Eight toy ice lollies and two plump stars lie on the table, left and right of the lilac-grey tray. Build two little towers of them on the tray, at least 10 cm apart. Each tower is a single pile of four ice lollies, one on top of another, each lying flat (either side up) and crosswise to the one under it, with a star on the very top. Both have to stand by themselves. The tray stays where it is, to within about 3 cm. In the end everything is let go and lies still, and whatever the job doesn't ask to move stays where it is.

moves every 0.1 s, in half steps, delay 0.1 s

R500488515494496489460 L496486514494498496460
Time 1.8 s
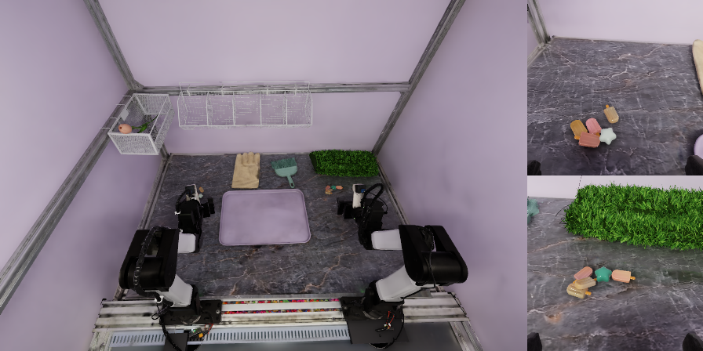C551 R593703386494538592600497508091 L434698382483534593598501518091

R502476527489492480460 L494472527491498490460
R504474553478482465460 L488470554478496484460
R505478568468476453478 L486474574470494478478
R504504572452464442487 L479504578454490473487
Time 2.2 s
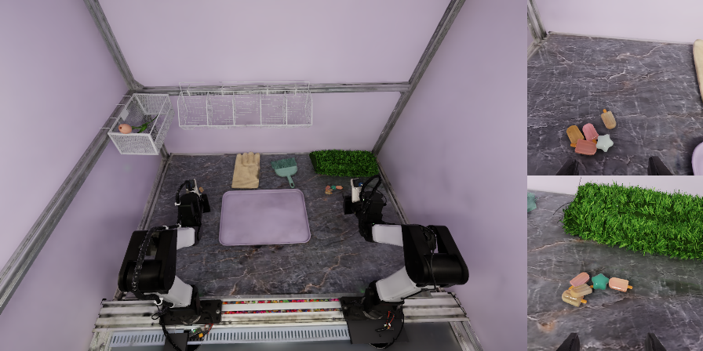C551 R593699392494543590599489512038 L433695388484539590598498519038

R506538565438458436500 L479544572437486468500
R506572553424448432500 L482580556423484464500
R506582540419440429500 L484590543419482463500
R507582523417432432500 L487590525419478463500
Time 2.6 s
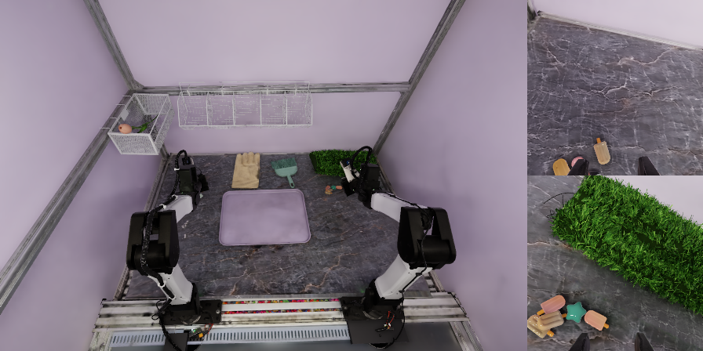C551 R594698411493566574584464540031 L430695407486564575596489527031

R509580510417426436500 L488588510418476465500
R507578489417422445500 L491582492418474467500
R507576475418420453500 L493576477419472469500
R505570456421422462500 L496568461423474474500
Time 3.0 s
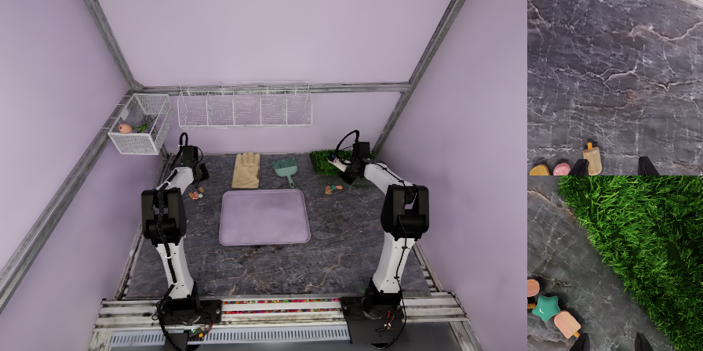C551 R595705421495588548553462576031 L429704416491587549590486541031

R504562446423426470500 L497560451426474478500
R503552438431436480500 L499550444433478481500
R502542434436446485500 L500540441441480485500
R501534432451464491500 L500528441455486489500
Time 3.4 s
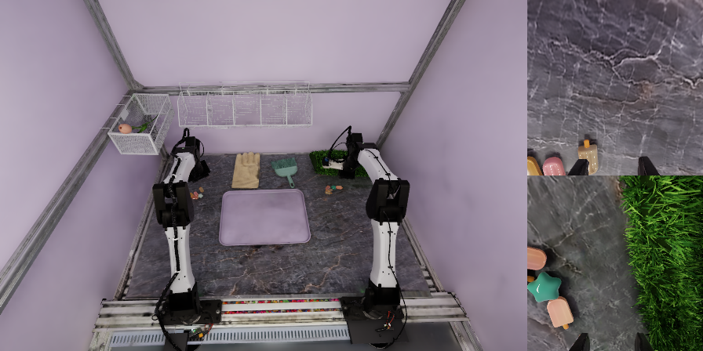C551 R595710422496597525525476594031 L428710417495596526585490551031

R501524437463478495500 L499518446467490494500
R500518441472488498500 L498510454475492495500
R499512458479492500500 L495506470484494497500
R501512470485494499500 L494506481491494499500
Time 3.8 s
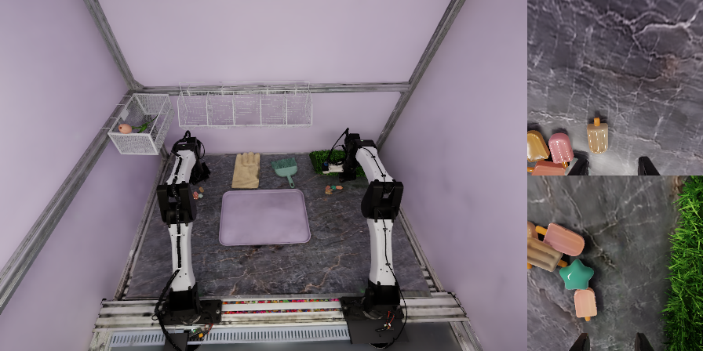C551 R595712418497599513514487598031 L429712412497599513583495555031

R500510475487496500500 L495510483491496499500
R500510481489498499500 L494510487493496498500
R500510487492498501500 L494508489494498500500
R500508494 L496506495
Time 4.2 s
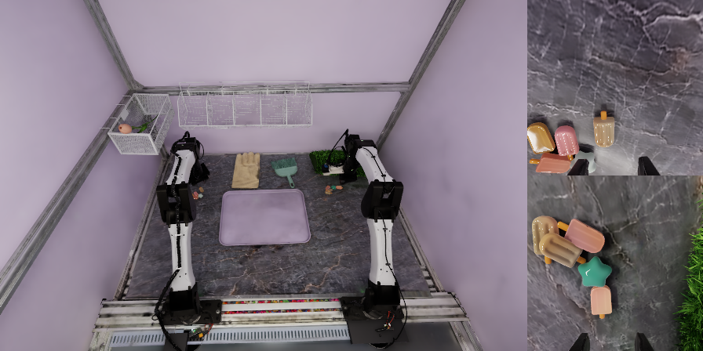C551 R595713415497600508512492599031 L428712410498599510582496557031

R501506497
L500494506
L500494506
R501498502 L501496504
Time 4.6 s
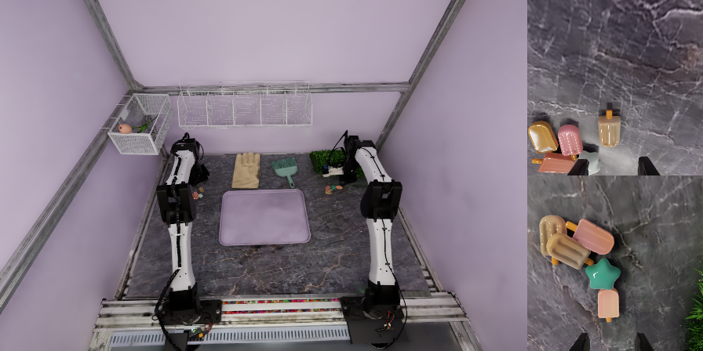C551 R595714414497600506511495599031 L428713410498600509582497557031

hold
hold
hold
hold
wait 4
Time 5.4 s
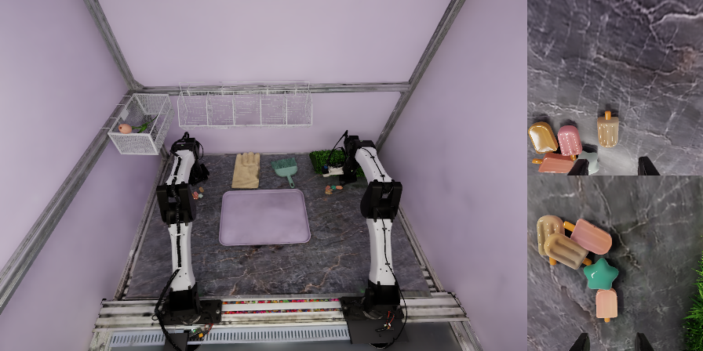C551 R595714414497600506511494599031 L428713410498600509582497557031

hold
R500496500
R500494500
R501494502
R500494500
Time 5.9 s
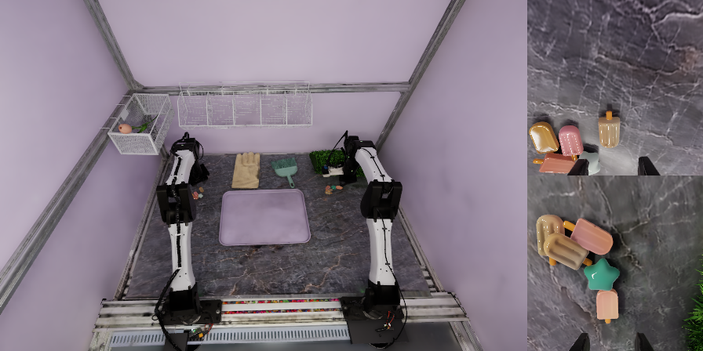C551 R595715414497600506512494599031 L428713410497600509582497557031

R498494501
R498494501
R498506501 L501512502500500500500
R498520501497500499500 L500524500497500499500
R498530501496500499500 L502534499496502499500
R498532501 L503536501496502499500
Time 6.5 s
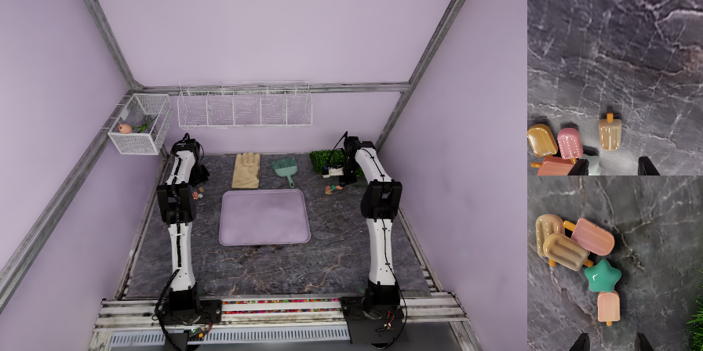C551 R595715414497600506512495599031 L428714410498600508582497557031

R498534501496498499500 L503534501
R497540499494498500500 L501532497494502500500
R497540499494498500500 L501528497
R497544499493498498500 L499526498
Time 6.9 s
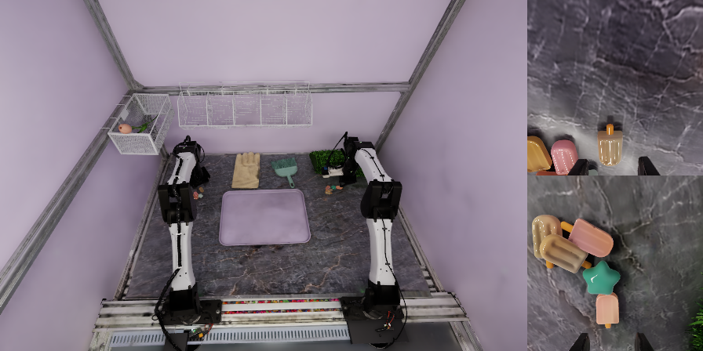C551 R595716414497600506512495599031 L428718410498600506582498557031

R497548499491498499500 L500526500496502499500
R497550497491498499500 L502528499
R497544497493498498500 L500524500
R497536497494498500500 L501516502
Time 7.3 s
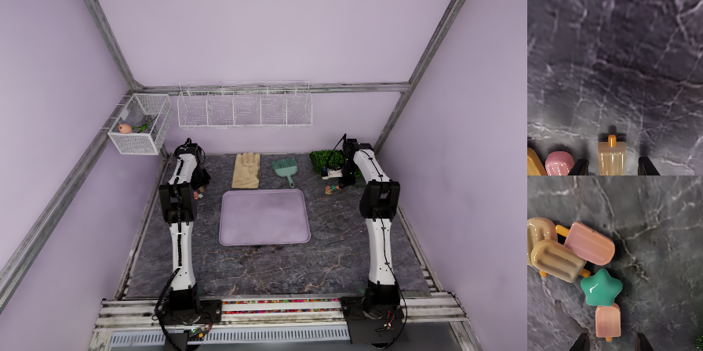C551 R595720414497600504512497599031 L428722409498600504582499557031

R497532499 L501508502
R497530497494498500500 L501508502
R497530497496498499500 L500508500
R497528497 L500506500
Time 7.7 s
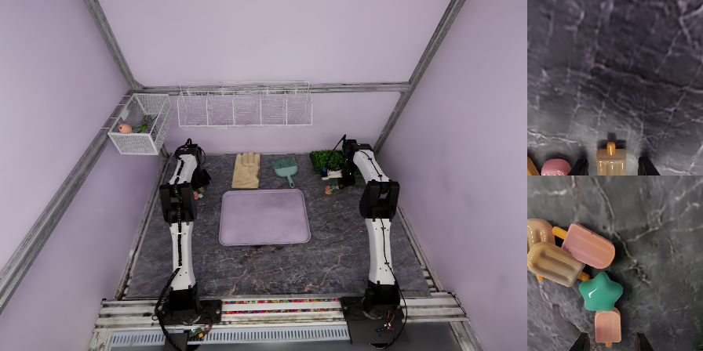C551 R595721414497600503512497599031 L428722409498600505582499557031

R497526497 L500506500
R497522497 L502506499
R497520497 L502506499
R499520496 L502504499
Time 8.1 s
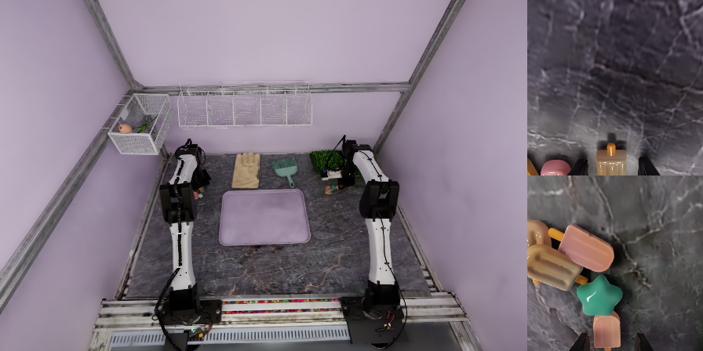C551 R595722414497600504512497599031 L428722409498600505582499557031

R499518496 L500504500
R499512496 L500504500
R499504498
L500504500
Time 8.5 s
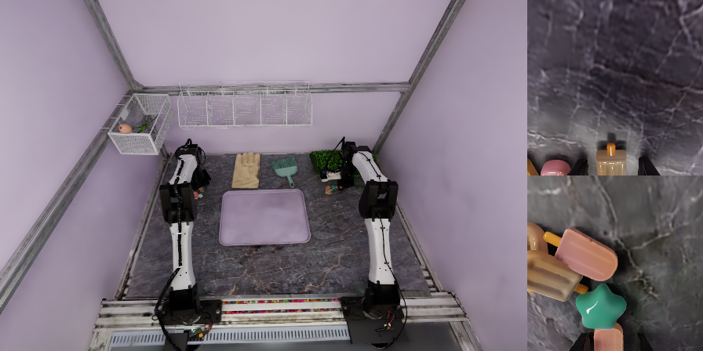C551 R595724414497600502511498599031 L428722409498600505582499557031

hold
hold
L502504499
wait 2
R501500497497500499480 L500504500497500499479
R501500497497500499480 L500504500497500499479
R502500499499500498489 L502504499497500499489
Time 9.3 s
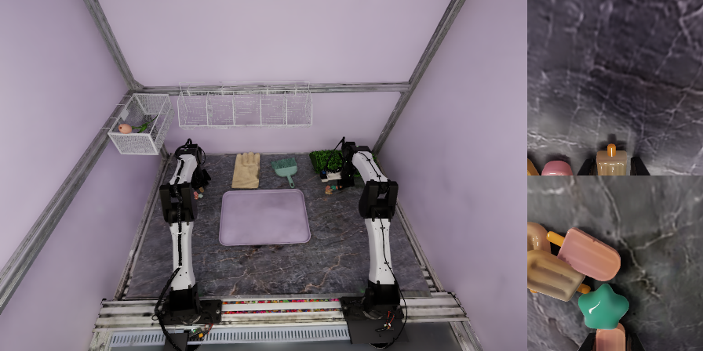C551 R595724413497600501511499599019 L428722410497600504582500557018

R501500504502500499495 L503504497
R501500504502500499495 L503504497
R503500503502500499495 L501504496
R501472504504500499506 L503484495499500498506
R502444506506500500500 L503464495
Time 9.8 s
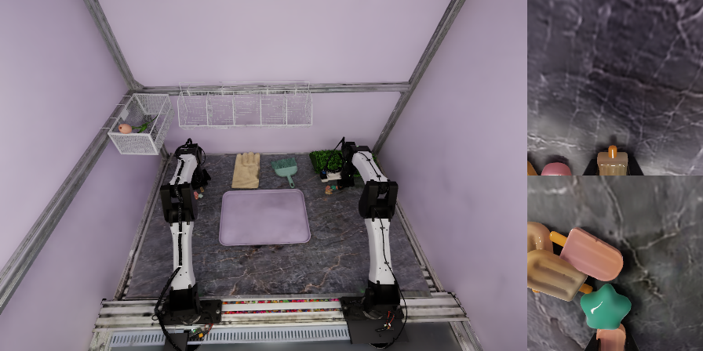C551 R595724413497600501511499599016 L428722410497600504582500557015

R501394508515500500500 L503406501508500499500
R501352508521500500500 L502350506518500503500
R465344482520510502500 L524324497524492503500
R432336463521520506500 L548322480526486502500
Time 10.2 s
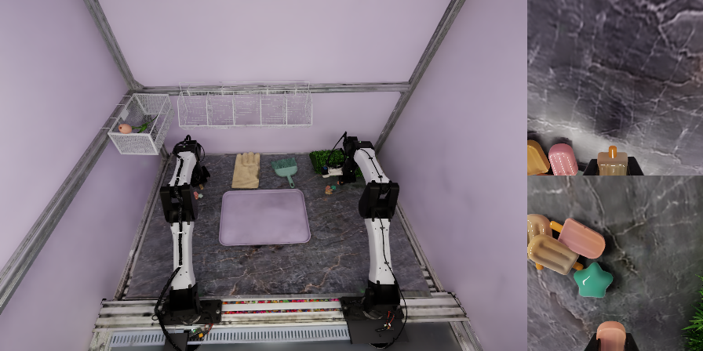C551 R596715415497600506511494599016 L428716411498600506582498557015

R379376436513534508500 L587360456518476498500
R338418428509542510500 L616394450518470496500
R321478425504552511500 L629448450513464496500
R321516427499562511500 L629484457511458496500
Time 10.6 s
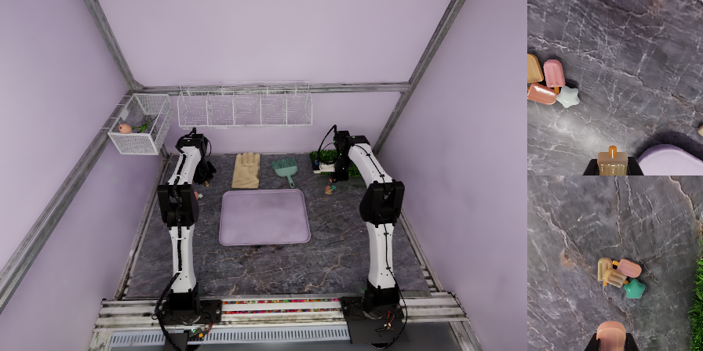C551 R573702402497600507523494597016 L444703401499600507577496564015

R341526437501570510500 L615498465510452499500
R355516448505576509500 L602498472512448498500
R379500463511576509500 L582488480515448500500
R397494472511576509500 L566484483517448501500
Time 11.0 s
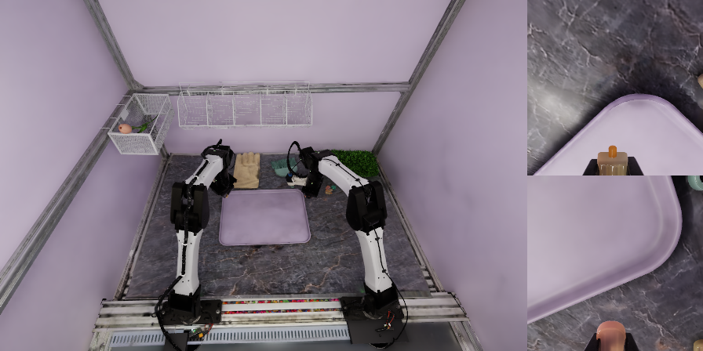C551 R550712391499600501544499590016 L462712393499600501566500575015

R427496481511570507500 L546480492518452503500
R448500487508566506500 L532478496516454503500
R471506495506556504500 L516472505515462501500
R487508498503546503500 L507472508513468502500
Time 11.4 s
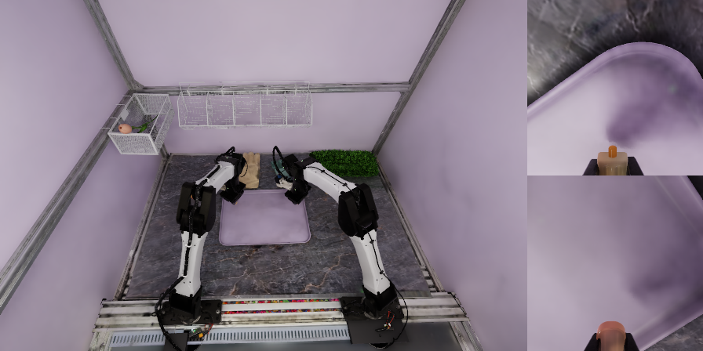C551 R537714385498600504568498574016 L470717390497600500550501586015

R494506502503532503500 L498470507511478503500
R499502503503522501500 L497468503509486503500
R499498504503514501500 L496468501508492504500
R499494504503508501500 L496468501508494504500
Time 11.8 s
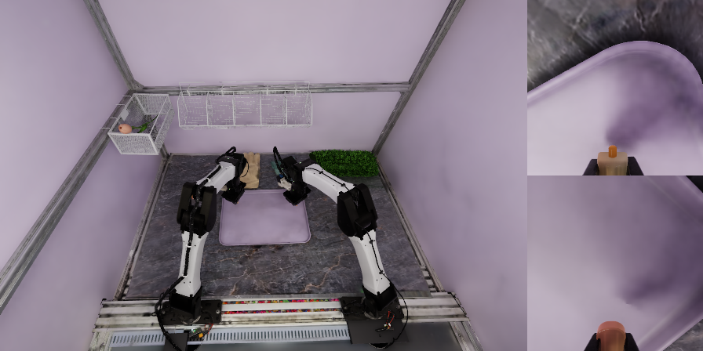C551 R537716385499600504578498563016 L471718391498600502542500591015

R499492504503506501500 L496468501508496504500
R497490505503506503500 L496468501508496504500
R497490505503504503500 L498468501508498504500
R497490505 L500468500507498502500
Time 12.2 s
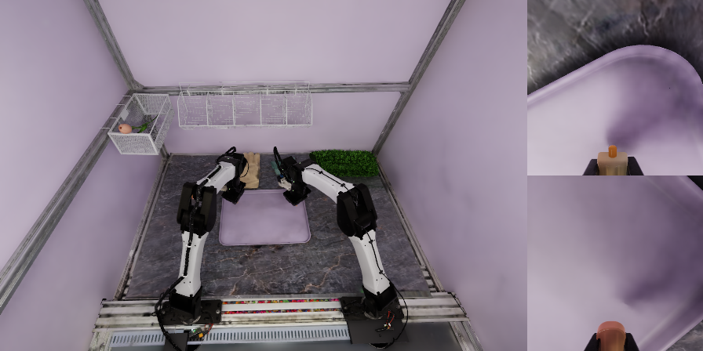C551 R537716385499600504579499561016 L470717391496600502540500592015

R497492503 L500472500
R498492501 L500482500
R498492501 L499496496
R498492501 L499504496
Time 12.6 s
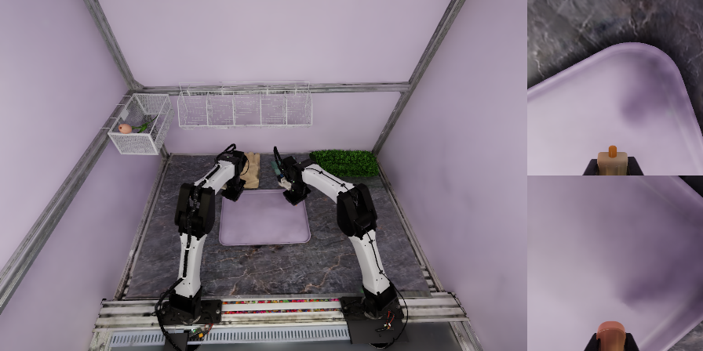C551 R537716385499600504580498561016 L470713391496600506539496592015

R500492500 L499506496
R499492498 L499506498
R500492500 L500506500
R500492500 L500504500
R502492499 L500504500
R500492500 L500504500
R500494500 L500504500
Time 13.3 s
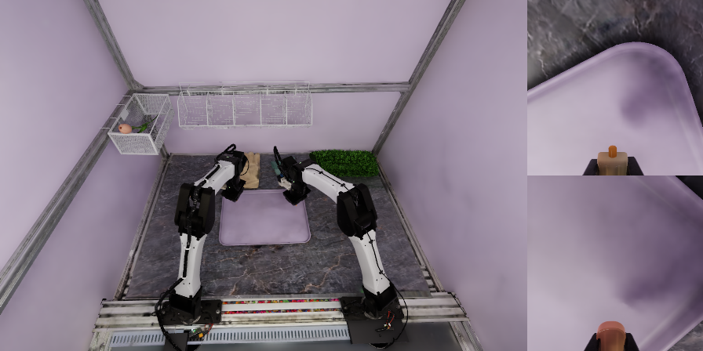C551 R537716385499600505580498561016 L470713391495600505539497592015

R500496500 L500504500
L500504500
L500504500
L500504500
L500504500
R500514500499500498500 L500518500496500499500
R500524500 L500528500493498498500
R500532500499500496500 L500536500493498498500
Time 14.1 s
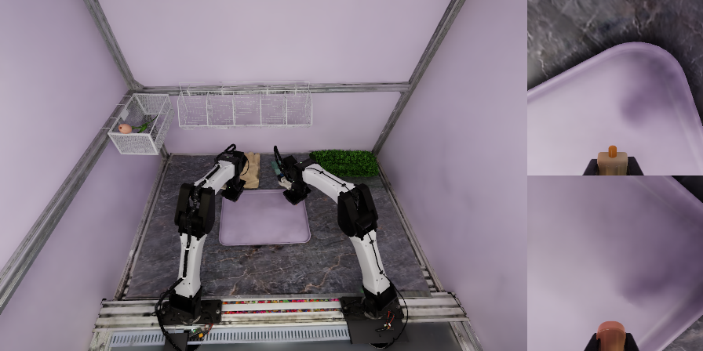C551 R537716385498600505580498561016 L470714391495600505539498592015

R500528500 L501528502495498497500
R499528503 L501522504
R499532503 L502520506499498496500
R500536500 L502524506
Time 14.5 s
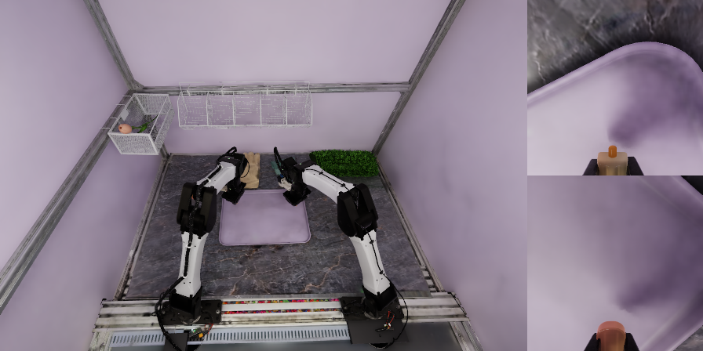C551 R537717385498600505580498561016 L470717390495600502539500592015

R500538500 L501528504
R500540500 L501528504
R498538501 L501528502
R498536501 L501524502
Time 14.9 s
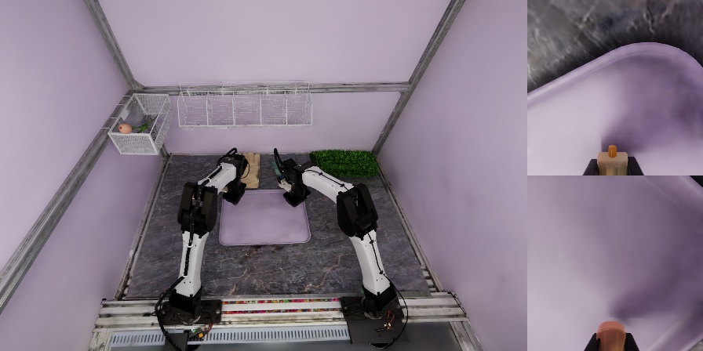C551 R537719385498600506580498561016 L471719390496600502539500592015

R499534498494500496500 L501518502
R501532497494500496500 L499514504
R501532497494500496500 L499512504
R501532497494500496500 L501512502
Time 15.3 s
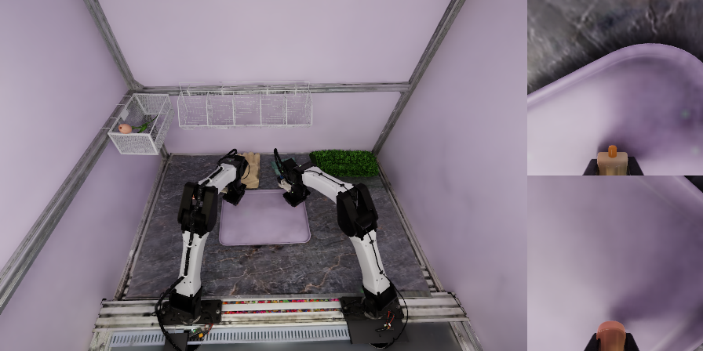C551 R537719385498600506580498560016 L471720390496600502539500592015

R501532497494500496500 L499512503
R499530498494500496500 L499510503
R500520500 L499508503
R497504503 L498504501
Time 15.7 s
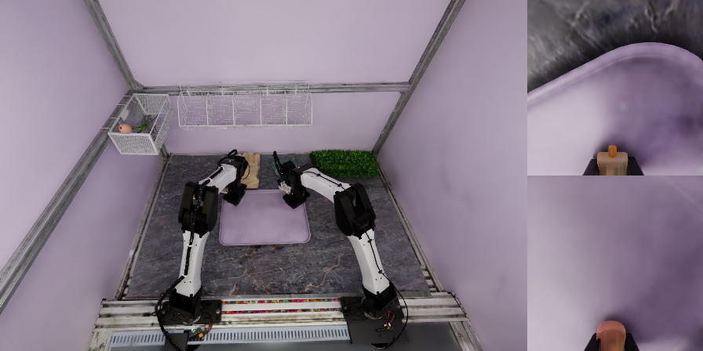C551 R537723385500600503580498561016 L471722391497600501539500592015

hold
hold
hold
hold
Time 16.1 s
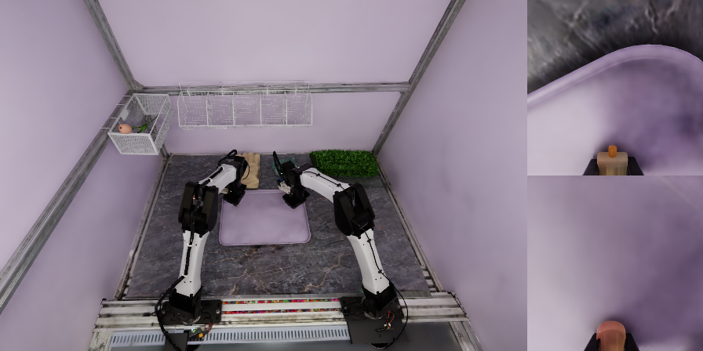C551 R537723385500600504579498561016 L471722391497600501539500592015

hold
hold
R500502500500500500515 L497500499498500501516
R500502500500500500515 L497500499498500501516
R499502498500500500510 L501500502500500500510
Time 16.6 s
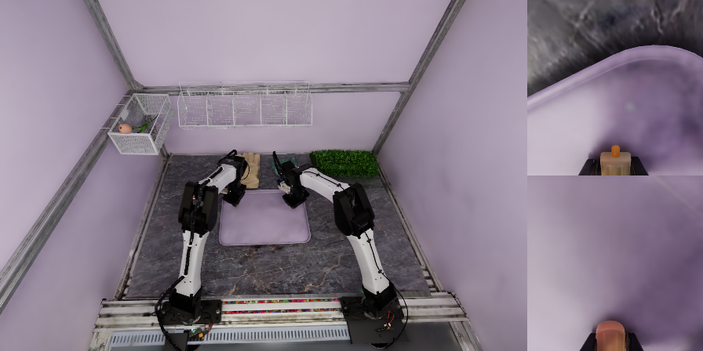C551 R537723386501600504580497561029 L470722389496600499538502592030

R499502496 L503500510
L503500510
L503500510
R497460499503500503500 L504458511508500499500
R494418502508500506500 L505418515512500498500
R496400501508500506500 L504396511510500499500
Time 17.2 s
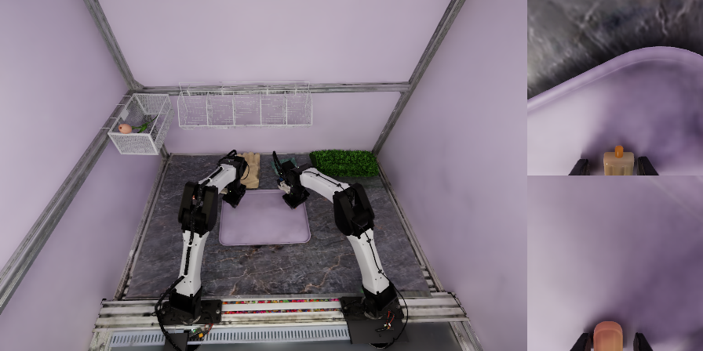C551 R537722385501600504580497560029 L471721391497600501538500592030

R497386503508500506500 L503384503508500499500
R518394511508512504500 L479396494503524503500
R538412515504524501500 L456414487500546506500
R571432524502536499500 L424434491497574509500
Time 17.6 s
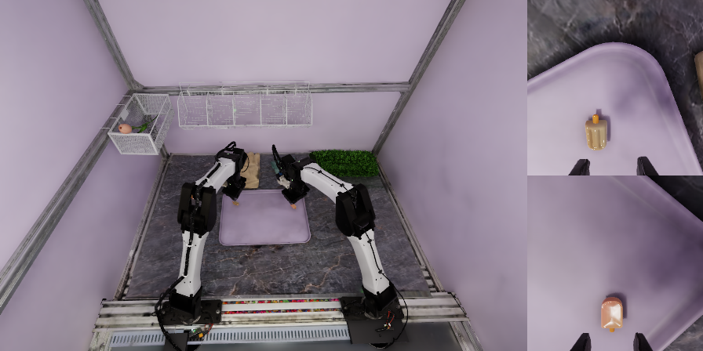C551 R536714387499600506580497559029 L471712394498600504541497591030

R594444537503546497500 L398446497497592511500
R615454549505556496500 L384452504496612514500
R618460555506560494500 L380456507498628513500
R614472554506562494500 L385460507497640516500
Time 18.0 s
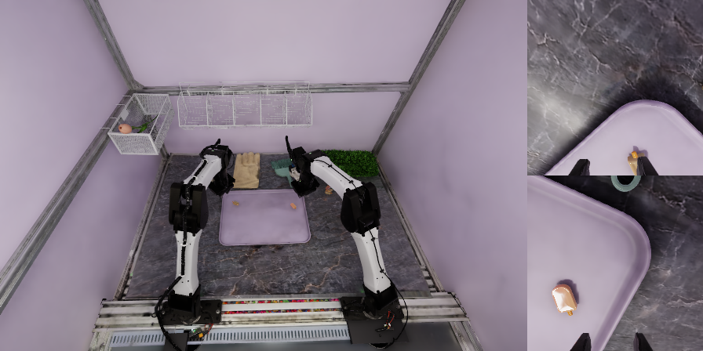C551 R550708394502600507593496537029 L453710394496600502577502563030

R611484551504564492500 L387464509495650516500
R604500544503566491500 L395468513495654516500
R603506539503568491500 L402474515493658517500
R592504531503568491500 L415482517493656517500
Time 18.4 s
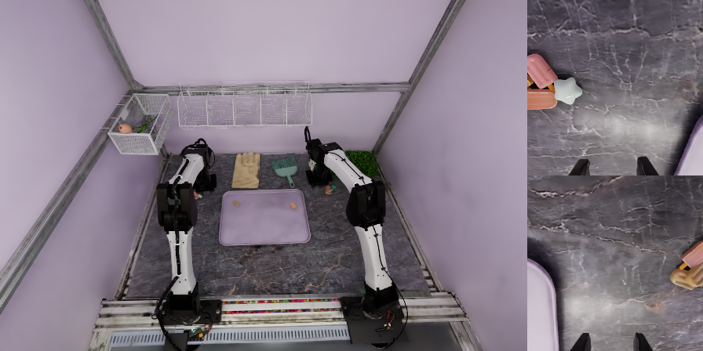C551 R564708402506599508600493505029 L435709395493600502600507502030

R581500531506568492500 L427492515488654516500
R569500526508566491500 L444502514486648515500
R560504518508564491500 L454510515486640515500
R547510510505558490500 L470512510485628511500
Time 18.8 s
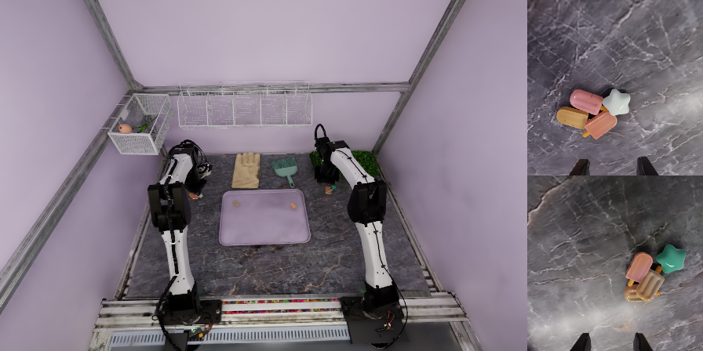C551 R573711407511599508596491474029 L423711395489599502578510438030

R540512506503554491500 L480512509485616511500
R533510504503546491500 L489512504485598507500
R529508499501540491500 L494512502485584507500
R528498497502528493500 L498504501490556503500
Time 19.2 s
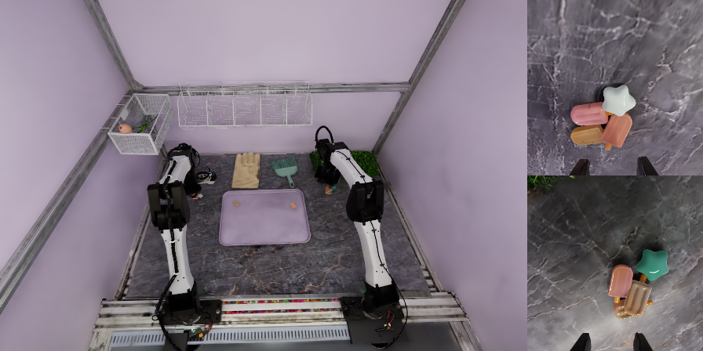C551 R575714408515599506589489455029 L420714396486599501544508410030

R525492500502518493500 L499498498494536502500
R525488498502510493500 L501494497496520501500
R525488498502506493500 L503492497498512501500
R523488499500506494500 L503492495497508499500
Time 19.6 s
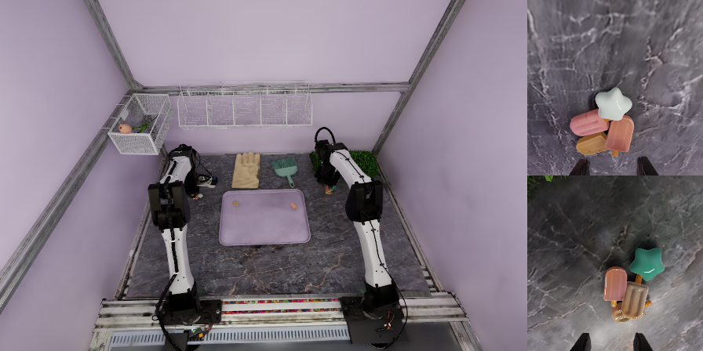C551 R576715408516599505585489448029 L419715397485599502527506404030

R523488499500504494500 L503492495497506499500
R521488500501504496500 L503492495
R515490500 L503492497
R506490500 L503492497
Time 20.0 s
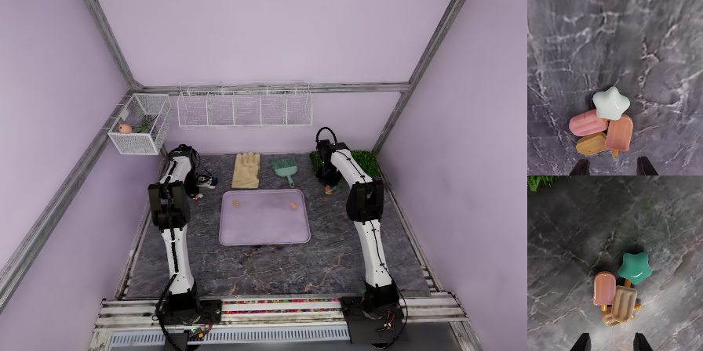C551 R578715408518598504583487446029 L419715396485599501525505403030

R500490500 L502492499
R498492501 L503492501
R496492501 L503494503
R497492503 L501494504
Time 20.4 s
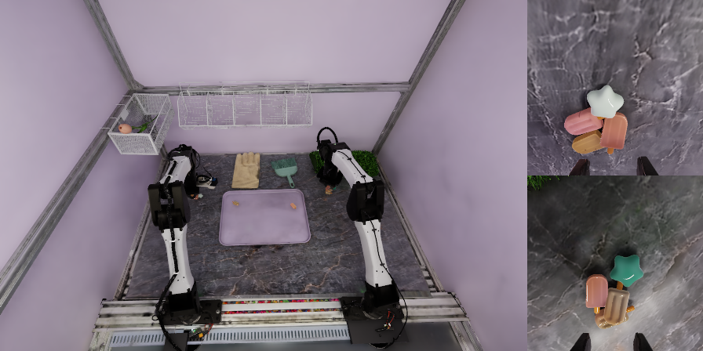C551 R579715407519598504583486446029 L419715396485599500524504403030

R497492503 L501496504
R497492503 L503496503
R497492503
R498494501
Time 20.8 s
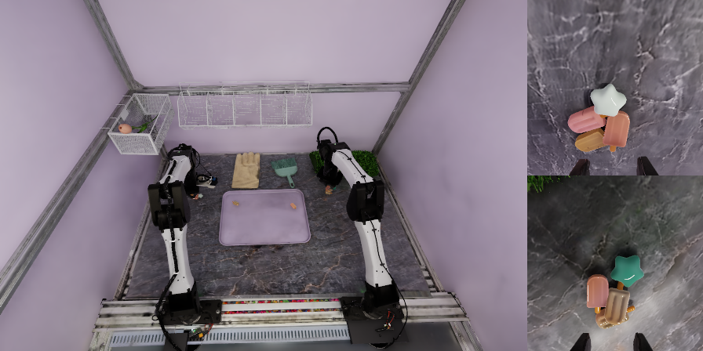C551 R579715408519598504583486446029 L419714396485599501524505403030

R498494501
R498496501
R498496501
R500496500
R500496500
R498496501
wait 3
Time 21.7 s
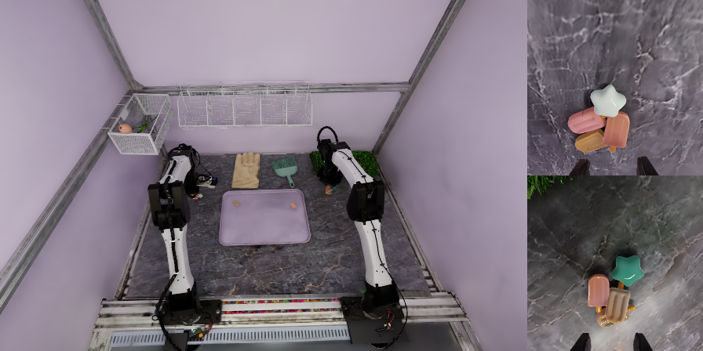C551 R579714408519598505583487446029 L419714396485599501524505403030

hold
R501512497497500499500 L497510499
R503520497 L495518497
R504528494497498497500 L495522497
R504526494 L496518499503502501500
R504522499497498497500 L494514502
R505518503 L492514502
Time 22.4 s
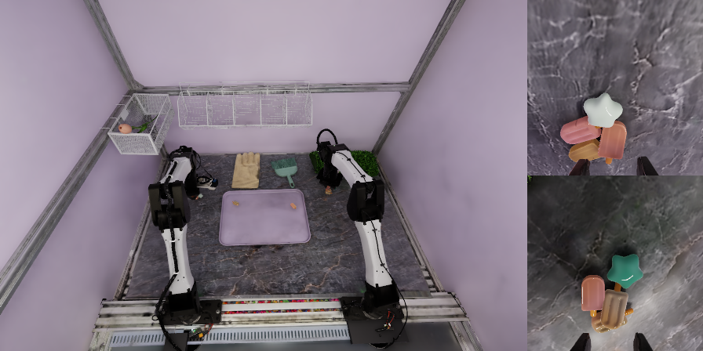C551 R579717407519598503583485446029 L420717395485599500524504403030

R505522503497498497500 L491510505
R506524500 L491508505
R506526498494498496500 L490510503
R506530498494498496500 L490510501
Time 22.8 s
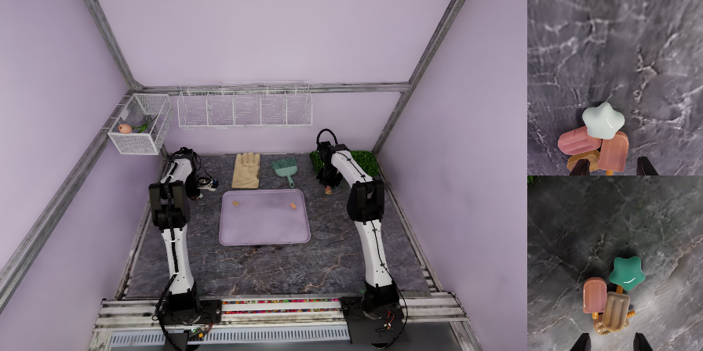C551 R579717407519598503583486446029 L420719396485599502524505403030

R506530498494498496500 L491510499
R506530498494498496500 L491508499
R506530498494498496500 L493506498
R506530498494498496500 L491504499
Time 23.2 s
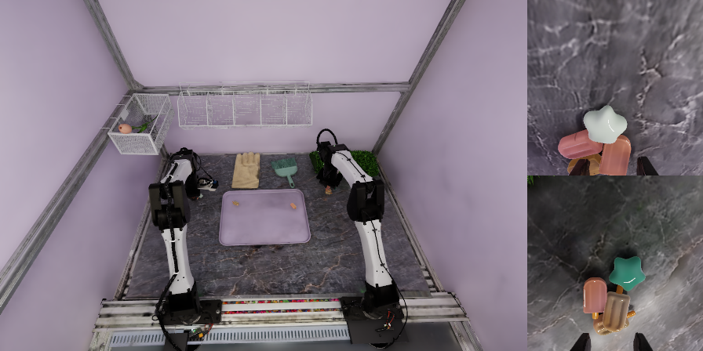C551 R579717407519598503583486446029 L419720396485599502524506403030

R506530498494498496500 L493504498
R505528496494500496500 L493504498
R503522497 L495504497
R501510497
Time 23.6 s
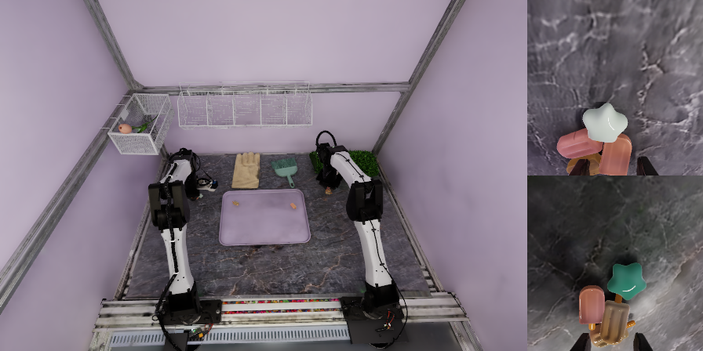C551 R580721407521598501583483447029 L419720396485599502524506403030

hold
hold
hold
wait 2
R500498500501500502481
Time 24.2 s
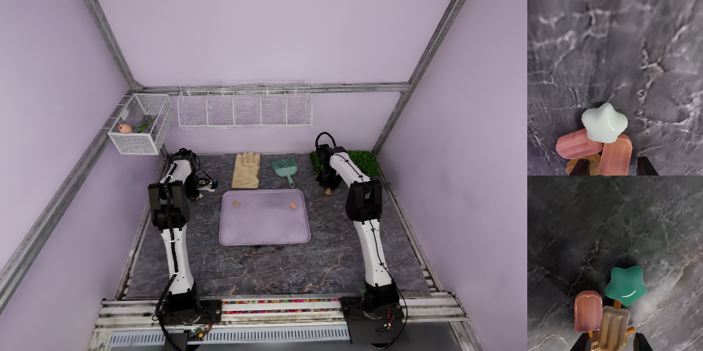C551 R580721407522598501583482447030 L418720396485599502524506403030

R500498500501500502481
R498496501501500502489
R497496499
hold
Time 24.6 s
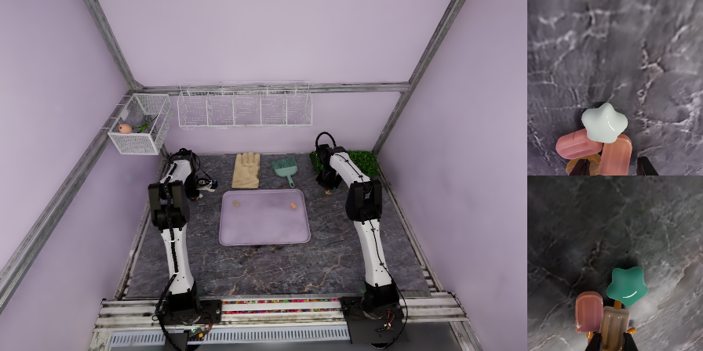C551 R580721407521598501583482447015 L418720396485599502524506403030

hold
R499498498500500500506
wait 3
L500500500500500500481
L500500500500500500481
L500500500500500500489
L500500500500500500495
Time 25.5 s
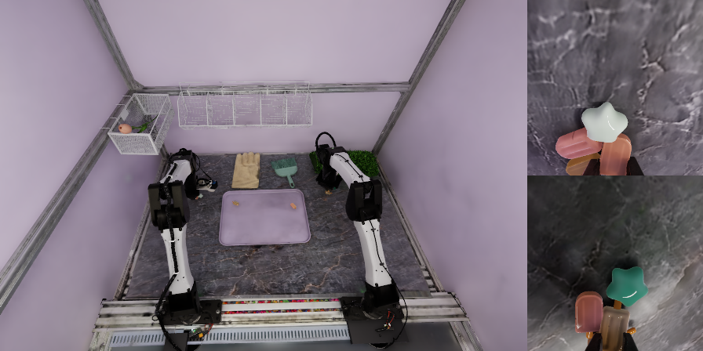C551 R580721407521598501583482447015 L418720396485599502524506403015

hold
hold
R497478499 L501464502504500501506
R495458497 L504428505507500502500
R492402502509500501500 L504398505511500501500
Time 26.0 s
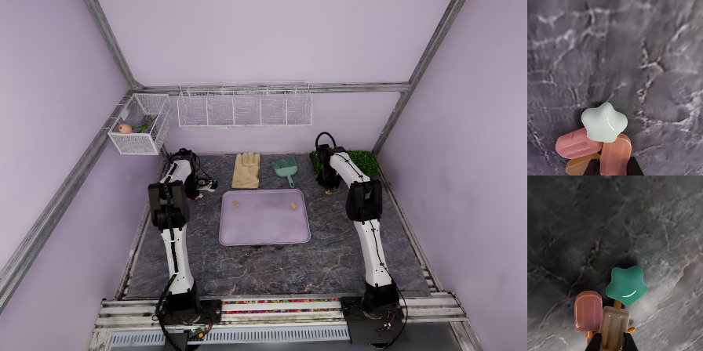C551 R580720406522598500583482447015 L418720395485599501524505403015

R493356511518500505500 L505372509513500502500
R468352491524504503500 L532374502518490498500
R445358471528508504500 L563390493519478494500
R406416442523512501500 L606428477517464486500
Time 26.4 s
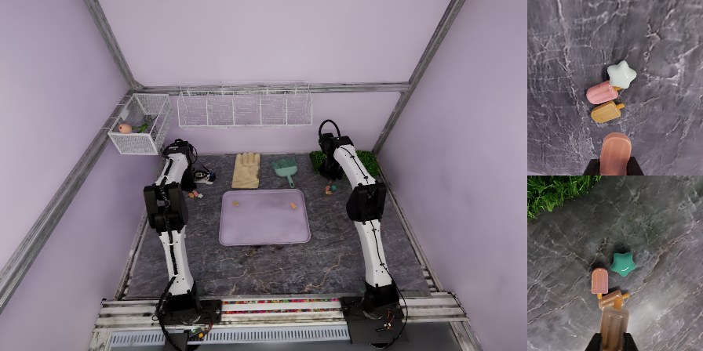C551 R578703408520598509583488445015 L419705397484598508526512404015

R377464438521516502500 L644460471517456480500
R363516445521522502500 L664494468513448475500
R360542457523528501500 L667508476516440470500
R375546464528532502500 L652514489517432469500
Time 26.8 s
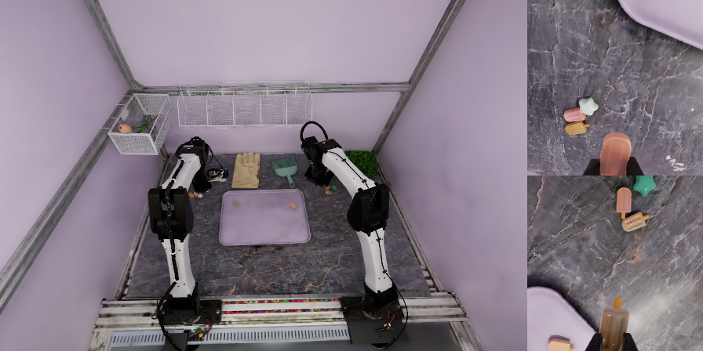C551 R555699392521597514581491442015 L442701389489599510546514412015

R384534472534534502500 L641516493519426469500
R406522482539536502500 L620516500519426469500
R419514490539534504500 L606516502517428469500
R446514501537532505500 L580518508516432472500
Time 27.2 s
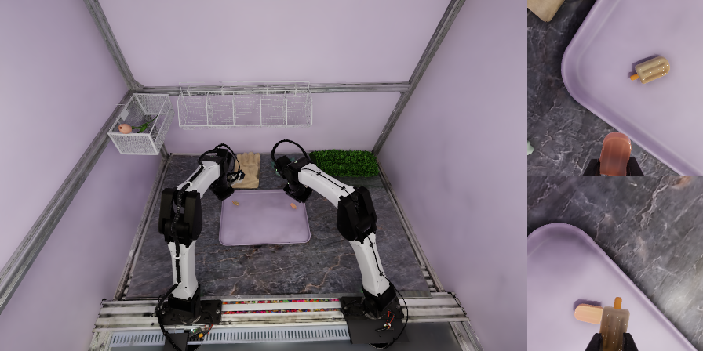C551 R539707384524595519575494434015 L459706386495599511569511429015

R463514508535530504500 L562518510515438474500
R480512515530526503500 L544514511512448477500
R487508519526520502500 L531510513510456480500
R494500521521514502500 L524496517510472484500
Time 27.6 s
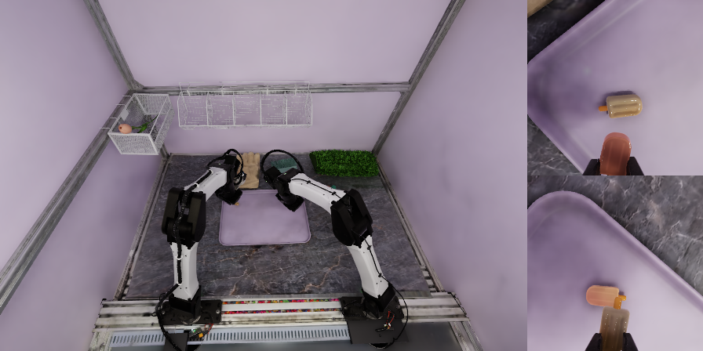C551 R534713382526593527566502425015 L467713385500599512588505454015

R495492518517510501500 L522492516509482489500
R495486516513506500500 L519488513508492493500
R494486514510504499500 L518488511506496494500
R495486512510502499500 L516488510507498496500
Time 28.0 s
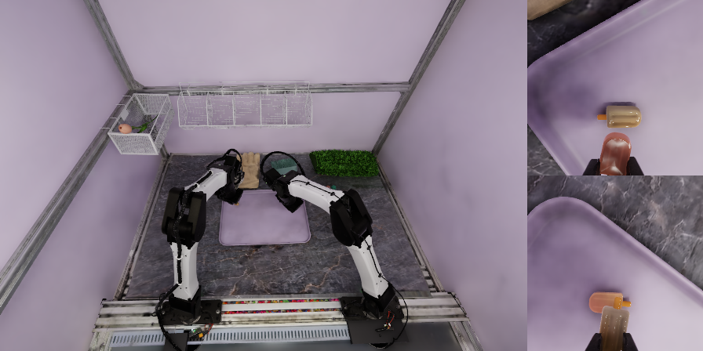C551 R534714383527592528564505423015 L467713385502599514592504460015

R495486512510502499500 L515488508507500496500
R495486510508502499500 L515488508505500496500
R495488510 L512490505
R496490508 L508490504
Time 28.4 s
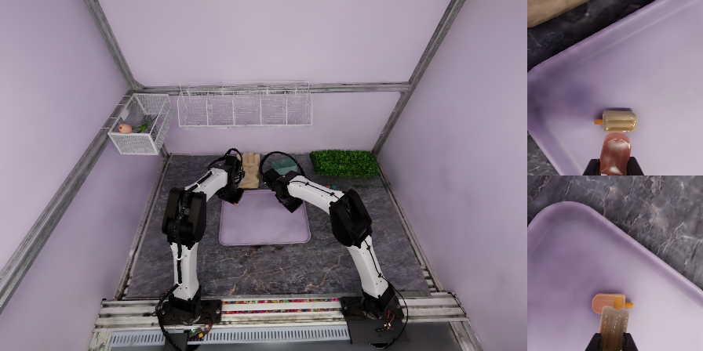C551 R533713383528591531563506423015 L469713386503599515592503461015

R497494505 L502492506
L499492504
L499494504
L499496504
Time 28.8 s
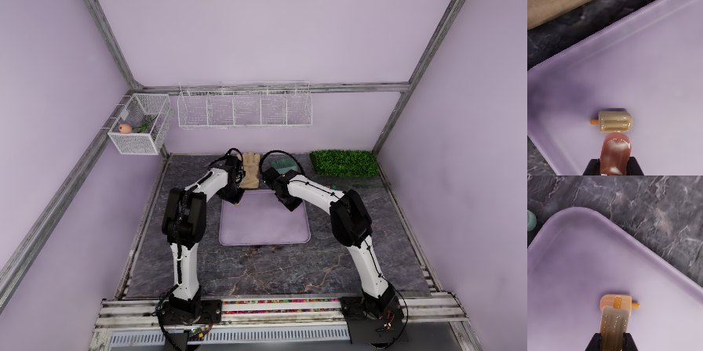C551 R533712384528590532563508423015 L469712386504599516592503461015

L499496504
L499496504
L499498504
L499500503
L500502500
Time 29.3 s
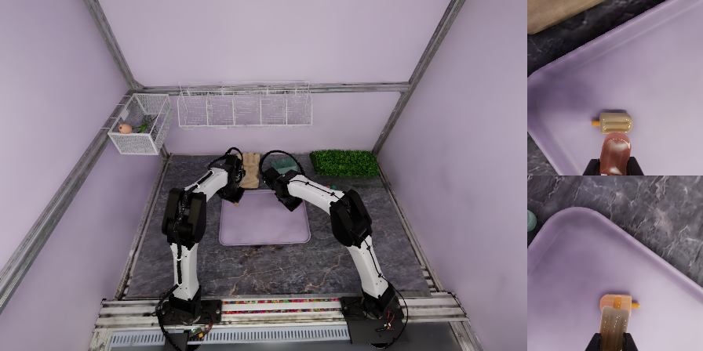C551 R533712384528590532563508423015 L470711387504599516592503461015

L499502498
R501510502498494501500 L499512498501490497500
R503520503497488499500 L499520498503480495500
R505528503497482499500 L499530498503472491500
R509534501495480497500 L498534494501468491500
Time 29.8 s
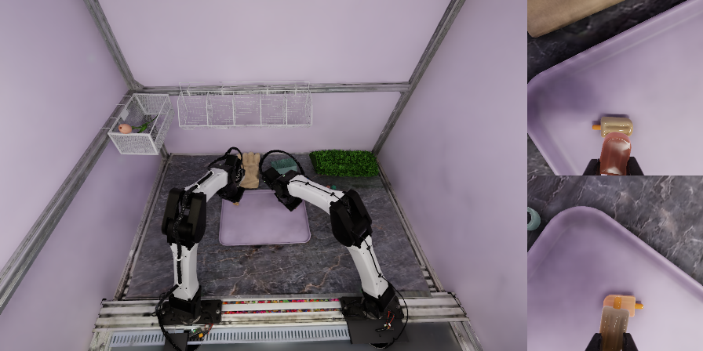C551 R533713385527590533565508424015 L470712387504598518594502465015

R507524502497484499500 L499528496501474491500
R500516506499488503500 L499524498503482495500
R499516504499492503500 L497524499501490497500
R503518501 L496526495499494498500
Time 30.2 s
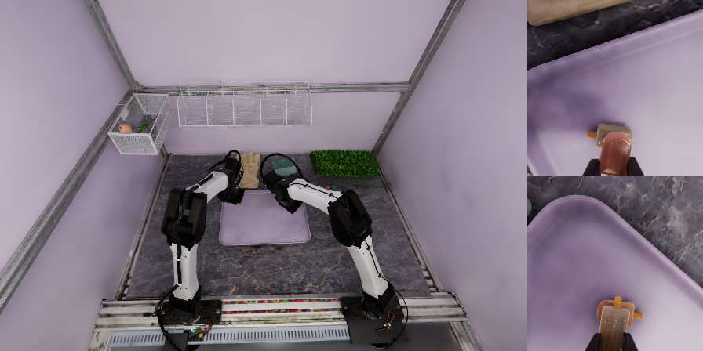C551 R533717385526590534570506429015 L470715387506598520597499475015

R504516499 L496522495
R505518496 L495526491
R507520496 L494526489
R507520496 L494528487
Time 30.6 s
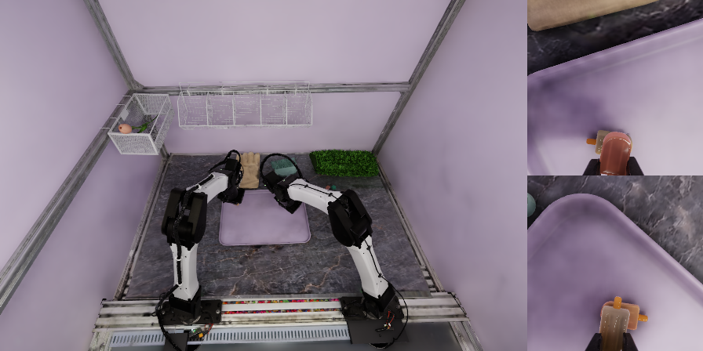C551 R532718385526590535571507430015 L471716388506597521597499476015

R507520496 L494528487
R507518496 L494526489
R506518494 L494524489
R508518493 L494524487494498502500
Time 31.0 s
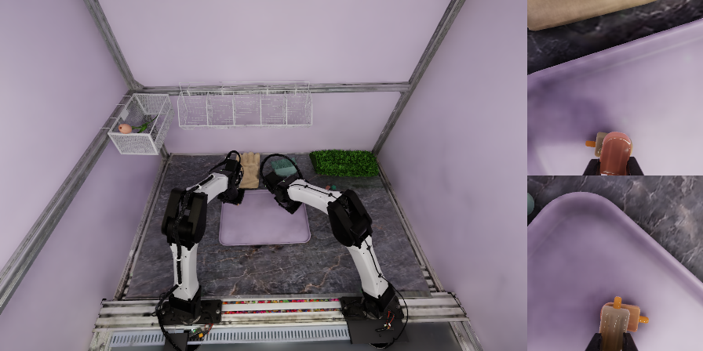C551 R532718385526590535571507430015 L471716388506597522597499476015

R506516494 L494524487494498502500
R506516494 L494524487494498502500
R506516494 L494522489
R507514496 L496518493
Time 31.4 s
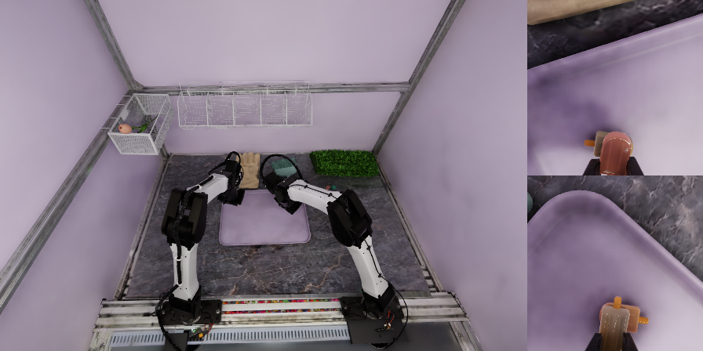C551 R533719385525590535571507430015 L470718387506598521597499476015

R506508498 L497512497
R504504501 L499512496
L499510496
L499510496
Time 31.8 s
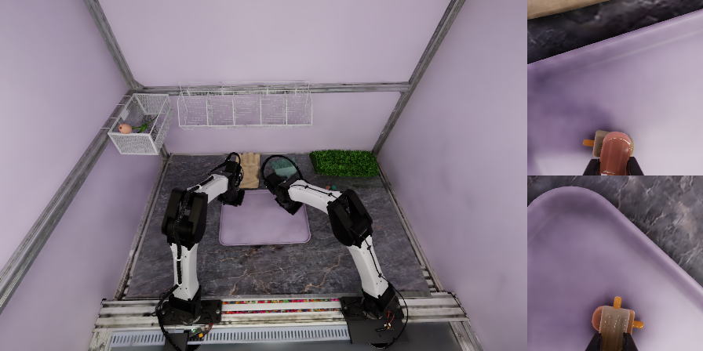C551 R533720385525591534571506430015 L470718387506598521597499477015

L499506498
hold
hold
hold
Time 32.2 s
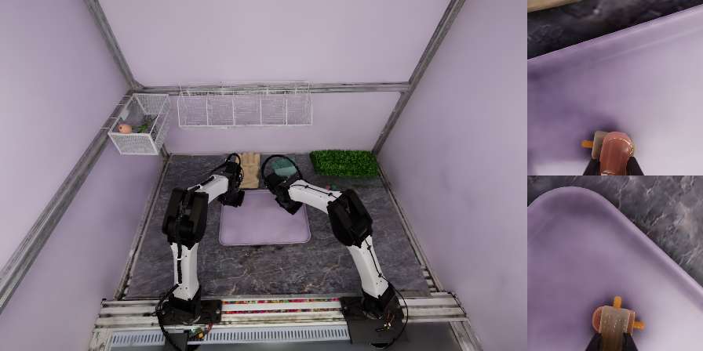C551 R533720385525591534571506430015 L470719387506598520597499477015

R499502498500500500516 L500500500500500500532
R499502498500500500516 L500500500500500500532
R500500500500500500511 L500500500500500500519
hold
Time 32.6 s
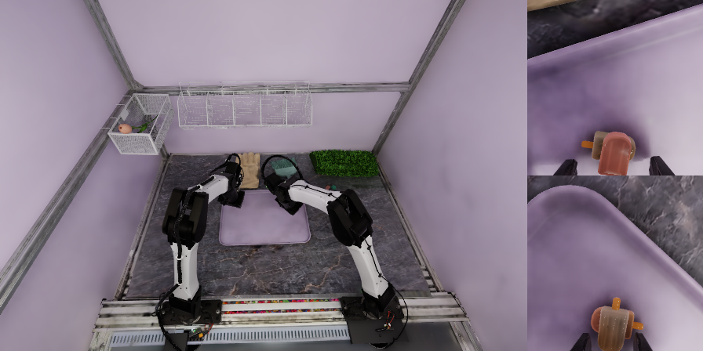C551 R533720384525591533571506430030 L470720386506598520597499477046

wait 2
R494452500507500502500 L501450502508500498500
R489406499511500507500 L499400504513500496500
R487386494511500507500 L500386500511500496500
R486378496511502507500 L500380500511500496500
R513408508504500505500 L475406508506506500500
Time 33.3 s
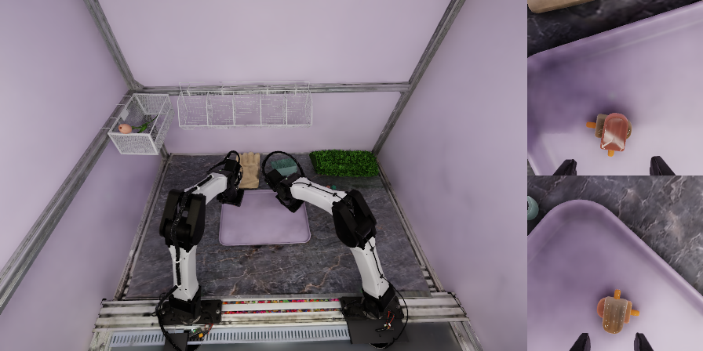C551 R532709385522590537571511431030 L470710387507597523597499477046

R543446518496498501500 L446440507497510505500
R583478536487494500500 L407462517493518511500
R609488560484492501500 L380474526492524513500
R622492572485488505500 L367492532488532514500
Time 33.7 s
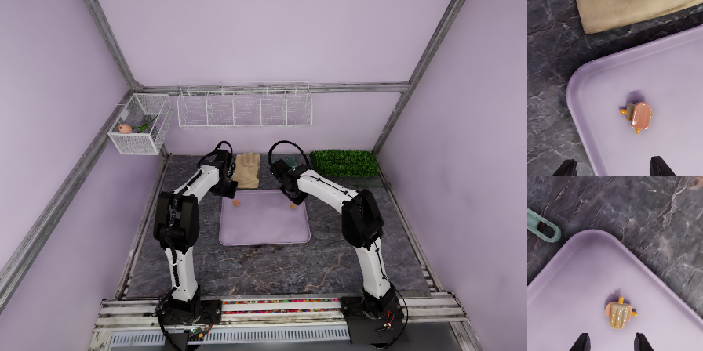C551 R542705390521592533571508430030 L459702391504597522597502474046

R617492578484484509500 L364504529486538515500
R602498577485478511500 L372510526484542516500
R593508575485476513500 L380510524483546514500
R581530562480474511500 L393512521483546514500
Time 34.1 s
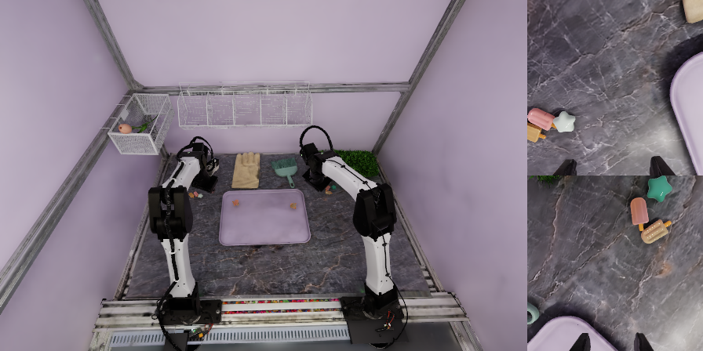C551 R562702401517594528571508430030 L438705397500599517593506464046

R573546550476474510500 L402514517483546514500
R555548539474474510500 L420520507481544512500
R541546529476476512500 L435522502481544512500
R525546513476478512500 L455526496480540511500
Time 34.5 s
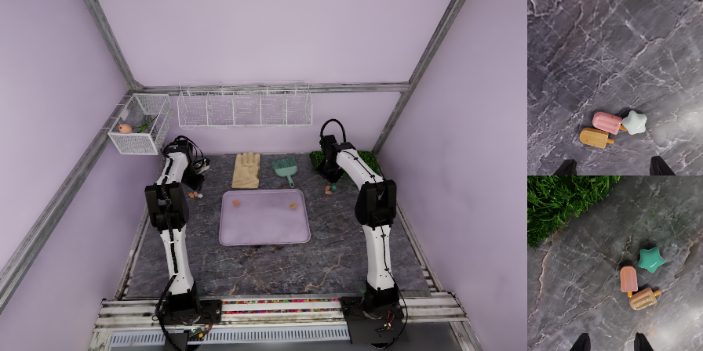C551 R576706412510597522576507435030 L423709402497599511585508447046

R513548502476482512500 L469526489480536509500
R502546493476484510500 L481522487481530506500
R497544490478488509500 L487518485483524505500
R496534487483490507500 L489508487487516504500
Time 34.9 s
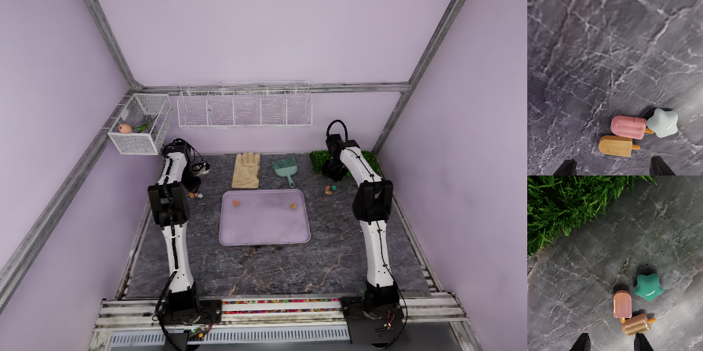C551 R579711414504599514580505440030 L418714403494600504575507434046

R496524487489494504500 L492500488492510502500
R499516490492496502500 L495494491494508502500
R498516492494498502500 L496492493496506499500
R498516494494498502500 L496492493
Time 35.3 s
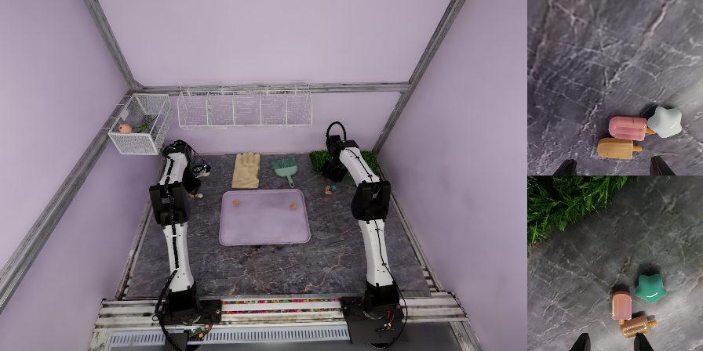C551 R579713414502599511582505442030 L418715402493600500572505431046

R498514494494500502500 L496492493
R500514494 L496496493
R501514497 L498498494
R500510500
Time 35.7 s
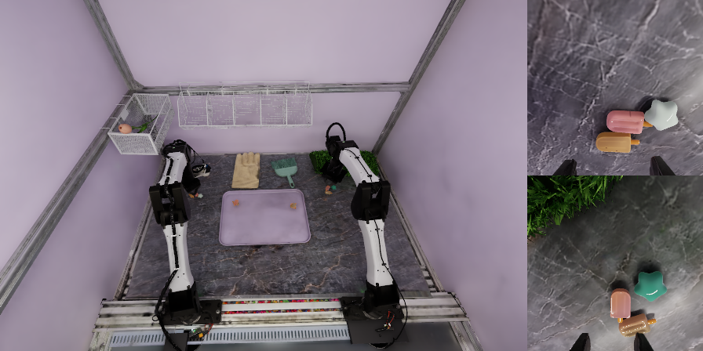C551 R578714413501600509582504443030 L417714401493600499571504430046

R501504502
hold
R499494504
R501494504
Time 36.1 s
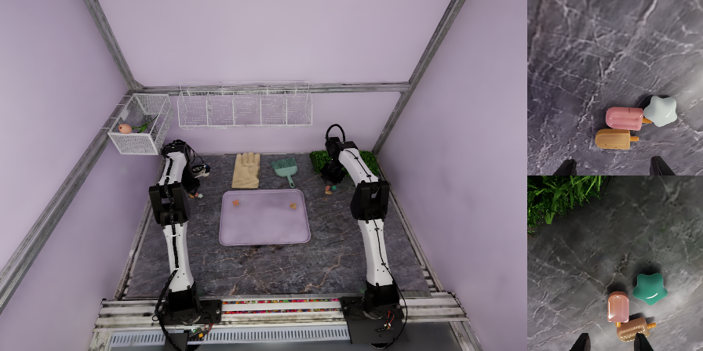C551 R578715412501600508582503443030 L417714401493600499571504429046

hold
hold
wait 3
R501514497497500499494 L499512498498500501500
R501524497496500499494 L499522496496500499500
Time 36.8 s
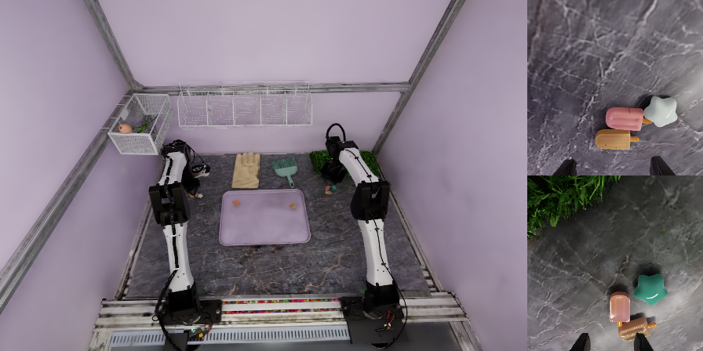C551 R579715413501600508582504443028 L417714401493600499571504429046

R503532495494500500500 L496530495
R503530495494500500500 L497526497
R503528497 L497522497496500499500
R501524497496500499500 L498522494
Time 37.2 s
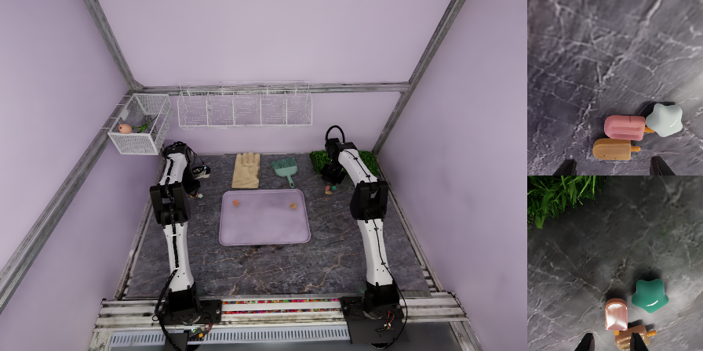C551 R579718412501600506582502442025 L417717401494600497571503430046

R501526497 L498526492
R501528496 L498520494496500499500
R499526498496500499500 L498520494
R499526498 L498520494496500499500
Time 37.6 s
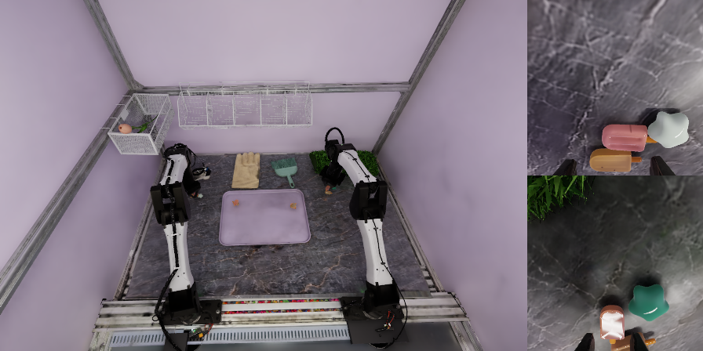C551 R579720412502600504582501442025 L417720400494600496571501430046

R500520500 L498516494
R501512502 L499510496
R499506503 L499506496
R499504504 L499506496
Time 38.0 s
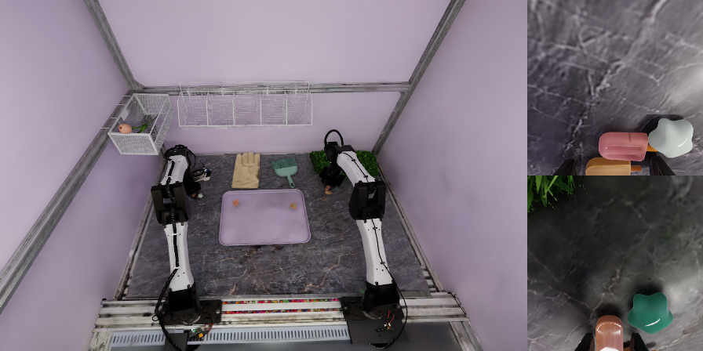C551 R579722411502600502582500442025 L417721400494600494571500430046

R499504503 L499506498
L499506496
L499506496
R500504500 L499506496
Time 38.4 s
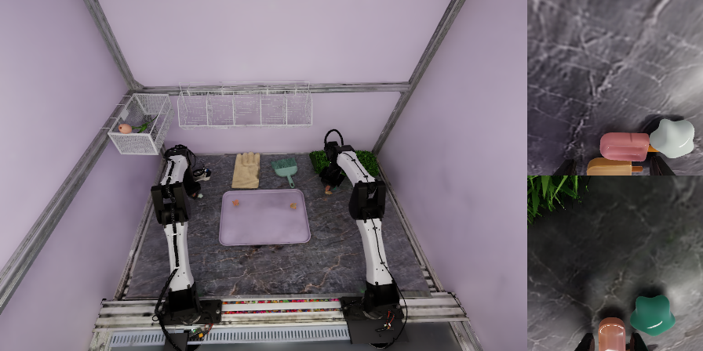C551 R579723412502600503582501442025 L417722400494600495571500430046

R501504497 L501504496
R501502497
R501502497
hold
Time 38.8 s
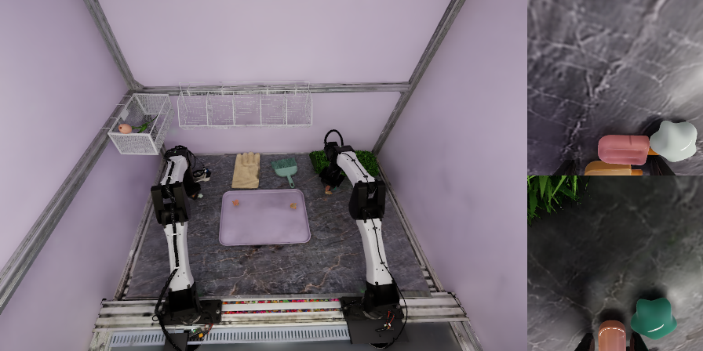C551 R579723412502600503582500442025 L417722400494600494571500430046

hold
L502498499498500501481
L502500499498500501481
L500498500500500500489
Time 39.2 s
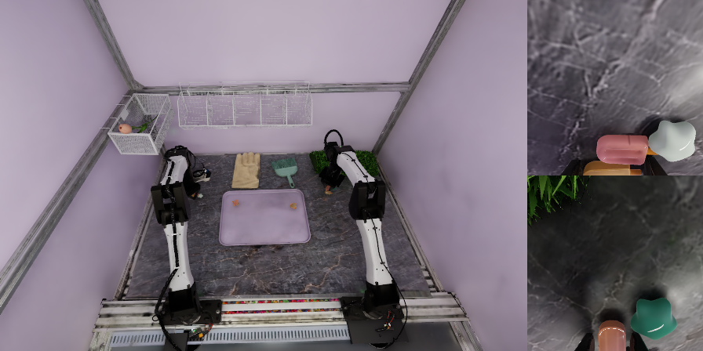C551 R579723412502600503582500442025 L417722399494600494571500430035

L500498500500500500495
L500498500500500500495
L500498500500500500495
L500498500500500500505
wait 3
R499500498500498500485
R499500498500498500485
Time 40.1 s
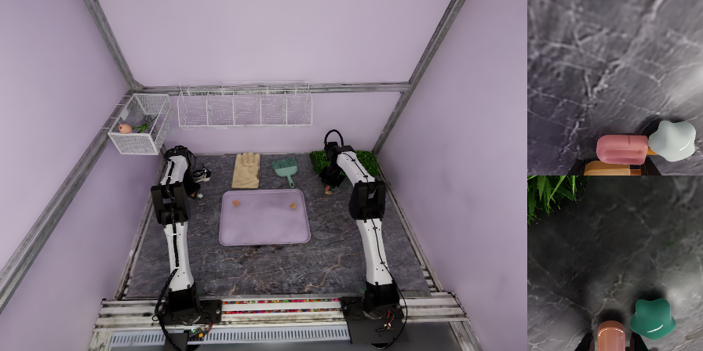C551 R579723412502600503582500442018 L417722399494600494571500430033

R499500498500498500492
hold
hold
hold
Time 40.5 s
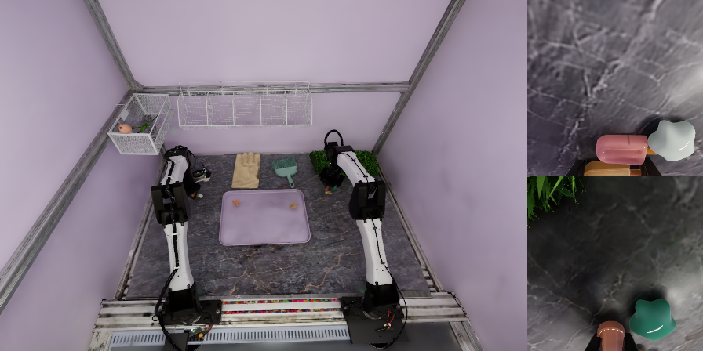C551 R579723412502600503582500442015 L417722399495600494571499430033

R498472501503500501506 L501480502
R499444503504500501500 L501460502
R497400505511500501500 L501412508507500502500
R497360509520500502500 L501376508514500504500
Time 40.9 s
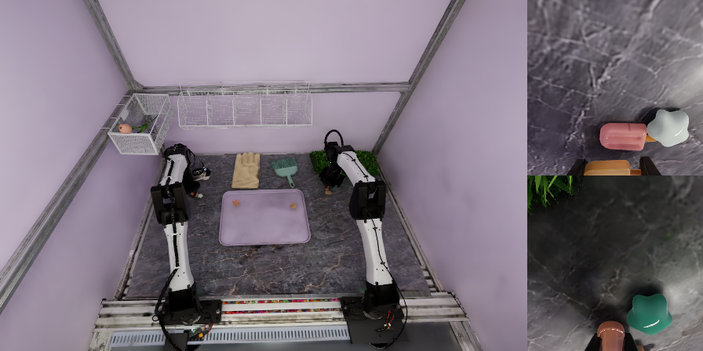C551 R579721411502600503582500443015 L416718400494600495571500430033

R473354494520486502500 L534376495515496501500
R449356472520470502500 L567386481513490500500
R413384450515450500500 L612414468510484497500
R378416434510436499500 L650436471510480497500
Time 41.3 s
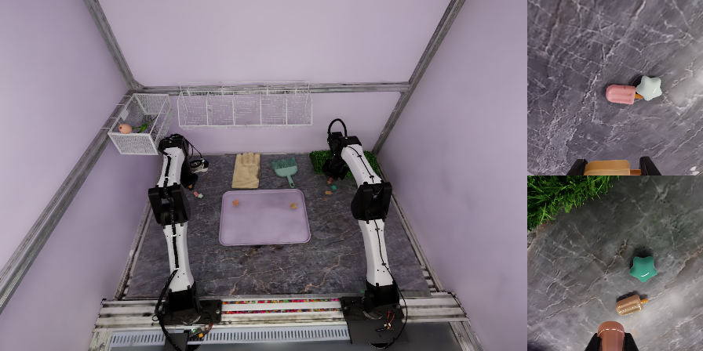C551 R577705410501600509585504448015 L420704399493600499573504431033

R358462430508422498500 L671476470506476494500
R355496435506418498500 L674504478506470494500
R370512443506416498500 L656518484506464494500
R381512456509414501500 L643518488508460493500
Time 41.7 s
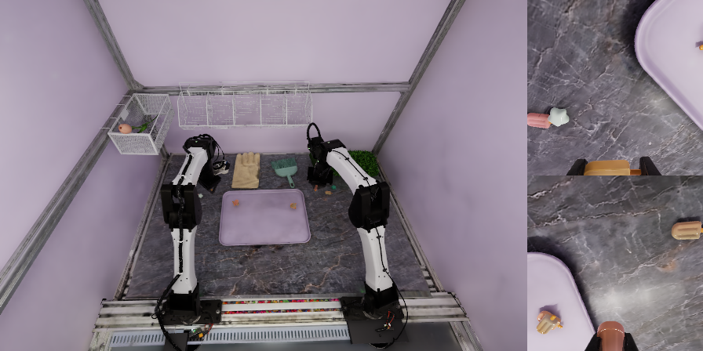C551 R554704393500600504600500490015 L450704392494600494577501437033

R399506467511414503500 L619510491511460494500
R410500474512416505500 L603506492511462494500
R431496486512422505500 L577506497509464495500
R446496494510426505500 L559506500507466496500
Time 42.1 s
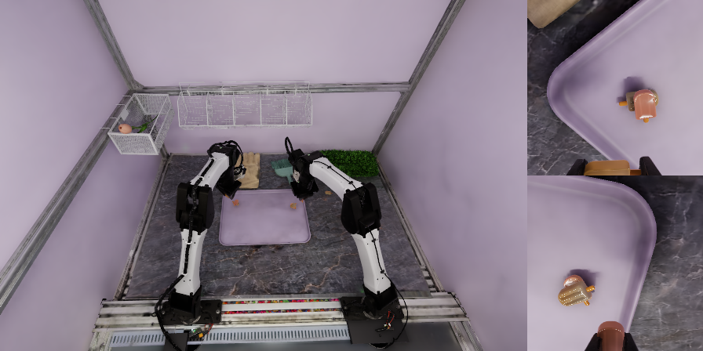C551 R543710386500600502596499527015 L465708389495600494585501447033

R463496501508438506500 L536510501505472496500
R474498504506446504500 L523516501503476497500
R480496504506464504500 L515516501501484497500
R480494504506478504500 L513514500501490497500
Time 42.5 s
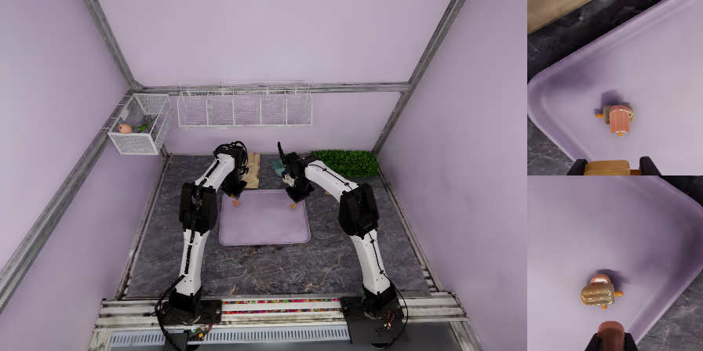C551 R539712385499600502584500554015 L470709389496600495591501458033

R482492502504488505500 L513510500501494497500
R480488504504492505500 L513510500
R482486504504496505500 L513510500
R480486504504496505500 L513510500
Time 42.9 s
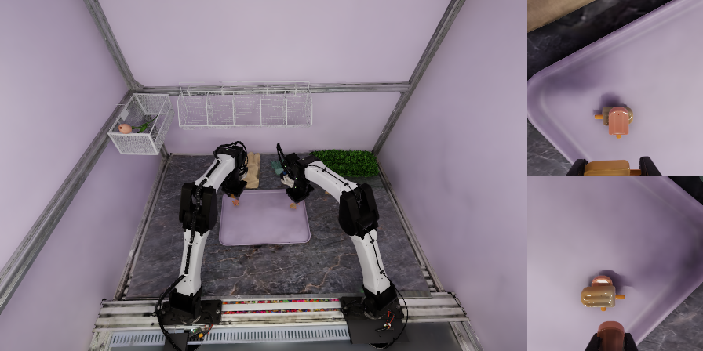C551 R539712385499600502581499559015 L470709389497600495592501461033

R483488505504498505500 L511508501
R485488507504498505500 L508506499
R492490507 L504504501
R497492505
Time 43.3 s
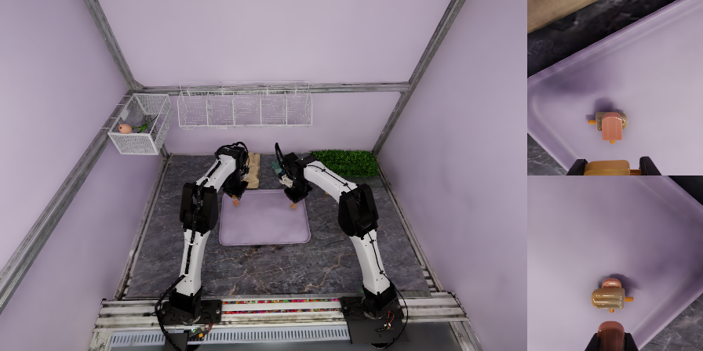C551 R537711385497600503580500560015 L472710389498600495592500461033

R499496504
R501496504
hold
hold
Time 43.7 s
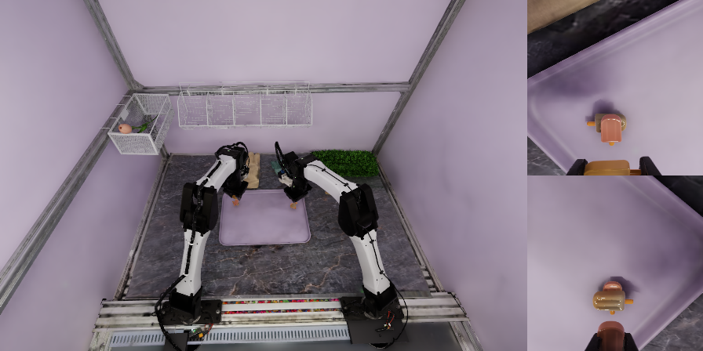C551 R536711386496600504580501560015 L472710389498600495592500461033

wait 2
R502514499499502498500 L499514498498500501500
R500524500497504499500 L499524498496502501500
R502532499497504497500 L499530498
R503538497494504496500 L499528498496502501500
R503544495494504496500 L500522500
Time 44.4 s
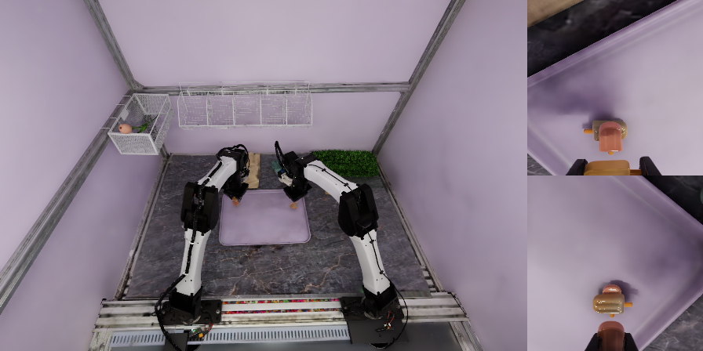C551 R536711387496600505580500560015 L471714389497600493592500461033

R504550494492504496500 L501516504
R506552492492504496500 L501516504
R506548492492504496500 L501512504
R505544490492504496500 L501510502
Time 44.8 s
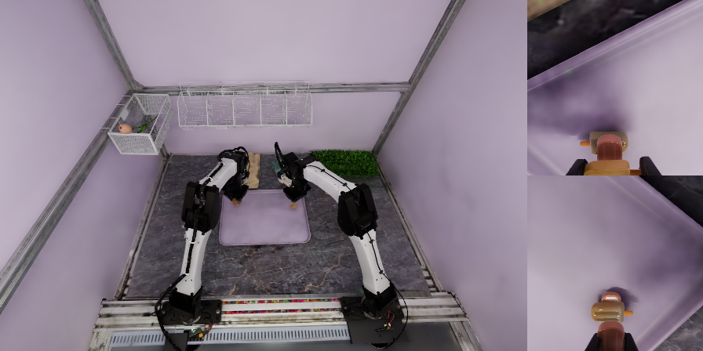C551 R536713387496600505580500560015 L471717388497600492592500461033

R506542492494504496500 L501508502
R506542492494504496500 L501508502
R507542489492504494500 L501506502
R506536492492504496500 L501504502
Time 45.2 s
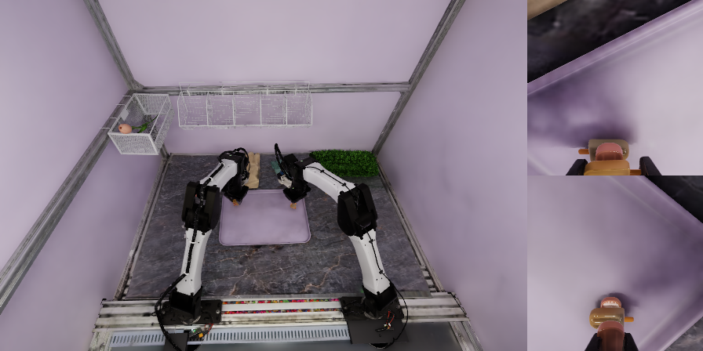C551 R536714387496600505580500560015 L471718389497600493592500461033

R508534491492504496500
R506532492494504496500
R505530490494504496500
R505532490494504496500
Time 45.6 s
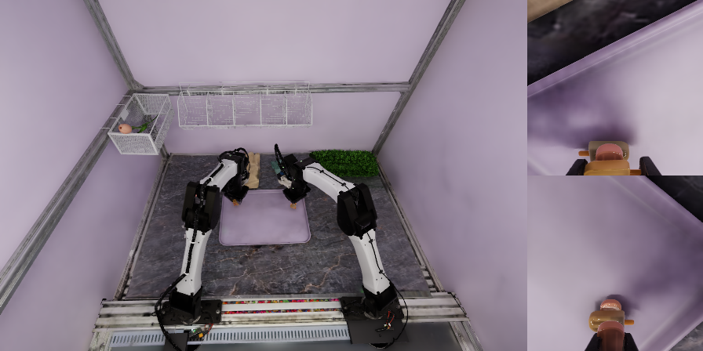C551 R536715387496600505580500560015 L472718389497600493592500461033

R508528491494504496500
R506520494494502496500
R503508497
hold
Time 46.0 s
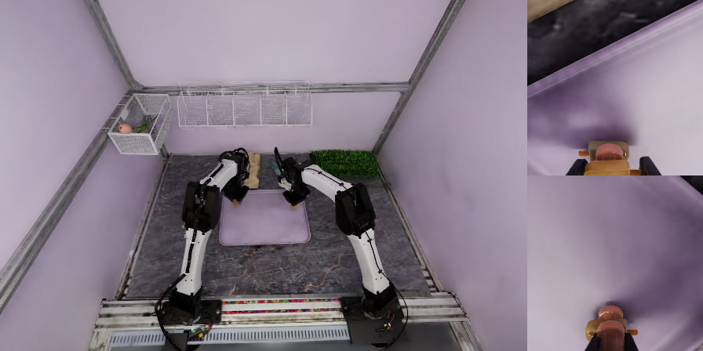C551 R536719386497600502581501559015 L472718389497600493592500461033

hold
R501500502500500500516 L499502498498500501515
R501500502500500500516 L499502498498500501515
R499500503500500500510 L499500498500500500510
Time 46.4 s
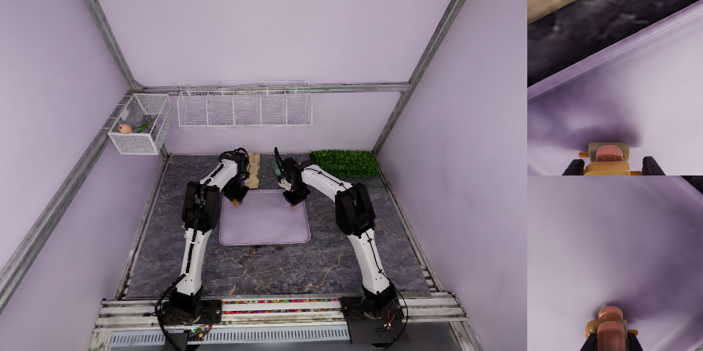C551 R537719386497600502581501559025 L472719389497600493592500461041

R499494503 L500496500
R499492503 L501492502
R499492503 L502488506
R499460503505500503500 L502462506
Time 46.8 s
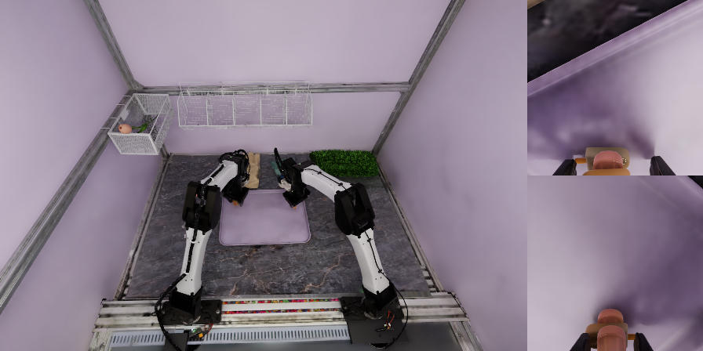C551 R537720386498600502581501559030 L471720388497600491592500461046

R499428503505500503500 L502434508
R501406502505500503500 L503410510506500498500
R500392500508500504500 L502400506
R531412505504492501500 L469420502503486501500
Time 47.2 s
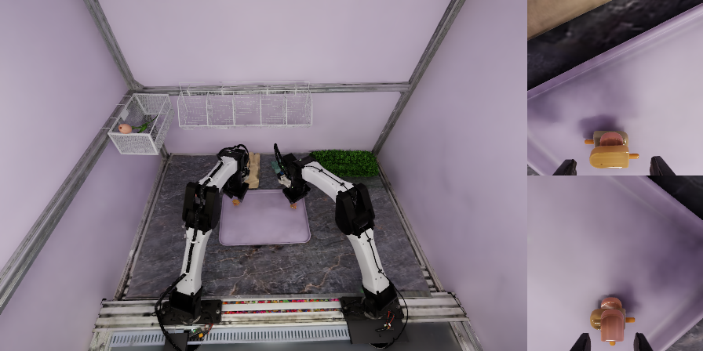C551 R535711388496600504581501559030 L472711391498600495592500461046

R562430510502482499500 L436438504503472501500
R598452530503470497500 L389462514503454501500
R627464550505462496500 L352468529507438502500
R638476559508454498500 L333476541513428500500
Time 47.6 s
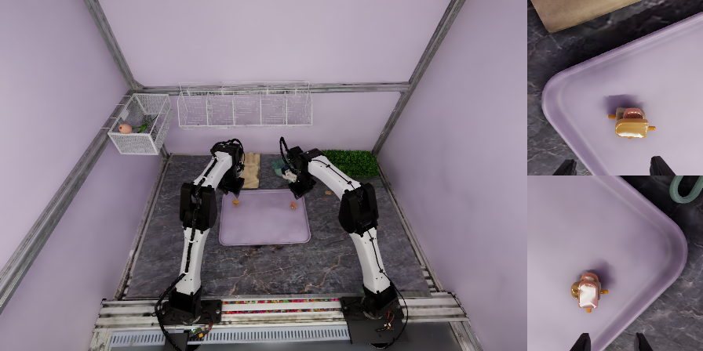C551 R544708390497600502577501564030 L464708392498600494596500471046

R635482562510444497500 L334484547515422501500
R619496556510438497500 L355498546515422501500
R606506556510434497500 L370512548515420500500
R584526547507434496500 L392532537512422498500
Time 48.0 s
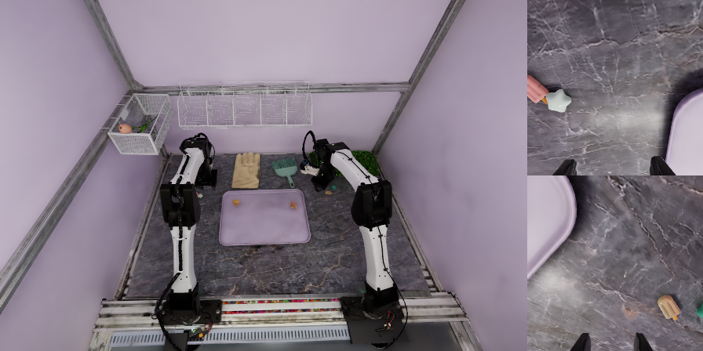C551 R567707400498600504563498577030 L439706399499600499600501509046

R569542539503436495500 L407540530510422497500
R546546525500440494500 L430534524510426497500
R531542519501444496500 L448528523511430496500
R517530513501454497500 L468522519510440497500
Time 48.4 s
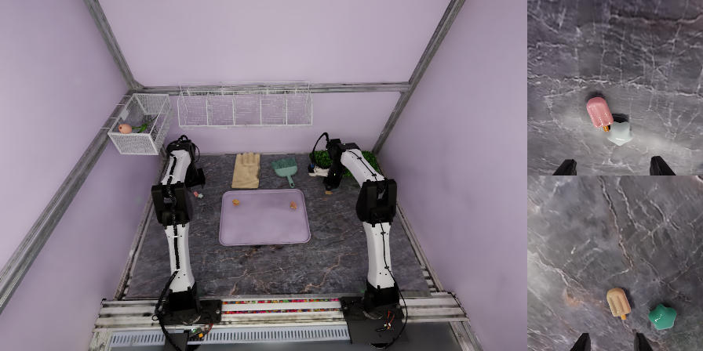C551 R579713406498600504538497592030 L424712403499600502589501547046

R509522510501462497500 L479522513507448496500
R508518504499474498500 L485518507503462497500
R506516500497482499500 L486516502501474497500
R506512498497490499500 L485512500499482498500
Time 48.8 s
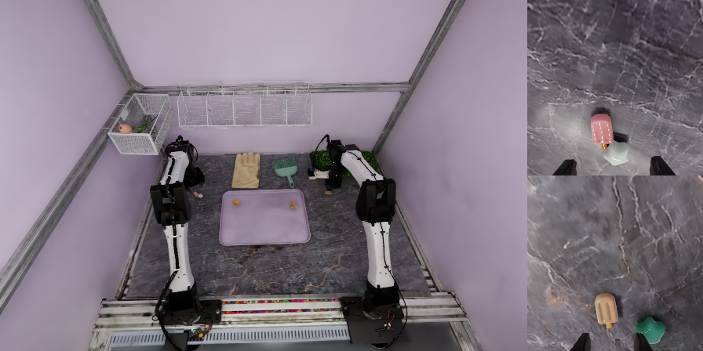C551 R579715407498600505525496597030 L424713405499600505579497561046

R506508498499494498500 L485512499499488498500
R506506498 L487512498499490498500
R506506498 L484512497500492500500
R505506496 L486510496498494501500
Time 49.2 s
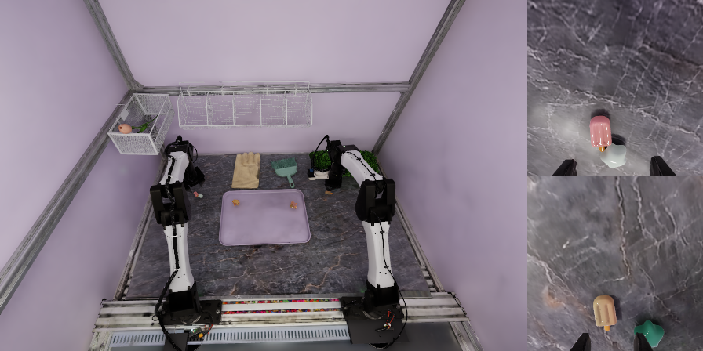C551 R579716407499600505523495597030 L423714405500600505577497564046

R504504494 L491506499
R503502497
L501496502
L499492504
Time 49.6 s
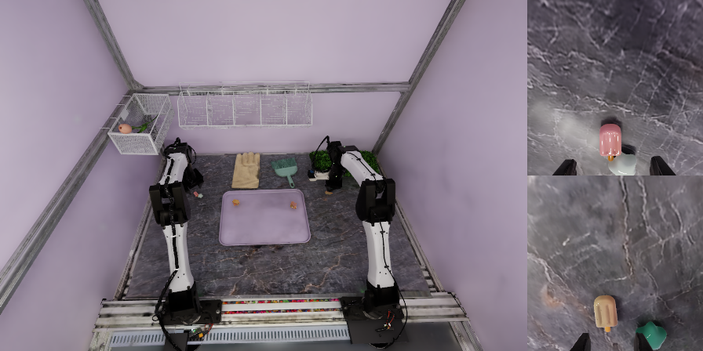C551 R580716407499600504522496597030 L422716404500600504575498566046

L499490504
L499490504
L501494502
hold
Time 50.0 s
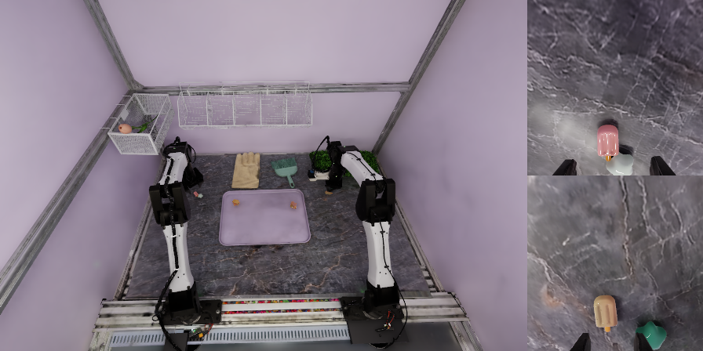C551 R580716407499600504522496597030 L422715405500600505575497566046

hold
hold
R499508498498496501500 L501512497497500499484
R501518496496492499500 L501520496496500499484
R501524496494488500500 L501528496493500498491
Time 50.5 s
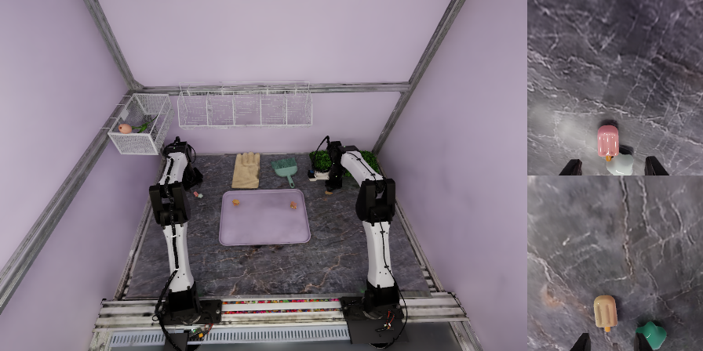C551 R580716407499600504522496598030 L421715405500600505575497566036

R501524496494490500500 L501528496493500498500
R500530494494492500500 L501528496493500498500
R501528496494494500500 L502522493
R501528496494494500500 L503520495
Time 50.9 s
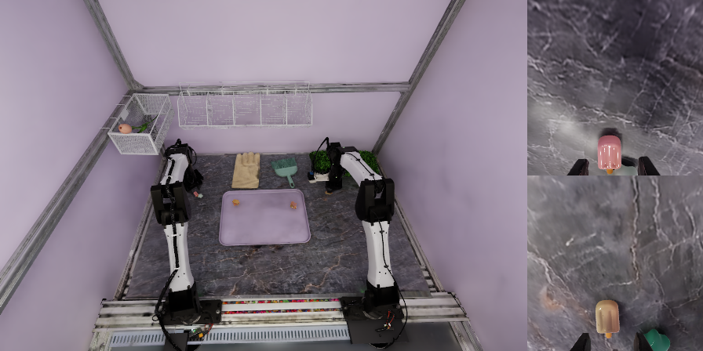C551 R580718407499600503517497598030 L422718405500600502575498566031

R501528496494494500500 L501520496
R501528496494496500500 L502524493495500497500
R501526497 L502524493
R501520497 L503522495
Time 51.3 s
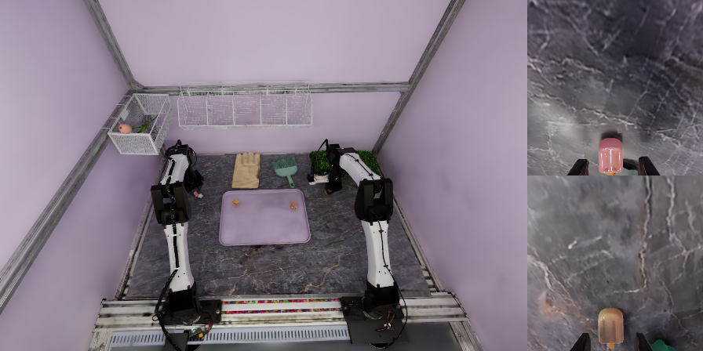C551 R580721406500600501515500599030 L422719404500600502575499566031

R499518498 L501520496
R499518498 L501518496
R501518497 L501514496
R501518496 L501514496
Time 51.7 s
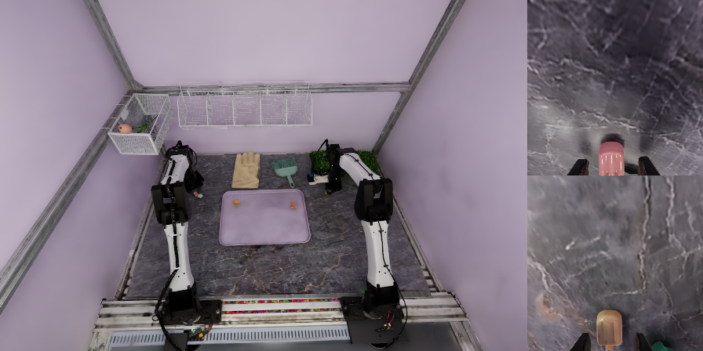C551 R580721406500600501515499599030 L422720404500600501575499566031

R501516496 L501514496
R499514496 L501514496
R499510498 L503512495
R500504500 L503510495
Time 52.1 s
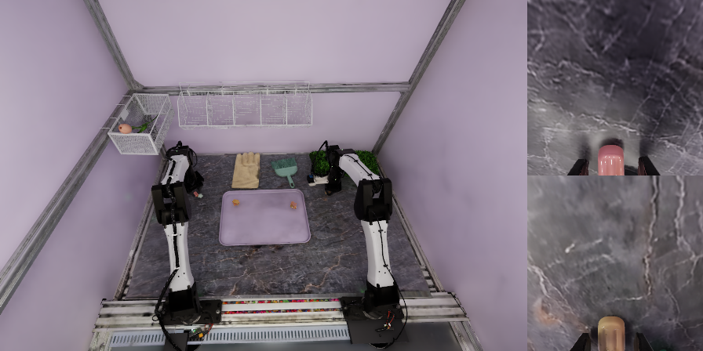C551 R580723406500600500515501599030 L422721404500600501575499566031

R498500501 L501504497
hold
hold
hold
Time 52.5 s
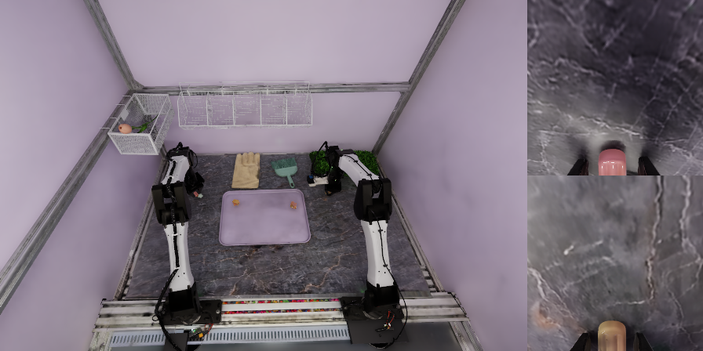C551 R581723406500600499515501599030 L422722403501600500575499566031

hold
hold
R498498501501500502481 L498498501500500500479
R498498501501500502481 L498498501500500500479
R498498501500500500489 L499498503501500502489
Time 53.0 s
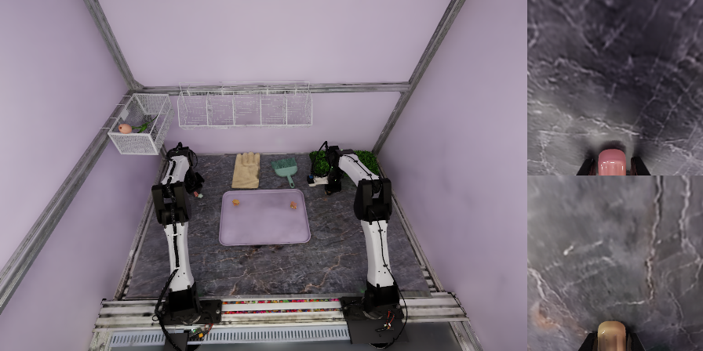C551 R581723406500600499515501599019 L422722403501600500575499566018

hold
hold
hold
R500474500502500499506 L501478502501500502506
R500450500 L501458502
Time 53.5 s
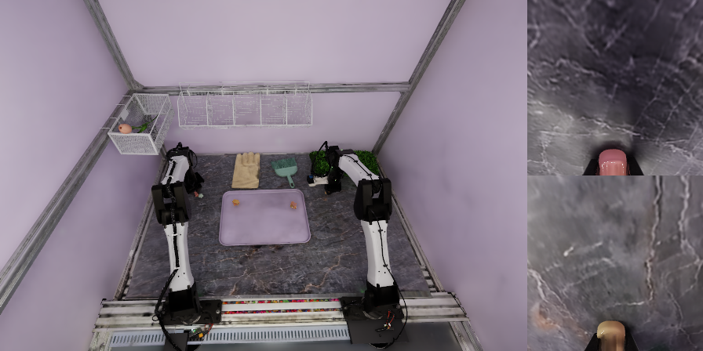C551 R580723406499600499515501599015 L422722404501600500575499566015

R499412504506500500500 L499412504507500502500
R499380509513500502500 L501378502511500503500
R484384495511522503500 L522376489511510503500
R468392479509544503500 L542376480511522503500
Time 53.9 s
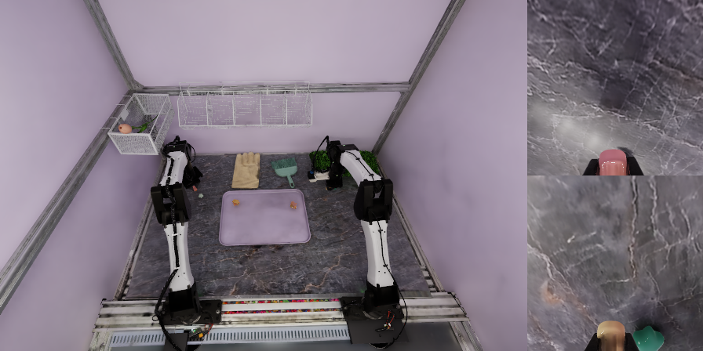C551 R580715407499600502515499599015 L421713406500600504575497566015

R441408466508570506500 L572394469509534503500
R416420462509586508500 L600414466508544504500
R397444453505604509500 L624450462503552503500
R393464446501616510500 L631472469503556503500
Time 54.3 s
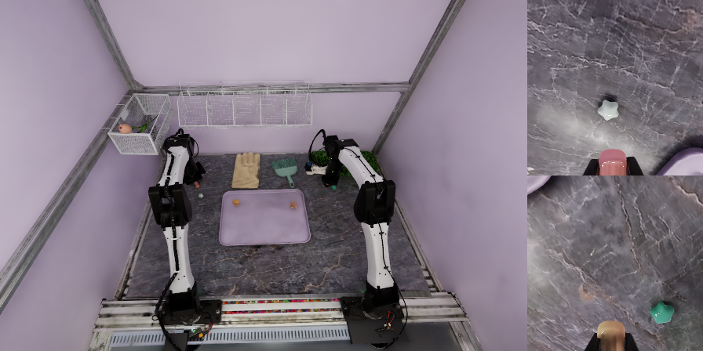C551 R569705402498600504548497588015 L433700400501600505585496552015

R398480449499630511500 L623488471503558503500
R399486454501638510500 L615490474505560503500
R405482465505644509500 L606488477509562503500
R409480470507648510500 L603484480509562503500
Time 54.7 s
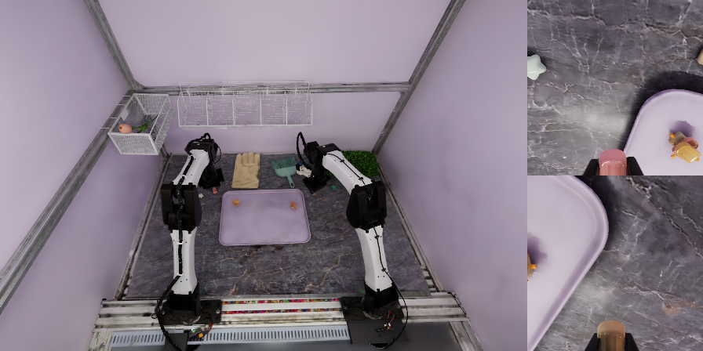C551 R553707392499600500588501547015 L453705394502600500597498524015

R421476475509646510500 L591480483511562503500
R430476478509644510500 L580480489511562503500
R443476487509638508500 L563484486509560501500
R453478492509632508500 L549486489509556501500
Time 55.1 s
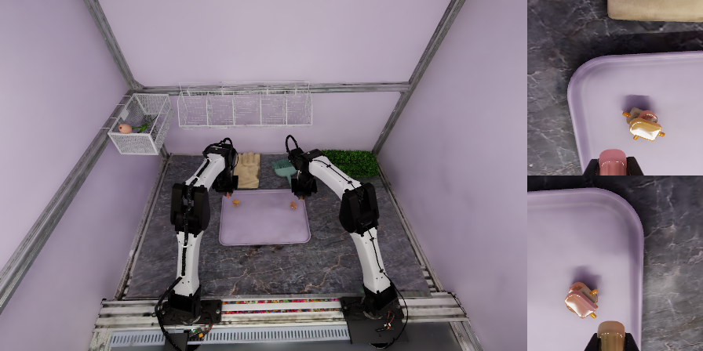C551 R541709387499600500600501491015 L465707391502600500600498498015

R468484498508620506500 L535488491507552502500
R477492501506610504500 L529490493507550502500
R486498502505594503500 L520490496506542500500
R492504502504578501500 L515496495503538501500
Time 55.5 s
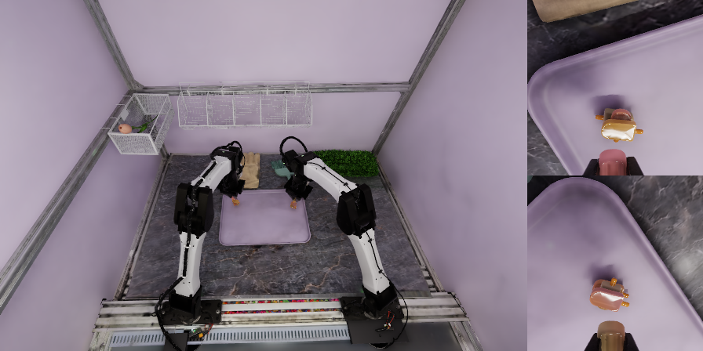C551 R536709385498600501576502436015 L470709389501600500596498472015

R494502502504554499500 L509492495503526501500
R495498504504532499500 L510488497504518501500
R496494506506518498500 L510488497504510501500
R496494506506510498500 L510490497503508501500
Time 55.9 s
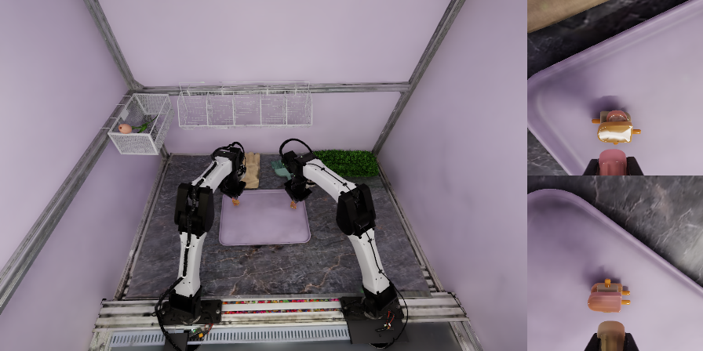C551 R535710385499600500562501421015 L470710389501600500593499464015

R496494506506506498500 L509488495503506501500
R496494506506504498500 L509488495
R497494505 L509488495
R499494504 L505490496
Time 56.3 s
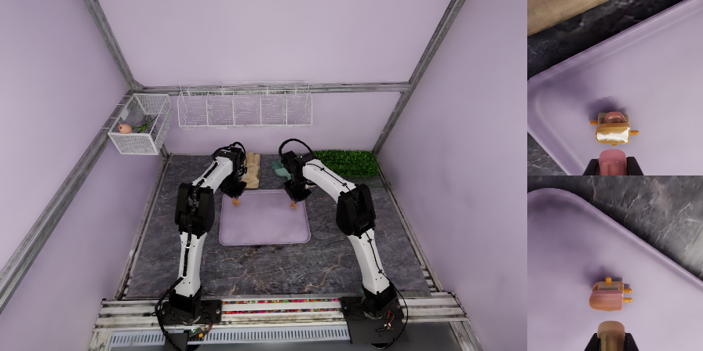C551 R535710385498600501560502420015 L471710389501600500592499462015

R504494505 L501490497
R504494505 L498488501
R503494503 L498486501
R503494501 L501488502
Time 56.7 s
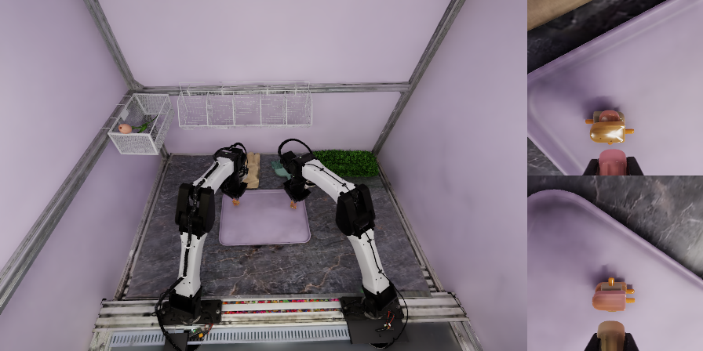C551 R535710385499600502559502419015 L471710388501600500592499461015

R501494502 L500494500
R500496500
R500494500
R500496500
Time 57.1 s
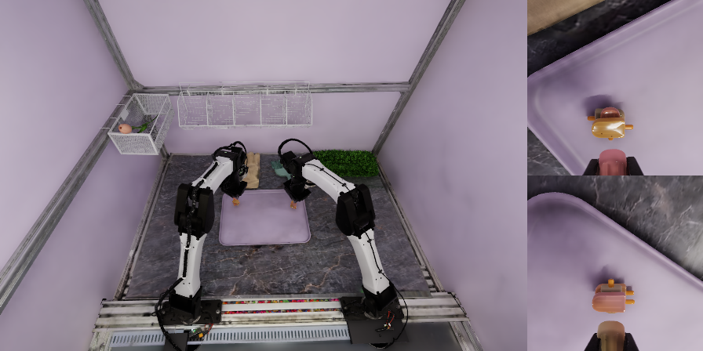C551 R535710385500600502559502419015 L471708388501600501592500461015

R500496500
R500496500
R500496500
R500496500
R500496500
R501508502498500501500 L499516503
R501520502 L497526503496500499500
R501528502496500499500 L497532503
R500532500493500498500 L497532505
R501536497493500498500 L499538504
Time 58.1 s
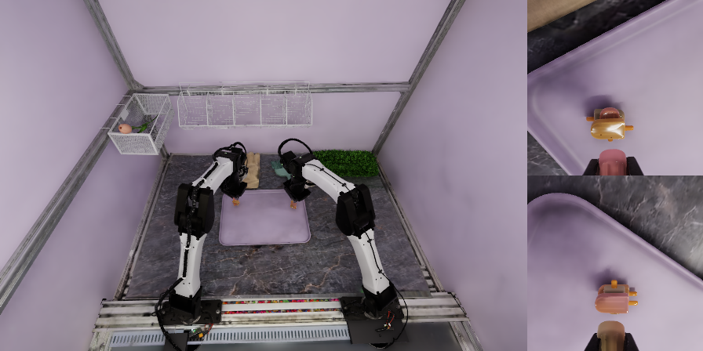C551 R535710386499600503559503420015 L471709388501600501592500461015

R501542497493500498500 L499542503
R501548497493500498500 L499544503
R503548495492500496500 L499540503494500500500
R502546493491500497500 L499538503494500500500
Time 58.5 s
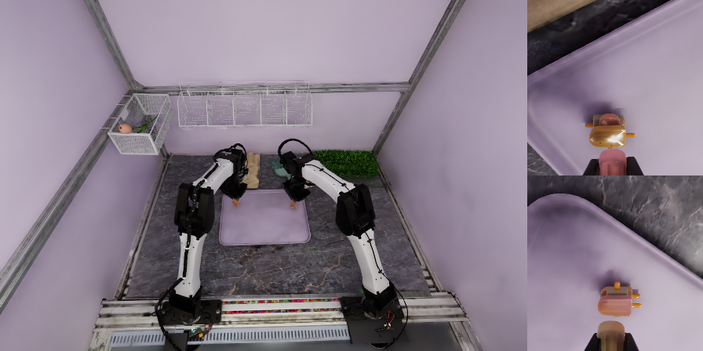C551 R534711386499600504559504420015 L471711388501600501592500461015

R503544495491500497500 L499538503494500500500
R504546492491500497500 L499536504
R504548492491500497500 L499536503
R503548491491500497500 L499534503
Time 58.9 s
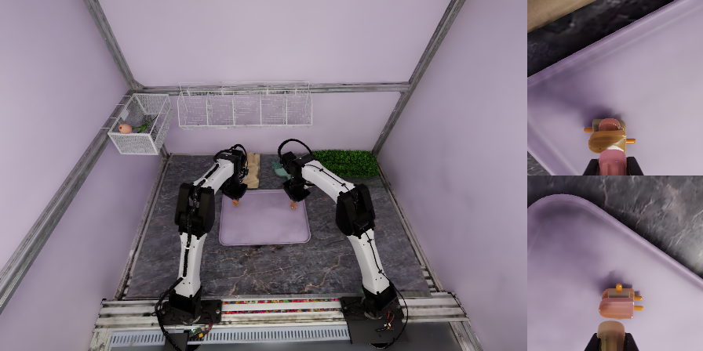C551 R534712386499600504559504420015 L472712389501600501592500461015

R504544492491500497500 L498532501
R502540493491500497500 L498532501494500502500
R502538493491500497500 L497532499494500502500
R502538493491500497500 L497528499
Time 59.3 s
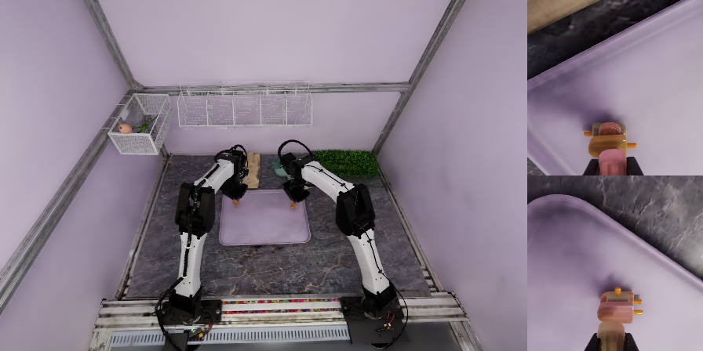C551 R534713386499600504559504420015 L472714389500600500592499461015

R502534493491500497500 L500514500
R501522496493500498500
R499508496
hold
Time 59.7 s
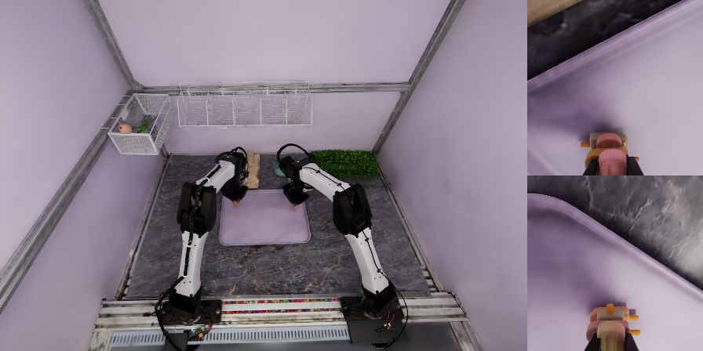C551 R535718385501600500559500419015 L471716388500600499592499461015

hold
hold
hold
hold
hold
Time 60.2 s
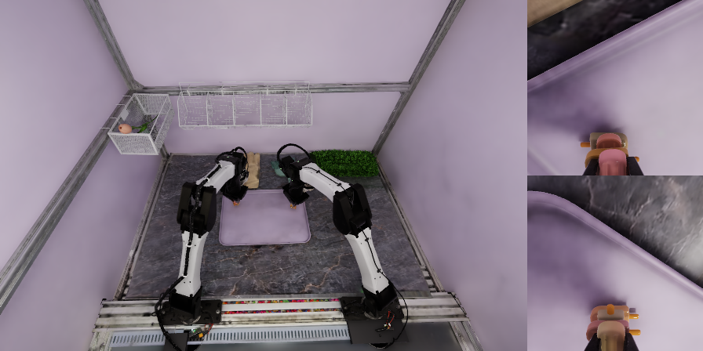C551 R534717385500600500559500419015 L471716388500600499592499461015

hold
R502500499500500500523 L500500500500500500522
R502500499500500500523 L500500500500500500522
R500500500502500499514 L500500500500500500513
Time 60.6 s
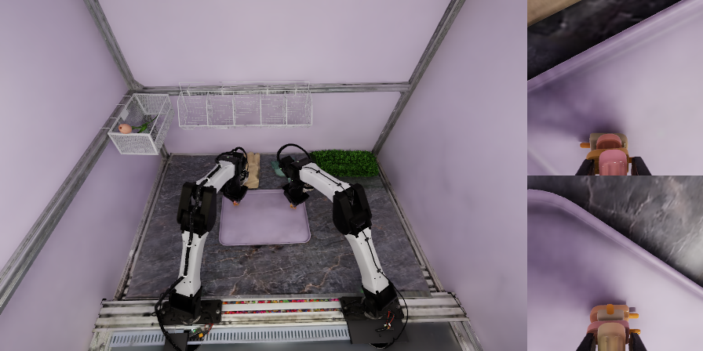C551 R534718385500600500559500419037 L471717388500600498592499461036

L501496502
L501494502
L501496502
R503472501 L501462504504500499500
R503446501 L500428506506500498500
R501420504 L499412504506500498500
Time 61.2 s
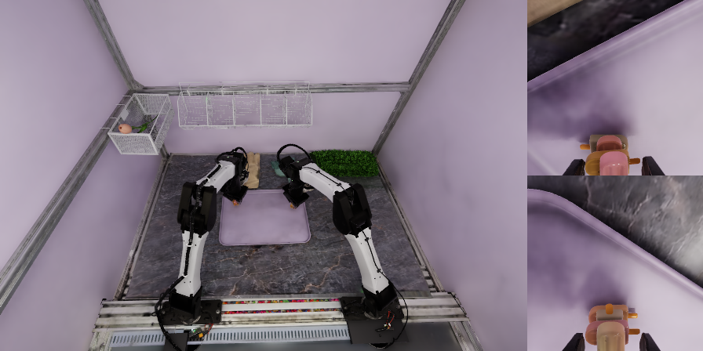C551 R535716385501600499559499419037 L472715389500600499592499461036

R501406504505500503500 L499408496
R536424514504498499500 L468424493500502500500
R572448521 L441436498500506500500
R618464546503496495500 L400452509503508501500
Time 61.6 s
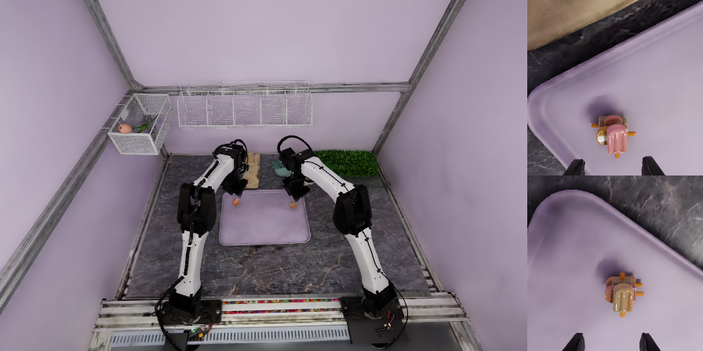C551 R535707387499600501560502420037 L471707391501600501592500460036

R647474571506496494500 L373466517503508501500
R661488583510492493500 L362480523504512501500
R660496585512486492500 L364490529507516502500
R643512580512482492500 L379508528505520503500
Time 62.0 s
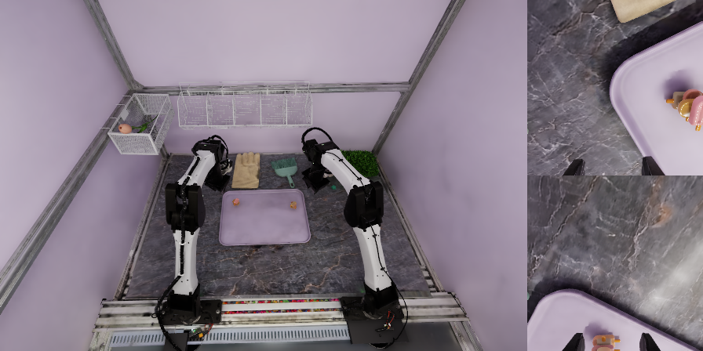C551 R561705399501600503557502418037 L448704395500600502591500459036

R627530577510482493500 L391526528505522503500
R603538566510482493500 L413540524503522501500
R585536561510482493500 L429546521503520501500
R560526550512484492500 L454538519503518501500
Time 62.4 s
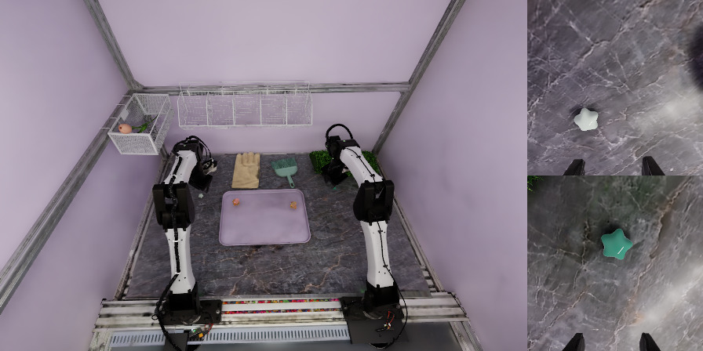C551 R579710407503600504560502420037 L433708398500600502588501453036

R544518545515486493500 L468532517504516501500
R525512532513488494500 L483524514504514501500
R516514522509490495500 L490518509503510501500
R509508514507492496500 L494516502500506500500
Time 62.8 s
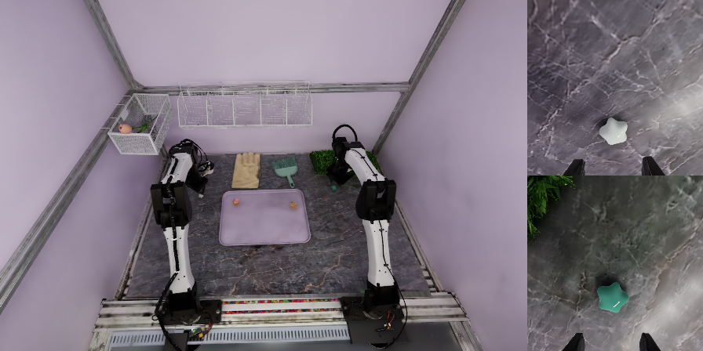C551 R585715411504600508565503424037 L428713400499600503585502447036

R508502512505496496500 L495514497
R507498510505498496500 L496512495
R508494512505498496500 L496510495
R508494512505498496500 L496510495
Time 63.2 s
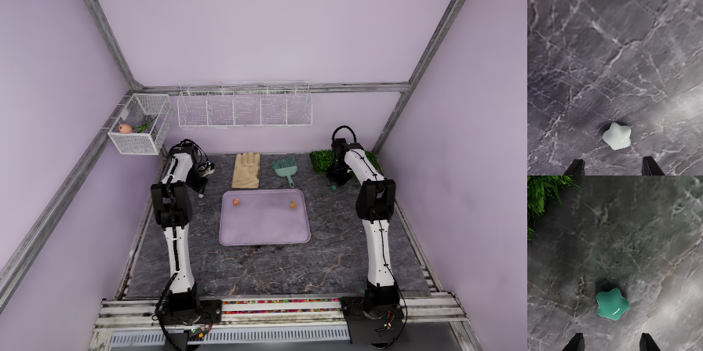C551 R585716411504600508566503425037 L428713400499600504584503445036

R506494511505498496500 L496510495
R506494511 L496510495
R505494509 L496508495
R502496508 L499506496
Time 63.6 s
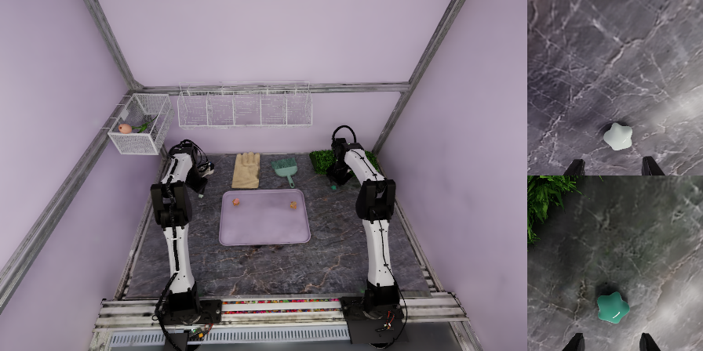C551 R586716412506599509567503426037 L427714400499600503584502445036

R502494506
R501496504
hold
hold
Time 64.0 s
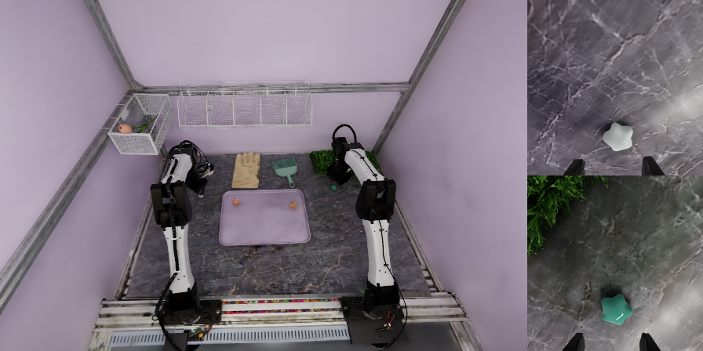C551 R586715413506599510567504426037 L427715400500600503584502445036

hold
R501514497498500501500 L502510499
R502524499496500501500 L504520499497500499500
R501530497494500500500 L504524499496500499500
R501530496494500500500 L505516503
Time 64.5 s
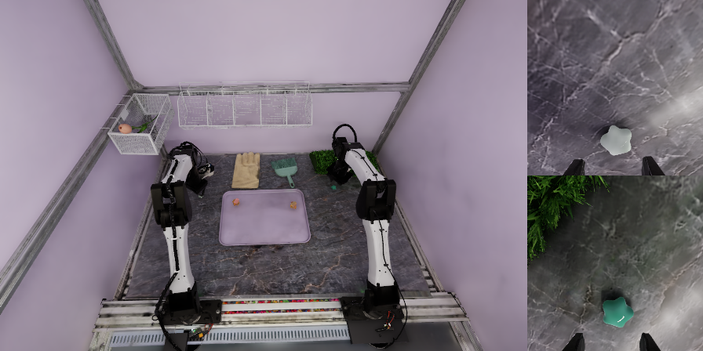C551 R587716413506599510567504426037 L427717399500600501584501445036

R500528494494500500500 L505514503
R501522496 L504508505500500500500
R501522496494500500500 L506510504
R500526494494500500500 L505512503
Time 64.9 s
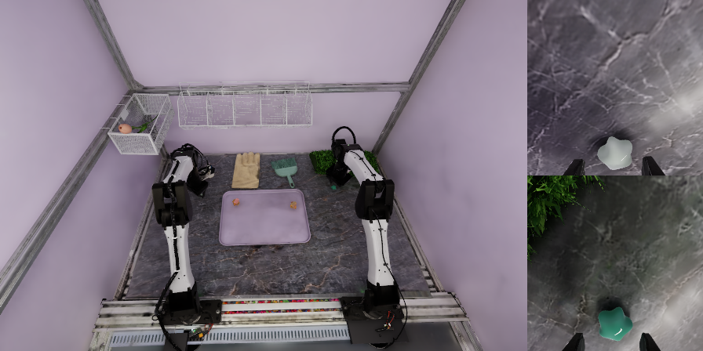C551 R587719413506599509567503426037 L427719399500600500584500445036

R500530494492500501500 L505512503497500499500
R500526494494500500500 L504512501
R500518494 L505508503
R500512494 L504498507
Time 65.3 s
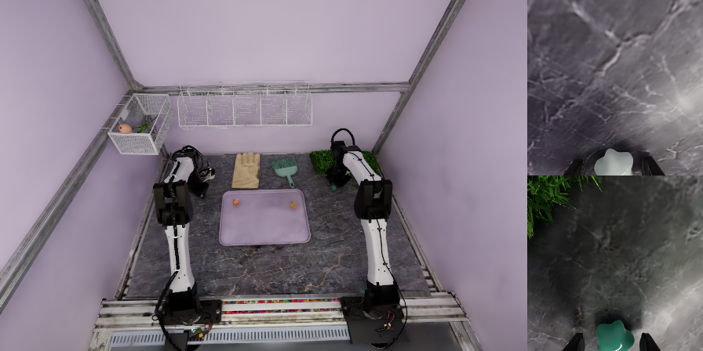C551 R587722413506600507567501425037 L427722399500600498584499445036

R498508494 L504494507
R500508494 L504494507
R499508492 L504494507
R500508494 L504494507
R500508494 L504494507
R498508494 L502494506
R498508494 L501496504
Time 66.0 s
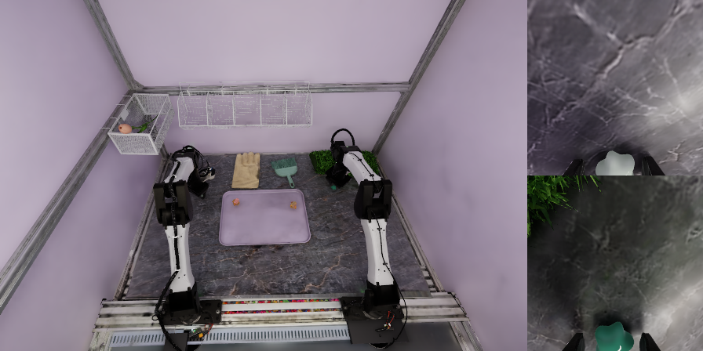C551 R587722413506600507567501425037 L427722399500600499584499445036

R499508496
R499506496
R499504496
hold
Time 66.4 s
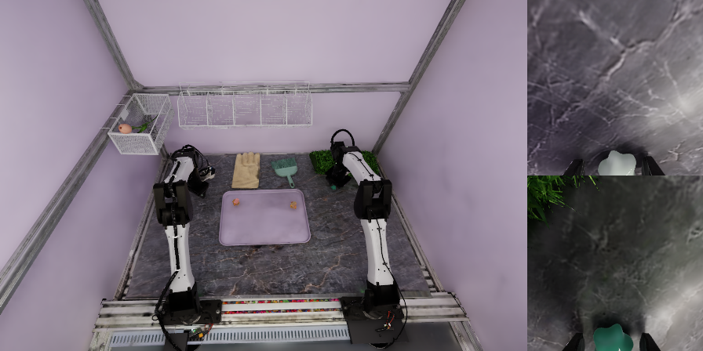C551 R587723413506600506567500425037 L427722400500600499584499445036

hold
hold
hold
hold
R498498501501500502480 L499500498500500500480
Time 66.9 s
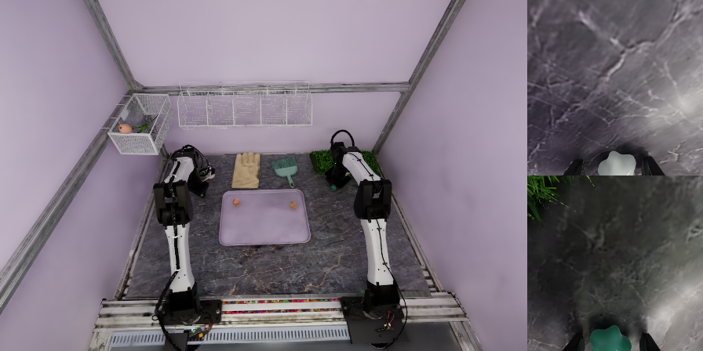C551 R587723413507600506567500425037 L427722400500600499584499445036

R498498501501500502480 L499500498500500500480
R498498501501500502489 L500500500500500500489
R498498501501500502495 L502500499
R498498501501500502495
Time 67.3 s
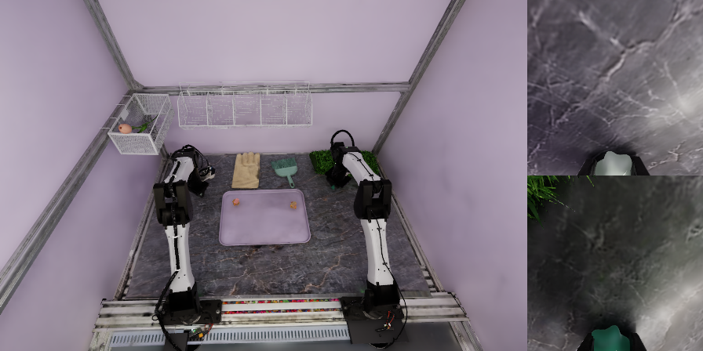C551 R587723413506600506567500425023 L427722400500600499584499445021

R498498501501500502495
R498478501501500502505 L500476500501500502506
R497458499 L500450500
R497406503509500501500 L499412503507500502500
R499360509517500501500 L499384504511500503500
R470346491520502502500 L522382491511498503500
R442342470520502502500 L545372483515496501500
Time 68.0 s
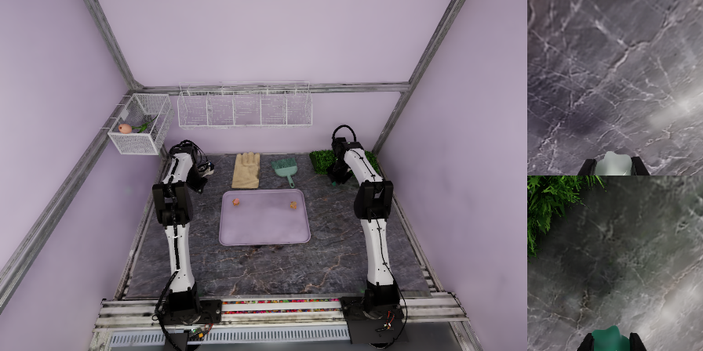C551 R587712414505599510567504426023 L427713401500600501584501446021

R401376439513504502500 L586386474515494500500
R364416424509506503500 L617410467510492499500
R345468415501508502500 L634452459503488497500
R345500423501512502500 L636482459499484496500
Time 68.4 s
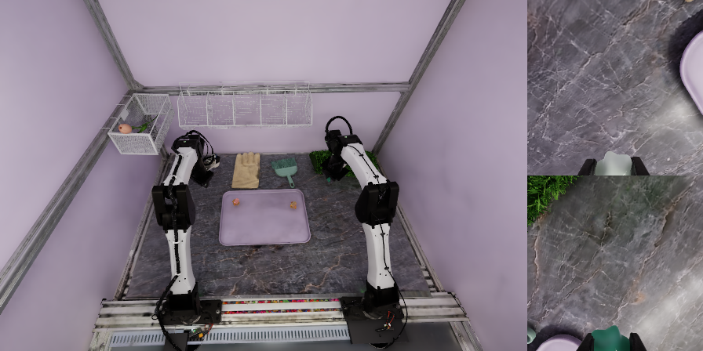C551 R568699401504599510568505427023 L443699397500600507584503446021

R363510439503516501500 L622498461499482496500
R377506445504520501500 L610496471501478497500
R398494457509520501500 L591494482506478498500
R413492465509520501500 L578492488508478498500
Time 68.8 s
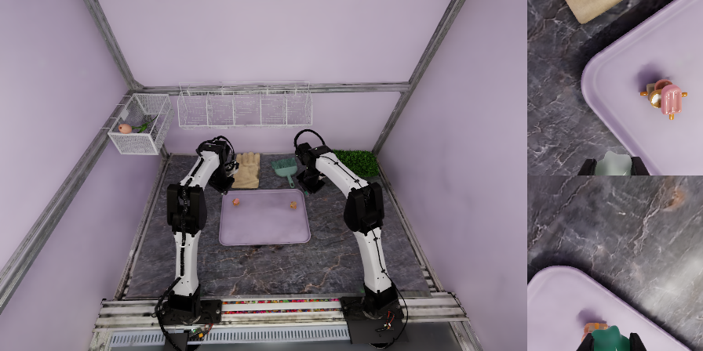C551 R547705391504600506567502426023 L461703391501600500587500450021

R440496475506518500500 L555498489506480498500
R457496484506518498500 L539500492506482498500
R477504493505514496500 L522500497506484500500
R489510497503512495500 L512502498504488501500
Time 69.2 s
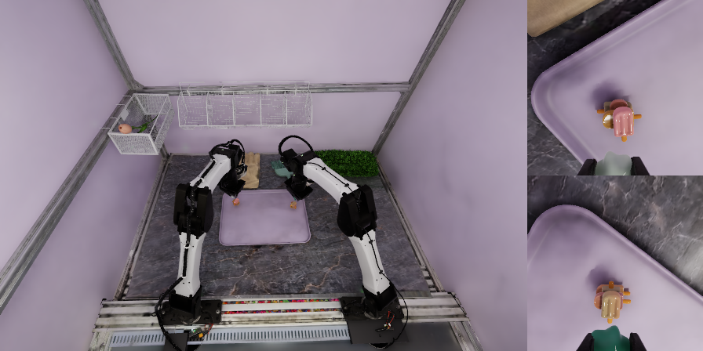C551 R536706386504600506563503422023 L470707389501600500591499458021

R497510503503510495500 L507496502504492501500
R501510502503506495500 L504492501504496501500
R501506502503504495500 L504492501
R501504502503502495500 L504492499
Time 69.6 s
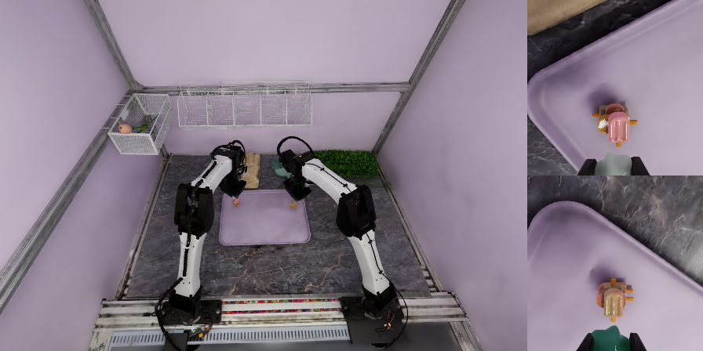C551 R536707386504600507560503420023 L470707389501600500592499461021

R501502502503502495500 L504492499
R501502502503502495500 L504492499
L504492499
L500490500
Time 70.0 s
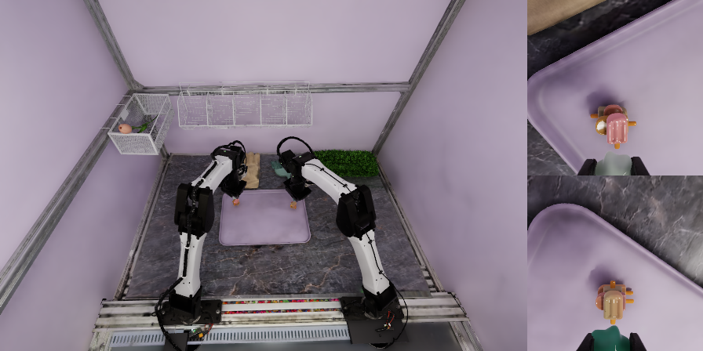C551 R536707386505600507560503420023 L471708388501600500592499461021

L499488503
L499486503
L499488503
R498496501 L499490503
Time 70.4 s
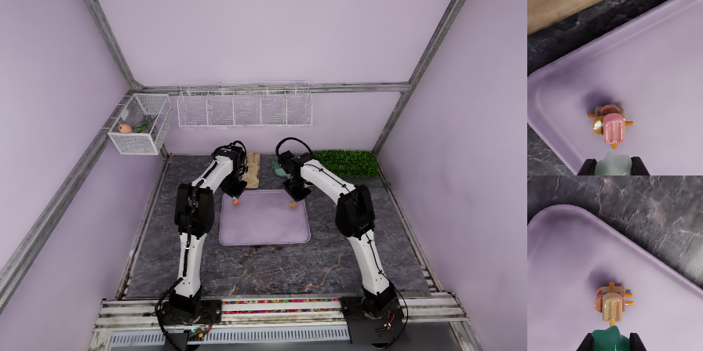C551 R536708386506600507560502420023 L471707388501600501592499461021

R498496501 L498496501
R498496501
R498496501
R498496501
hold
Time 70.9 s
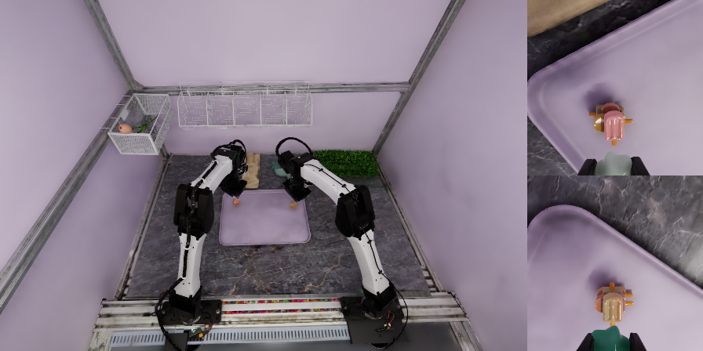C551 R536708386506600508560502420023 L471706389501600501592499461021

hold
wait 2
R499512498497500499500 L500514500
R499522498 L500524500496500501500
R499530498 L500530500
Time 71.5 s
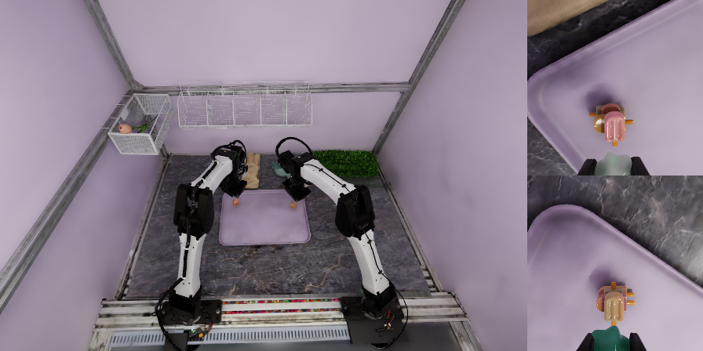C551 R536708386506600508560502420023 L471707388501600501592499461021

R499532498496500499500 L501528502
R501534496 L501534502
R503536495 L500536500
R503536495 L501536502
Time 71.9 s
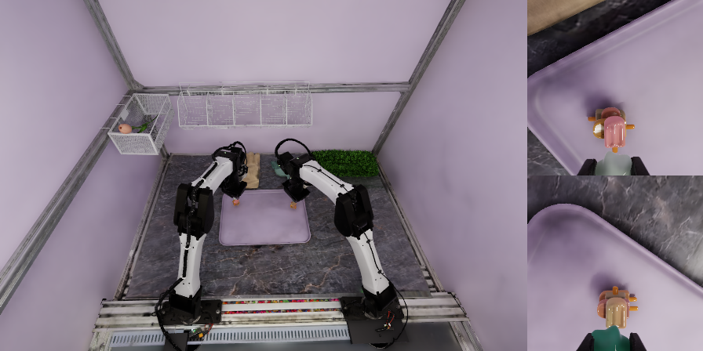C551 R535711386507600507560502420023 L471709389501600502592500461021

R503530495 L500534500
R503528495 L500532500
R503526495 L499532498494498502500
R503524495 L499532498494498502500
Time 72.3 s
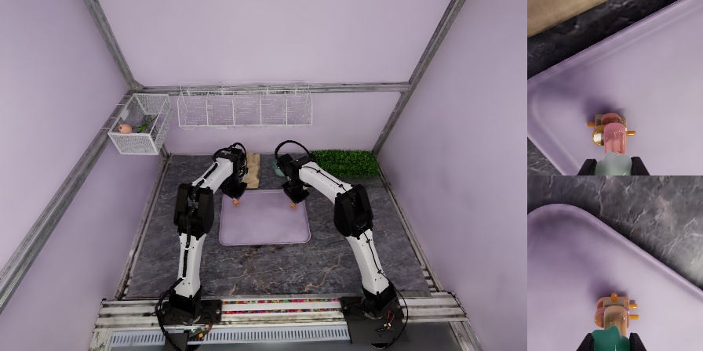C551 R535713386507600507560502420023 L471710389501600502592500461021

R503522495 L499532498494498502500
R503520495 L499532496492500502500
R504520492 L499530496492500502500
R504518492 L501530496492500502500
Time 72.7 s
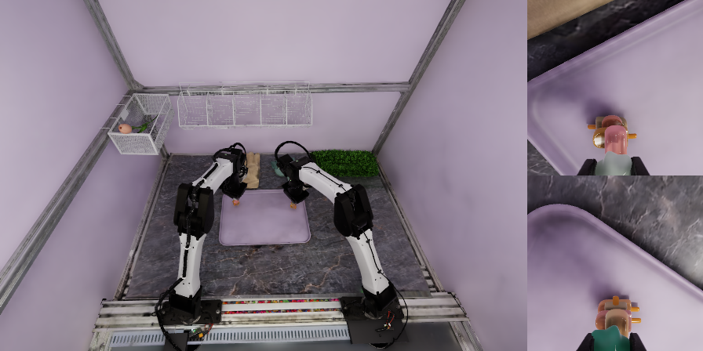C551 R535713387506600507560502420023 L471710389501600503592500461021

R504518492 L501530496492500501500
R504514492 L501530496492500501500
R501510497 L501526497494500500500
R499504498 L501518497
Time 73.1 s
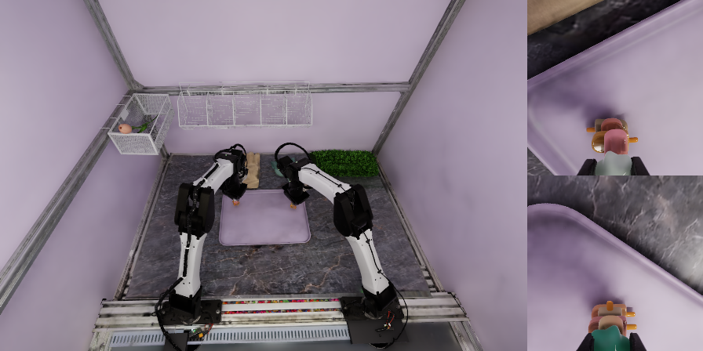C551 R536716386507600506560500420023 L471713388500600500592500461021

L503506501
L501500502
hold
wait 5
R500500500499500498527 L500500500500500500529
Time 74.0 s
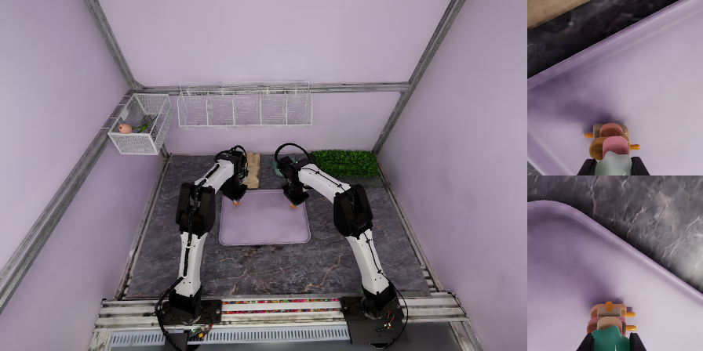C551 R535716386507600506560501420023 L471714389500600500592500461021

R502500499499500498527 L500500500500500500529
R502500499499500498517 L500500500500500500518
R503496501
R501494502
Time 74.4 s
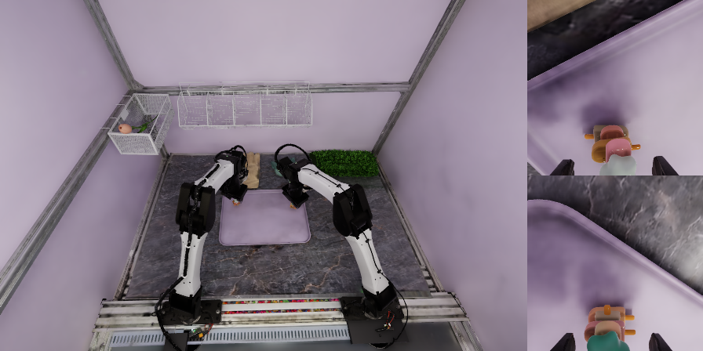C551 R535717385507600505560500420049 L471714389500600500592500461050

R501492502
R501466502 L500470500
R499440503503500501500 L500440500502500499500
R498422501 L501412502
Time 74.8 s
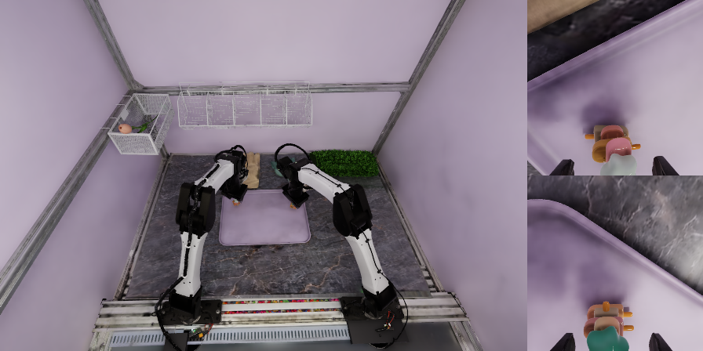C551 R535715385507600505560500420049 L471713389501600500592500461050

R501416496 L499400496
R503426489 L496400487502500499500
R502438487 L493408477502500499500
R497460478494500496500 L488436464
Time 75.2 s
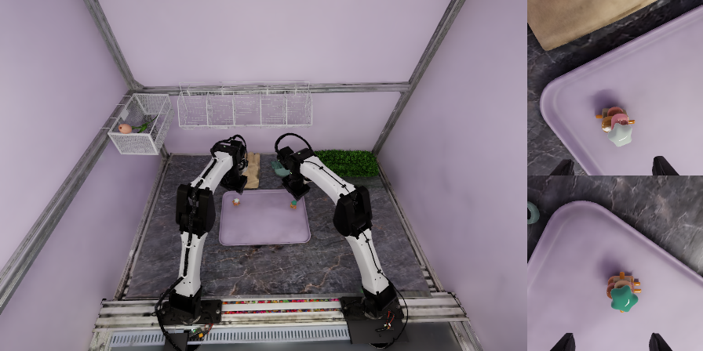C551 R534702387505600508560504420049 L472701391501600503592500461050

R491472473494500496500 L488446462498500501500
R488490476494500496500 L490464470498500501500
R492502482496502495500 L491486473
R497506490 L493494479
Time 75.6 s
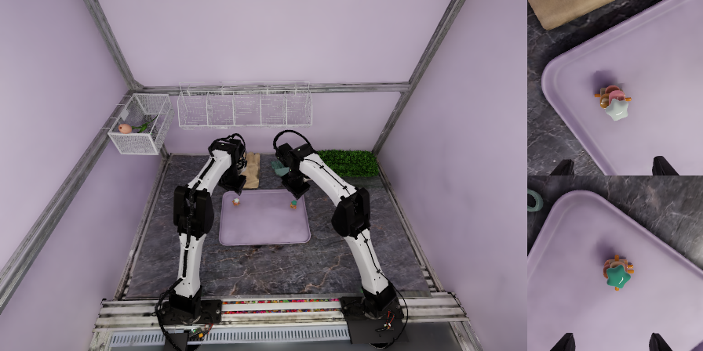C551 R533698384506600506560501420049 L471698387500600500592500461050

R499506496 L496486487
R501504497 L499472498
R501504497 L500468500506500498500
R501504497 L500468500506500498500
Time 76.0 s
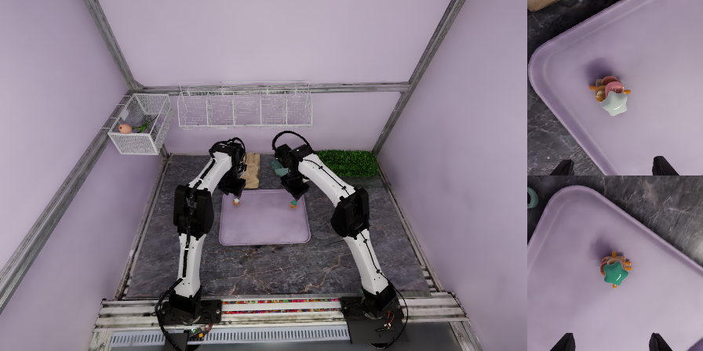C551 R532698384506600506559501420049 L470700385500600497592499461050

R501504497 L500468500506500498500
R501504497 L500470500506500500500
L500474500506500500500
L500480500
L498492501
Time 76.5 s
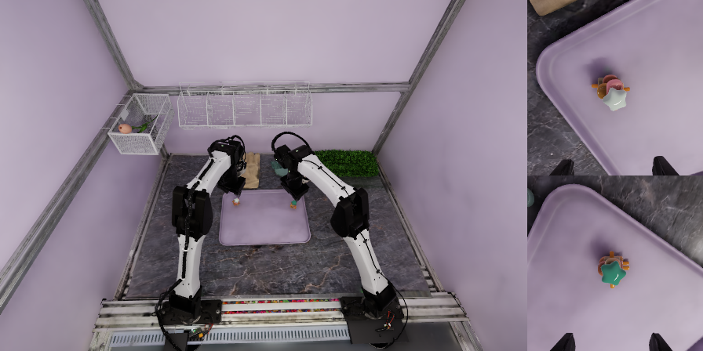C551 R532698383507600505559500420049 L470696386500600500592500461050

hold
L499508498
L499508498
L500508500
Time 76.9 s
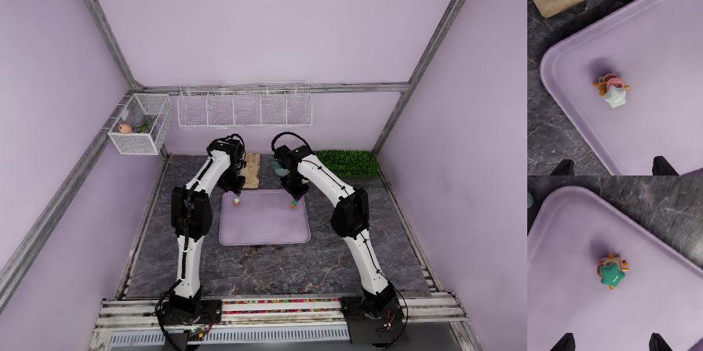C551 R533698383507600505559500419049 L470696386501600501592500461050

L500508500
L500506500
L500506500
L500506500
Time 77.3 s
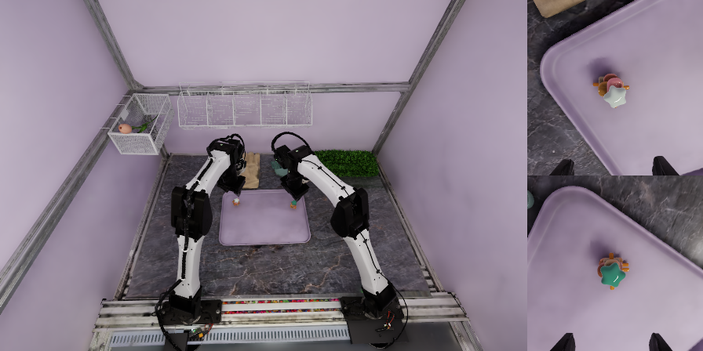C551 R533698383507600506559500419049 L470696386501600501592500461050

L500506500
L500506500
L500506500
L500506500
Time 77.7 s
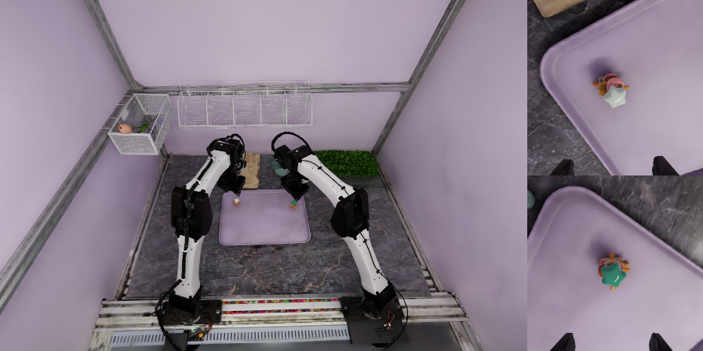C551 R533698383507600506559500419049 L470696386501600501592500461050

L500506500
L498506501
L500506500
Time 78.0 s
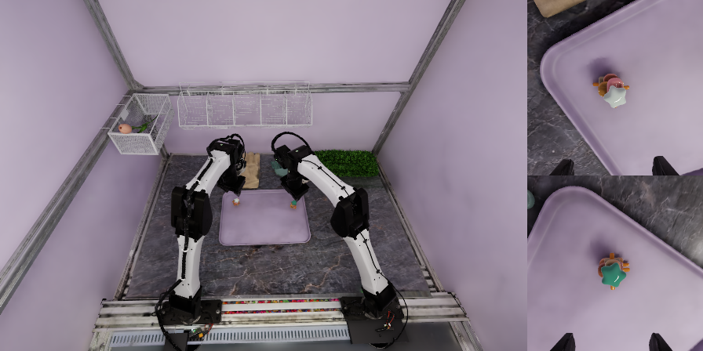C551 R533698383507600506559500419049 L470696386501600501592500462050

L500506500
L499506498
L499504498
L499504498
done
